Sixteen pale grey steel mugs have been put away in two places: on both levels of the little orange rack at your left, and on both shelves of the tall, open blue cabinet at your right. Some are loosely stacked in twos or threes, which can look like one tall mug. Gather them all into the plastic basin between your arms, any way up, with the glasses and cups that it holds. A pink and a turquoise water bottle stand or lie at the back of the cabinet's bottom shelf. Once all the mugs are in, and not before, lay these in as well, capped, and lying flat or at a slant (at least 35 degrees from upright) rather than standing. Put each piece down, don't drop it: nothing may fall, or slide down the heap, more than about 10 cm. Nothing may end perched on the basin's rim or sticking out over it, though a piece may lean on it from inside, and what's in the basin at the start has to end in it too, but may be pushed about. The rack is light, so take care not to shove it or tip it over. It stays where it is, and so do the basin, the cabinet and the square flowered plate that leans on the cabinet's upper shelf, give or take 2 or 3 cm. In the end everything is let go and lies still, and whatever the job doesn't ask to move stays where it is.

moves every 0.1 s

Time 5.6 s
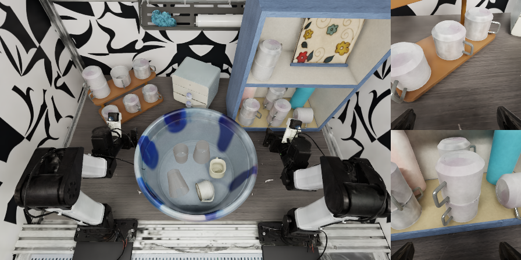C558 R586687370506533594599507492088 L430694375507545589600499492088

R504482503507503496500 L500502497494502500500
R508463507513506492500 L499504494489503500500
R508457514515505492500 L496491496487505499500
R506456521516504492500 L492477500488505500500
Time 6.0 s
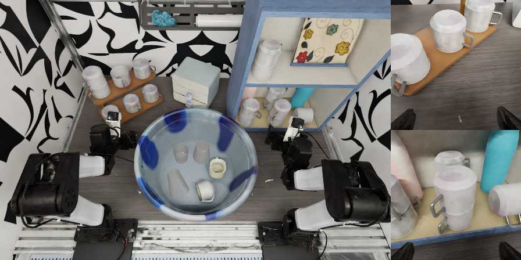C558 R588681371510526596599503488088 L428693374509553585600498491088

R504470526511502495500 L489466502488505500500
R503483528507501496500 L489465501487506500500
R502492519504501498500 L488465498485506499500
R502493512503501498500 L487464497484506499500
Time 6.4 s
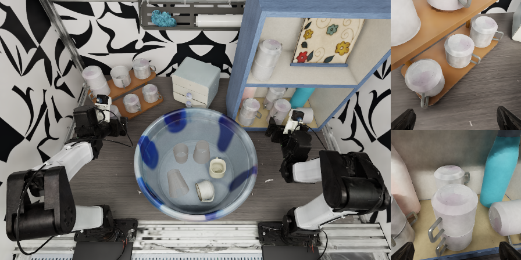C558 R589679377512522597599502488088 L422678378510559580599498490088

R501490506504501498500 L487461496483507499500
R501488506505501498500 L487459497483507499500
R501488506505500498500 L486458498484507499500
R501489506504500498500 L486462498483506499500
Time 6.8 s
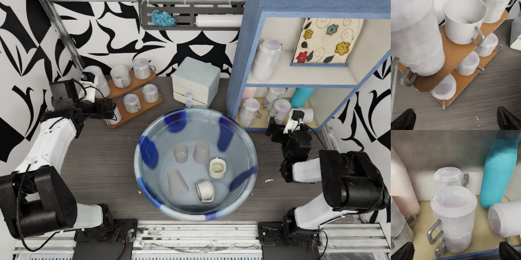C558 R589678378512520597599501487088 L415660382511566575599498487088

R500491505503500499500 L488468496483506498500
R500494504 L490470496485506498500
R500498501 L491472496486506498500
L491473498486505498500
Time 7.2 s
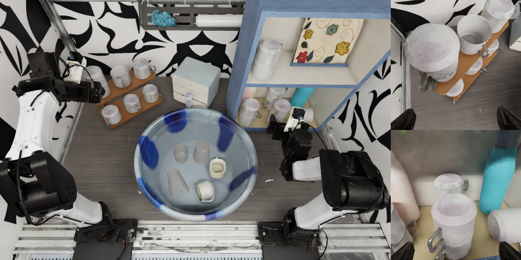C558 R589676379513518598599501487088 L409646386512573567599498485088

L491474502488505498500
L490476504490504498500
L492484507492503499500
L493489509494503499500
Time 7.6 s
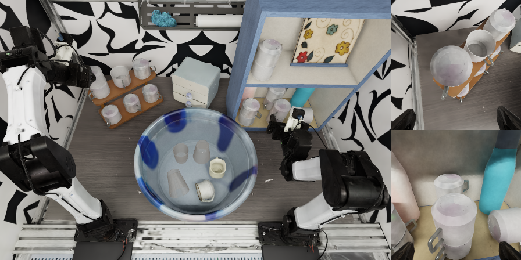C558 R589676379513518598599501487088 L404637391512576563599498484088

L496499514496503499500
L497506518498502500500
L500514516
L503516514
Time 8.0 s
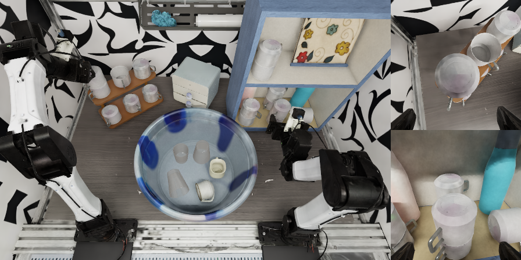C558 R589676379513518598599501487088 L403638395513578561599497483088

L502510510
L503506508
L501504506
L501503505
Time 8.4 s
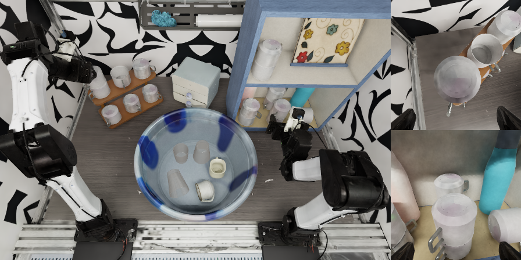C558 R589676379513518598599501487088 L403640396513578561598498482088

L501503505
L501504504
L501504504
L501504503
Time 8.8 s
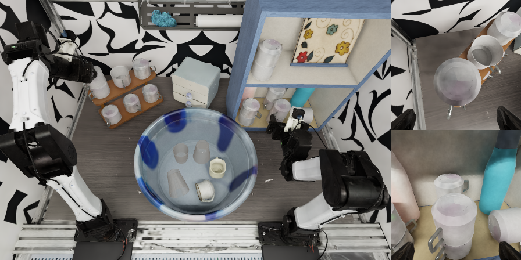C558 R589676379513518598599501487088 L403640397513578562598498482088

L500503501
hold
hold
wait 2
R500503515500499499500
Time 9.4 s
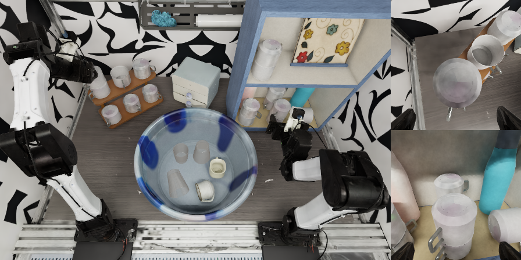C558 R589676379512518598599501487088 L403641398513578561598498482088

R499505530501498499500
R500505542
R502499546503498499500
R503495539504498499500
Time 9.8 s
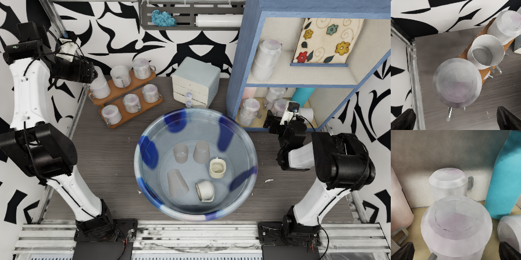C558 R589682389512522597599500487088 L403641398513578561598498482088

R503495532503498499500
R501497518
R501497509501499499500
R502497504
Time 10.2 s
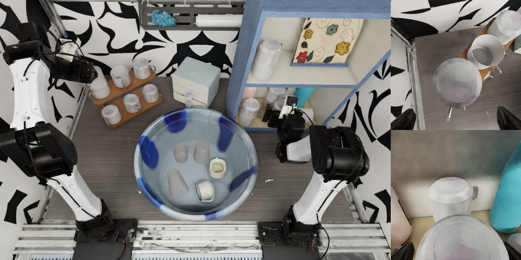C558 R589681396511519597599501488088 L403641398513578561598498482088

R502496503501500499500
R502496503501500499460
R502497503501500499460
R501497504501499499460
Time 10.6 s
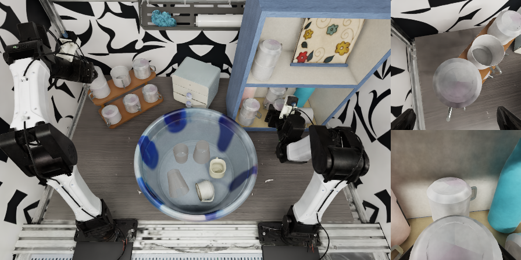C558 R590681396512519597599500487070 L403641398513578561598498482088

R501497504501499499460
R501497503501499499460
R501497502
R501497502
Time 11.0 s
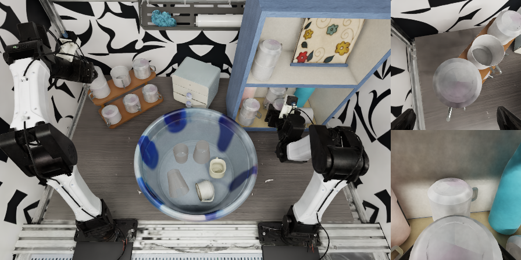C558 R590681397512519598599499488070 L403641398513578561598498482088

R501484500507499499490
R501470499513499499490
R500459497518500498490
R500450494522500498490
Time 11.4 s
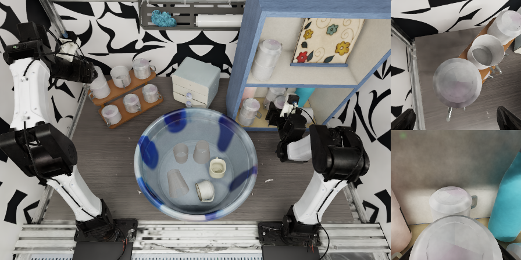C558 R590676398511512599599499489070 L403641398513578561598498482088

R498452490519500498490
R497456487516499498490
R485465477506497497490
R474472467499494496490
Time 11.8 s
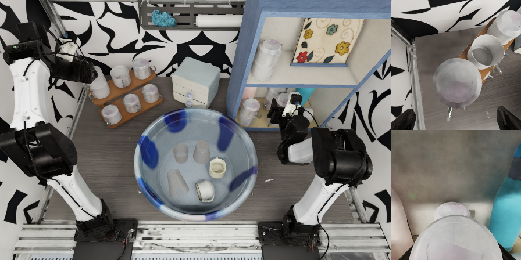C558 R589669394510504599600498490070 L403641398513578561598498482088

R466477461493493496490
R462485461488492496490
R466491465485493496490
R472496467483494496490
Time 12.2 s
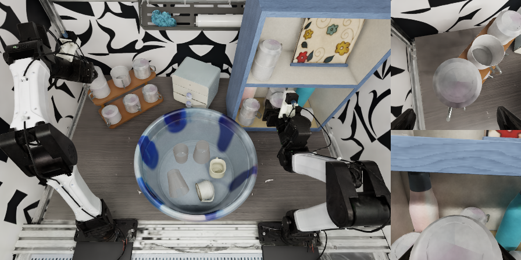C558 R576657384499509600600494501070 L403641398513578561598498482088

R475500470483496496490
R476501472483496496490
R476498473484496496490
R478493473485496496490
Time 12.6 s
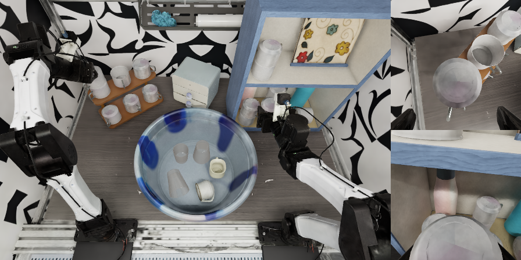C558 R567656376492524597599492510070 L403641398513578561598498482088

R478491471486496496490
R478491470485496495490
R476492467484496495490
R475490465483496496490
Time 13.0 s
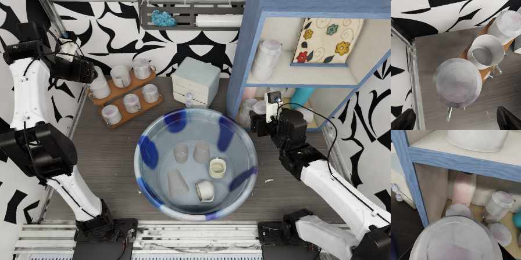C558 R557652368485537591597489521070 L403641398513578561598498482088

R475490464483496496490
R476490464483496497490
R474494462483496497490
R472497460482496497490
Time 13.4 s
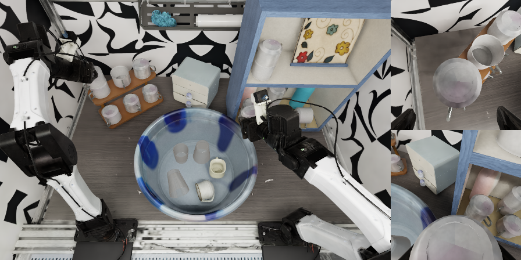C558 R545647358477552582594489533070 L403641398513578561598498482088

R466496462483495497490
R463494465485494498490
R468493470488495498490
R474493474490496499490
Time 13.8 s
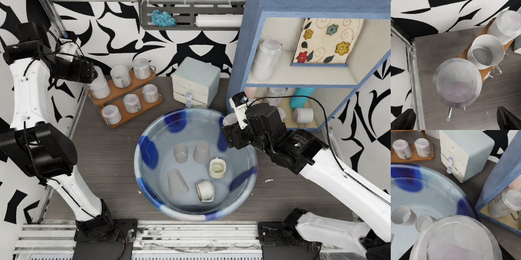C558 R531645349469563571589493545070 L403641398513578561598498482088

R489495484494500499490
R500497492497503500490
R506498496499505500490
R506496498501504501490
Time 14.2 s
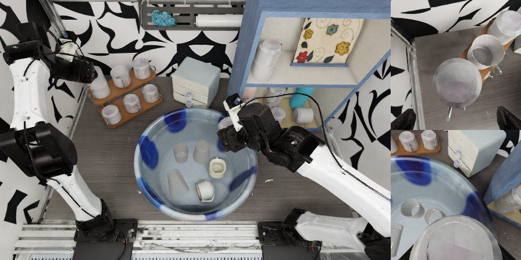C558 R527645345468568566588494548070 L403641398513578561598498482088

R504494499502504501490
R503494500502503501490
R503494500502503501490
R503494500
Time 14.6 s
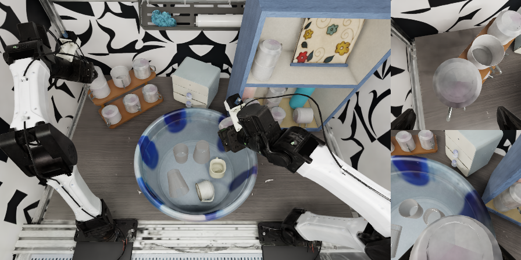C558 R528645345470568567589494546070 L403641398513578561598498482088

R502494499
R501495499
R500496500
hold
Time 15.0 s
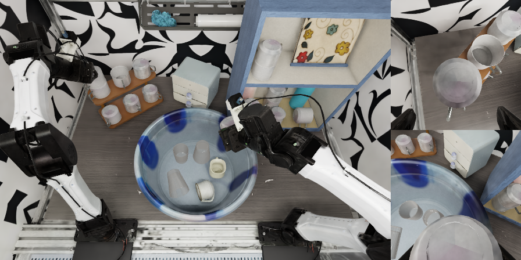C558 R528643345470566569589494545070 L403641398513578561598498482088

hold
hold
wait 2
R490512498498502501490 L500509512501500501500
R481523496496504503490 L500518524503499502500
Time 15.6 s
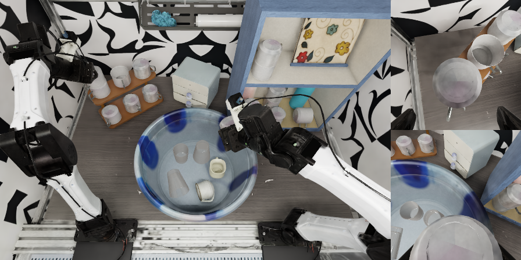C558 R527643345470566568589495544070 L403641398513578561598498482088

R465541490492505503490 L502528531503499502500
R455557487489505502490 L503537535502499501500
R450568484487504500490 L502537532500499501500
R449570483488504500490 L500536528499499501500
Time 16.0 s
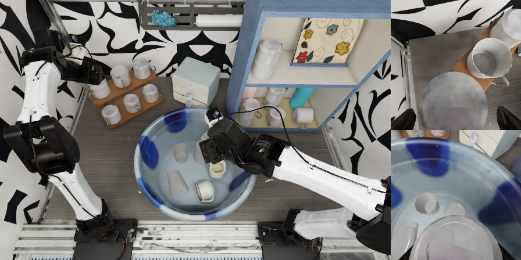C558 R512659339470574560589499545070 L406650404514578561598497481088

R454569486490504501490 L498525519499499501500
R457568487491503501490 L498516513
R469565493493503501490 L498511510
R477560497495502501490 L498510509500500501500
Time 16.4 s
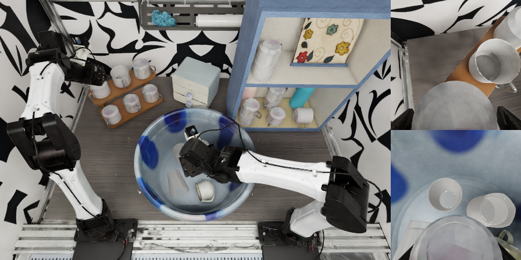C558 R499679335472580553590502544070 L406652406514578561598497482088

R490554499497501501490 L498510508
R497549499 L499510508
R502543497498500500490 L499510508
R504539496498500498490 L499510507
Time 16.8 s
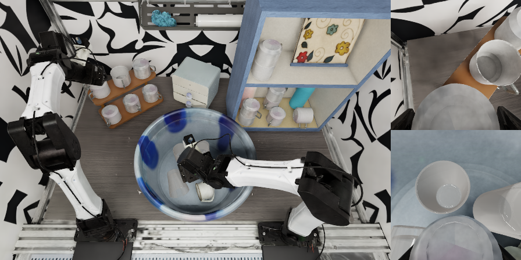C558 R498691335472581552590502544070 L406653407514578562598498482088

R505528496498500497490 L499508505499500500460
R507520496498500497490 L499504502499500500460
R507514497498500497519 L499500501500500500460
R507513497499500496519 L499500501500500500460
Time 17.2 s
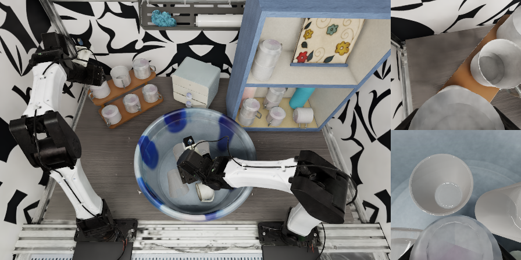C558 R498694335472581552590503544078 L406655408514578561598497481071

R508513497498500496517 L499491500497500500460
R509514496498500496500 L499482500494499499490
R514509491497500494500 L499470499495499499490
R519503487496501493500 L501462495497500500490
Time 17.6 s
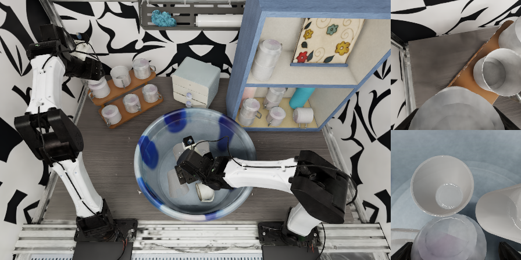C558 R498694335472581552590503543087 L405651411513580559598497482071

R522491484497500492500 L504466489
R522478483498500493500 L504472487
R528462490502498495500 L512479476495501499490
R536452498505498496500 L518481468494501499490
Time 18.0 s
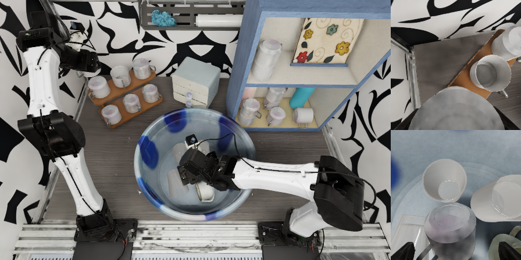C558 R500686332472581552590503544087 L405642410512580559598498483071

R549450508509497497500 L533476460495504499490
R556452516512495498500 L546463456498506500490
R559456525514495500500 L556455453504507501490
R557464525514493501500 L560455454508507501490
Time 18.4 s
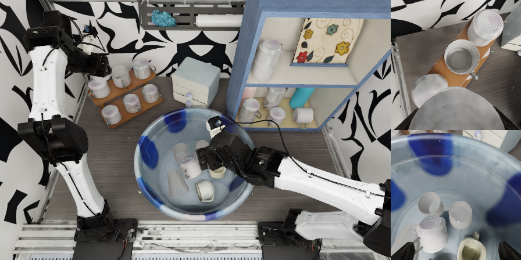C558 R516660339464566566590505544087 L420639399516584551597496475071

R554473526514491502500 L559470450508506500490
R550477528515490504500 L556479453509504500490
R552486530517490505500 L554489452508503499490
R551491531518490506500 L554491451509502499490
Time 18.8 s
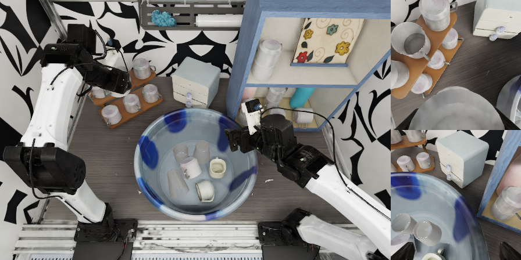C558 R539648351463550578591504541087 L440639381521584549594497466071

R549501531518491506500 L553492451510502498490
R546504530518492505500 L553493450510502498490
R536512526516494504500 L551494452510502497490
R530517522515496503500 L550497453510501496490
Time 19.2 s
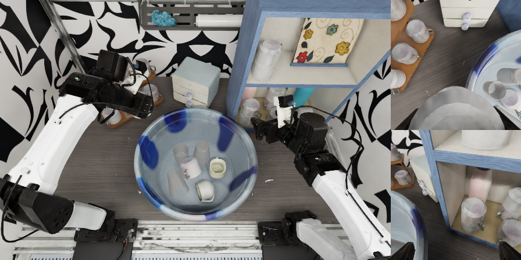C558 R560650362466536587593503536087 L461642362525583550590498457071

R519521517513496503500 L545499457509502496490
R513522513512497502500 L540500460508503496490
R508519511512499501500 L530497469507502496490
R505518509512500501500 L524496475507501496490
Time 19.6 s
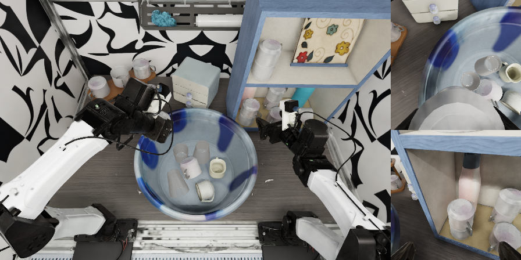C558 R566657367466527590594502535087 L476647347531582548586499448071

R503519508511501501500 L511491487506499496490
R504520507511503501500 L503488496506497496490
R503519507510504501500 L497486502506496496490
R501518507510504501500 L495487503505496496490
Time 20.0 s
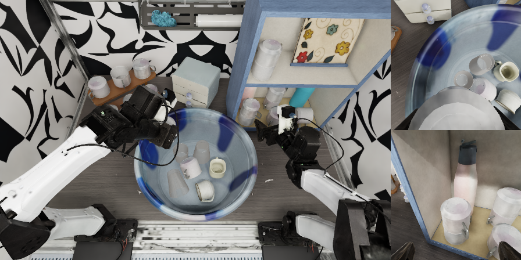C558 R567664370469520593595500532087 L479647345531581549585499448071

R499517508508504502500 L495487502505497497490
R495518509507503502500 L495488501505498497490
R492523511503502501500 L497489500504499497490
R490528513500501501500 L498493501503499498490
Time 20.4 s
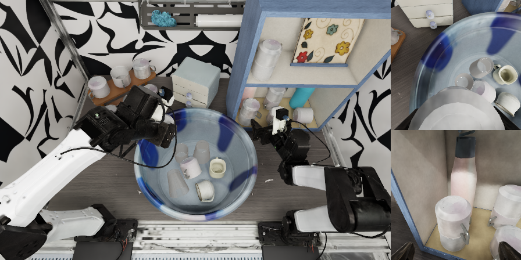C558 R565672375472517594596499529087 L478644345533578553586498449071

R490523514498500501500 L499498501
R492514516 L500502501
R495502511 L500502501
R497502504
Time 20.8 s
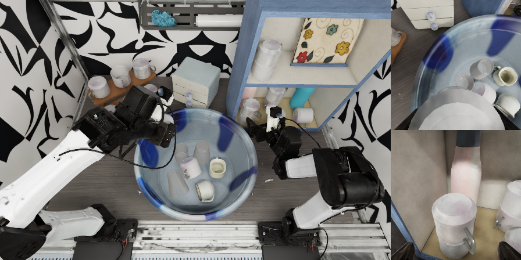C558 R563675380472518594596500529087 L478644345533578554586499449071

R498505498
R498508497
R498509496
R498509496497499500500
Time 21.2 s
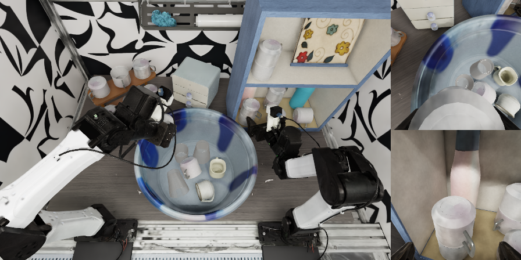C558 R563675380472516595596500528087 L478644345533578554586499449071

R498509496497499500500
R498509496
R499508496
R499507496
R500505497
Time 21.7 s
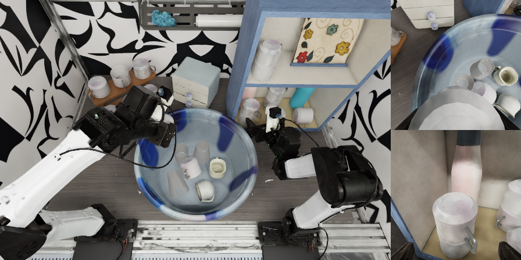C558 R563676379472517594596500528087 L478644345533578553586499449071

R500503498
R500502499
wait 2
R498503510 L511507496496496498490
R496506520500501500500 L523514492493491495490
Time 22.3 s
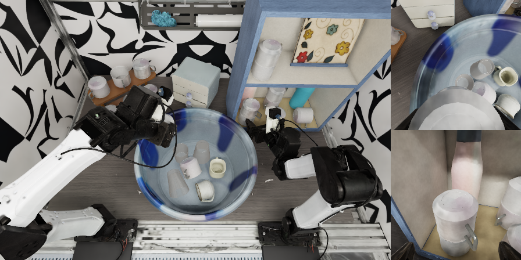C558 R563677379472518594596500529087 L478645345532578553587498450071

R491508532 L542524483489490493490
R488502540502501500500 L555530476487489492490
R489496539503501500500 L562533472485489491490
R492495536503501500500 L564535471485489491490
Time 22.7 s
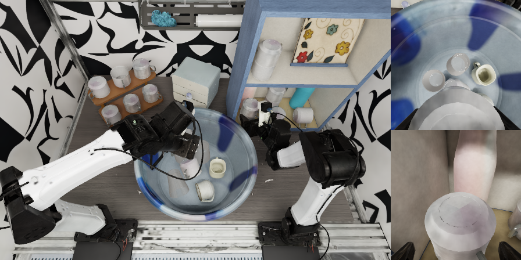C558 R559682390471521593595501530087 L497656336534584542589487456071

R495499529 L566533470485489490490
R496503523 L568530470486489489490
R497502515 L568530471487490489490
R499498510 L567531472487492489490
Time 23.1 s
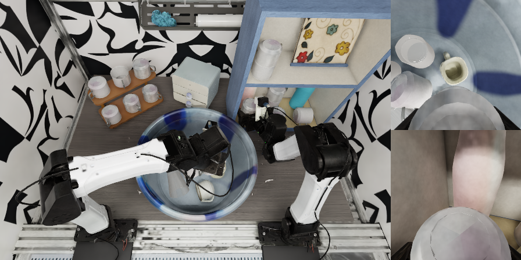C558 R557683396471521593595501530087 L517670326535588532591476465071

R500495507502501500500 L553538476489494492490
R501495506 L540543480491496494490
R501494506 L522543487495498496490
R501494506 L509544491497500499490
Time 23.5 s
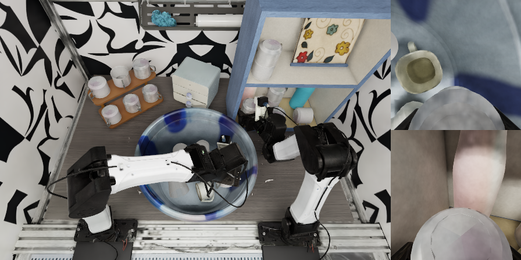C558 R557683396471521593595501530087 L529683321538588526590470470071

R501494506 L499541492
R501494506 L497534493498501502490
R501494506502501500460 L496521493499501502490
R501495506502501500460 L496512495
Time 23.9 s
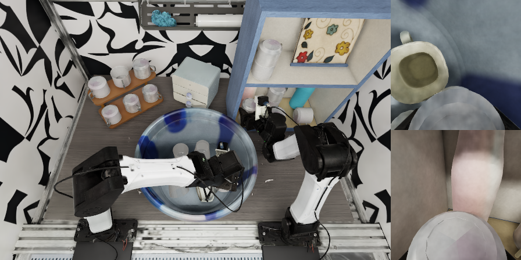C558 R557682397471520594596500529069 L528691321538589526591470470071

R500497504501501500460 L495507496500500503518
R500498502501500500460 L494506496500500503518
R500485500505500502460 L494506496500500504517
R500472499509500503460 L493507495499500504500
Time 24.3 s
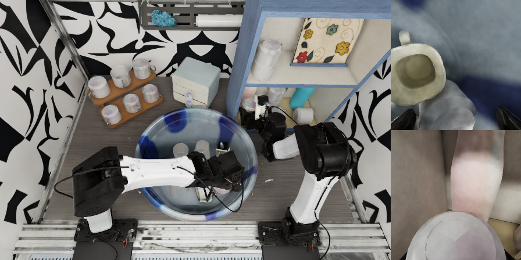C558 R557682397472520594596500529069 L529691321539588526590469470087

R501462498513500504490 L484497491498500507500
R501453497516499505490 L476487486496501509500
R502447493516498504490 L469472486496502509500
R503445489514498504490 L466456488498503507500
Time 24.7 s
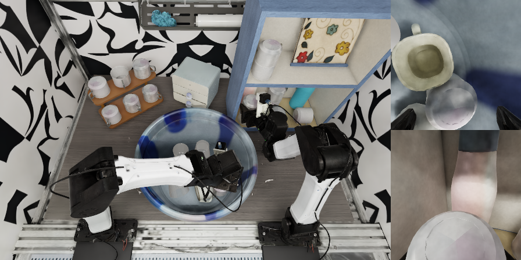C558 R557675397471512595596501529069 L525688319535590525592473470087

R501458475507496502490 L455446499499505506500
R500474464500494500490 L444447509500507507500
R500486461493494498490 L431456523501506510500
R501491465489494497490 L426463527501507511500
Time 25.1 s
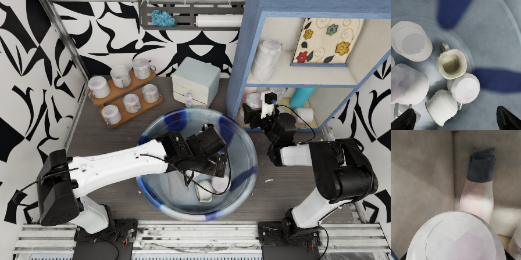C558 R557666390467509594595501533069 L514671325537589528591472469087

R500488470489495496490 L425469528501508511500
R500488472489495496490 L426472527501509510500
R498491472488495495490 L428473528502510509500
R497492474488495494490 L431473528502510507500
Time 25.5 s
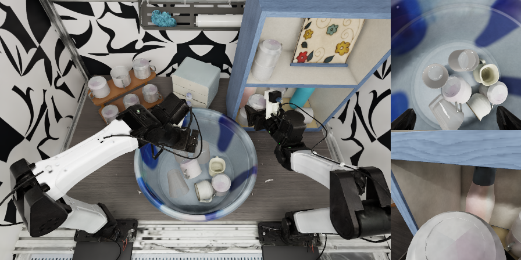C558 R556659381464519591593502536069 L489659343531589534593480469087

R496491475488495494490 L434477529502510506500
R494488476490496494490 L436481530502510505500
R493489475490497493490 L436489531502511504500
R490492473488497493490 L437494532502511504500
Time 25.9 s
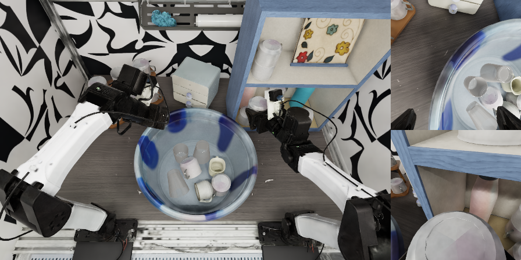C558 R555656375463529588592503538069 L468652358528587540594485469087

R488492469487497491490 L438501534501510503500
R488490467486498491490 L440504535500510502500
R485490463486498490490 L441505535500509501500
R484490462486498489490 L441503535501509500500
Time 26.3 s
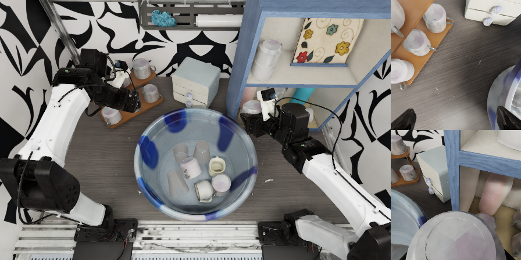C558 R549652367461542582591502542069 L443651373524587544595489470087

R482493459485498489490 L442503535502508500500
R481495457484499488490 L442504535502508500500
R475491458485497490490 L446506533502507499500
R470486459488496492490 L449507531502506499500
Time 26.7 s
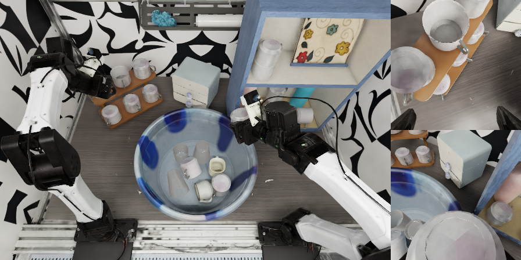C558 R536647354460558571586498550069 L416652390520584550595495470087

R473487466490496493490 L459508525501505498500
R477492471491497494490 L466507521501504498500
R492498482493500495490 L479506514500504497500
R502500491496503497490 L488506510499504496500
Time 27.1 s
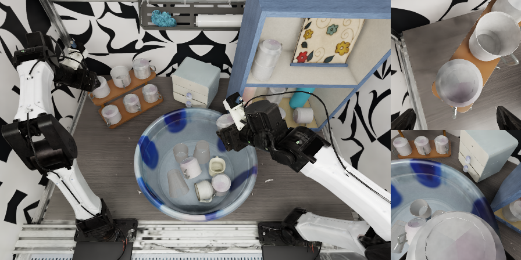C558 R526644345458566563582498557069 L401653400518582554596498471087

R507500496498504499490 L499506502497504496500
R506497499 L506506498497504495500
R505495500 L510507494496504495500
R504494501 L511506493496503495500
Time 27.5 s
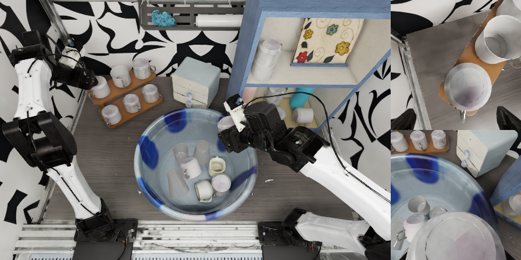C558 R527645345461568562584498555069 L399653401518582555595499470087

R503493500 L510507493496503495500
R502493500 L510507493496503495500
R501494500 L508506494496502496500
R501495499 L506505496497502497500
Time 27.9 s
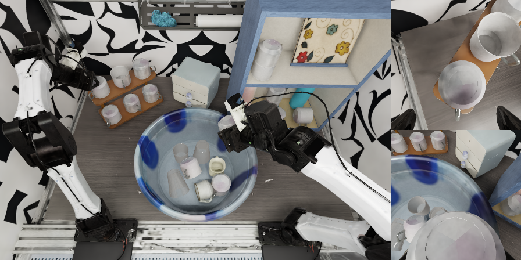C558 R527644345461568563584498554069 L401653400521582553595496469087

R500497499 L504504498
L502502500
hold
L500498501
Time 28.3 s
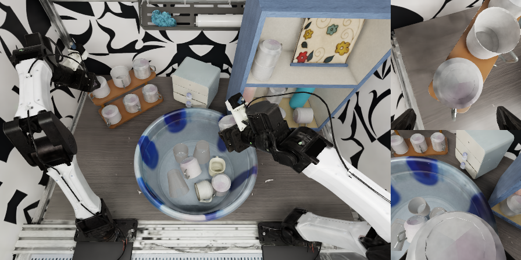C558 R528643345461567563584498554069 L402655399523583551594493468087

L499498502
L499498501
hold
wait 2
R501510492493508499490 L500510512503499504500
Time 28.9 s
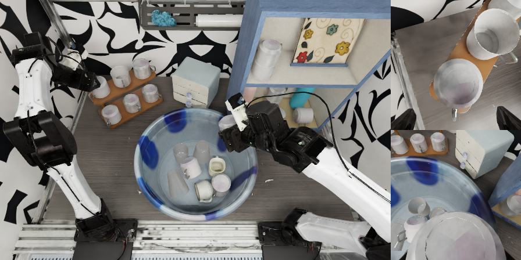C558 R528643344461567563585499553069 L402654400523583551594494468087

R502519484486517498490 L501521523506498507500
R494529471478523497490 L503534527504498506500
R489538464473526495490 L507539526502498504500
R485544457470528494490 L505531522502498503500
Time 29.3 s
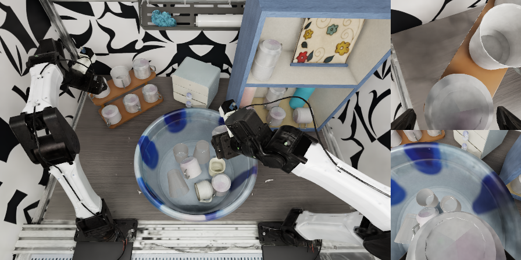C558 R523647338469576557591506542069 L404662405521582552594497466087

R485546454469529492490 L502530516500498502500
R483546449467531492490 L501521508499498501500
R480546445466532491490 L500512503
R478547441464532490490 L501506500499498500500
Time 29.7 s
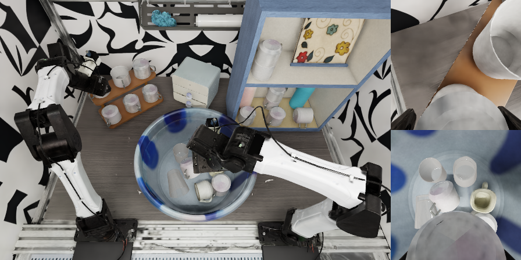C558 R509660322485593534599511513069 L405669408521582552594497466087

R476548439463532489490 L501503499
R475551441465530489490 L501502499
R474552443466528489490 L501502499
R480557453473522490490 L501502499
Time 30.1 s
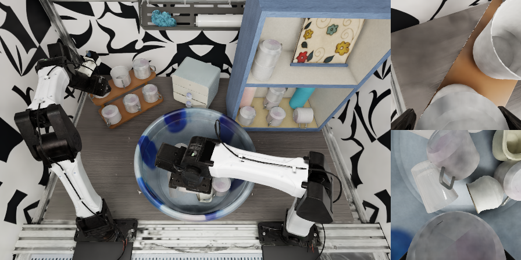C558 R496675307494600507599507484069 L405669408522582552594497466087

R486561463479516491490 L501502499
R497557477487509493490 L501502499499499500460
R506555487492503493490 L500502499499499500460
R514547490495501492490 L499502499499499500460
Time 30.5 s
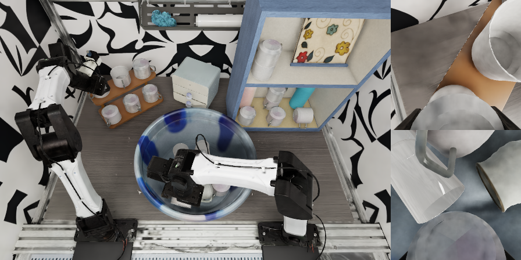C558 R491688302495600495597503475069 L406669408522583552594497467071

R517542492496500491490 L499502499499499500460
R520534494497500489490 L499492499497499500460
R520524495498500489490 L499483499495499500490
R519515495498499490520 L504469491497499501490
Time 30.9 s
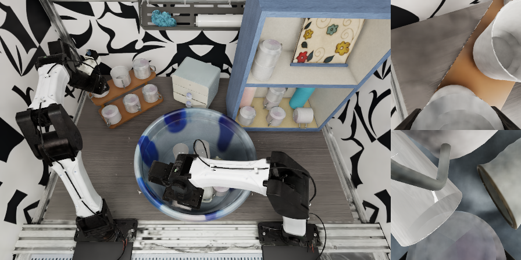C558 R492694301497600495597502474069 L405667408520584550595496468071

R519513496498499490520 L510458482501500501490
R519513496498499490518 L527460467502502501490
R519513496498499490500 L540455459504503501490
R524500494497499488500 L553454454506503501490
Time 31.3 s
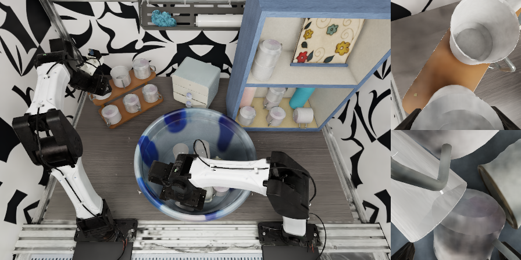C558 R492694301497600495597501474087 L413661399521586547594495467071

R528488492495499486500 L558456456508504501490
R529472498498498486500 L558466455508503500490
R528460505501497488500 L555472456508502500490
R540454518506496489500 L553476457507501500490
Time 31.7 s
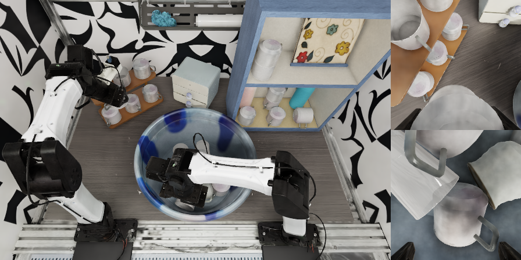C558 R493686302501600496597498475087 L434654381523585546592496461071

R553450530511495489500 L553476458508500499490
R568451540515495489500 L554475458508500499490
R573454545517494488500 L554477457508500498490
R575460546517493488500 L552477458508500498490
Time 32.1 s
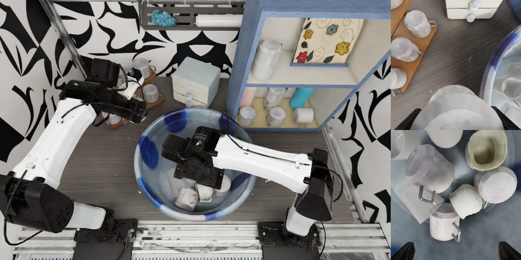C558 R507669315502599512597501475087 L454651364526584547589498455071

R576467545517493486500 L550480458507500497490
R574471546517493487500 L546482462507501497490
R569472547518492488500 L543483465506502497490
R566475550519492490500 L533485472506502497490
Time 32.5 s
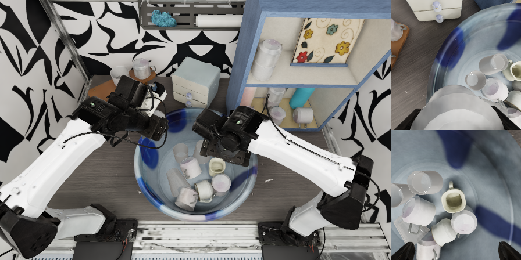C558 R526657331505595531597502476087 L473648350532582547585498447071

R563478553521492492500 L526486478505501497490
R562487553521492493500 L512488489504499498490
R561492553522493494500 L503488498504498498490
R554500548520493494500 L497489502504497498490
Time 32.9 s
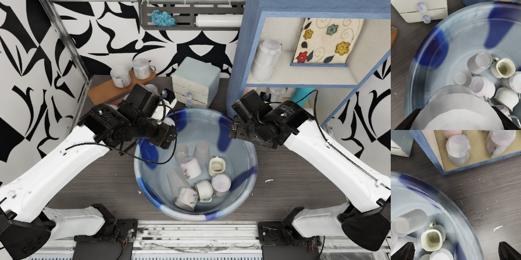C558 R548652347508586550597505476087 L478647344534582547583497445071

R547504545519493494500 L497489503504498498490
R537510541517493494500 L497489503504498498490
R532514538516493495500 L497489503504499498490
R527517535515493496500 L498489502504499498490
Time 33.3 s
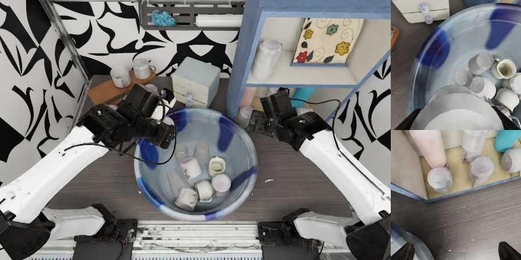C558 R564656358513577562597504476087 L478647344533581548584498446071

R525518534515493496500 L499491502504499498490
R522518534516493496500 L500493503503499499490
R520517534516493496500 L501496503
R521520535517494495500 L502498503
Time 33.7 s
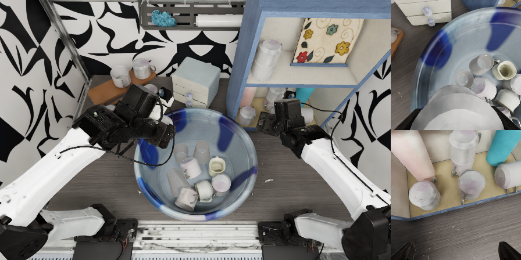C558 R574665366515569571597502477087 L477645345533580550584498446071

R523521537517494495500 L502498503
R523528537513495495500 L502498502
R521530536510495495500 L502499501
R516529533506496496500
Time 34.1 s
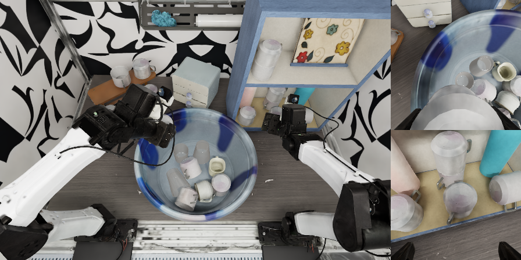C558 R583674374518563576597500477087 L477645345534580551585498447071

R513530530503497497500
R508525523501497498500
R505521518500497499500
R501509512501497499500
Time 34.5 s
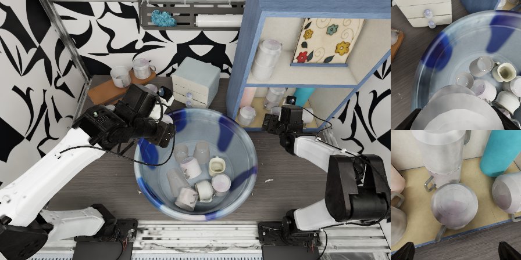C558 R587685381520564574597497477087 L477645345534579551585498447071

R499501509502497500500
R498497507503497500500
R498497506503497500500
R499499505
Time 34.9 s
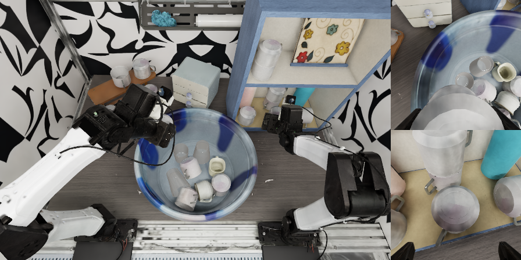C558 R587685382519563576597497477087 L477645345533579551585498447071

R499500504
R499502502
R499502501
hold
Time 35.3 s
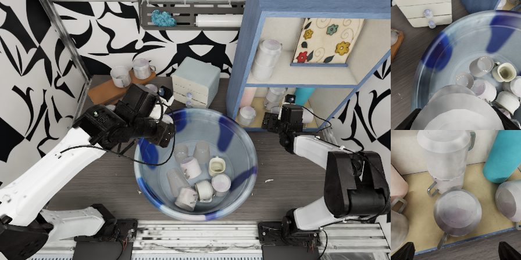C558 R587684383518562577598498479087 L477645345534579551585498447071

R500502499
R500502499
R501502499
R500502499
R500502499
R500502499
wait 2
R503506513502500501500 L499515494494504506490
R505512527504500502500 L497530487488507512490
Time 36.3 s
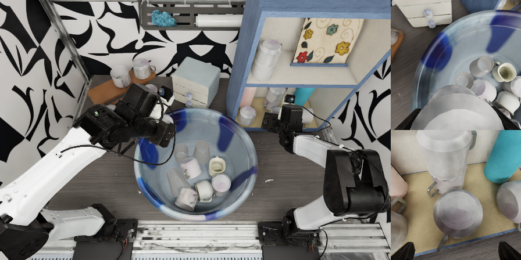C558 R587687384518562576598498479087 L477646345533581550584499446071

R508519536503500502500 L498549480482511518490
R508517540504500501500 L499562473479514522490
R506509535505500501500 L502570471478516522490
R504505529504500500500 L502577471478516522490
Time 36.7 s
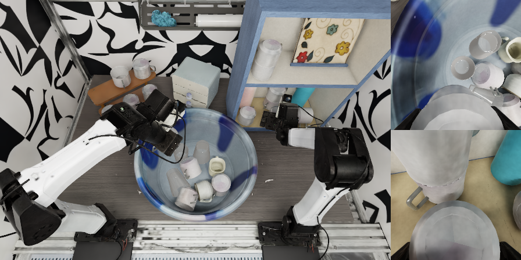C558 R590696393518564575598499478087 L479662342521592533578504437071

R502500518503500500500 L502575478482512517490
R501496511 L503568484487509512490
R501494506 L502555489493506506490
R501494505 L501546492496504502490
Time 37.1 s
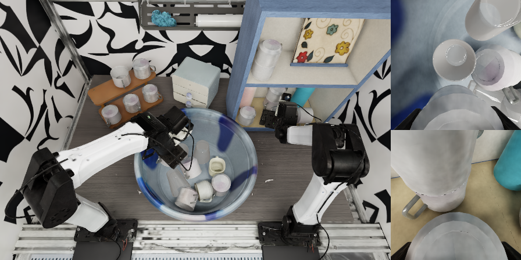C558 R590697396518563576598499478087 L480681339511597520573506432071

R501495504 L498538491497503502490
R500495504 L495535489496503503490
R500495504501499500460 L494534488494503504490
R500495504501499500460 L493533487493503505490
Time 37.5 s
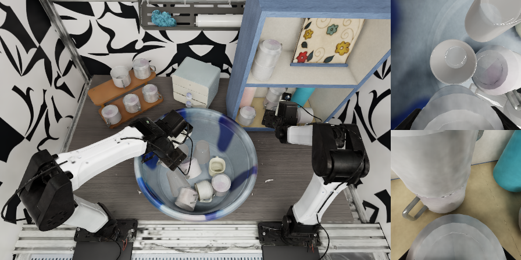C558 R590697396518562576598499478069 L480682339513597523573506431071

R501496503501500500460 L493532487492503505518
R501497502501500500460 L493532487493503505518
R500488502498500500460 L493531487493502506516
R500478502496500500460 L492520487494502505500
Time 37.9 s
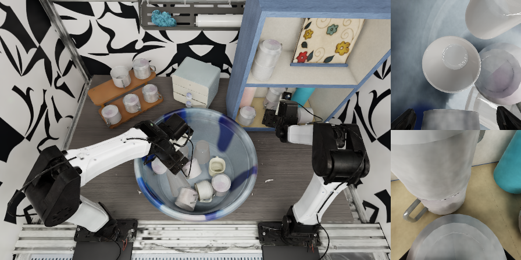C558 R590697397517563576598499478069 L480688338511597521572507431087

R496472488498498500490 L489500483493502505500
R491470472500496500490 L485488476491502507500
R480474449500492499490 L483475476491501507500
R471482435499489499490 L485462480494500506500
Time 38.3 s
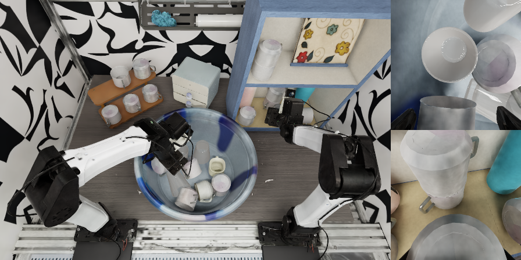C558 R589687389515563576598499481069 L479684337508598518571506430087

R465485432495487499490 L484449490498497504500
R461483436492485499490 L481441497501495503500
R463470450492485499490 L477440512504491502500
R466463457491486499490 L473443523507489501500
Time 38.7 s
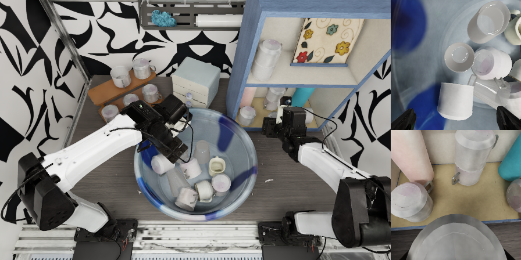C558 R577676373505564577600497496069 L479664341512596525575508434087

R468463461489487499490 L463456537507486499500
R469459466490487499490 L458468544507486498500
R468458465490487499490 L452479551507486497500
R468459463489488498490 L453484555507488496500
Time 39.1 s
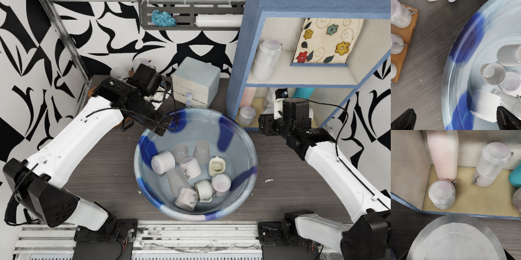C558 R567660366495568573600497510069 L465651359510591539587511452087

R463461462490488498490 L453487558507488495500
R460463461491489497490 L454487559508488494500
R453473459492489498490 L453487559509488494500
R448482458493490498490 L453488559509488493500
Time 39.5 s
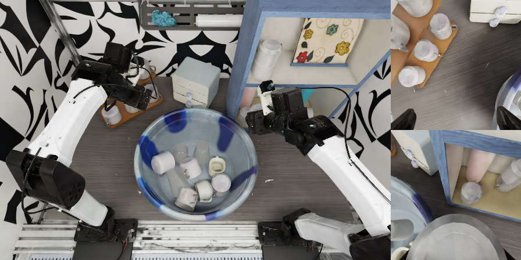C558 R550646357483571568596497528069 L448647379507587549595510470087

R449491462494490499490 L453490561509488493500
R452496467495491499490 L452492561510488493500
R463498474496494499490 L457499558509489494500
R470496479497496499490 L462504555508490495500
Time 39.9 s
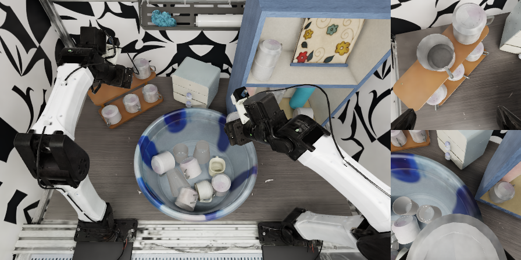C558 R533644348473574562591497542069 L432645396502582558599508485087

R485496487 L474513545505494497500
R497497494 L483520536503496497500
R505499497500504500490 L493523523500498498500
R505498498500504500490 L499521517
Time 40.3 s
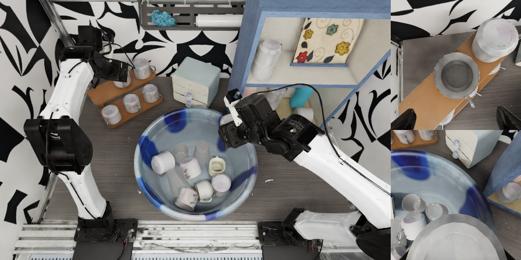C558 R528644345472575559589498545069 L425650408499580561599507492087

R505498498500503500490 L501514510
R504498498500503500490 L501508506
R504498499 L501507502
R502497499 L501508500
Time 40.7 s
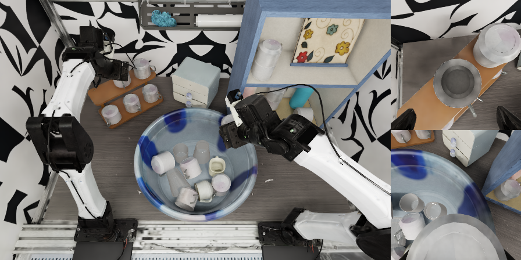C558 R529644345474576560590498543069 L425651411499578562599507492087

R501496499 L501509499497500498500
R500496499 L501509499497500498500
R500496499 L501509499497501498500
R500498499 L501508499
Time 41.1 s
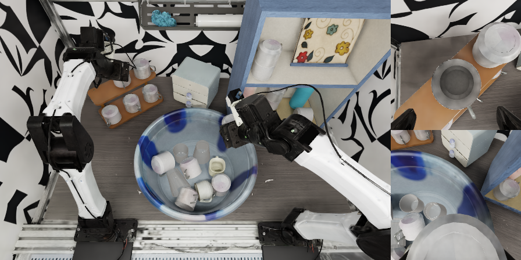C558 R529644345474576560591498542069 L425653411500579561600506492087

L500505498
L499503498
L499502498
L499501498
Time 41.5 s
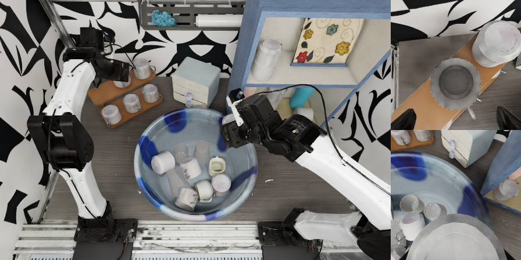C558 R529643345474575560591498542069 L425653411501579561600505492087

L500501498
hold
hold
hold
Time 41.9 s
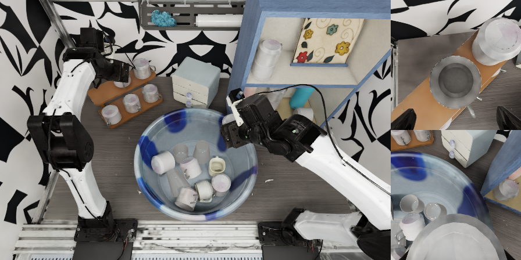C558 R529643345474575560591498542069 L425654411501580560600505492087

hold
R491511494499503501490 L498509513503501505500
R483520489499505502490 L495519525505502510500
R470535477497505503490 L495530531504502510500
R463546471495506503490 L496537532503501507500
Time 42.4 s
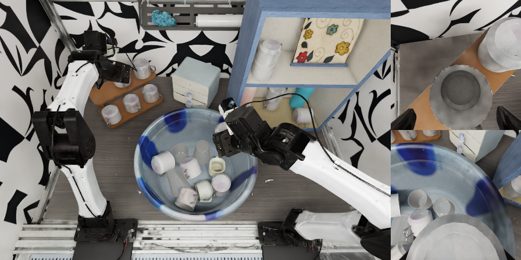C558 R522649338472576558590500544069 L423660416499579561599509490087

R458554468494505503490 L499530526502501504500
R455558469494505503490 L500520521503501503500
R463560475495504502490 L501508514503501502500
R469559480497504502490 L502499509503501502500
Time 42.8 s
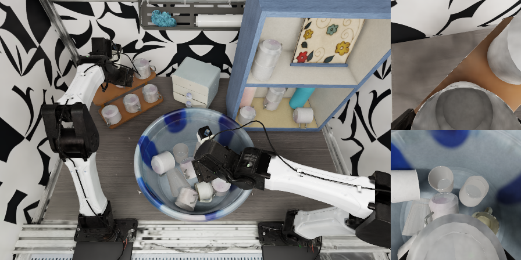C558 R510665327471580552589502546069 L423669420498581559599510490087

R483554492499504502490 L503496506503501501500
R493550499501503501490 L504494506503501501500
R501540504501503500490 L503495506503501501500
R504533504501503498490 L503494506503501501500
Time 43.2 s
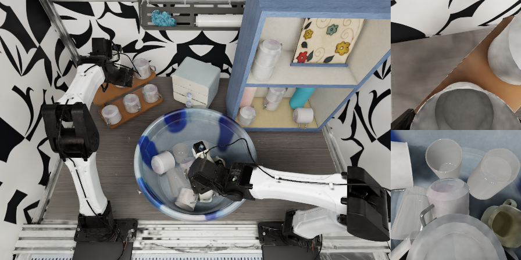C558 R507682323472582550589503546069 L423669420498581559599510490087

R504520504501503498490 L503494506503501502500
R505513504501503497490 L503494506503501502500
R506508504501503497520 L503495506503501501460
R507507503501503497520 L503495506503500501460
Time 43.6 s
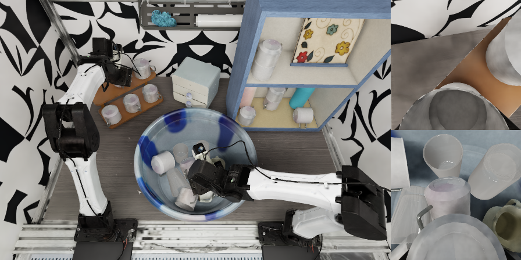C558 R506684323471582550589503546078 L424669421498580559599510489071

R506508503501503497518 L502495505503500501460
R507509502500502496500 L501496504503500501460
R513501497499502494500 L501485503500500501460
R519493493498503493500 L499475502496499501490
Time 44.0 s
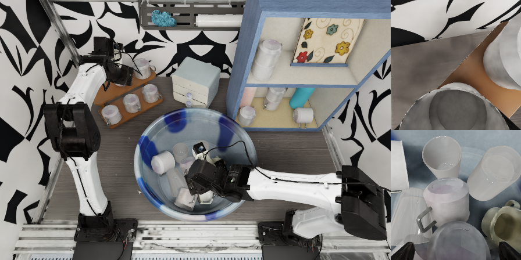C558 R507684323473582551589502545087 L424667423498580560599511489071

R520483489498502493500 L504462487497500501490
R517472488499500495500 L510456467498501500490
R520463495501498496500 L525468441496505499490
R527461502501496496500 L538468428496507497490
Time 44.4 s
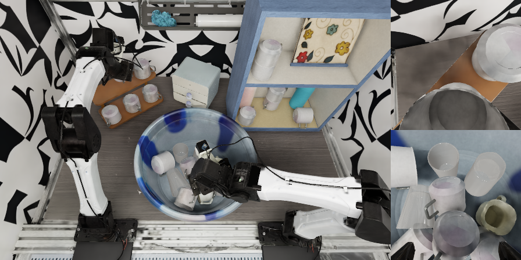C558 R509674320472581551589502546087 L429659416499581559598511486071

R537459517503495497500 L546467422499509497490
R544459529504493499500 L549468422500509496490
R547461540506492501500 L546476421500507496490
R544463543507490502500 L543483421499506496490
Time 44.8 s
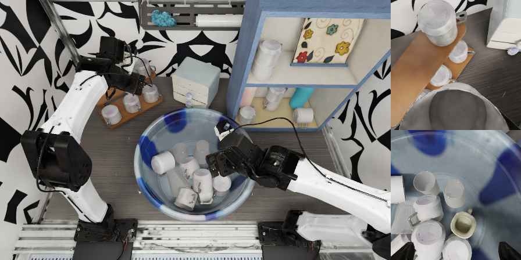C558 R524659332469576557590504544087 L446651393508581558596509473071

R542471545508489503500 L542489420498506496490
R540477546509488504500 L541490421498505496490
R541486548510489505500 L540491423499505496490
R542494549510489505500 L538492425499505496490
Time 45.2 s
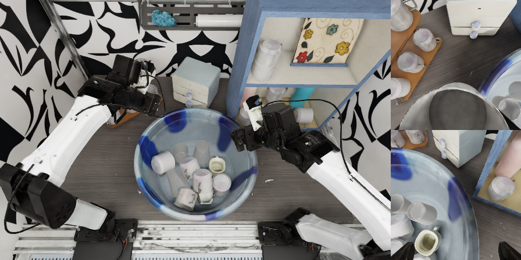C558 R543651350468569565591504541087 L463647369519580557592506461071

R541504548511491505500 L534494431499505496490
R540513548511492504500 L530495438499505496490
R530525543510492503500 L522498449499504497490
R523531539511493502500 L515501457499503498490
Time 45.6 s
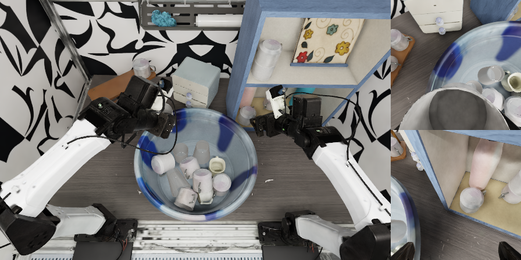C558 R561656365468563571592503539087 L477643351530578555586502450071

R513536533511494501500 L503503473
R509536530511495500500 L494504485499497501490
R505538531509497500500 L489503493499495501490
R503540532508498500500 L488504495499495501490
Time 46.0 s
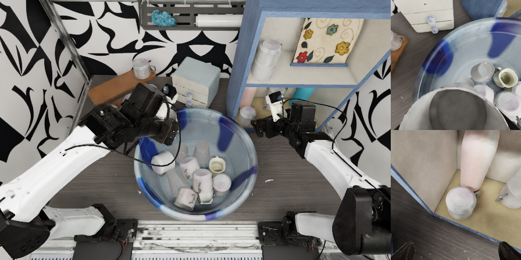C558 R565671374468560573592501540087 L480643347531578554586502449071

R498541529504498500500 L488504495499496501490
R496540525500498500500 L489504494498497501490
R494529520 L491502495499497501490
R493521516500498500500 L494500496
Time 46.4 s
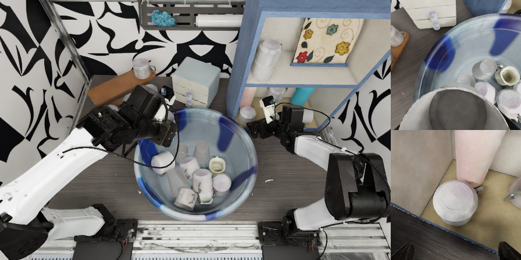C558 R565685380468562571592502539087 L478644346529579554587502450071

R494508512 L496501498
R495501509 L498501499
R497497506
R498498505
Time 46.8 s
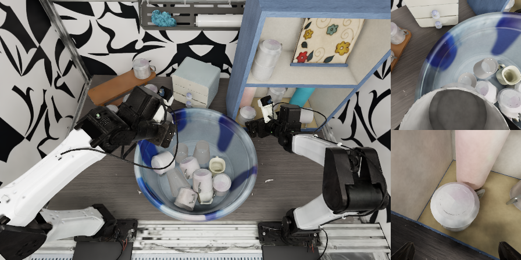C558 R564686382468562572592501540087 L477644345528579555587502452071

R498500503
R498500503
R498501502
R498501501
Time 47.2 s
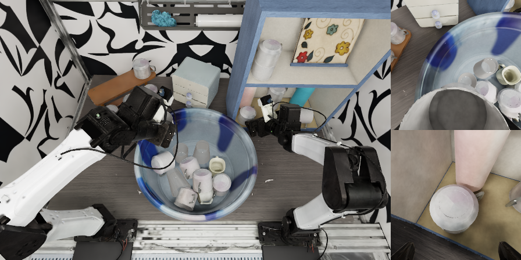C558 R564686383468561572592501540087 L477644345528579555587502452071

R498501500
R498500500
hold
hold
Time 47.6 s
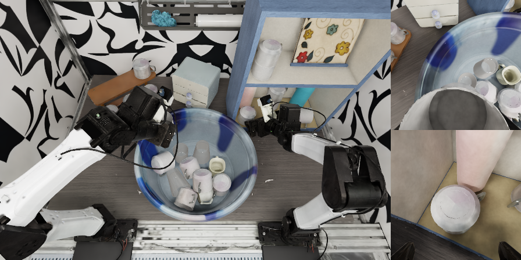C558 R563686383467561572591501541087 L477644345528579555587502452071

hold
hold
hold
R496506513502500499500 L516503507501497498490
R491511527505501498500 L532507513502494496490
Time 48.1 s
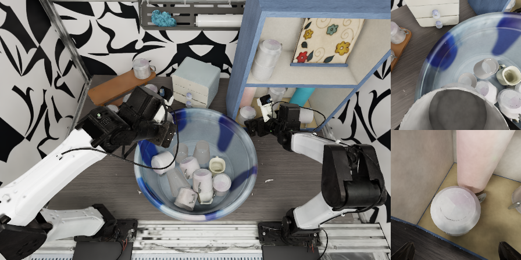C558 R563686384467561572591501541087 L477644345528579555588502452071

R487520534504501498500 L557515514501493494490
R485523534503501498500 L573519514501493493490
R490518528502502499500 L581521513501494493490
R493513523502502499500 L582522512502493492490
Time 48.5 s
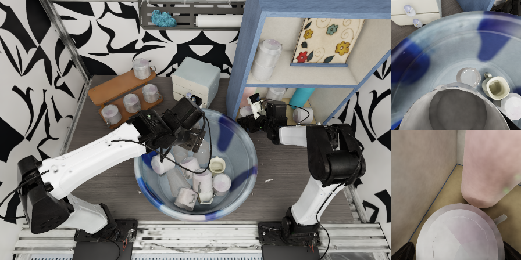C558 R558696394466561572590499544087 L500657346526582551589501454071

R497506513 L580526512502493492490
R499502506500503500500 L579529511502494493490
L569533510502495493490
L561535510503496493490
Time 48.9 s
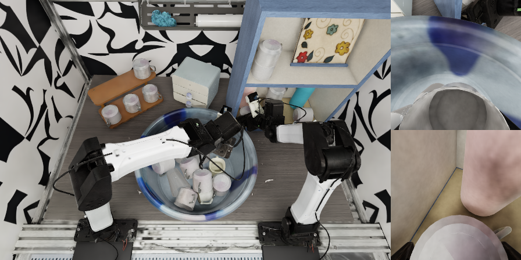C558 R557696397466560572590498544087 L523671348526582551590499456071

R502501500 L537539507502497495490
R502502500 L520541505502498497490
R501502499 L507536503502499498490
R501501499 L499535500501499501490
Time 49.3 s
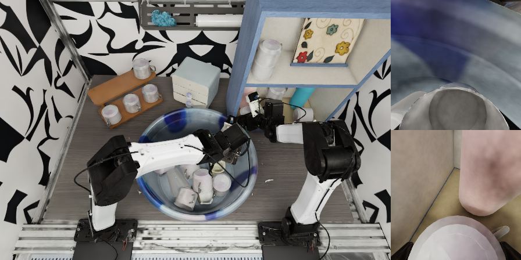C558 R557697397467560573591499542087 L529682348527582551590497456071

R501501499499500500460 L498524500
R501501499500500500460 L498513500500499502490
R501501499500500500460 L498505500501499502518
R501501499500500500460 L498503499501499502518
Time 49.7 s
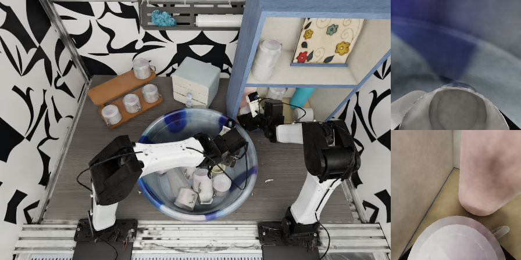C558 R557697397468561573591499541070 L528687348526582550590498457079

R500490499498499499460 L498502500501499502516
R500479499496499499490 L498503499
R502473480497497499490 L497496497
R504467462500495500490 L495488496499499503500
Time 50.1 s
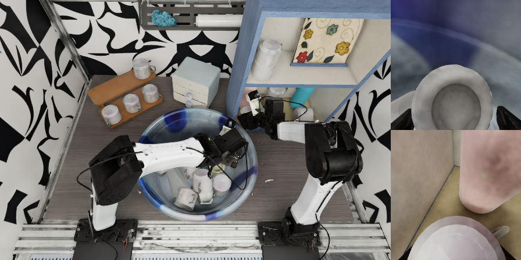C558 R557694394468564570591500542070 L528687348525582551590499457087

R505462442502493500490 L494479494499500503500
R503464430501491499490 L493470492499500503500
R503459440499491499490 L490459494500502502500
R501454452498492499490 L486451496501504501500
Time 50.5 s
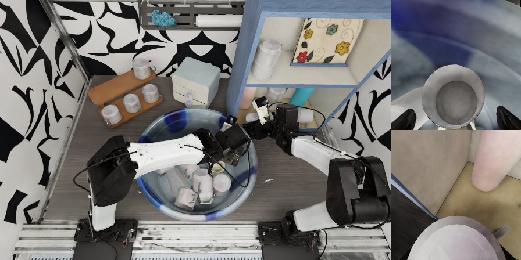C558 R558680376464563569589499546070 L527680347525583551590499457087

R500446474496494499490 L473449507503506500500
R499441488494495499490 L460452516503509500500
R497447482493497498490 L447457531505509499500
R496461464492498497490 L442465537506510499500
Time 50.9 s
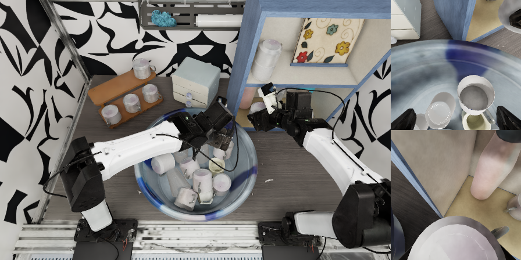C558 R558662373463564567588499548070 L515662356531578555589498454087

R488470451490500495490 L442475537507511500500
R482467453489501495490 L446478537508512499500
R467462458492502495490 L447482538508513498500
R460463458494503496490 L447483540509513497500
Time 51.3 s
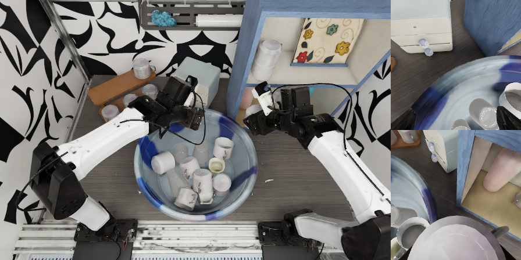C558 R551652362464571561586499551070 L496656369532574559588500452087

R454474456495500497490 L447487541509513496500
R455481459496498498490 L449489540509514496500
R465486468498499498490 L450489541510514496500
R471487474499500499490 L451488544511514496500
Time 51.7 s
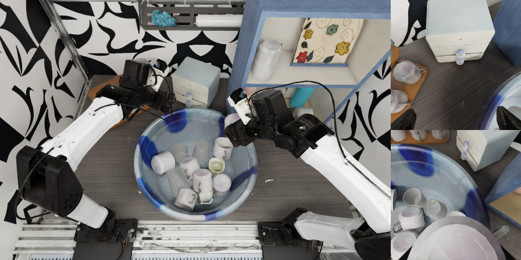C558 R530645347461574554581500559070 L470652387536567565587502450087

R487491487 L451491546511513495500
R497493496500504500490 L451493548511513495500
R504494502501504500490 L451495548511512495500
R504493503502503500490 L451494548511511495500
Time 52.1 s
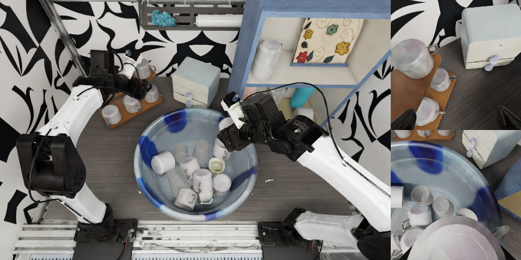C558 R527645344462576553581500559070 L448652403539561569586502449087

R503492503 L458498547510509496500
R502491503 L464502546509508496500
R501492503 L482509540506507497500
R501494502 L494514535503505498500
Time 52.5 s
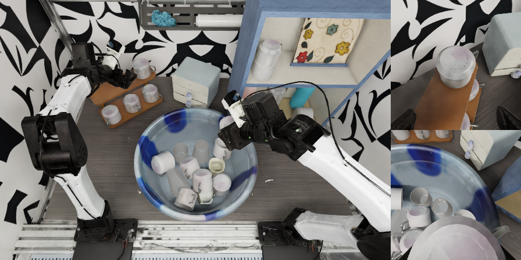C558 R527644344462575554582499558070 L434655417541556572586504449087

R501497501 L508514526502505498500
L514511520502505498500
L515506512502505498500
L512501508502505498500
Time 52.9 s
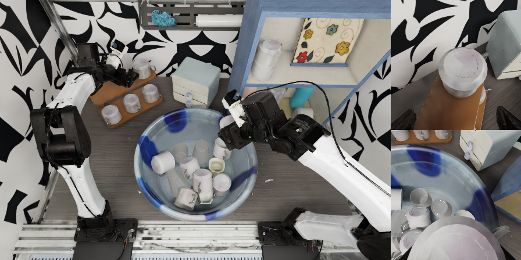C558 R527644344462575555582499558070 L434659422541556571585504448087

L509498505502504498500
L507498504502503498500
L507500504501503498500
L507501503501503498500
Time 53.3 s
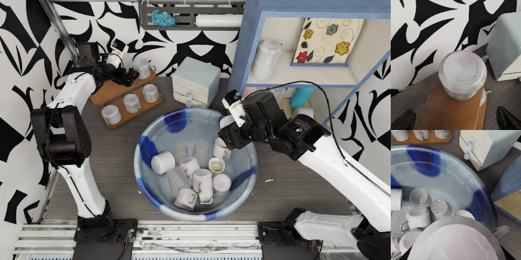C558 R527644344462575555582499558070 L435659423542555572585504447087

L506501503500503498500
L506502501500503498500
L504500500
L502500499
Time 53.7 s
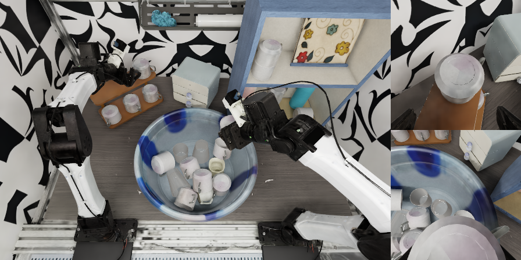C558 R527643344462575555582499558070 L436659424544554571584503445087

hold
hold
hold
hold
R489505498501502502490 L506507512500499501500
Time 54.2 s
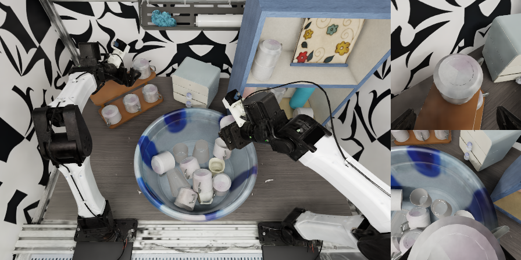C558 R527643344462575555582499558070 L437659424545554571583503445087

R477509497502504503490 L513514523
R459518488502504504490 L518522531
R445528480501502504490 L519528532
R437537475499501503490 L513524527498497501500
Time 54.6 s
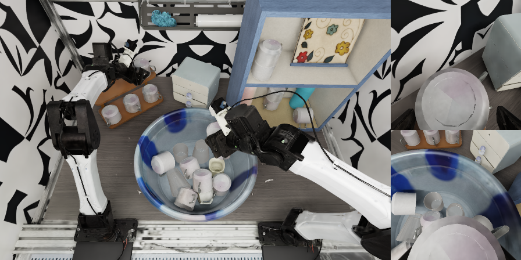C558 R514647338459572556581500559070 L444666432547555569582502442087

R436540474499501502490 L507516523499496501500
R436540473500501503490 L501506514500496501500
R436539472501501503490 L497501507501497501500
R441542474501501504490 L496499503
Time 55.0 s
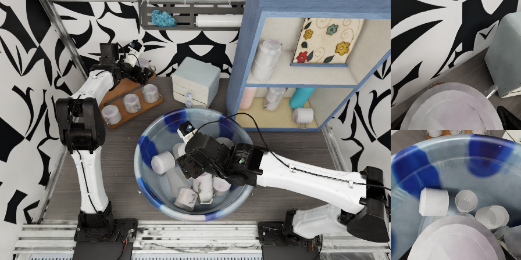C558 R496657329456573552577502563070 L447669436547555569582502443087

R445544476501500503490 L496499503
R459546482502501503490 L496500502
R470547487502501502490 L496500502
R485546493502501501490 L497501502
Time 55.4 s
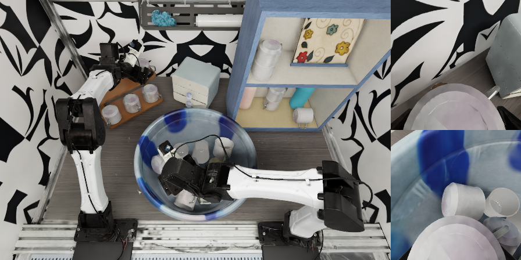C558 R480672321453572550575503566070 L446669436546555570582503444087

R494544498501501500490 L497500501
R500539499501502499490 L498500500500499500460
R503536499501502497490 L499500500500500500460
R503526499501501497490 L500500500500500500460
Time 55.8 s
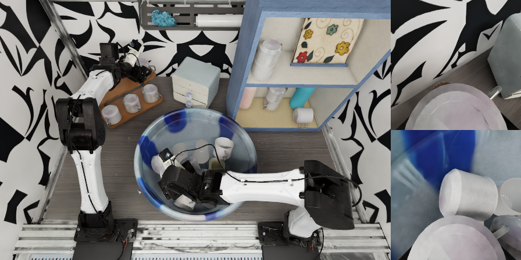C558 R480682320453573550575503566070 L446669437545555570583503445069

R504519499501501496490 L500500500500500500460
R504513499501501497519 L500490500496500500460
R504511499501501496519 L500479499493499500460
R504511499501501496517 L502468486494499501490
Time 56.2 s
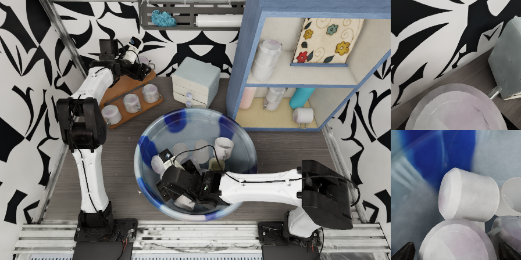C558 R480682320453572551575503566087 L446666438544556570584502445069

R505513498500501496500 L505463470496499501490
R512505494500501494500 L513470447494500502490
R519498490499502492500 L520465433494500503490
R523486487500502492500 L527460424496500503490
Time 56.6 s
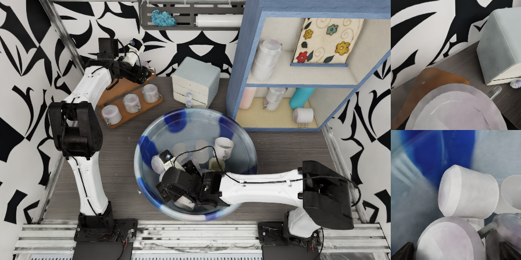C558 R481682319455573551576501565087 L449662424542564564584499446069

R525473487500502494500 L528460422498500503490
R530463495503503497500 L526469420497499503490
R536461502504504498500 L523479420495498503490
R549467516507507498500 L521486420494498503490
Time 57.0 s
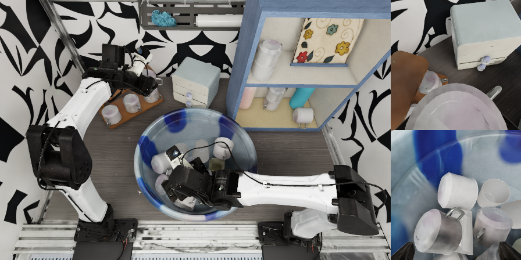C558 R486670317454571553577502564087 L458654402541567562583500444069

R559474528509509498500 L520490419493497504490
R566482541511511499500 L519489420494497503490
R568488547511512498500 L519488421495496503490
R564491548511510499500 L517488423496496503490
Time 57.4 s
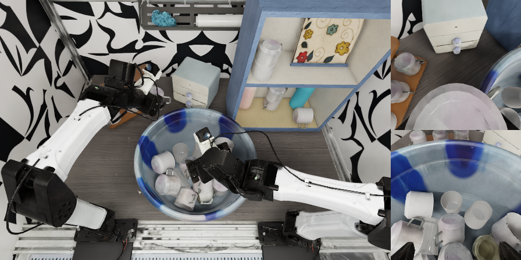C558 R507658331458561567585501552087 L468649375539571558583500444069

R558489547511509500500 L516489426496496503490
R556489546512508501500 L515490434497498502490
R552488545512507502500 L514492442498499501490
R553490546513507503500 L510495452498500500490
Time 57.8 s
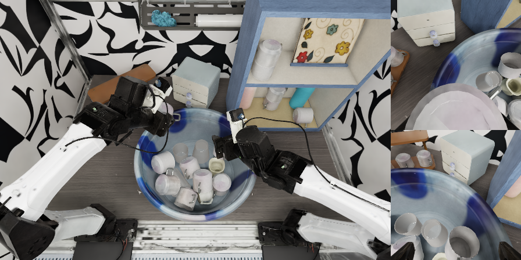C558 R529652348469550581593499536087 L477644354542572556580500440069

R552491547514507504500 L507498459498500501490
R553494547514508504500 L500500474
R552495548514509505500 L495502486499497501490
R547496544514509504500 L491503494499496501490
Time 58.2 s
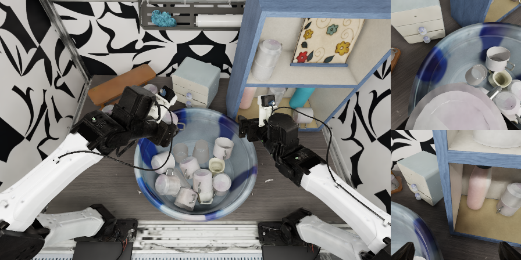C558 R552650364484537591599500517087 L480643347542572554579499439069

R543498541514509504500 L491503496500497501490
R533504533514507503500 L492501496
R528506527514507502500 L493500496
R522509522515506501500 L495499496
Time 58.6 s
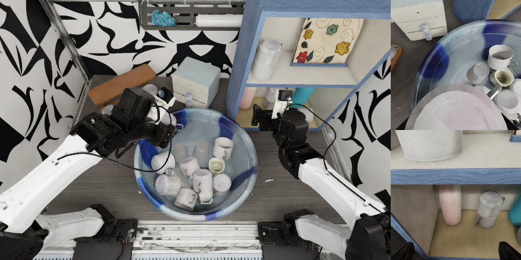C558 R566652375496526596600502503087 L479644346541573555580500441069

R521508519515507501500 L497499498
R521511517516509500500 L498501499
R521512516517509500500
R521515515517510500500
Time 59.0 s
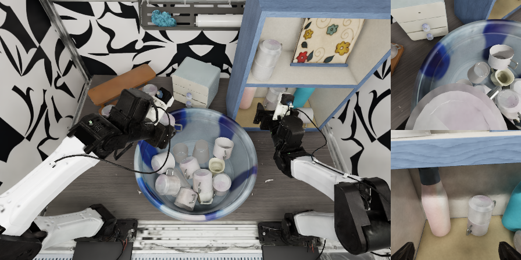C558 R572660381505516599600503495087 L478644346541573556581500441069

R522515514517510500500
R521513514517510500500
R521513514516510499500
R521518518513510499500
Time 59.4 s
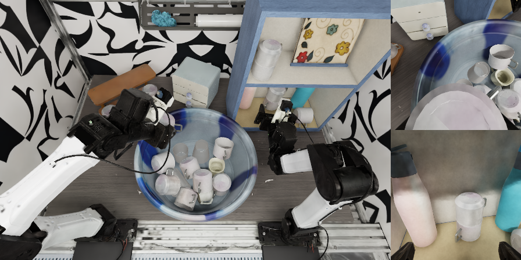C558 R578670386515507599599504485087 L478644346541573556581500441069

R521522522511509498500
R519520530507507498500
R516518533504505498500
R511509528503502498500
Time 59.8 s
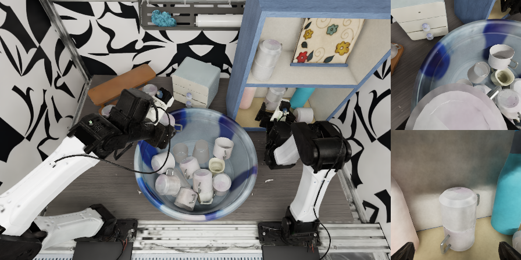C558 R584678396523502597597504477087 L478644346541573556581500441069

R508506522
R504507511
R500509505
R497513501496498499500
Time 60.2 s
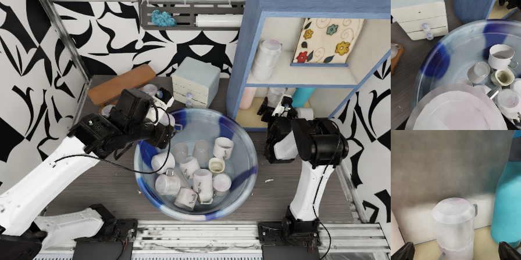C558 R587677400525498597597505475087 L478644346541573556581500441069

R497514500496498499500
R497514500496498499500
R497514500496498499500
R497512500496498499500
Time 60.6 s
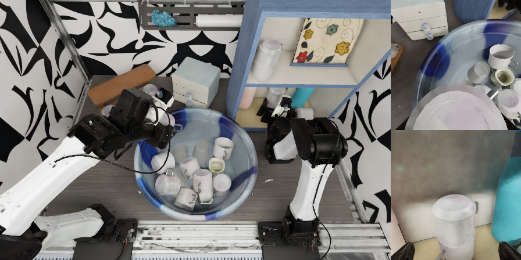C558 R586678400524500597597504476087 L478644346541573556581500441069

R498508500497499499500
R499505500
R499504500
R499503500
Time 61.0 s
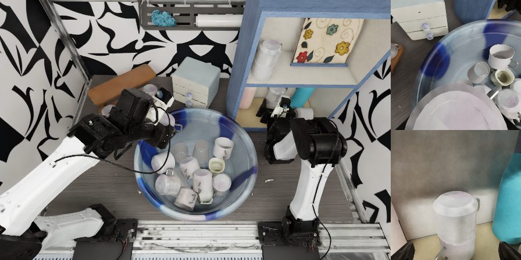C558 R586680401523501597597503477087 L478644346541573556581500441069

R500502499
R500501499
hold
hold
R502504514498500498500 L514503502501494498490
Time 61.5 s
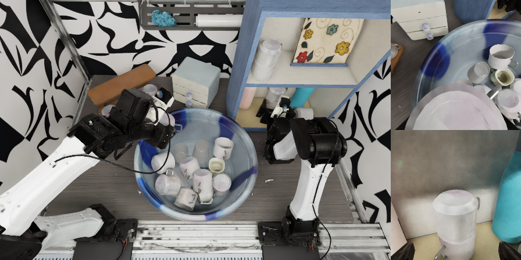C558 R586680401523502597597503477087 L478644346540573556581500441069

R504509529495500497500 L526506505502487496490
R507507542496500497500 L549516498502485495490
R510504545498500498500 L562524494502483494490
R511503536 L571526488502483494490
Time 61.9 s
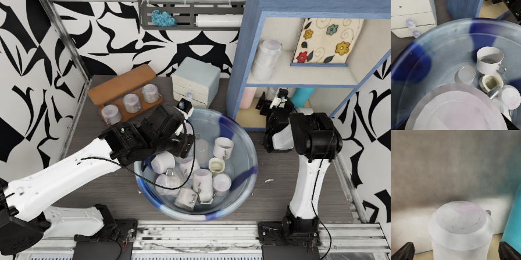C558 R587681412524502597597500476087 L492650341538573556583499445069

R510502528499500500500 L574524487503483492490
R506501516500500500500 L573525488503484492490
R504499508 L573522489504485491490
R502499503 L566522492505487490490
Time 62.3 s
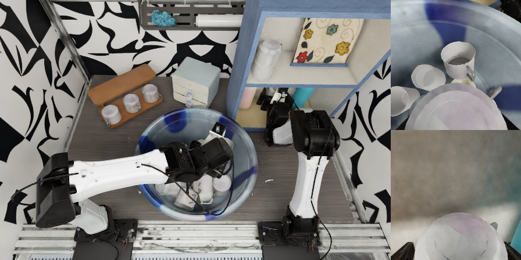C558 R589681418524503597597500476087 L519667331533576557587499451069

R502499502 L558526493505490490490
R503498502 L535533498505493493490
R503498502 L518537502504495496490
R503498502 L504533505504496498490
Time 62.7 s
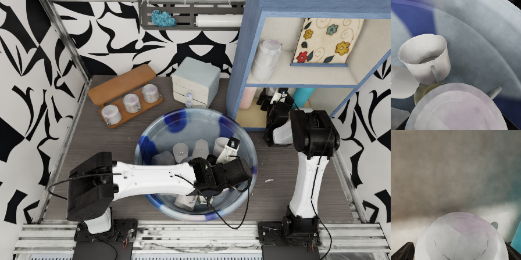C558 R589681418523503597597500477087 L529680328533574558589496454069

R503498502 L497531504503496501490
R502498501501501500460 L496519504503497502490
R500499501501501500460 L496508504503497502490
R500500500500501500460 L497501504503497502520
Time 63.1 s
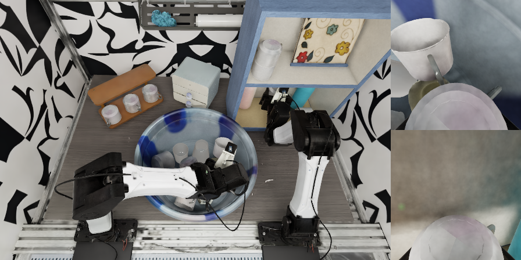C558 R590681419524502597597500476069 L528686328532575558589497455069

R499500500500500500460 L495500503503498502520
R499483499507500499460 L495500503503498502518
R499467498514500497460 L495501502502498502500
R498455496520500496490 L490491497502497504500
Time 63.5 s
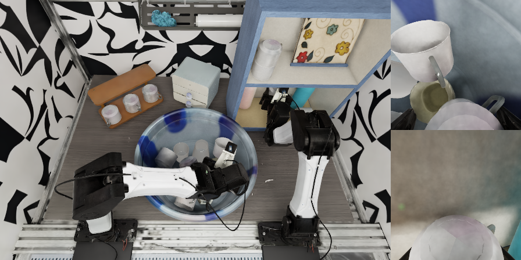C558 R590679419524499597597499476069 L528686328532574559590497456087

R498445495524500496490 L485480493502497505500
R496449489522499496490 L482466488502497505500
R494456484519499496490 L482451487503497502500
R487472472510496497490 L475444495505496500500
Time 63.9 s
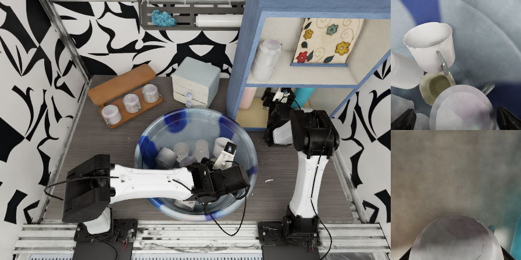C558 R590671417524485596597499476069 L526678324531574559590498456087

R480487461502493497490 L465448502506495500500
R473496446493490497490 L447458517507492501500
R464491439490487497490 L435466528509491502500
R462481442489486498490 L425475539510489502500
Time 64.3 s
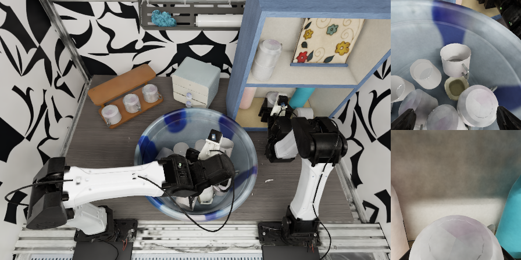C558 R583677400515500599599494485069 L513662329532568566592494461087

R465479450488487498490 L424479544510489503500
R471479461487489498490 L428481544510491502500
R475484466486491498490 L433482543510492501500
R477486470485492498490 L435484542510494500500
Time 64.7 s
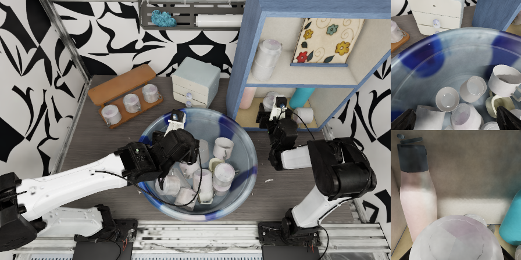C558 R575668389505510599600491496069 L488656344523561576597495475087

R477489471484492498490 L437485541510495499500
R477487471484492498490 L437487542511495498500
R477483471485492498490 L439488543512495498500
R478478474487492499490 L439491543513494498500
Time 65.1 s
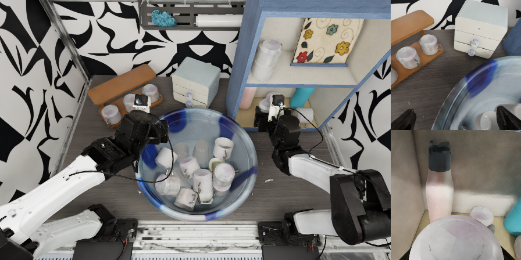C558 R568662381497523597599489505069 L463653359512552584599494490087

R478474475489493499490 L440493543514494498500
R480477475489494499490 L445499539515493499500
R481481474489495499490 L451503536515493500500
R481484470487496498490 L463505531515494501500
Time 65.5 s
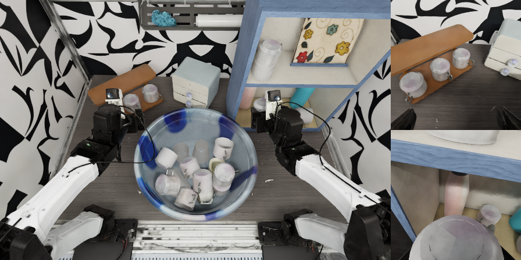C558 R560655374490534594598488515069 L441657370499543590600493504087

R480484466486497498490 L469507527515494502500
R476481461486496498490 L472509523517493502500
R474481458486496498490 L472511521518492503500
R471484455485496498490 L474514519518492503500
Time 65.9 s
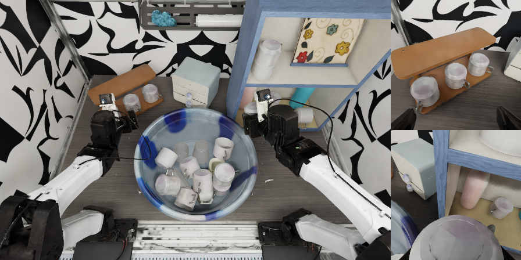C558 R549650364483547586596487526069 L431666376490535593599495512087

R470487454484496498490 L475513517518491504500
R466487455486495499490 L476510514518491504500
R463485457488494500490 L476507512519491504500
R467488464490494500490 L477506511518491503500
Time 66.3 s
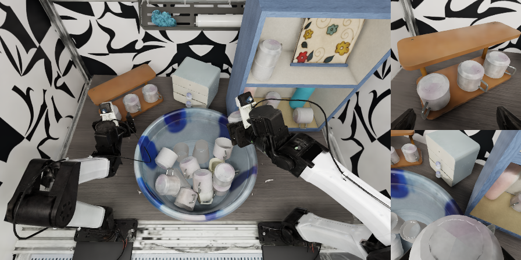C558 R534645351473559576591490540069 L424678379482527594598497520087

R473490470492496500490 L478508509517491503500
R489492482495500500490 L480509508514492503500
R499493491498503501490 L480511506512492504500
R506492497501504502490 L482514503509493504500
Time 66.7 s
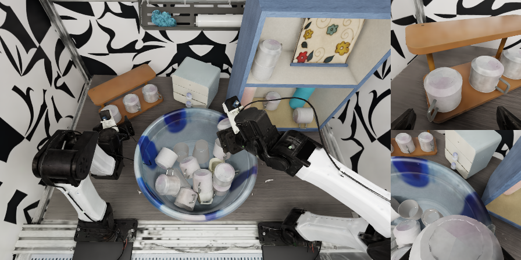C558 R527646345471566570588491546069 L419688381474521594596498527087

R506490499502504502490 L484518502505494503500
R505489500503504503490 L488514501503495503500
R504488500503504503490 L490509502503496502500
R503488501503503503490 L493501503504497502500
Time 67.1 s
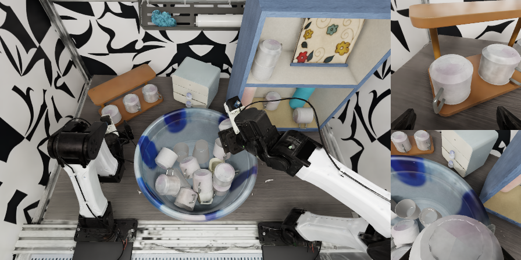C558 R528646345473566570590491543069 L416695381471521593595499530087

R502489500503502503490 L494498503504498502500
R501491499502500502490 L495495503504498501500
R500495499 L496495503503498501500
R499498500 L496497502502498501500
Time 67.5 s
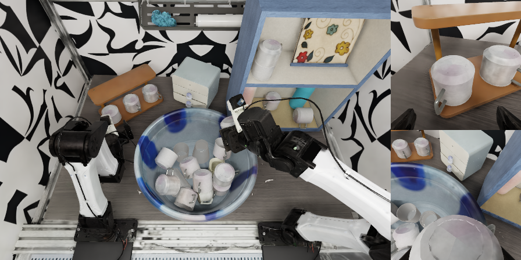C558 R529643345473564572591492542069 L416695381470520593595499531087

L496498502
R499502500 L497498502
R499502500 L498498501
R499502500 L499497501
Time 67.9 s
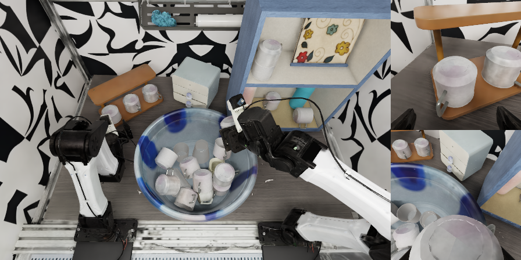C558 R529643345473563572591492542069 L415695382469519593595500532087

R499502500 L499498501
R499502500 L500497501
R499502500 L500497501
R499502500 L501496501
L500496501
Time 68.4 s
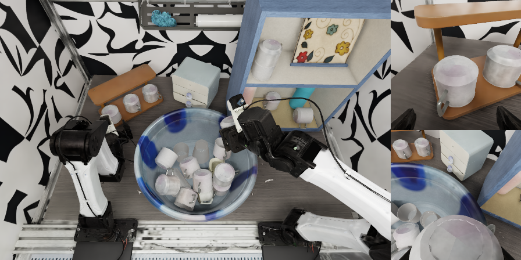C558 R529643345472564572590492542069 L415695382468520593595500532087

L501496501
L501496501
R485503510502506505490 L496502515501499499500
R471504520504511509490 L492507529500497499500
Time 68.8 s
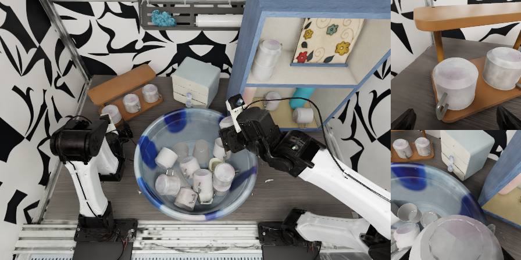C558 R527644346473564572591492542069 L414694384468517593594499533087

R451516529503516511490 L489510540499498499500
R439523534503519512490 L488517540496500498500
R433527535503520513490 L489522530492501498500
R432529535504519514490 L491528523490502498500
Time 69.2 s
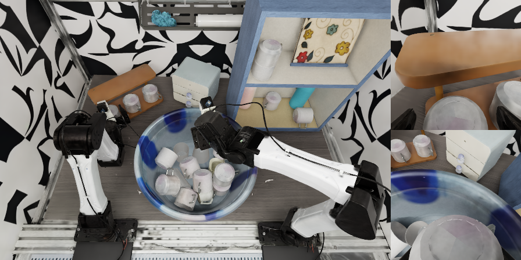C558 R507658354479565573595496531069 L409690398465508593593496536087

R441530531505517513490 L497528511489502498500
R449532528506514512490 L500527503489501498500
R470536518505510508490 L502526497489501498500
R486541510504507505490 L502525497489501499500
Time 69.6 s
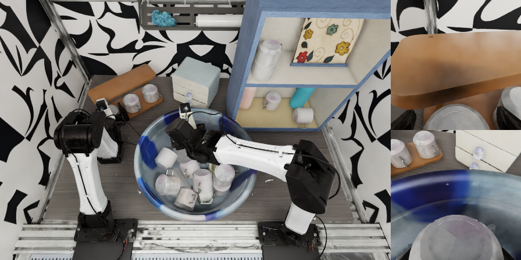C558 R492673360482564575597501523069 L408690400465507593593496536087

R499536504503505503490 L502525497489501499500
R506535501502505500490 L502525497489501499500
R507524500501504499490 L502525497489501498460
R506513500501504499490 L502525497489501498460
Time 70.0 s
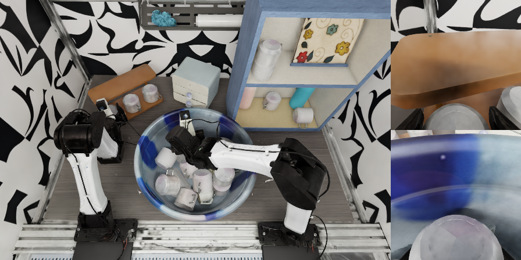C558 R491682360482564575598501522069 L408690400465508593593496536070

R505505501502504499520 L502523497490501498460
R506504500501504499520 L501523497490500499460
R506504500501504499518 L501513496487501499460
R506505499501503498500 L501502496484502498460
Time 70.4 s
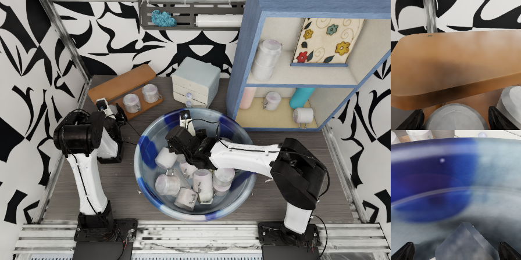C558 R491681361483563575598501521087 L408690400465510593593496535069

R511496491500504497500 L509506488481503498490
R517486483499504495500 L516511478482505498490
R521471477499503495500 L528511467482508498490
R524455476500503497500 L538509461481511498490
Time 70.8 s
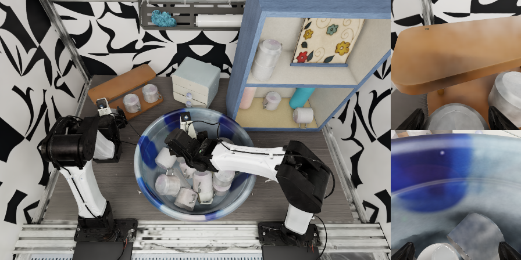C558 R493678356485564575598499521087 L412690394469524592595500532069

R536449486503504499500 L542503461480512499490
R547453495504505499500 L539496464481513499490
R561462507504506499500 L533482471484512500490
R572471515504506498500 L530469475488512500490
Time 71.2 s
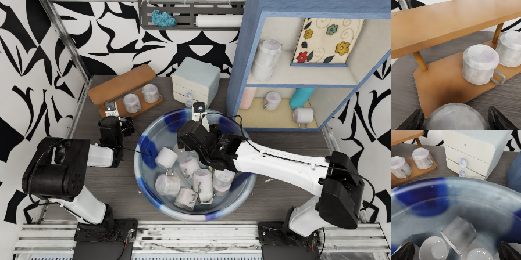C558 R501660354482559579598504519087 L423688385480539590598503520069

R577480524504507498500 L529462476490512501490
R573484526505505500500 L529459477490512501490
R569491527505504502500 L529455478491512501490
R568497528506503503500 L529451477492512501490
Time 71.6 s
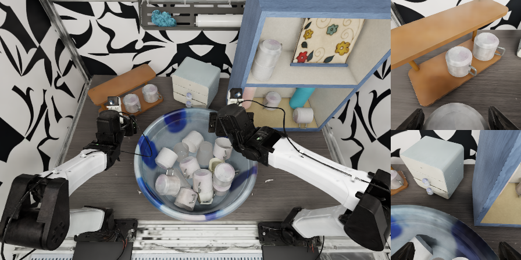C558 R531653365493553584600506505087 L432674377491548587600504508069

R568502529507503504500 L528453476493512502490
R568504529508503504500 L526455476493511502490
R562507526510503503500 L526459473493510502490
R555508523511504503500 L527459470492509503490
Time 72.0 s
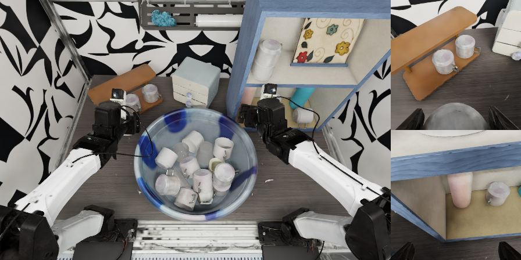C558 R554655374501549587599508494087 L440663371500553585600505497069

R543516518511503501500 L532457465493510503490
R535521515512504500500 L536454461493510503490
R527528514511503498500 L542459458494510503490
R525532515510504497500 L547466457495510502490
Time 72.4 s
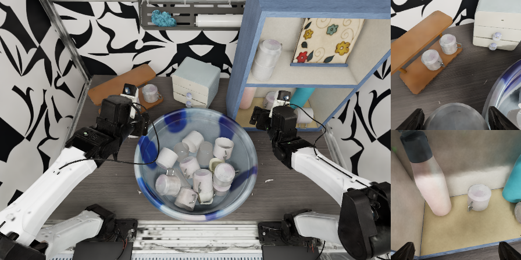C558 R569664378508542590599509487087 L451650362506560580598511485069

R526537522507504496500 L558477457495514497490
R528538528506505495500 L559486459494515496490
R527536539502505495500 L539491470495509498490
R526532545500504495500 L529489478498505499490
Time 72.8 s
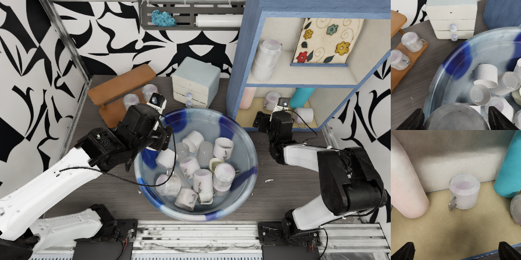C558 R579683387518544588598502479087 L474648347524567571592507462069

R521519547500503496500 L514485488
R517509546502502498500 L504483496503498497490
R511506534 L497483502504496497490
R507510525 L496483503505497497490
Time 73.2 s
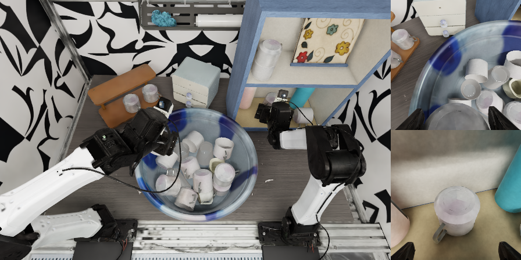C558 R585688400523543588597500475087 L478648344525569568591507459069

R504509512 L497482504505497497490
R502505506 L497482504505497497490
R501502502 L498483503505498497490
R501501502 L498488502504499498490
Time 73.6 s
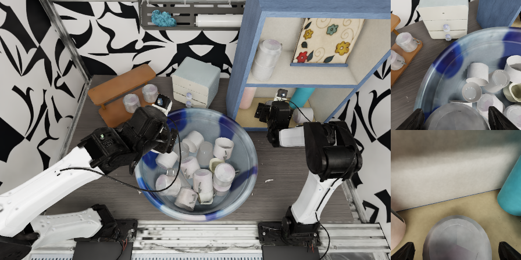C558 R585689402522543587597500475087 L477645345525567570592507461069

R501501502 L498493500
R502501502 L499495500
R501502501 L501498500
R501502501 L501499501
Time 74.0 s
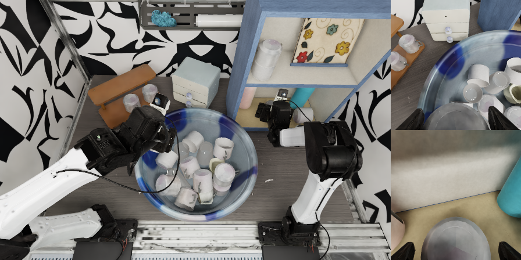C558 R586689403522543588597500476087 L476644345525565572592507462069

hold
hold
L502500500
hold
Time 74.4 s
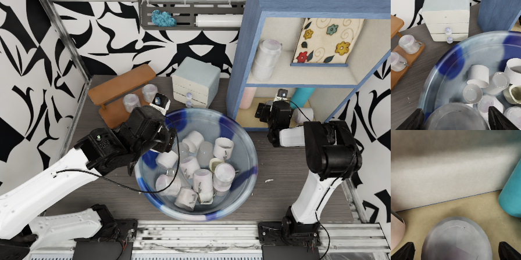C558 R586689403521543588597500476087 L477644345525565572592507462069

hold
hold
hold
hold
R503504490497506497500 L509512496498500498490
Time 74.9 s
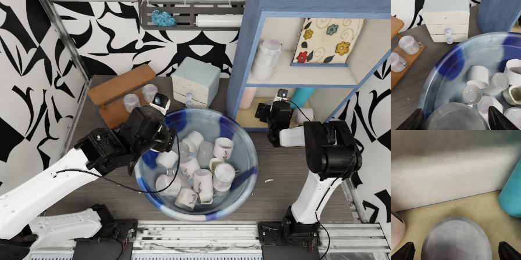C558 R586689403522543588597500476087 L477644345525564572592506462069

R506509480495511493500 L518523493496500495490
R503514478493512492500 L529542485493501494490
R498520478492510492500 L535557480490502494490
R498518496495505496500 L532563481490503496490
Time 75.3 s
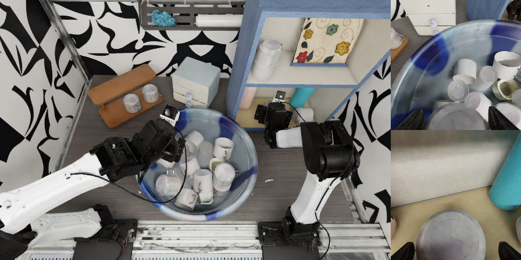C558 R586691400531543585595493469087 L485655340531568567591501458069

R501516512498501499500 L526562485492502497490
R505516518 L515554491495501497490
R506509519500501500500 L509547495497500498490
R505501511 L503538497498500499490
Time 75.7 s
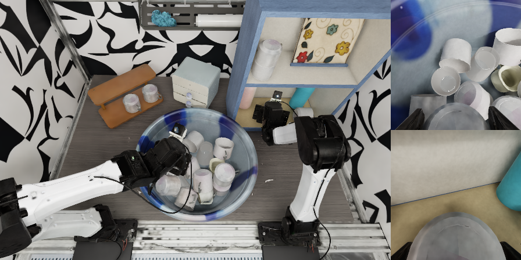C558 R587696404532545583594492468087 L488671337531571563590499456069

R502500504 L501533497498500500490
L500522497498500501490
R500501499 L498516496497500502490
R500501498 L495513496496499504520
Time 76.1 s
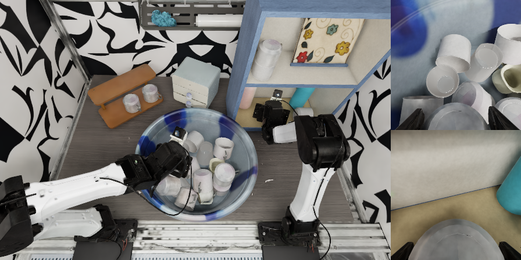C558 R587696406532544584594492468087 L489676337533570563590498456069

R500502498 L495512496496499504520
R500502498 L495512496496499504518
R500502498 L495512496496499504500
R500502498500500500460 L489505490495499506500
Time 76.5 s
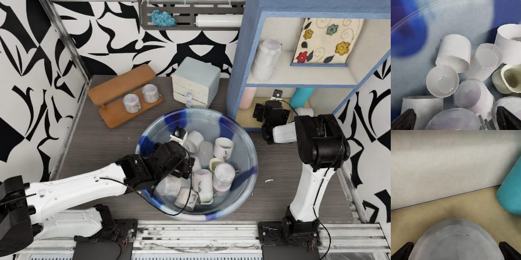C558 R587696406532544584594492468079 L489676337532570563590498456087

R500502498500500500460 L482499484495498508500
R500502498500500500460 L481486481496499507500
R500502498500500500460 L482474482498500505500
R500491498498500500460 L478464495502499503500
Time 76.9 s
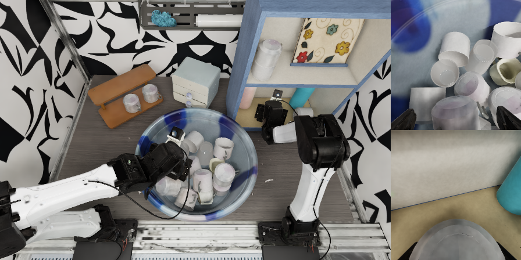C558 R587696406532544584594492468071 L487669333532571563590499456087

R500481499496500500490 L474461506504499502500
R496475486497497499490 L466460527509497499500
R492468475499494499490 L461459543513496496500
R483466455500490500490 L456470553514495496500
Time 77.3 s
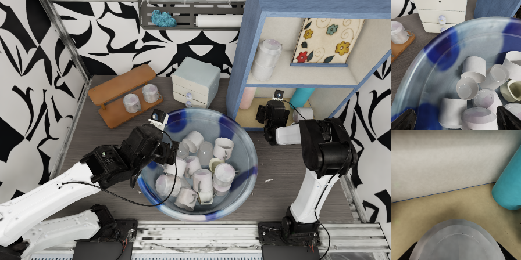C558 R587692400530548582595490471071 L475655344529562573593498465087

R475468442499486500490 L458478556515496495500
R471470438496484500490 L457490558515496495500
R467470442494483501490 L456500558515495496500
R468464456493484501490 L459506554514495496500
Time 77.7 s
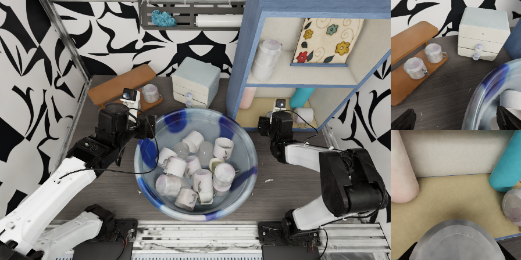C558 R580683381519550584598490485071 L455651364518549585598498480087

R472462464492486501490 L463507550514496496500
R474464469490487501490 L471508542514497497500
R475463472489487501490 L477509535514497498500
R475458475490488501490 L484510529514497499500
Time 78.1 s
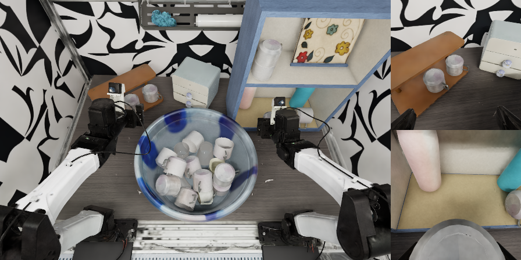C558 R572671373507556582600490498071 L443656377511540591599497490087

R475457475491489501490 L485511526515496499500
R473459471490489500490 L484512524516494499500
R472462468490490499490 L483514524517493500500
R466461463490489499490 L484517522517492500500
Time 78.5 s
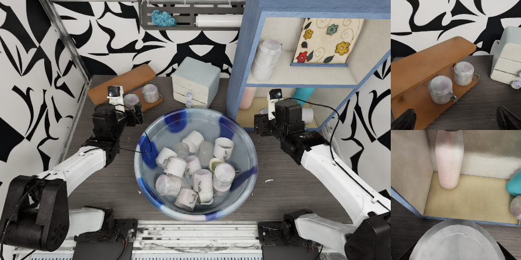C558 R565660368499562579599491508071 L439662384506531595600497495087

R462460459490490499490 L483518520517491500500
R454464456491489499490 L484517517517491500500
R449468454491490499490 L485516516517491500500
R449475457493490500490 L486514515516490500500
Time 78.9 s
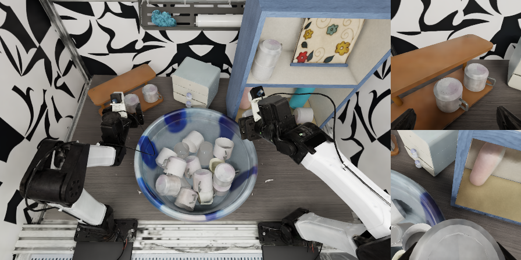C558 R544648355484568571595491530071 L434675391496520598600499504087

R453479463494491501490 L486514514515489500500
R464485471495494501490 L488517513514488500500
R472486476496495500490 L490520514513487500500
R486487485 L497523515510489501500
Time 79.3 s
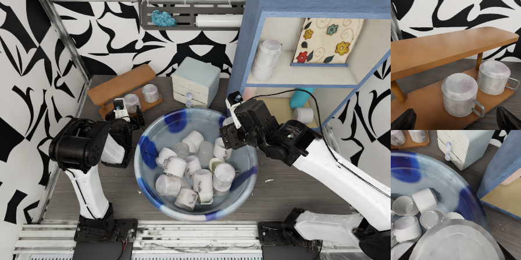C558 R529646346476573564590493542071 L430686396484513598599499516087

R497488492 L503526514507490501500
R504489497501504501490 L506521510505493501500
R505488499502504502490 L506518507503494501500
R504487499502503502490 L502510502502496501500
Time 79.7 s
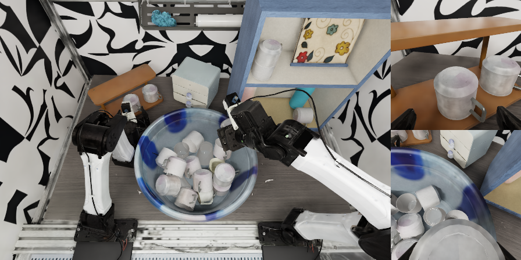C558 R528646345476574563590493542071 L432693400478509597597500523087

R503487499502503502490 L500505499502497500500
R503488499502502502490 L499503497
R502491499502502502490 L500504498
R502495498 L502505498
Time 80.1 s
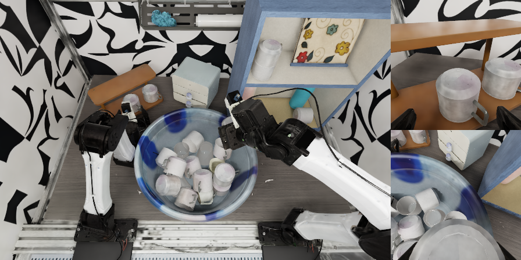C558 R529644345477573565591493540071 L432693400475507597597499525087

R501496498 L502506498
R501497499 L502505498
L502502499
L501498499
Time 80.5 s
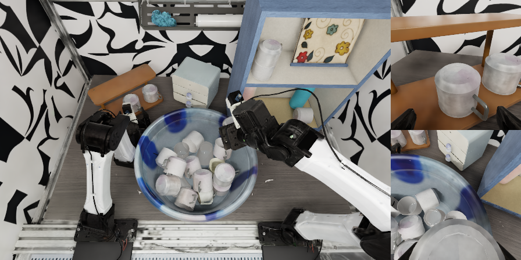C558 R529643345477572565592494539071 L432695400475509596597500525087

L501497499
L501496499
L501496499
L500496500
L500496500
L500496499
L500497500
L500497500
R502512483491503496490 L500500509500502500500
R505525465481507492490 L500505518497503500500
R499538443470508488490 L497504527498503500500
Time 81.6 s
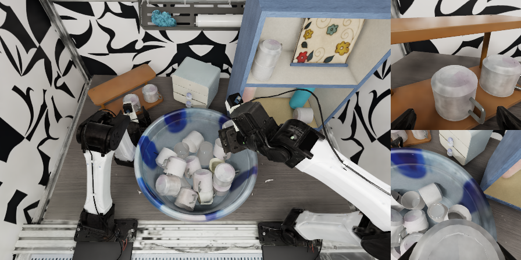C558 R528644340478577560592496539071 L433693402477506597597499523087

R495550430462509485490 L495505531497502500500
R491557424459510482490 L493513528494501500500
R490557421458510482490 L493521525490501501500
R491558428462509482490 L494527522488501502500
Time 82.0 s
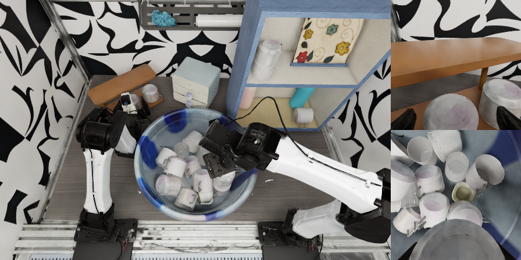C558 R520658319491595530593497538071 L431688411477498597597495523087

R492560434466508482490 L494531521486501502500
R494559453474506486490 L494532519486501502500
R496560467481504490490 L494532518486501502500
R503556481489503492490 L494529512486500502500
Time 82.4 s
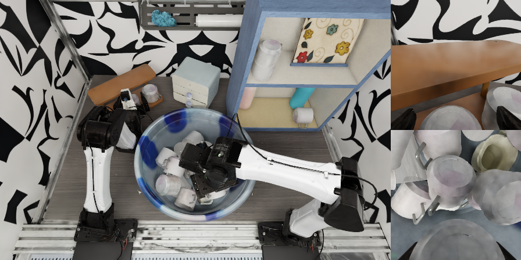C558 R515674307500600509594497535071 L430688416477497597597495523087

R506551489494501494490 L495527508487499501500
R509543492495501494490 L496526504487499501500
R511539491495500493490 L496524504488499501500
R513528491495500492490 L495524504488499501500
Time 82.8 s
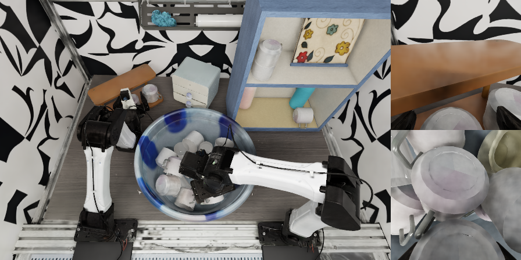C558 R515683307501600507594497535071 L430688416477497597597495523087

R516520491496500491490 L496524504488499501500
R516514492496500491518 L496524504488499501500
R516512493497500491518 L496524504488499502500
R516512493497500491516 L496524504488499501460
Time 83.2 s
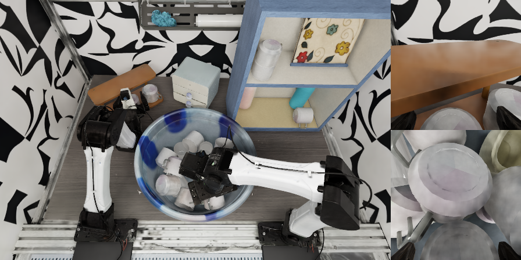C558 R515684307501600507594497535087 L430688416477497597597495523078

R516512493497500490500 L496525504488499501460
R516512493497500490500 L497525502488499501460
R516512493497500490500 L498530499486500502460
R516512493497500490500 L498530498486500502460
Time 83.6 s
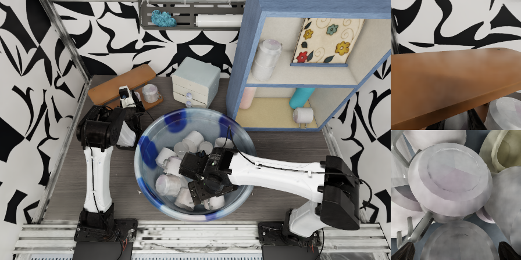C558 R515684306501600507594497535087 L429686418476495597597493523014

R516512493497500490500 L498533498485500502478
R516511494497500491500 L499533498485500502495
R514508495497501493500 L501533498485500502500
R511505496498501495500 L501533498485500502500
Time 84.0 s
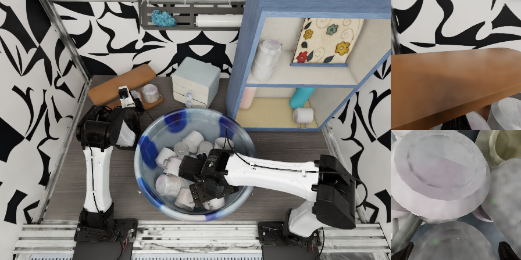C558 R517687305507600505593492535087 L428686418476495597597493524000

R507503498499500497500 L501531498486500502500
R507492496498500497500 L501531498486500502500
R508483493497500496500 L501531498487500502500
R508468494497500496500 L501520498485501502500
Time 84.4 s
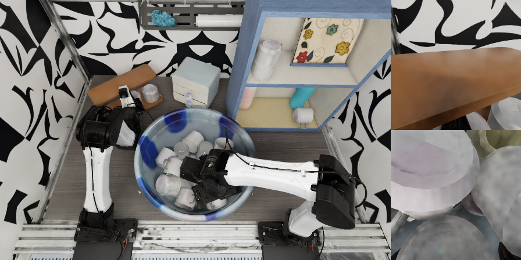C558 R520685304512599503593488535087 L429686418476496597597494524000

R504455497 L501510498484503502500
R508443508504499502500 L509512485482507501500
R516438517508498503500 L518514472484510500500
R532437530513498506500 L523510455482516499500
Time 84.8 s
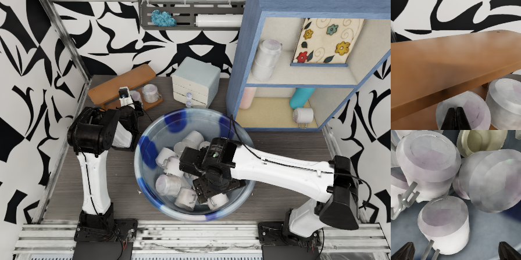C558 R521671306511599506593487534087 L430689412481512597598499519000

R543438542516497508500 L525504445481520498500
R552450551519497509500 L524492448481520498500
R553461555520496510500 L521466461489517498500
R554473556521496510500 L520449474495514498500
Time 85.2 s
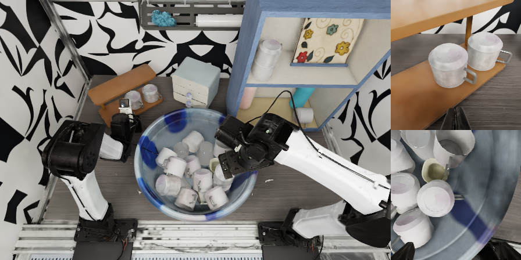C558 R539656321503598522596491527087 L435691393498536593600501502000

R555481557521495511500 L517450476495512499500
R552486560524494511500 L518452476494510501500
R549486562526493512500 L520451475494510502500
R547491565529493510500 L521447476495509502500
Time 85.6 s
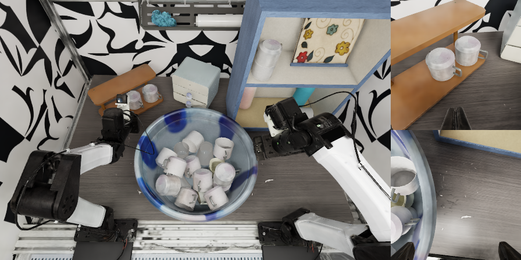C558 R563656336499593537598494517087 L439679384505545589600501493000

R547494569532493509500 L524439479497510502500
R549499570533494507500 L523439480499508502500
R552500572535494505500 L521444480499507502500
R554498572536494503500 L521449476498506503500
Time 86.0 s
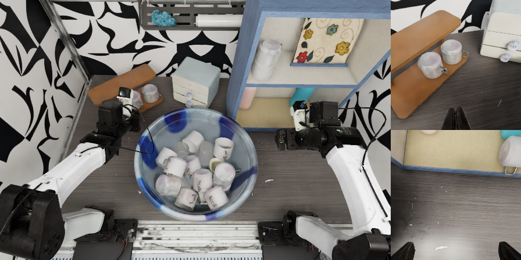C558 R585665350498585553600497507087 L446666376513552585599502484000

R556497572537495501500 L520449473497505504500
R558498571536496500500 L523446469498504504500
R560497569535498499500 L525444466498504504500
R555498566531499498500 L532449461498504503500
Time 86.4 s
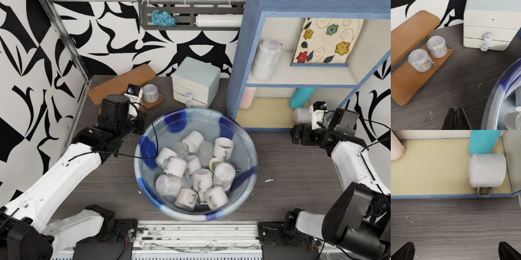C558 R606677364499574567600502499087 L456655365517560578596506474000

R550498563528499497500 L537456457498504502500
R535500557521498496500 L542465458500505500500
R525502550516498497500 L543469462501506498500
R513494544513497496500 L536472471503504496500
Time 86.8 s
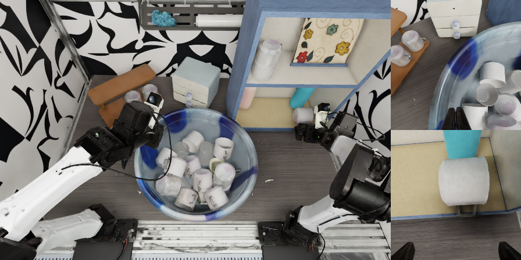C558 R616690374500571570600504496087 L472650349524568569591509460000

R509486541514496496500 L531472478504503495500
R506477533514497495500 L518474491506499494500
R505474527513497496500 L508475501507497493500
R504473522512497496500 L503473508508495492500
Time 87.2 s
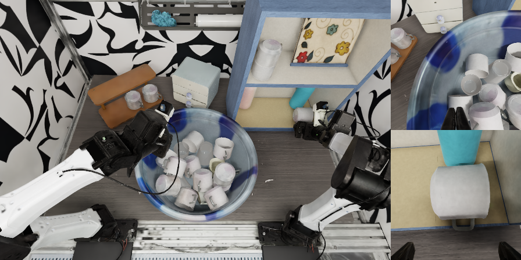C558 R617691379500570572600503497087 L477651343526570566589509455000

R505473520512498497500 L503472509508496492500
R504475519511498497500 L504471509509496492500
R504476518511498497500 L505471509509497492500
R503478516510498497500 L505473509508497492500
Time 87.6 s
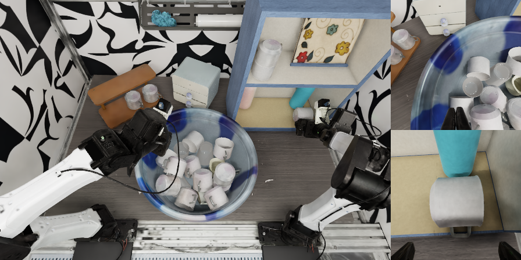C558 R618688381501566575600502497087 L477648344525568568590509458000

R501484512507498498500 L504479507507498493500
R499491506504498499500 L503486504505499495500
R499496503 L502492502503500497500
L502497501
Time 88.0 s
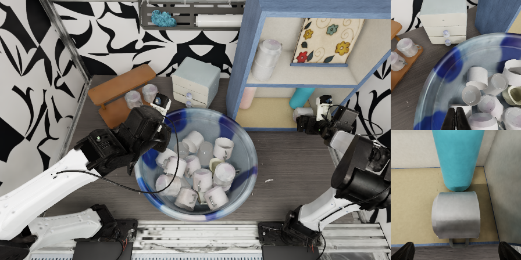C558 R618685384501562578600501499087 L477644346527563572591506460000

hold
hold
L501502499
L501502499
L500502499
L501502499
L501502499
L500502499
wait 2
R502507513502501498495 L498499511504502497540
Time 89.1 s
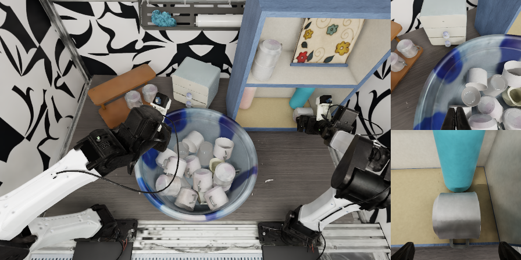C558 R618685384500562578600501499086 L478643346528563573591506460007

R504513528504501496495 L496497523508503493540
R503523537503501496500 L480499540513500491540
R504526538502501497500 L468501551516497491540
R505520531502502498500 L459505557518494491540
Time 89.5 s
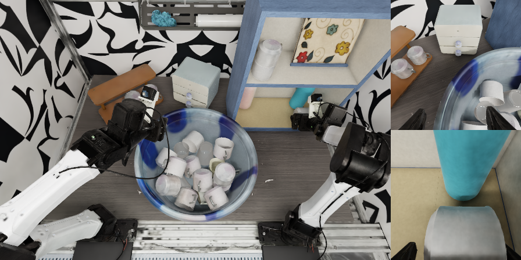C558 R617694394499563578600499502083 L468646358527554580594503467073

R505514525502503499500 L457506560519494492523
R505506515502503499500 L458509556518494493507
R503502508502502500500 L461511552517494494500
R503500503 L469511541515495496500
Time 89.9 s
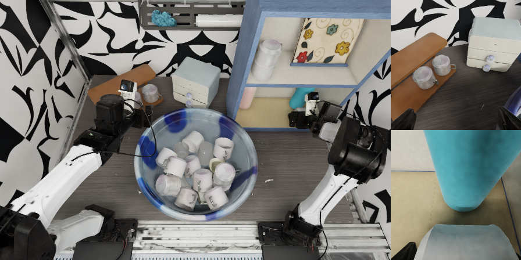C558 R617697398499562578600498502083 L451653375517543588598501480087

R503500502 L475510534515495496500
R503500502 L481507528516496497500
R503501501 L482507525516495497500
R503501501501502501460 L481510524517493498500
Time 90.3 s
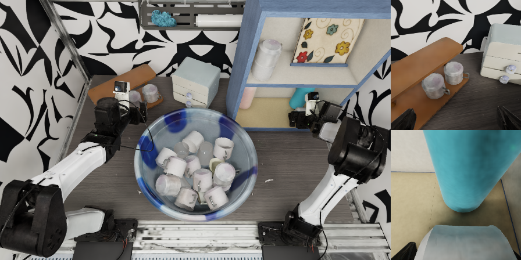C558 R618697398499562578600498502074 L444659384512534593599500487087

R503501501501502501460 L479511524518492498500
R503501501501502500460 L478516522518491498500
R502501500500501500460 L477517520517490498500
R502491500498501501460 L479515517517489498500
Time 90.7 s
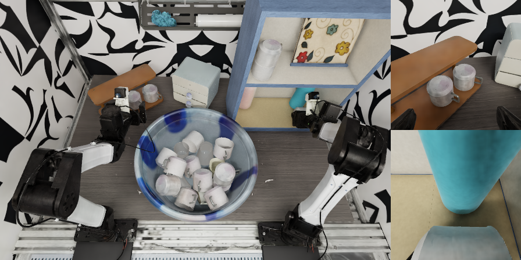C558 R618697399500561579600499501058 L439670391506525597600501494087

R501480499497501501460 L480513515517489498500
R492472486498499501490 L479512515517488497500
R483465474502497501490 L479513514517486497500
R467464455502494500490 L481517514515485498500
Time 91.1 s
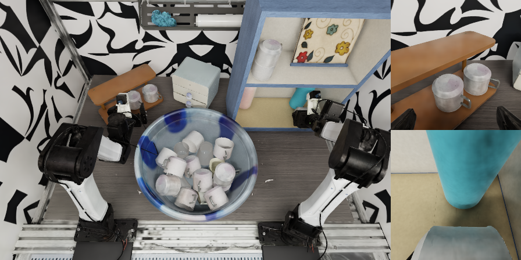C558 R616692394499563577600500501058 L435681396496517599600501504087

R453469443502492500490 L483519515514483498500
R442476438497490500490 L491519515512485498500
R436479438493490500490 L500521513509487499500
R438470447492490500490 L503517508506490499500
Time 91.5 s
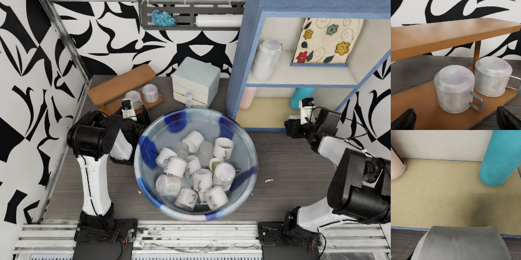C558 R598683377493564576599500510058 L435692401484511598599501516087

R441463452491491498490 L502514506505491499500
R444460455490493498490 L497506502504493499500
R446460456488494498490 L495503500503495499500
R448455459489495498490 L495502497502497499500
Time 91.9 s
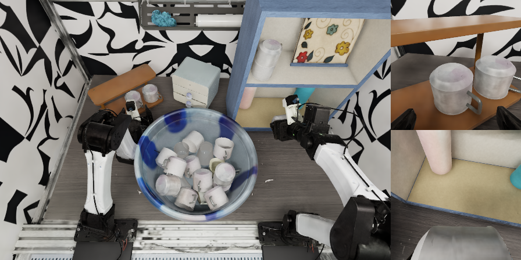C558 R578668367485568572597498523058 L435694403479508597598501521087

R450453460490495497490 L496502497
R450455461491496497490 L497504497
R450458462492496497490 L497505497
R447466463493496497490 L497506498
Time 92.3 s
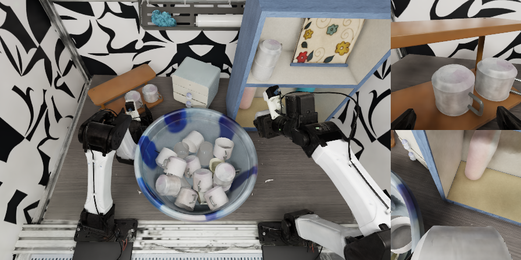C558 R556652359477572566594498535058 L435694403478506597598500522087

R445472464495496497490 L498504498
R447482467496495498490 L498502498
R450487471496495498490
R463490477497496498490
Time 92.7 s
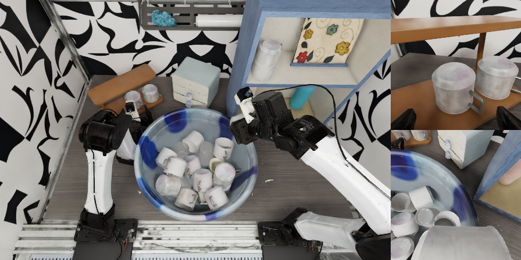C558 R534646349470575559588499547058 L435695403478507597597500522087

R470489481499497499490
R487490488
R499492494
R506492498502503499490
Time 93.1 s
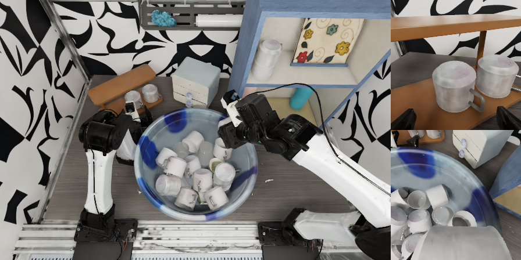C558 R526645345468576557587499550058 L435695402478507597597500522087

R507492499502503499490
R507492499
R506492499
R504493499
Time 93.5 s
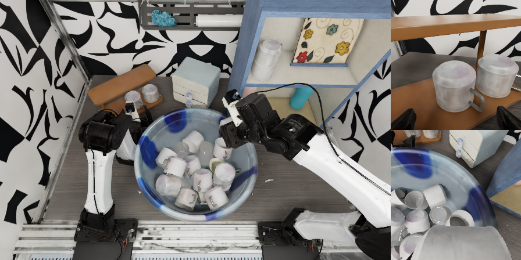C558 R527645346470576558587498549058 L435695402478507597597500522087

R503494499
R502495498
R501496498
R501497499
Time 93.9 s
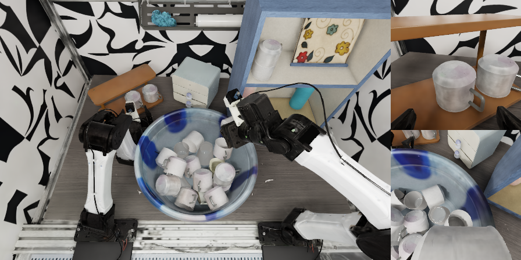C558 R528644345470575559588497548058 L435695402478507597597500522087

R500498500
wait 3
L498503507499497500500
L496507514498494500500
L494508522498493500500
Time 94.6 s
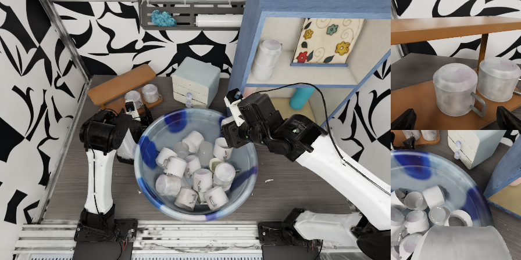C558 R528643345470575559588498548058 L434694405475505597597499525087

L493511525497492501500
L492515525494492501500
L492517524493492501500
L490517523492493501500
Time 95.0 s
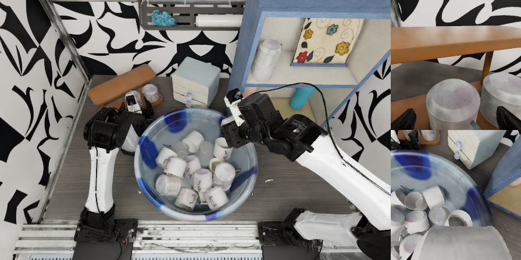C558 R528643345470575559588498548058 L434693412470501595595497530087

L490517522493494501500
L489516519493494501500
L489515517493495501500
L490515513493496501500
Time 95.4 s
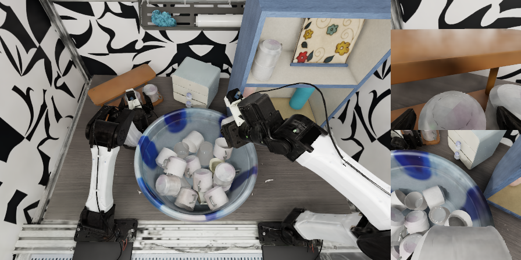C558 R528643345470575559588498548058 L431692418466500594594496534087

L492515511493497501500
L494516507493497501500
L496516505492498501500
L496515504492498501500
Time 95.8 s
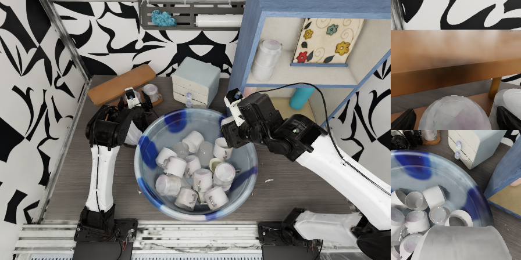C558 R528643345470575559588498548058 L430692419464500593593495536087

L497514504493499501500
L497514504493499501500
L497513504493499501500
L497513503494499501500
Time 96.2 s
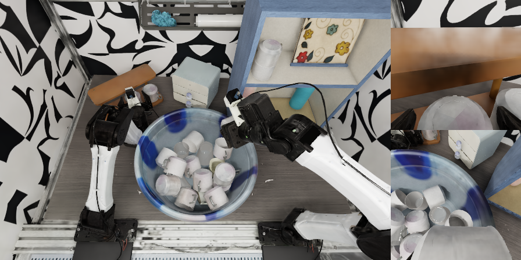C558 R528643345470575559588498548058 L430693420464501593593496536087

L498512501494499501500
L499510500496499501500
L500506500497499500500
L500502500
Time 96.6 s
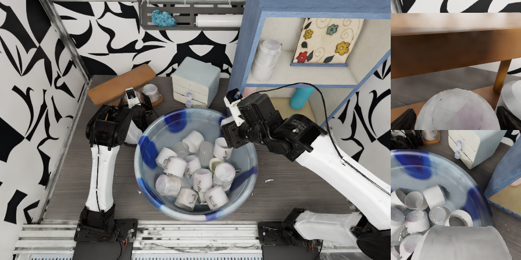C558 R528643345470575559588498548058 L429696420463506593593499537087

hold
L501497500
L501497500
L501497500
L501497500
L501497500
L501497500
L500497500
L500497500
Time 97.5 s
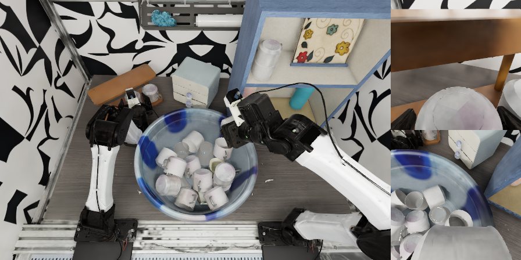C558 R528643345470575559588498548057 L429697420462506592593499538087

R495507491498504498490 L500497500501501500460
R489514483496508496490 L500497500501501500460
R475525468493509493490 L500497500501500500460
R468533459491510490490 L501497500501501500460
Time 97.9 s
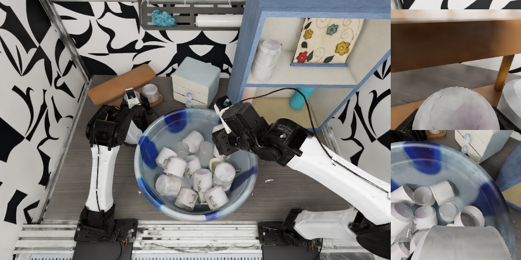C558 R520647338472578556587497548057 L429697420462506592593499538070

R463539454490509488490 L501497500501501500460
R462540453491509488490 L501497500
R463542455493509489490 L501486500
R463542457494508489490 L501475500500502500490
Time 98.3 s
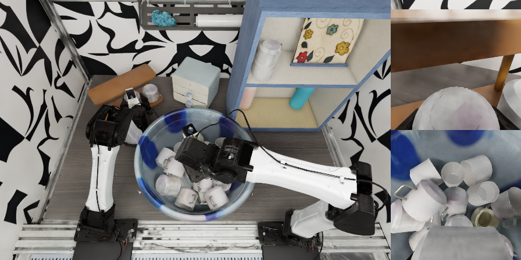C558 R501661321480586546586493550057 L429697420463507592593499538070

R469545466496506492490 L506472492499508499490
R473546475498505495490 L512470484499514498490
R489546488501504496490 L515480467494521497490
R499547497502503497490 L515493454488525496490
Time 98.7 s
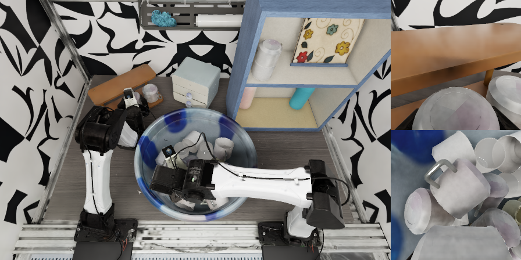C558 R490674312484589542586492550057 L431692412475512596597500525070

R511544501502503495490 L514496447483524496490
R515538502502503493490 L515492448482522497490
R514524503503502494490 L517481457484519498490
R513514503502502494490 L517478463485516499490
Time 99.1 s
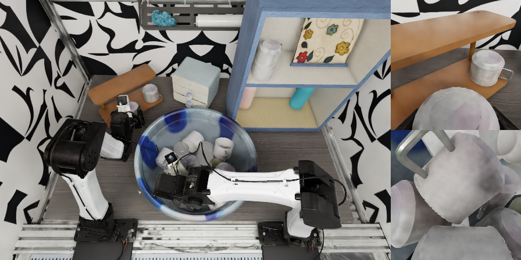C558 R492682312487589543586489549057 L434686396494527596600499507070

R511511502502502495531 L516478469485513500490
R510509501501502495531 L514481470484511502490
R510509501501502495527 L515480469484510503490
R508510500500501496500 L518477468484509503490
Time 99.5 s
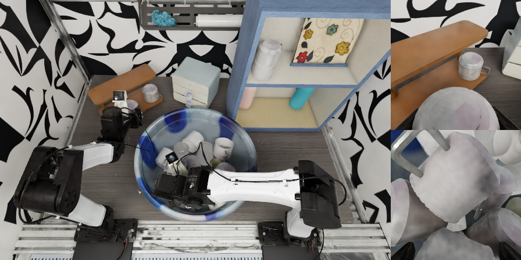C558 R493682313488589544587488548087 L437674388503535593600499498070

R511502497500501495500 L520470470486509503490
R515495494499502493500 L523463472488509503490
R515486491500502494500 L520466473489508504490
R515478490500501494500 L518471472489506505490
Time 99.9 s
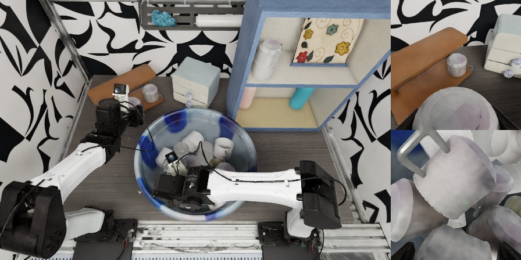C558 R493680312489589544587487548087 L444661380510542590599500489070

R515472491501501495500 L518476468487505506490
R513464492503500497500 L520475464487505507490
R517452500507499501500 L523471459488504507490
R521443508511499505500 L524470455488503507490
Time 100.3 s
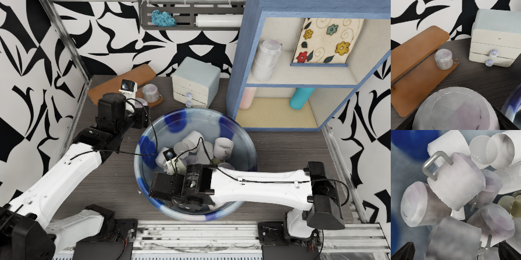C558 R492672311487588546587488548087 L452653372515550586598503482070

R536438526518499509500 L530476450488504507490
R546437541524500510500 L533482447488504507490
R557444551527500510500 L536491449490505507490
R561450556528502509500 L535494454492506506490
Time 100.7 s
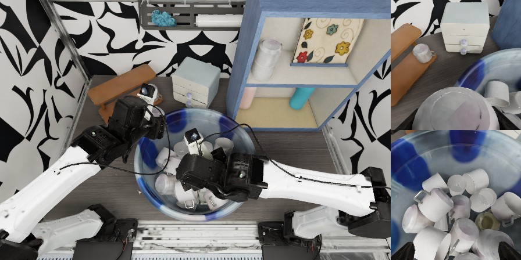C558 R504650321471573562589496546087 L470645355524559577594505467070

R558454555528501508500 L526496463494504505490
R554454552528499509500 L520497471495503504490
R551452551529498510500 L508498484497499503490
R549451548530497511500 L499498493498497503490
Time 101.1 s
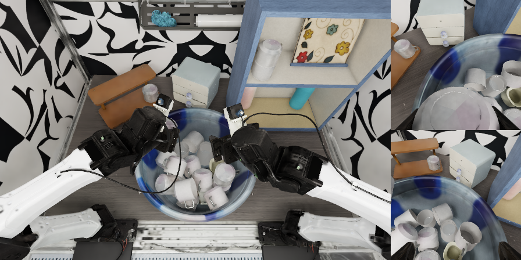C558 R525635339467549581592497539087 L479645346528563572591506459070

R546448545531496512500 L493496499500496502490
R543447543532496513500 L493494501501496501490
R544447543533497512500 L494493501501497501490
R544448544533497511500 L494492501501497501490
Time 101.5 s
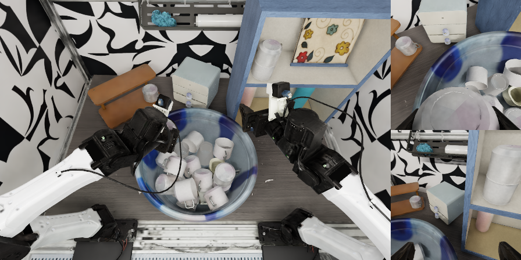C558 R546620355471519594596500530087 L478645346526564572592507461070

R541456545529499508500 L495493500
R538462545525499507500 L497496500
R524478544516499504500
R514495544508500502500
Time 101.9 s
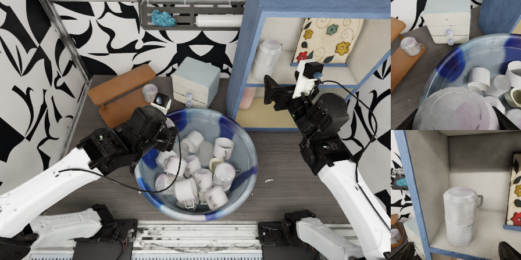C558 R562613372477498597597501523087 L477644346524564573593508463070

R502499533503499501500
R497493523503499500500
R496482509506499501500
R498484502505499501500
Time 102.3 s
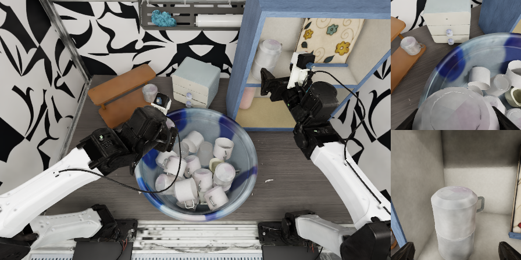C558 R562614381477499597597501523087 L477644346524564573593508463070

R499491499503499501500
R500495499
R499495499
R498496499
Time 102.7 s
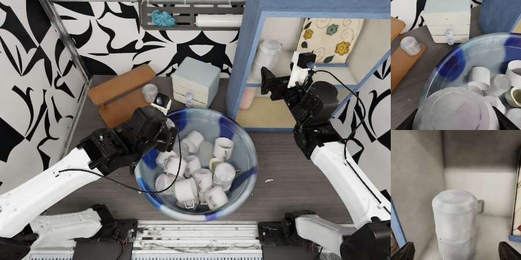C558 R562613381477497597597501523087 L477644346524564573593508463070

R499496499
R499497499
hold
hold
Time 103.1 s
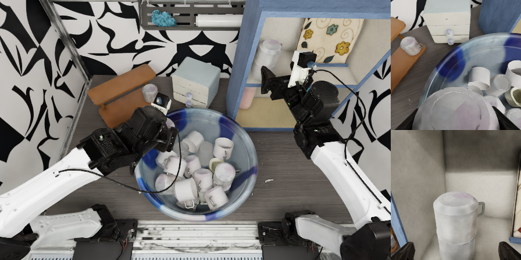C558 R561613381476496597597501524087 L477644346524564573593508463070

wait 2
R499498514499503499500 L512510506498504496490
R496497528499506499500 L523520511496507493490
R493498540499505499500 L530539519493508492490
R491504543498504499500 L530556524491508494490
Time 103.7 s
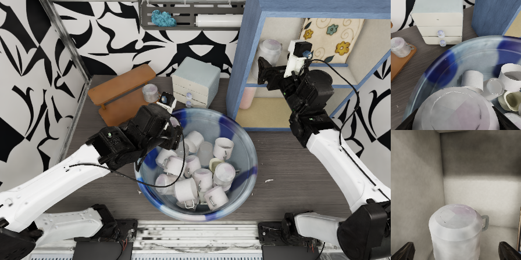C558 R560610387478496597598502522087 L482647348529564571592502460070

R494506536498503498500 L524565522491507497490
R495503528 L519563519493506497490
R497501515 L511553511497504497490
R498501507500501499500 L505547506500502498490
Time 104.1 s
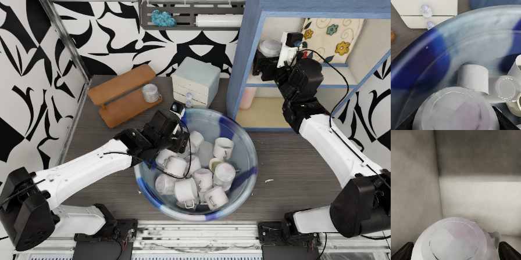C558 R558612397479498598598502521087 L486668354531572562590498457070

R499502502 L501538501500502499490
R499503502 L499533499499502500490
R499503502 L498521499
R499504502 L497514499499501501490
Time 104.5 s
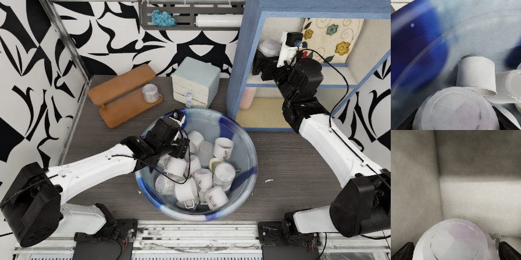C558 R557611398479498598598502521087 L486678354531573561590498457070

R500504502500500499460 L496509500499500501519
R500503502500500499460 L495507500499500502519
R500503501500500499460 L495508500499500502517
R500503501500500499460 L495509499
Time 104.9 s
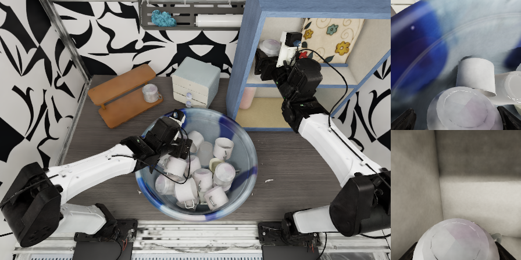C558 R557611398479498598598502521070 L487677354532572562590498456087

R501490500504501500460 L490503492497500503500
R501478498508501501490 L486497485495500504500
R501467497511501502490 L481487481495498505500
R502456495515501503490 L478479480496496506500
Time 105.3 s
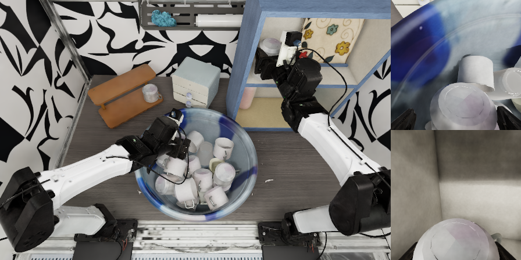C558 R557610398480495598598501520070 L485673352531572562590498457087

R502452492515499503490 L480470489498490505500
R503453490514498503490 L481467497499485506500
R503473479505496500490 L482469513500478505500
R502490468498494498490 L482473527501474504500
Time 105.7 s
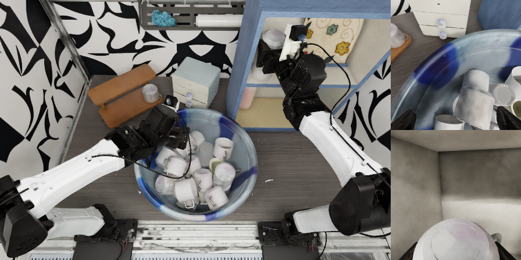C558 R557603397479489597598501522070 L484656355524568570595498469087

R500505453490493495490 L476489546500469503500
R499517443485494493490 L469500558500465502500
R493533442479495491490 L461511568501462501500
R487548445475496489490 L460517571502461500500
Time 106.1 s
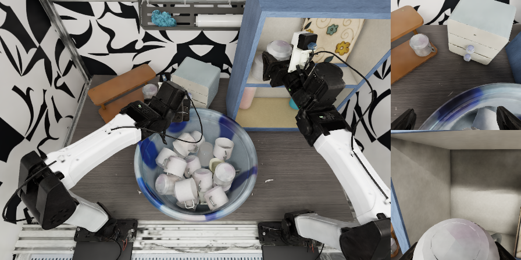C558 R557603381474499596596498526070 L478652375500565576600497502087

R477563447471495488490 L461526570503462500500
R475573447469495487490 L462532570505462500500
R474574448469495487490 L463541565506464501500
R475570449471495487490 L464547560506465502500
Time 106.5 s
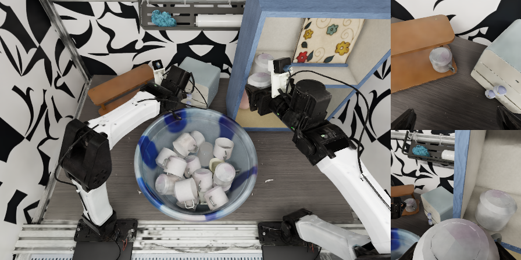C558 R546617367467524591593495536070 L471660396476562575594495534087

R475564452473495488490 L467551551505471504500
R476561454474495489490 L469552544505476505500
R478552460478496492490 L471549531502484505500
R478544465481496494490 L472545523500489505500
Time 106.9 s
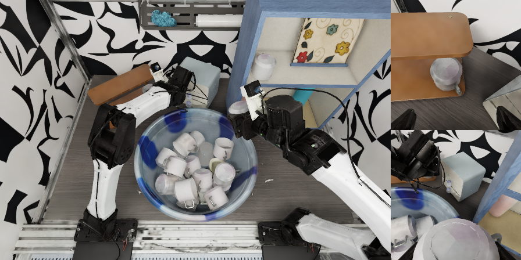C558 R533634352461551577587494549070 L463677413457558569582495556087

R483538473484498495490 L475534516498493505500
R486533477486498495490 L478526513497496504500
R496522485491501497490 L483518507497497504500
R502513492495502499490 L487515501496499504500
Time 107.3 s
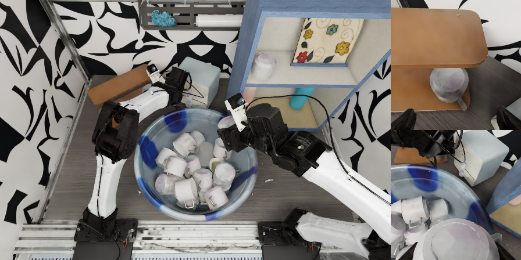C558 R527642346460561568584495554070 L459682418454556568580493560087

R506506496497503500490 L491515498496499504500
R506504497498503501490 L492516496495499504500
R506504497498503501490 L491517495494499504500
R506504497498503501490 L491517495494499504500
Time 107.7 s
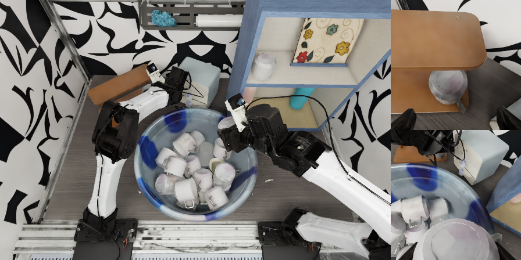C558 R527643345461562568585496553070 L459682419454556569580493560087

R505504497 L491516495494499504500
R504502497 L492513495495499504500
R503500499 L494509495496500503500
L497505496497500502500
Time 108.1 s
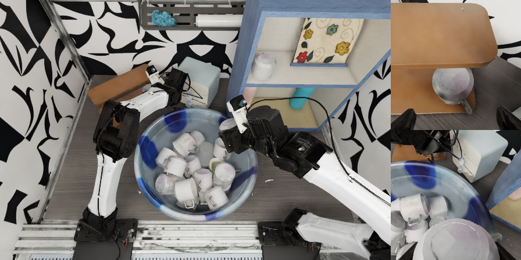C558 R528643345461563568586497552070 L457684418452557566580497560087

L499503496
L499503497
L499502498
hold
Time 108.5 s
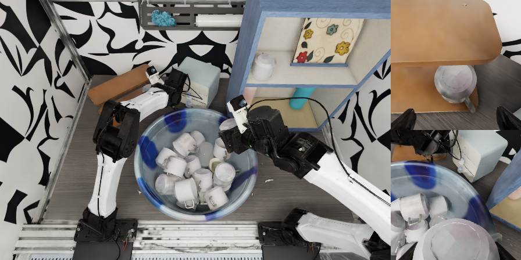C558 R528643345461563568586497552070 L457685417451558565580499560087

hold
hold
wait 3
R494504502504507498490 L499501506501501499500
R489508505508515497490 L497504511
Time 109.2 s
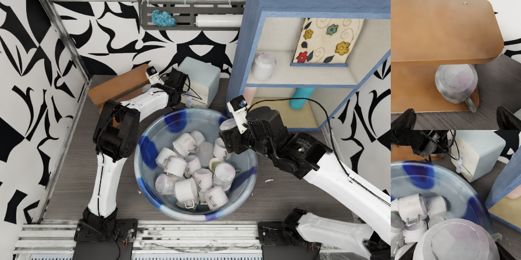C558 R527644344464562569587495550070 L456686418451558565580500560087

R471526497509517493490 L493507516
R458541493509518490490 L492511520502501499500
R456553490508515490490 L493512524503502498500
R461556491507512492490 L495508526504502498500
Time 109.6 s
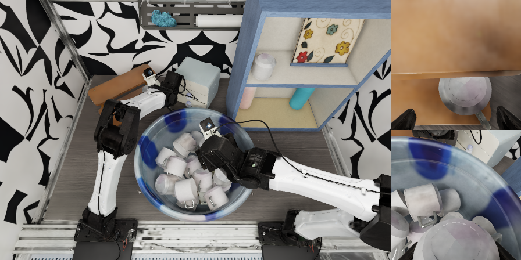C558 R512661337477564573587480545070 L451691420448558563579503561087

R481550497505509495490 L497505526505502497500
R493544501504506497490 L498503526505502497500
R502533504503504499490 L499503523505502497500
R504527504503503499490 L499503520504502497500
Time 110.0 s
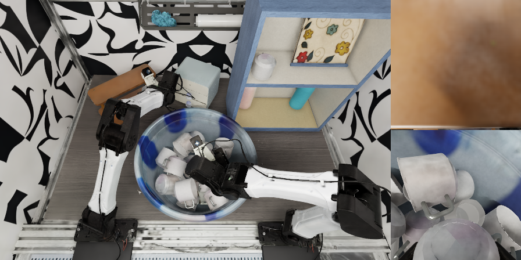C558 R509677335483565574587475542070 L448694425448557564579503562087

R501514505503503500490 L499503517503502497500
R500506504503503500490 L501501515503502497500
R501505503501502499518 L503499514503502497500
R503504503501502498518 L504498513503502497500
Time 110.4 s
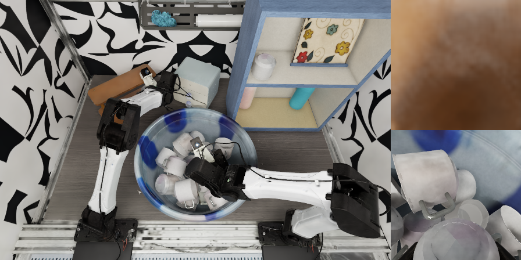C558 R509678336482564575588476541078 L446696427447557564578503562087

R503504503501502498517 L505497511503502497500
R504505501501502497500 L506497510503502497500
R504505501501502497500 L506496510504502497500
R504504501 L506496510504502497500
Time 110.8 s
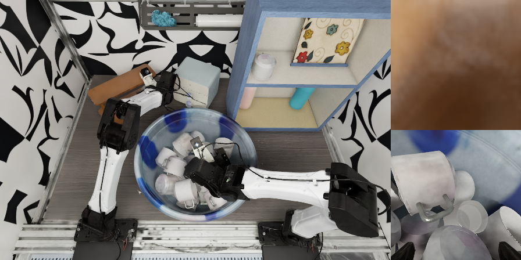C558 R509679337484563576588474540087 L446697428448556564579503562087

R503503500 L506496510504502497500
R502502499 L505497508503502497500
R502502499 L504497506502501497500
R502502499 L502498503
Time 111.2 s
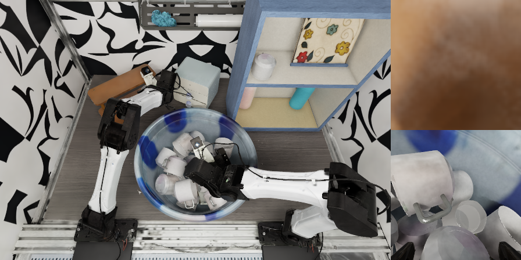C558 R509679337485563577588474539087 L448696430450556566580500561087

R502502499 L501499501
R501502499
hold
hold
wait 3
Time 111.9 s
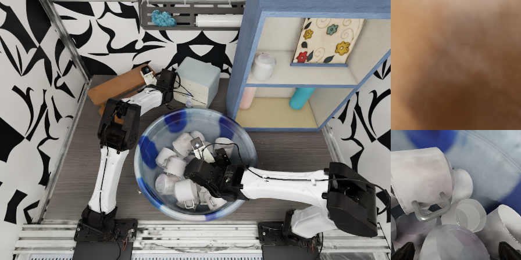C558 R510679337485563576588473539087 L448695430451556566580499560087

hold
hold
hold
R504495494499500499500 L499502499499500501460
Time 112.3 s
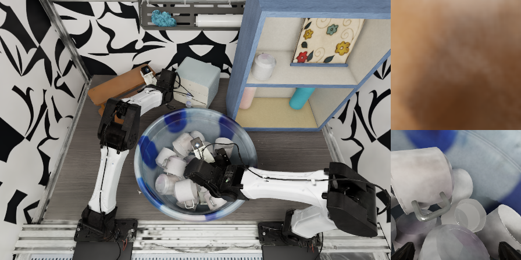C558 R510679337486563576588473539087 L448695430451556566579498561078

R509490489499501498500 L499502499499500501460
R509484484 L500502499499500501460
R508477482 L499502499499500501460
R507471482500500500500 L500502499499500501460
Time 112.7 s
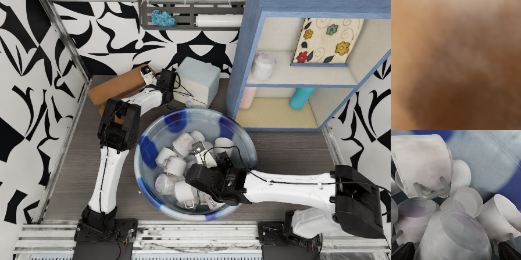C558 R512678332488565575587471540087 L448695430451556566579498561070

R508467482500499500500
R514456490499497503500 L501491498498500501490
R520447497498495505500 L502480496496501500490
R528438512498493508500 L510479478492505499490
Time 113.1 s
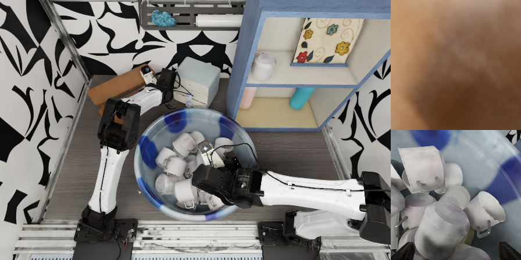C558 R517667329485565574587473541087 L447695429450558564579501561070

R532435523498492510500 L518480461489509497490
R535437531499491510500 L524467444486516495490
R533438532500489510500 L531453434484522494490
R530440533501487510500 L530434437488526494490
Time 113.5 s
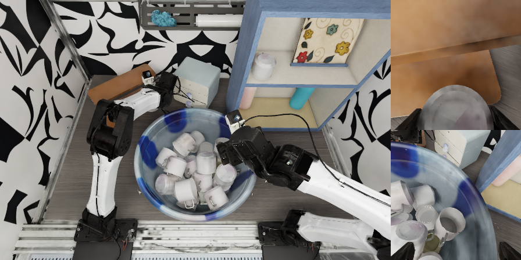C558 R533649342480563575591484538087 L452691412460570558587509549070

R529439533502486511500 L525418443493527495490
R528439534503486512500 L519411447496527495490
R527439535503486512500 L516413446497527496490
R527440538505488512500 L517423442497527497490
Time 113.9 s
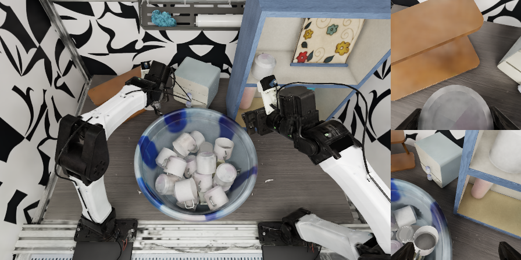C558 R550632357475560576593494535087 L457666396478575563596507526070

R527443541506489512500 L518431436497527498490
R525450542508491510500 L523442431499526498490
R523453544509492509500 L527450427501526498490
R512467542509493506500 L531463424502525498490
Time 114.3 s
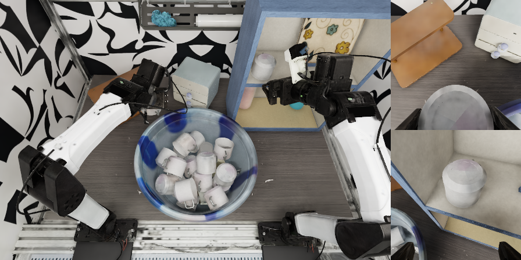C558 R564621373473556578595501532087 L463649376495576565600506501070

R504478540508495504500 L533471424503524498490
R493488529507494502500 L531482432504521497490
R489489523508494501500 L528488439504519496490
R488482513509494501500 L521492452504515496490
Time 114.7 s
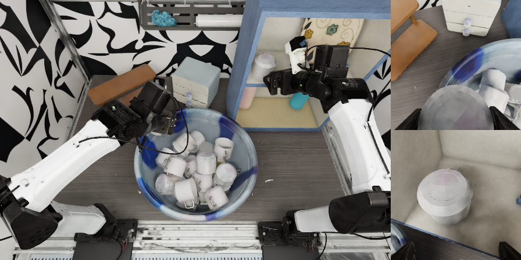C558 R566625382472558577595504532087 L474646354511576564597506477070

R490476508510495501500 L517492460503512496490
R491476505510495501500 L510490477504507496490
R491476504509495501500 L504489489504503496490
R492477504509495501500 L499489497504500495490
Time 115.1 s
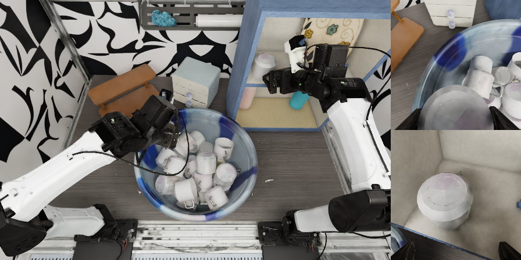C558 R565624383472556578595503532087 L478647346516577562595506468070

R492478503509495501500 L499488499504499495490
R492480503508495501500 L499488499504499495490
R494485501506496501500 L499487499505499495490
R496490500504498501500 L499488500504499496490
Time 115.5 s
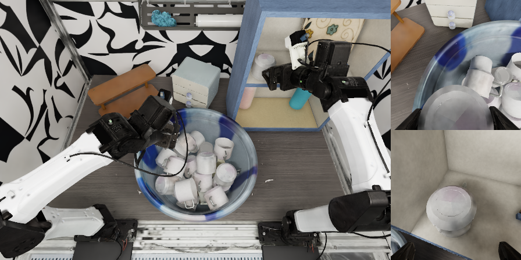C558 R564620385468551580593502536087 L477645345517576563595504469070

R498495499 L500491501504499497490
R500498498 L502495502503500498490
R501499498 L503497502
R501500497 L503499501
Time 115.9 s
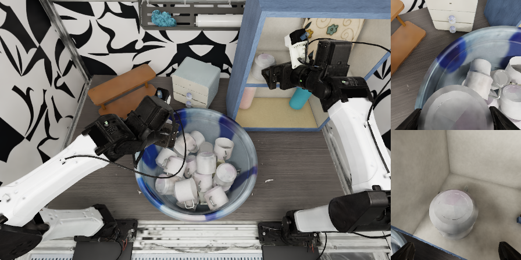C558 R563619385467550580593502536087 L477644346518574565595503470070

R501500498 L502499501
R501500498
R501501498
R501502499
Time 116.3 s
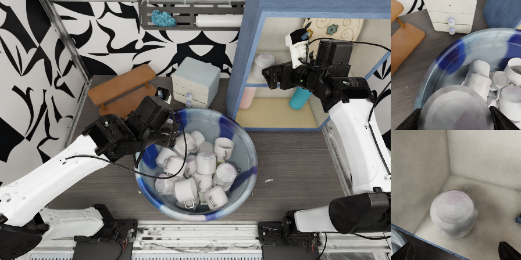C558 R563618384467549581593502537087 L477644346519573565595503469070

R501503500
R501504500
R501504500
R495509514500500500500 L514502508498497498490
R490514527501500500500 L528504516497494497490
R485522538 L550512526495492497490
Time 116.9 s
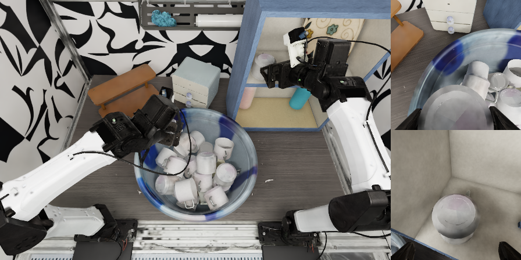C558 R561619387467548581593501538087 L482646348517575564596503471070

R484529544 L565518532493491497490
R488526538499501500500 L571525535493491497490
R491519531 L571528536494490496490
R495509520500501501500 L563533532496492495490
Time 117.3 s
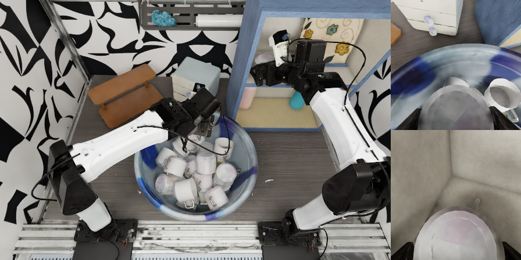C558 R557628397466551579592501539087 L504655359513580559597501477070

R497503512 L555535529499493493490
R499501508 L533541518499496495490
R499500507 L518544510500497497490
R499501506 L506540503499499500490
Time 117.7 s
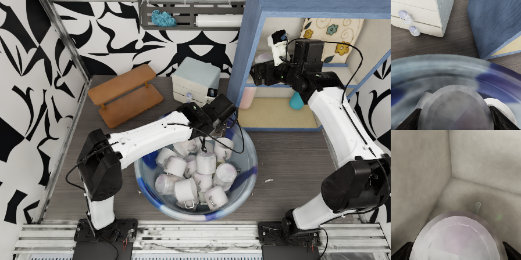C558 R557629398466550579592502538087 L514668363513580558598497481070

R499502506 L500540499498499502490
R499503505 L499527498497499502490
R499503505 L498517498497499502490
R499503505499500501460 L499510498498499502519
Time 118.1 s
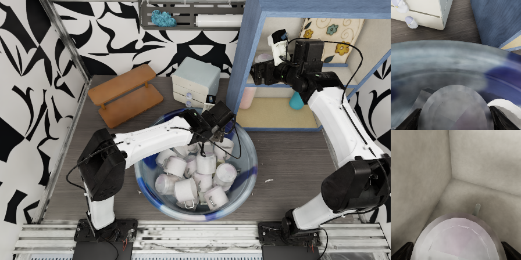C558 R556628398466550580592502538079 L513674363512581558598498481070

R499503505499500500460 L498509497497500502519
R499503504499500500460 L498509497497500503517
R500503503499500500460 L497510496497500503500
R499495502496500500460 L493498491496499505500
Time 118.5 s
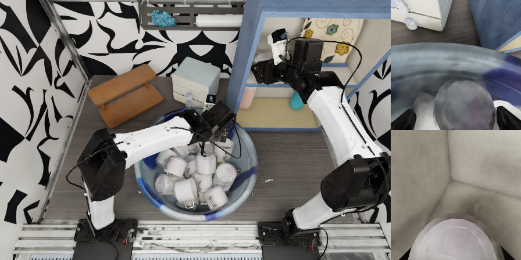C558 R556628399466550580592502538069 L514674363513580558598498481087

R499486502493500499460 L490487486496499506500
R502482488495499499490 L487473482496499505500
R505479471498497499490 L484462481498500504500
R506490448497497498490 L467457483500500503500
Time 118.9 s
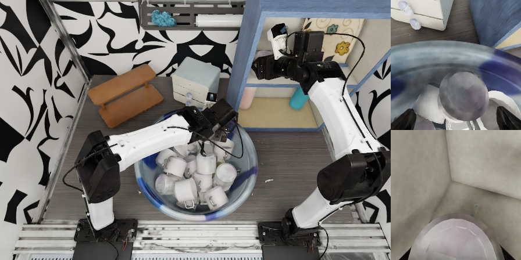C558 R556626398466555577592504538069 L512666360512581558598499481087

R505495434496496496490 L451457486502501503500
R496499422496496494490 L436462491503501502500
R489502420496497493490 L426471495503501503500
R475510424495496492490 L423479499502502504500
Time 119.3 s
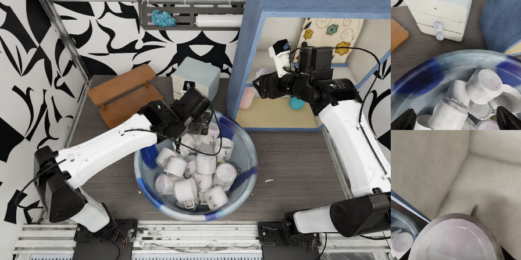C558 R553626376466560572591502542069 L493650358514575564598497483087

R468517431494496493490 L428482498502504503500
R466527440493497494490 L431484497502506502500
R466534447493498495490 L434484497503507501500
R469533454493497495490 L435484497504507501500
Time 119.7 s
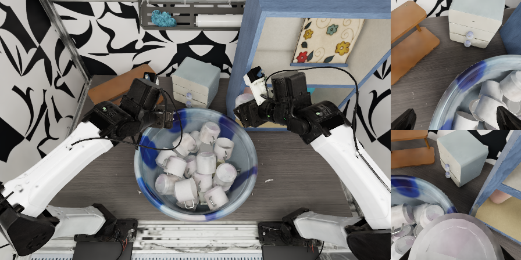C558 R537635356462568563586500552069 L467642359512570570599497485087

R471528459495497496490 L437485497504507501500
R478520468497498497490 L442488497503506501500
R484516472498498498490 L448490497503506501500
R495506485 L457495497501504501500
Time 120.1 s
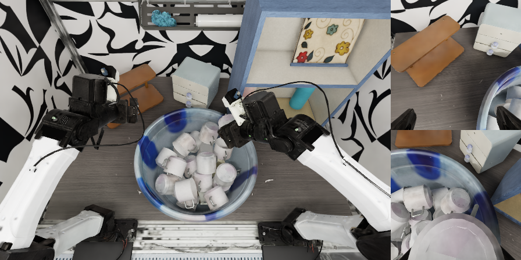C558 R526645345461574555581500558069 L442634360507564577600499491087

R503499493502503501490 L464498497500503500500
R507494498503503501490 L476500498499503499500
R508494499503503501490 L483502499499503499500
R506493499503502501490 L496504499498505498500
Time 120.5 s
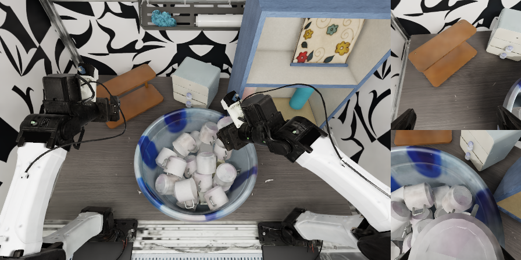C558 R526645345462574555582500557069 L431632360504562578600501495087

R506494498503501501490 L503504499498505498500
R505494499 L507504499498505498500
R503497499 L507505499498504498500
L506505499498504498500
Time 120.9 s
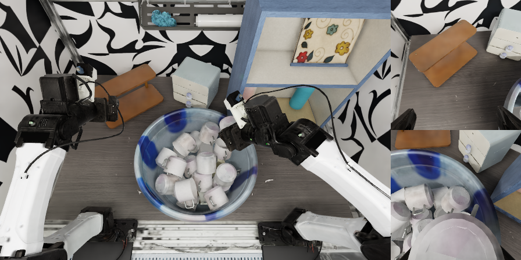C558 R527643344461572557583500556069 L431632360504562579600501494087

L506505499498504498500
L505505499498503498500
L503504499498502499500
L501504499
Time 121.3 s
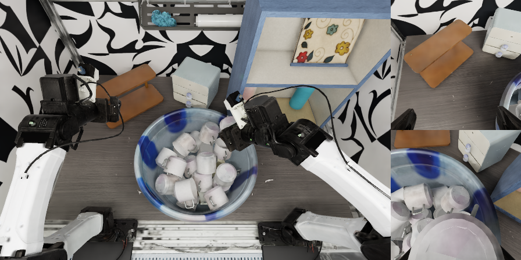C558 R528644344462573557583500556069 L432632360508562578600499490087

L500504500
L499504499
L499503500
L499503500
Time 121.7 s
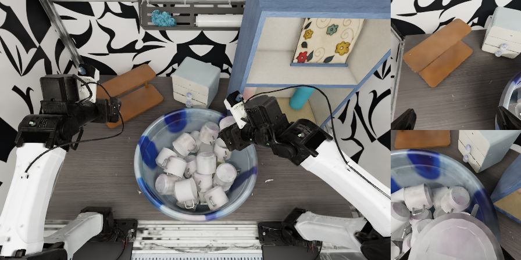C558 R528644344461572557583500556069 L432633359509563578599499490087

L499502500
hold
hold
hold
R490502503499504498490
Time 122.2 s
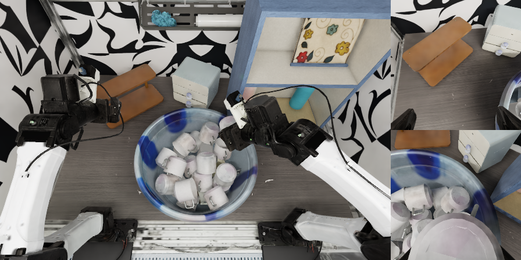C558 R527644344462572557583500556069 L432634359509563577599499490087

R480503506499509495490
R459507505497511492490
R446507504497512491490
R440509501497512490490
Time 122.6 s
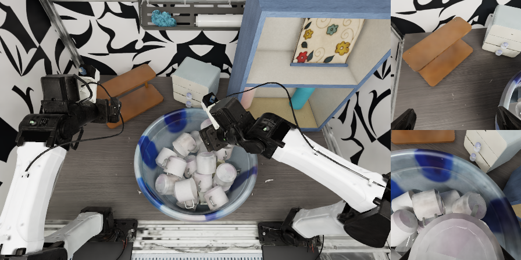C558 R511648345470577556584494554069 L432634359509563577599499490087

R440513499497512488490
R442516499497512488490
R445518499498511488490
R450521499499510490490
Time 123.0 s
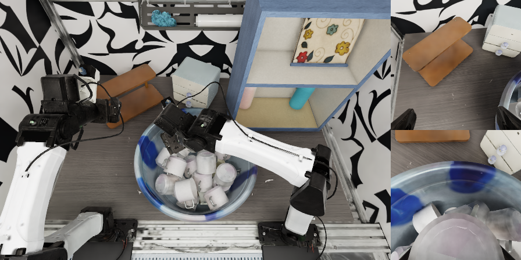C558 R485654344479581555585488551069 L432634359509563577599499490087

R455523500500509492490
R463527501501507495490
R468529503502506499490
R486531503502505499490
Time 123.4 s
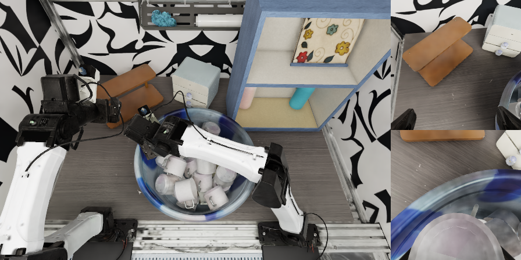C558 R471662344483582555586485549069 L432634359509563577599499490087

R495529503503504500490
R504526502502503499490
R508524500501503498490
R507509500502503499490
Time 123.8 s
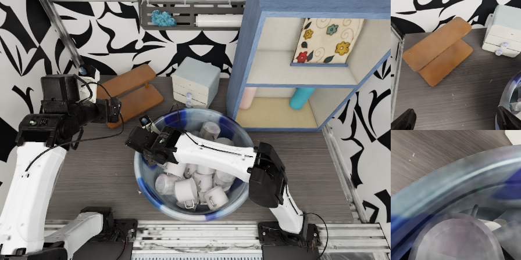C558 R471675344486583554586483548069 L432634359509563577599499490087

R507499500502503499490
R508493499501503498520
R510493499501503498520
R510493499501503498518
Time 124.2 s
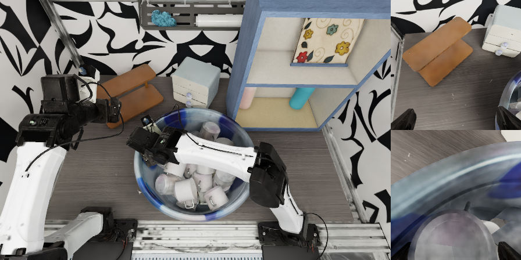C558 R472675345488582555587481547086 L432634359509563577599499490087

R504497497
R507487492499502498500
R510477487499502496500
R510463483500502498500
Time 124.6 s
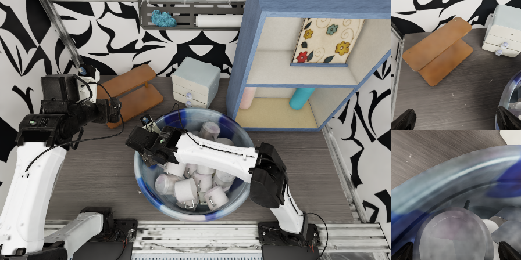C558 R471672344487582556587482547087 L432634359509563577599499490087

R511455480501502499500
R521455484503503500500
R530454490505504502500
R543455504509506505500
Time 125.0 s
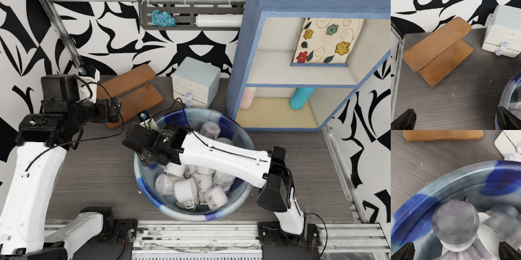C558 R473659339483580558587485547087 L432634359509563577599499490087

R552461515512507507500
R562473527514508507500
R567479538515508507500
R572484544516508506500
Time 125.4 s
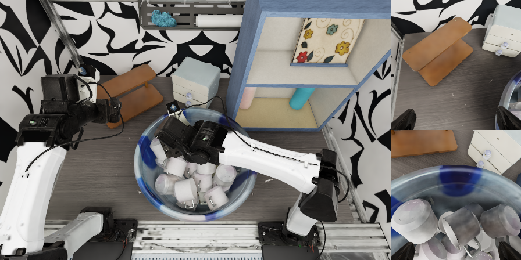C558 R493652345482572567591487539087 L432634359509563577599499490087

R571485544517507506500
R568487542517506506500
R565487540517505507500
R564488539517504507500
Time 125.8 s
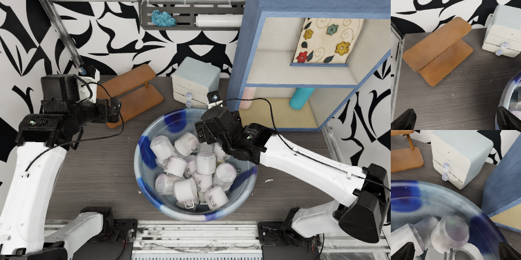C558 R516651357485561578595487528087 L432634359509563577599499490087

R563488538517503507500
R562487537518503507500
R561487537518502507500
R557488533518502506500
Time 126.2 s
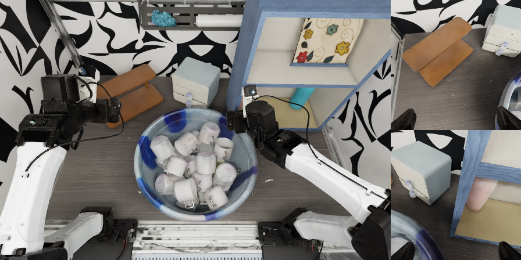C558 R545651370492545589598490514087 L432634359509563577599499490087

R554489531518502505500
R544492526518501504500
R539494523518501504500
R537498521519501503500
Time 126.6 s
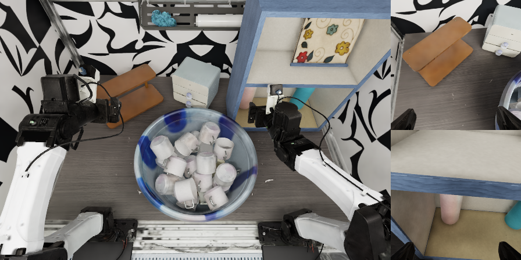C558 R564652378498531595600492504087 L432634359509563577599499490087

R538501521520502503500
R537508520519502502500
R536509517518502502500
R533505515517501501500
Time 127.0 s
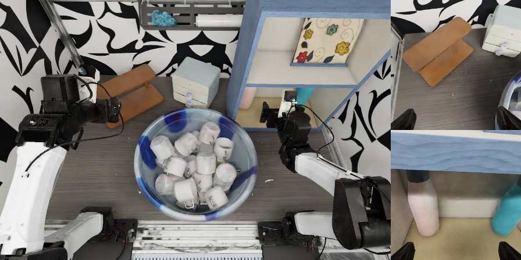C558 R577659382504520598600493497087 L432634359509563577599499490087

R532502514517501501500
R530501514517501501500
R529504513516502501500
R531504516516502501500
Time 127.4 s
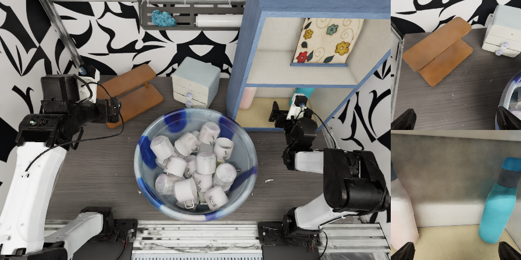C558 R591665387511507599599495490087 L432634359509563577599499490087

R535503518516503501500
R541506523515504501500
R545507529515505502500
R542510529512505502500
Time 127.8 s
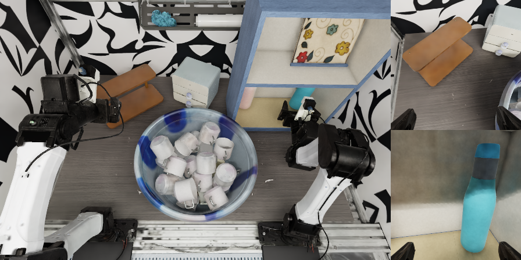C558 R605672394519497598598496481087 L432634359509563577599499490087

R538515526509505503500
R528512519506503503500
R521510516505501503500
R511505509504500503500
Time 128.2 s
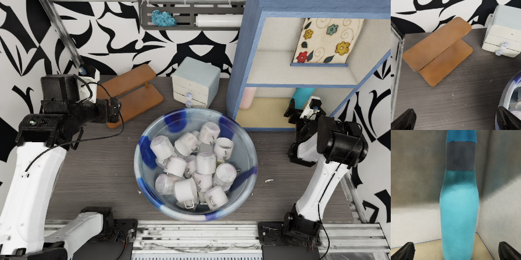C558 R615677400524493597597497476087 L432634359509563577599499490087

R505502506503499503500
R500502503502498502500
R500502503502498502500
R500503503
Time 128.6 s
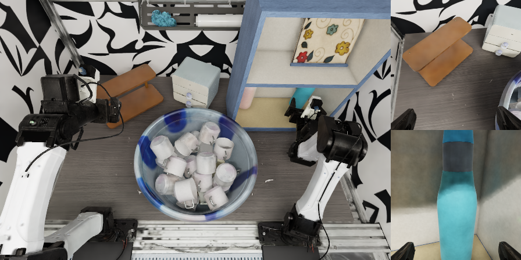C558 R615676401524491597597498476087 L432634359509563577599499490087

R500503503
R501503502
hold
hold
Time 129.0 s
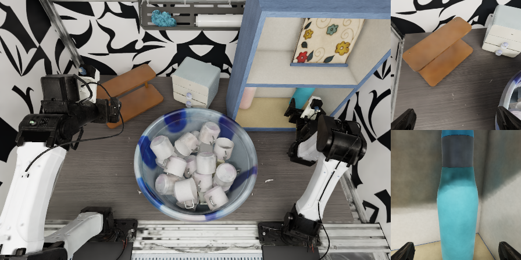C558 R616678401523492597597500477087 L432634359509563577599499490087

R500498500
R500498500
R500498500
R500498499
R504504510497502501500
R508510520494503502500
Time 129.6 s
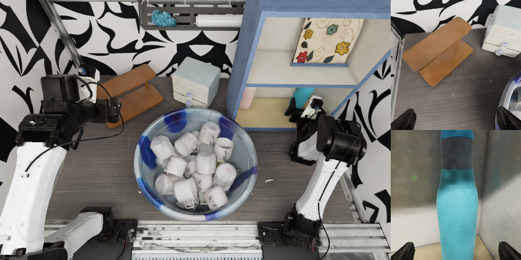C558 R616676403523490597597500477087 L432634359509563577599499490087

R511510531493503502500
R511517537490503503500
R510522535489502503500
R508524532489502503500
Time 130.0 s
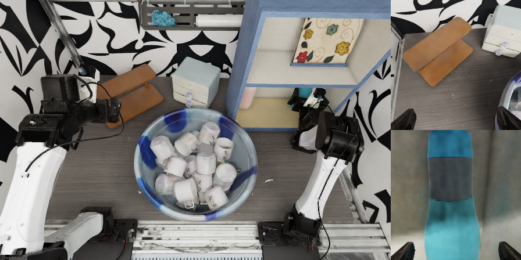C558 R620672413524486596597500476087 L432634359509563577599499490087

R506524525490502503500
R505522520490502503500
R502519513491501502500
R499517507492500502500
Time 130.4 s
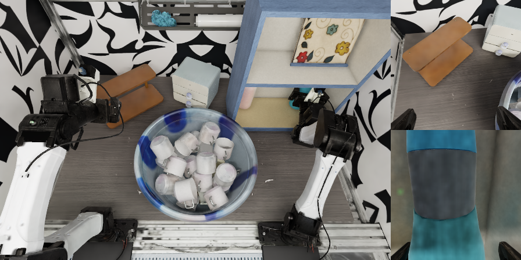C558 R622672419525486596597500475087 L432634359509563577599499490087

R497517504493500502500
R496517504493499502500
R496517504493500502500
R497516503493500502500
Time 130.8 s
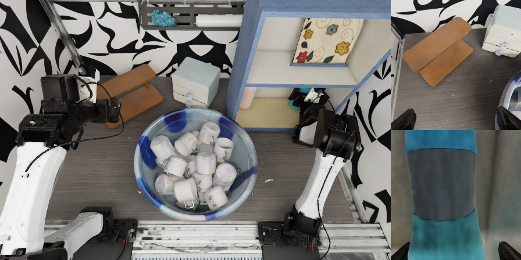C558 R622672419525486596597500475087 L432634359509563577599499490087

R497516503493500502460
R496516504493500502460
R497516503493500502460
R498516503493500502460
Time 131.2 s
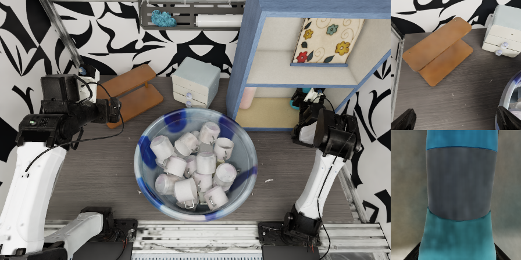C558 R622672419524486596597500475062 L432634359509563577599499490087

R498516503493500502460
R498516503493500502460
R498516503493500502490
R498515502494500501490
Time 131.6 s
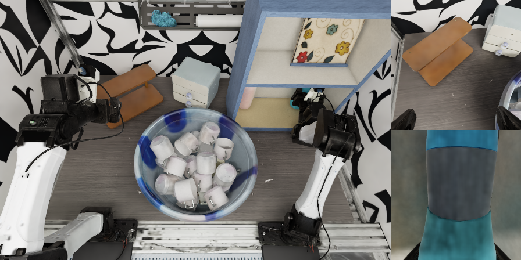C558 R622672419525487596597500475062 L432633359509563577599499490087

R498504501493500500490
R498493500493500498490
R494489494495499490490
R490490487497497483490
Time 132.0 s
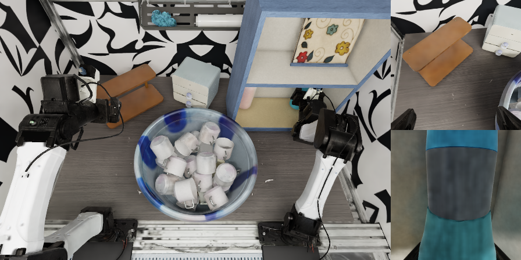C558 R621672420525491596597498475062 L432633359509563577599499490087

R486490480499496476490
R485490477498496471490
R483494474496495468490
R481498472493495467490
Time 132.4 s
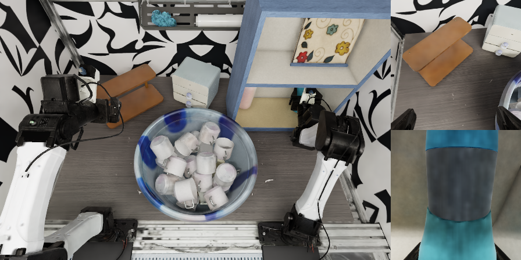C558 R615672414517491598595474481062 L432633359509563577599499490087

R472508460486492468490
R465518449479490470490
R458521437474488477490
R455523433472487485490
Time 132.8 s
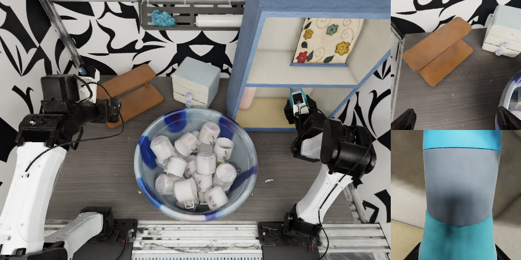C558 R604673398507507600586448498062 L432633359509563577599499490087

R457520436474488492490
R460516441477490496490
R466511450481492499490
R471501457486493499490
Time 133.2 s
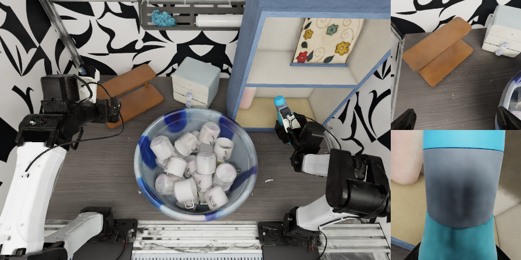C558 R591680380497534594584450521062 L432633359509563577599499490087

R478483467492495498490
R481475473496496498490
R483471478497497498490
R484470481497498499490
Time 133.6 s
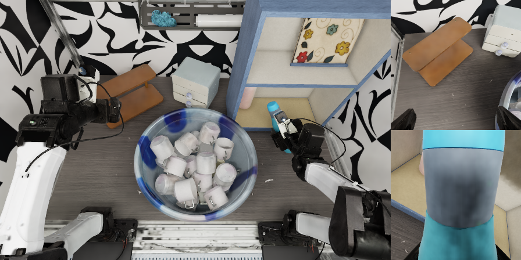C558 R583677370491545589582453532062 L432633359509563577599499490087

R484467484496498499490
R483460487497499500490
R482455487496500501490
R481454485494501503490
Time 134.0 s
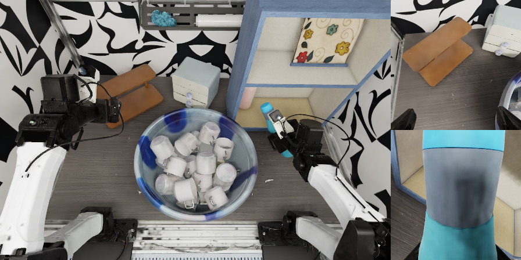C558 R575670364488555582581457541062 L432633359509563577599499490087

R479452482491501504490
R477450480490501504490
R473449478488501505490
R471449477486502505490
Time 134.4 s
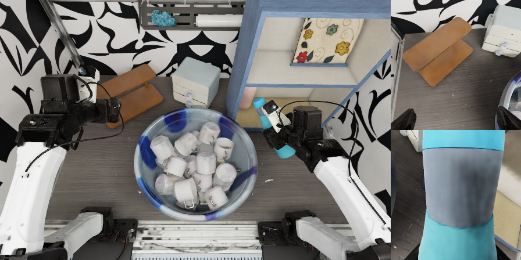C558 R565657357483567572580466550062 L432633359509563577599499490087

R468446477486502506490
R465446477485502507490
R459448479486503510490
R454450481488503512490
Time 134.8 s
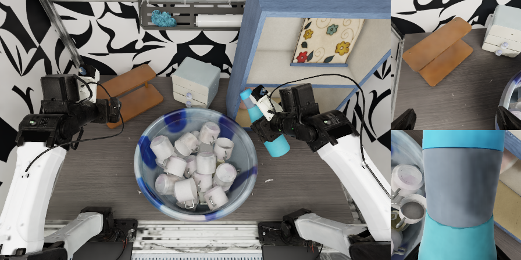C558 R550642351477578558579481558062 L432633359509563577599499490087

R449462484491502514490
R446472487494500515490
R454483490496501514490
R461488494498501513490
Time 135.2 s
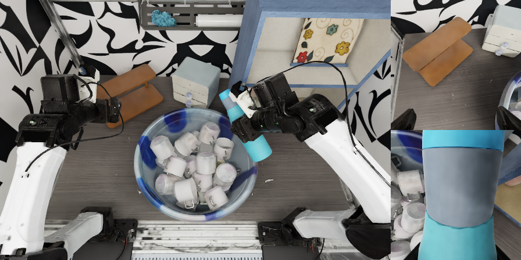C558 R534638345469583546578494562062 L432633359509563577599499490087

R476485501502502511490
R486481506505503510490
R492478509507502509490
R493477509507502508490
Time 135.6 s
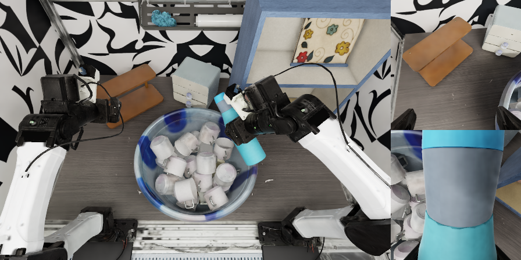C558 R531640343468584543579498561062 L432633359508563577599499490087

R493477509508501508490
R493478510508501508490
R493480509508500507490
R494483508507500507490
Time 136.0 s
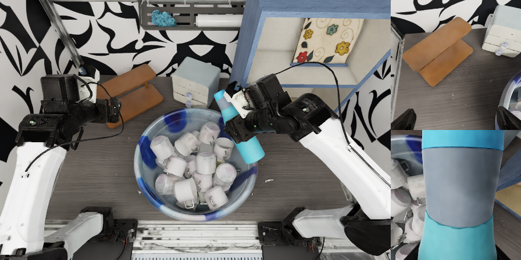C558 R530638344466582546580499561062 L432633359509563577599499490087

R495485506506500506490
R497489503504500504490
R498494501
R500498501
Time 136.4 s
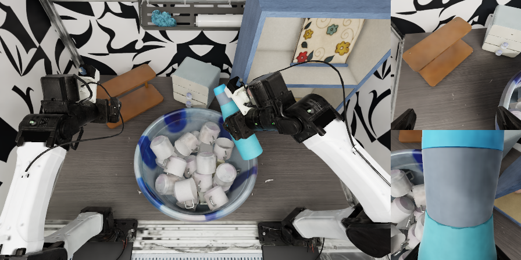C558 R529634346463578549579500561062 L432633359509563577599499490087

hold
hold
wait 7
R499512487493498492490
R498523475487495485490
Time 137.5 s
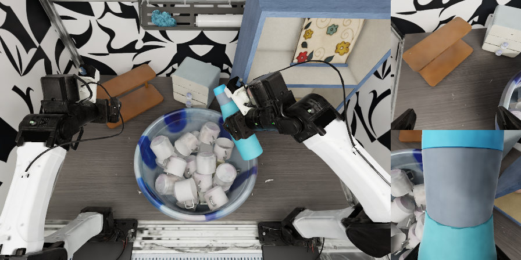C558 R529634345463579549579500561062 L432633359508563577599499490087

R488534463479491478490
R482544455474488473490
R474550452472486471490
R472553451473485471490
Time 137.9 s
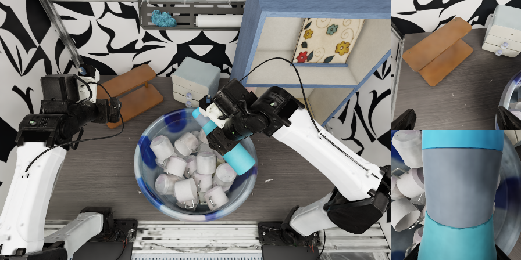C558 R516644333475594524567499574062 L432633359508563577599499490087

R474557458477487475490
R477560465481489479490
R487557478488494486490
R494554489494497493490
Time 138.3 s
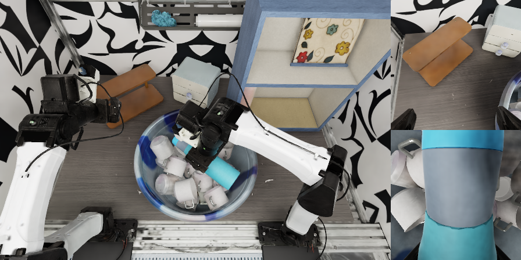C558 R506661324489599506557501582062 L432633359508563577599499490087

R505547493496499494490
R508539494497500495490
R509521495498500496490
R511511494497500495490
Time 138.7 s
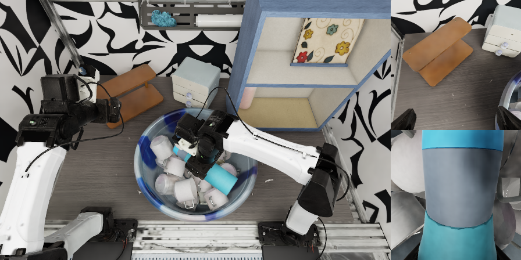C558 R506671324491600505557501582062 L432633359508563577599499490087

R512507494497500494527
R513506493497500494527
R513506493497500493524
R514508497498501493500
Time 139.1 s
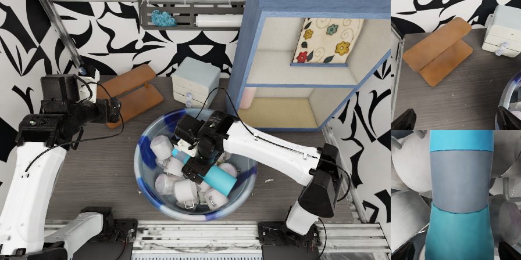C558 R505670322490599503556503583087 L432633359508563577599499490087

R518498494497500491500
R522489490496500490500
R519474495498500493500
R515465500500500495500
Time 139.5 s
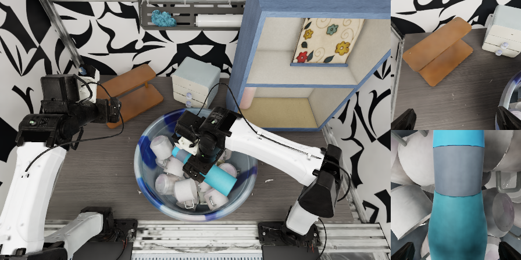C558 R507666322491600503556502583087 L432633359508563577599499490087

R517464518508500503500
R521468534514501509500
R535475551521503514500
R541476563527504520500
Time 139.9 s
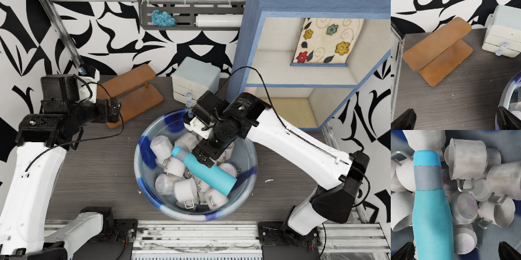C558 R511654331481597515560499580087 L432633359508563577599499490087

R545481566530504523500
R543484568531503524500
R540488566531502523500
R537489564531502523500
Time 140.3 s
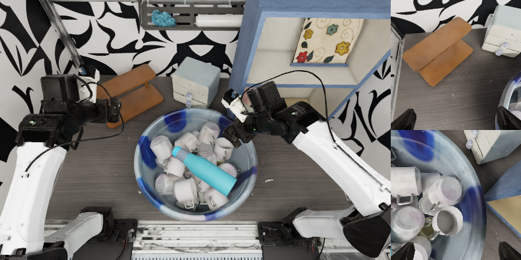C558 R534650353464580548572491568087 L432633359508563577599499490087

R533492558529502520500
R531492552528502518500
R524492543525501516500
R521493536523500514500
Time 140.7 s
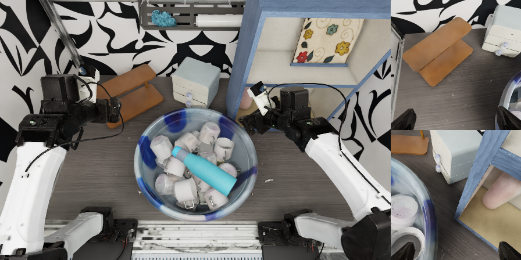C558 R549652367458560568580490558087 L432633359508563577599499490087

R515495531521500512500
R513497528520500510500
R511501524518501509500
R511506523516502509500
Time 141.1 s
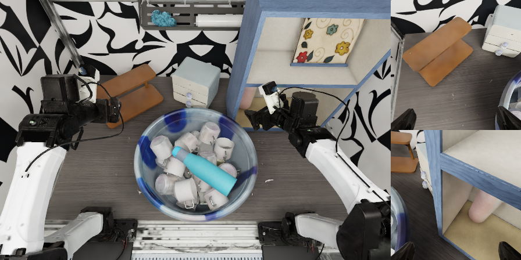C558 R555652375456544579584487554087 L432633359508563577599499490087

R509510520514502509500
R507509518513502509500
R506506516514503508500
R505505515514504508500
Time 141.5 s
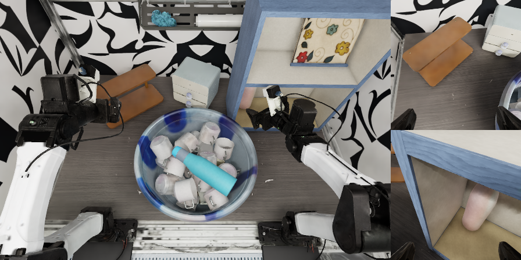C558 R558657380457532584586487549087 L432633359508563577599499490087

R506506514515505508500
R508508513515506509500
R509508513514507509500
R510507512514507508500
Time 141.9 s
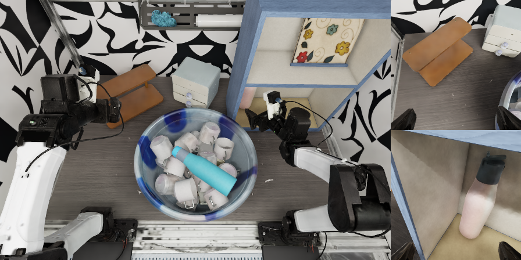C558 R559662383458520589589489545087 L432633359508563577599499490087

R509505512514507508500
R509506511514507508500
R508506512513508508500
R508504512513508509500
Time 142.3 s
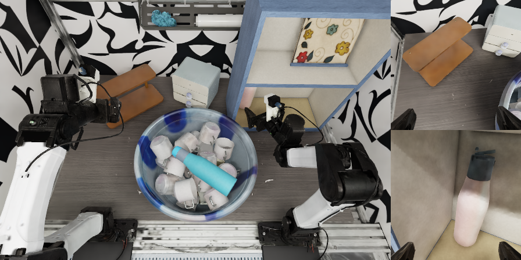C558 R561667388463509592592491538087 L432633359508563577599499490087

R507503517513508510500
R507504521513508511500
R505509527511507510500
R502510531509506509500
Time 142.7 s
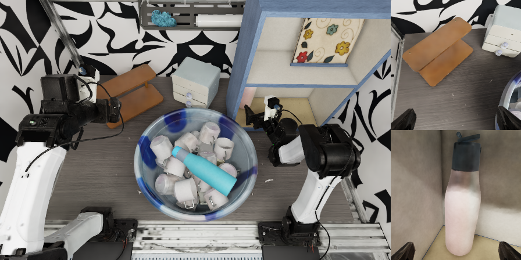C558 R563673396469500595595495531087 L432633359508563577599499490087

R501507526508505508500
R501505521506505507500
R501503511504503505500
R501502504503502503500
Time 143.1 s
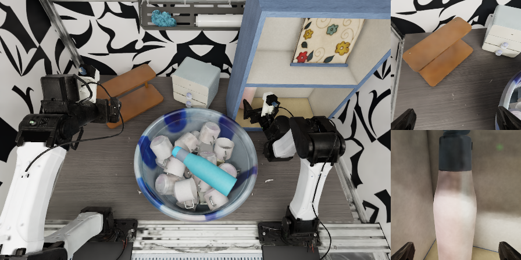C558 R563674402472492596596498528087 L432633359508563577599499490087

R500503500
R500505499
R500507499
R500508499
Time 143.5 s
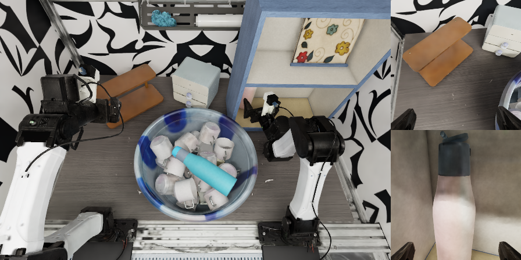C558 R563674402473491596596499527087 L432633359508563577599499490087

R500508499
R499505499
hold
hold
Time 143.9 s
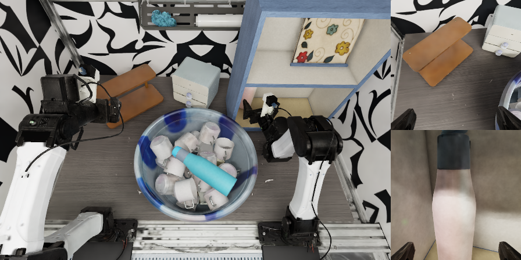C558 R563675402473491596596500527087 L432633359508563577599499490087

hold
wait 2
R495507514496500500500
R490513528492499499500
R487510541493499499500
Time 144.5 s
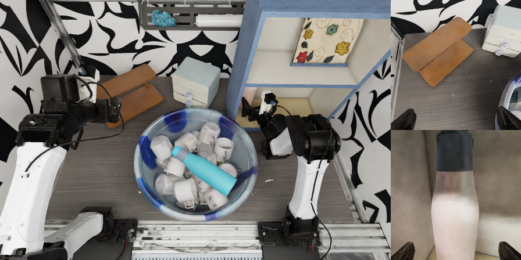C558 R561675407473491596596500527087 L432633359508563577599499490087

R486508545493499499500
R489508537494500499500
R491508530495500499500
R495507518496500499500
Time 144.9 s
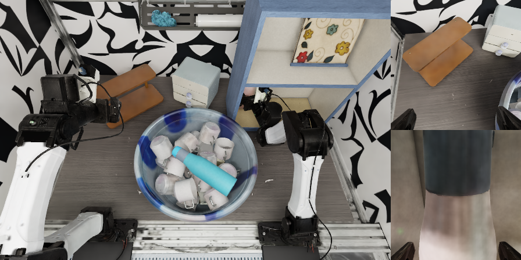C558 R557673418472491596596500528087 L432633359508563577599499490087

R498505510497500500500
R500504504
R500502503498500500500
R500502503
R500502503
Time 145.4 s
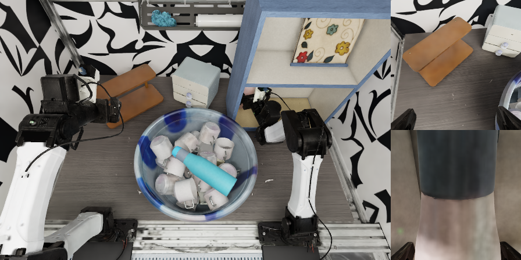C558 R557674419472491596596500528087 L432633359508563577599499490087

R500502503498500499460
R500502503499500499460
R500502503499500499460
R500501503499500500460
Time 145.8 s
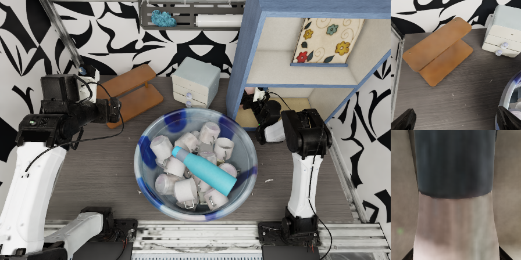C558 R557674420472491596596500528065 L432633359508563577599499490087

R500501502499500500460
R500502501499500500460
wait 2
R500491500500500499490
R500481500
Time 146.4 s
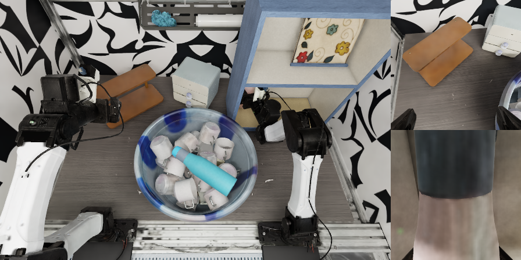C558 R557674420472492596596500528065 L432633359508563577599499490087

R499477492505498495490
R498473483510496491490
R499473471516495485490
R499472462519494481490
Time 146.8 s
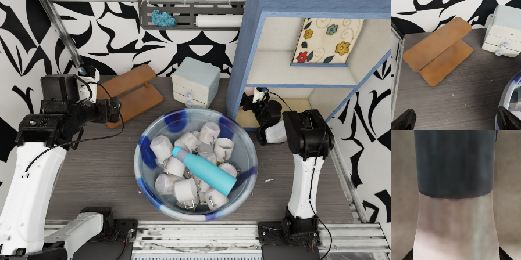C558 R556673416468492595595492531065 L432633359508563577599499490087

R500476453519493477490
R502480447518493474490
R504489440511492474490
R505496435505491475490
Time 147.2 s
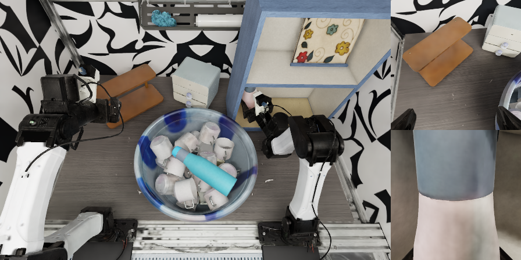C558 R557673401460493591588470536065 L432633359508563577599499490087

R505499437497492480490
R504501441492493484490
R502499453490494489490
R501496462490496492490
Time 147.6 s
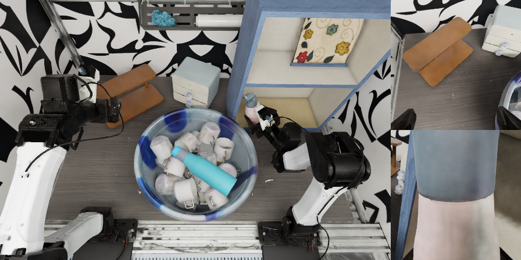C558 R558673384454508589581462545065 L432633359508563577599499490087

R501490472491497494490
R500489475491498495490
R500485480492498495490
R500484483493498496490
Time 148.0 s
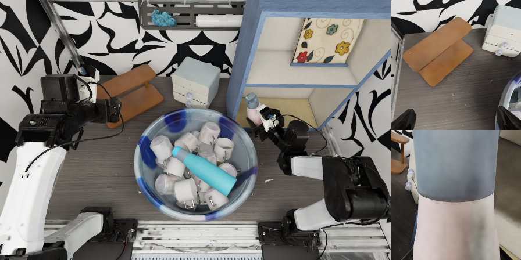C558 R558668377454517587579463549065 L432633359508563577599499490087

R499485486493499496490
R499481489494499496490
R498477490494500496490
R500476489494501496490
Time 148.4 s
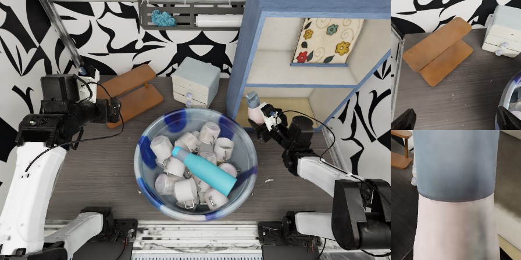C558 R558664374455526585578466552065 L432633359508563577599499490087

R498477488493501496490
R496478486492500496490
R495478485491500496490
R495477483491501495490
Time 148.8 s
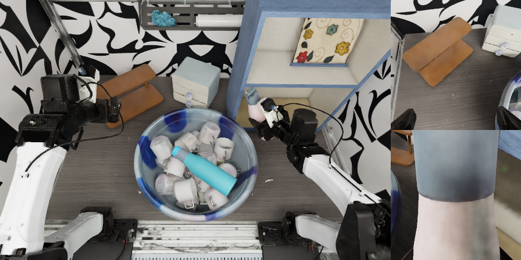C558 R557659371456535583578469555065 L432633359508563577599499490087

R495475481490501495490
R495475479488502495490
R494472476486502495490
R493470473484502495490
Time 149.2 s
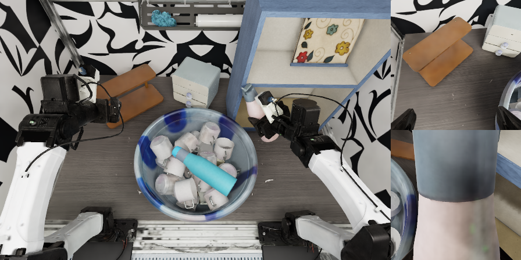C558 R554652367458548577576472558065 L432633359508563577599499490087

R492468471483503495490
R492469471482504496490
R490472471482505496490
R490477472481506497490
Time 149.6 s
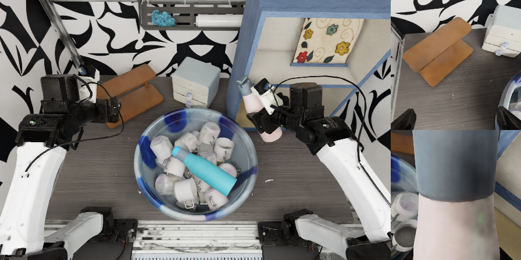C558 R549639361461560570575477562065 L432633359508563577599499490087

R485481470480508499490
R482482469480510500490
R470485468482508503490
R462489469484506504490
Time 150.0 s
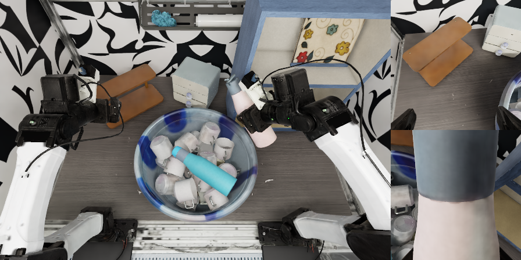C558 R537632352464574556577490563065 L432633359508563577599499490087

R464497472486505504490
R470500477489504504490
R486499487494505504490
R497495494498505503490
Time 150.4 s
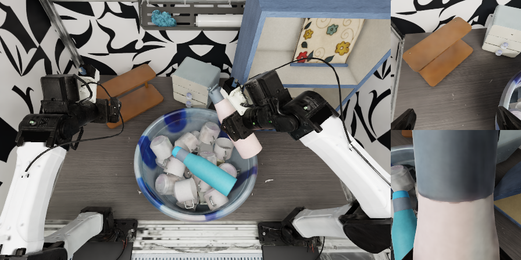C558 R527635345463581546577499564065 L432633359508563577599499490087

R502490499501505503490
R502489501502503503490
R500489501503502503490
R500490501503501503490
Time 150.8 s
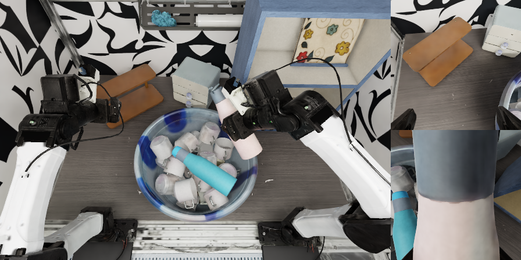C558 R528634345464581546579500561065 L432633359508563577599499490087

R500491501503501503490
R499491500503500503490
R499491500503500502490
R499492500503500502490
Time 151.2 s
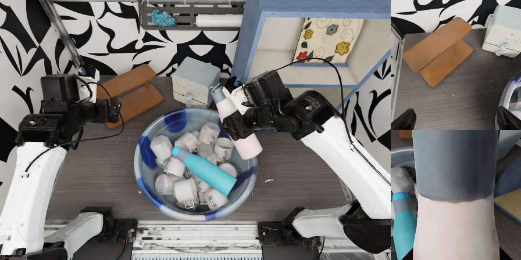C558 R528633345464580547579500561065 L432633359508563577599499490087

R499493501502500502490
R500497501
hold
hold
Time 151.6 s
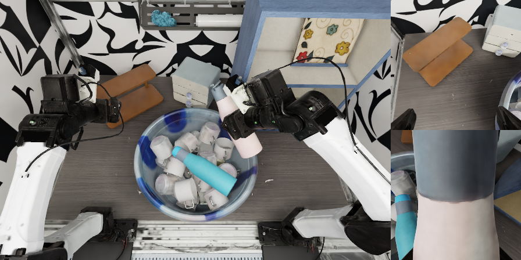C558 R528632345463579549579500561065 L432633359508563577599499490087

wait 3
R499511497496496492490
R498520494492493485490
R492532494486489477490
R488544493482485470490
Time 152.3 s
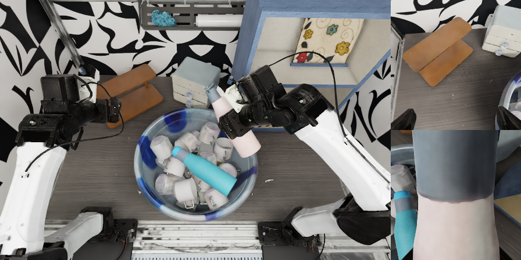C558 R524635345467585542576497565065 L432633359508563577599499490087

R483552495481483468490
R482555497482482468490
R483559499485485473490
R484563501489487478490
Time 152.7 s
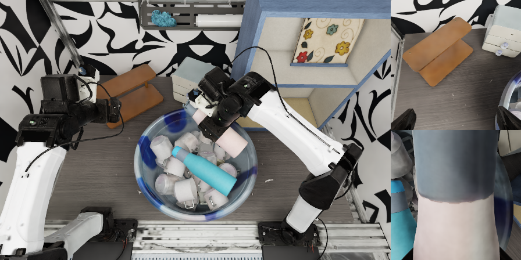C558 R514650348484596525563490577065 L432633359508563577599499490087

R494556498493492485490
R500548498497495492490
R507540495497497494490
R509532494497498494490
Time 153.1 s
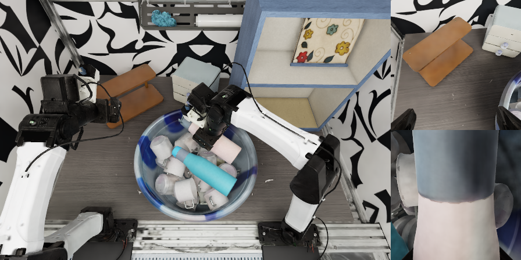C558 R512664348491598520559490580065 L432633359508563577599499490087

R510516493498498495490
R511508492498498495490
R512504492497498495524
R512503491497498494524
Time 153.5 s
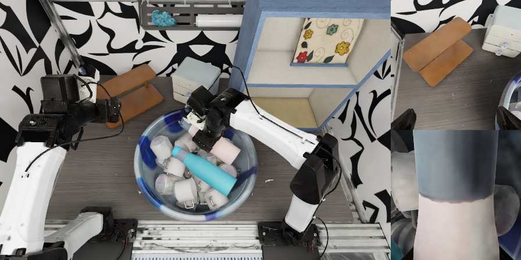C558 R512667348491598520559490580076 L432633359508563577599499490087

R512504491497498494521
R512504491497498494500
R516493486495499493500
R520481480494499491500
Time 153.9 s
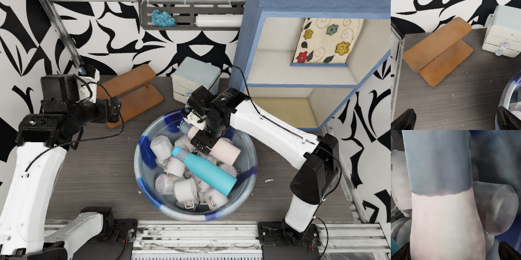C558 R512667348491598519559489580087 L432633359508563577599499490087

R518466484497501494500
R516459488500502497500
R527460496505508503500
R539463504509515507500
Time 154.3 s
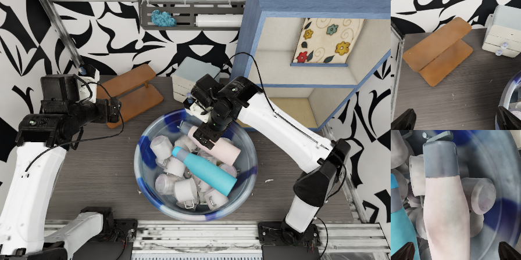C558 R514654347489597523559488579087 L432633359508563577599499490087

R558467509513521511500
R570471517516526514500
R573478518517527516500
R569480519518526517500
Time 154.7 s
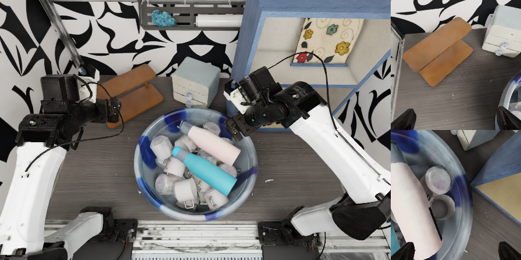C558 R539640350483587546581486557087 L432633359508563577599499490087

R566484520518525517500
R564485520518524517500
R559488518516522516500
R554489516514520515500
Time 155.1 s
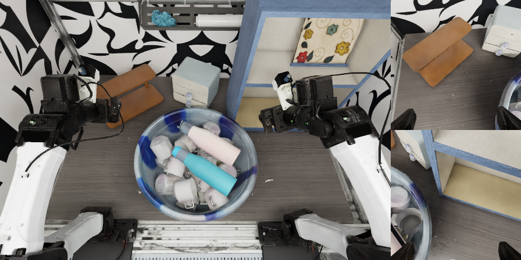C558 R564633353487572568596491528087 L432633359508563577599499490087

R545494513511517512500
R539499510508515510500
R527503508505510508500
R520505507503508507500
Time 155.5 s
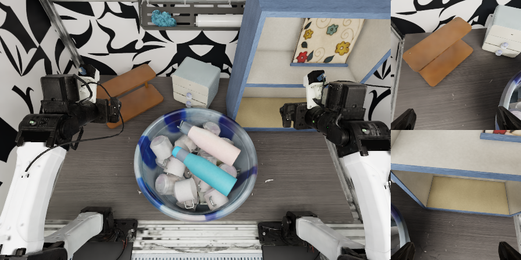C558 R578631355495564577600497509087 L432633359508563577599499490087

R509506506501503505500
R502508504499501504500
R499509503498500503500
R498509503498500502500
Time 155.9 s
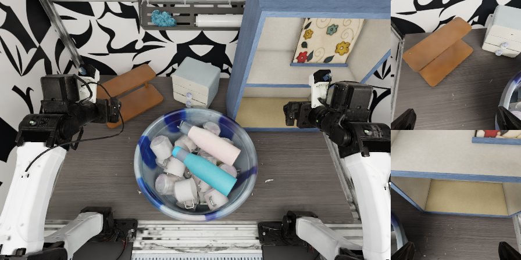C558 R580630355495562578600498507087 L432633359508563577599499490087

R499510503498500502500
R499510502498500502500
R499509502498500502500
R500505502
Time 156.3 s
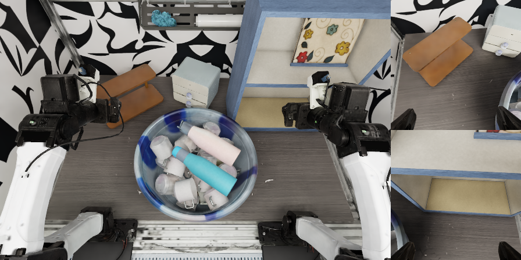C558 R579632356494563578600500507087 L432633359508563577599499490087

R500502502
R500502501
R500502501
hold
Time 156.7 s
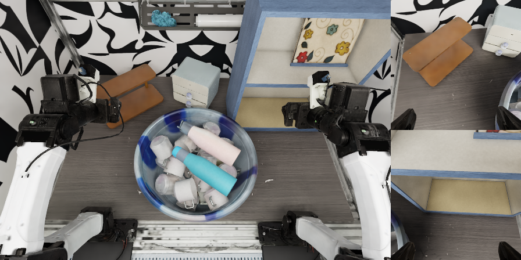C558 R579632356494563578600501507087 L432633359508563577599499490087

hold
hold
hold
hold
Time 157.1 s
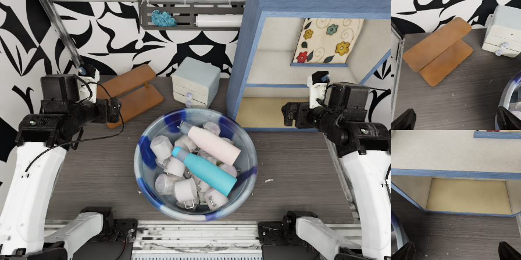C558 R579632356494563577600501507087 L432633359508563577599499490087

hold
hold
hold
hold
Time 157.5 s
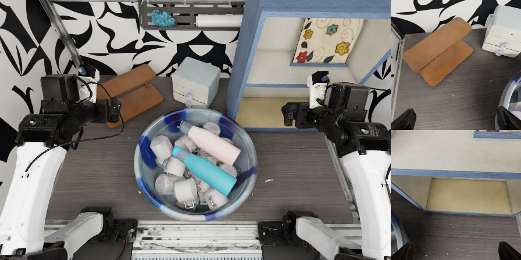C558 R579632356494563577600501507087 L432633359508563577599499490087

hold
hold
hold
hold
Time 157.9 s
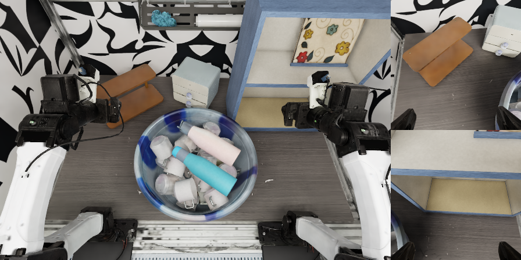C558 R579632356494563577600501507087 L432633359508563577599499490087

done
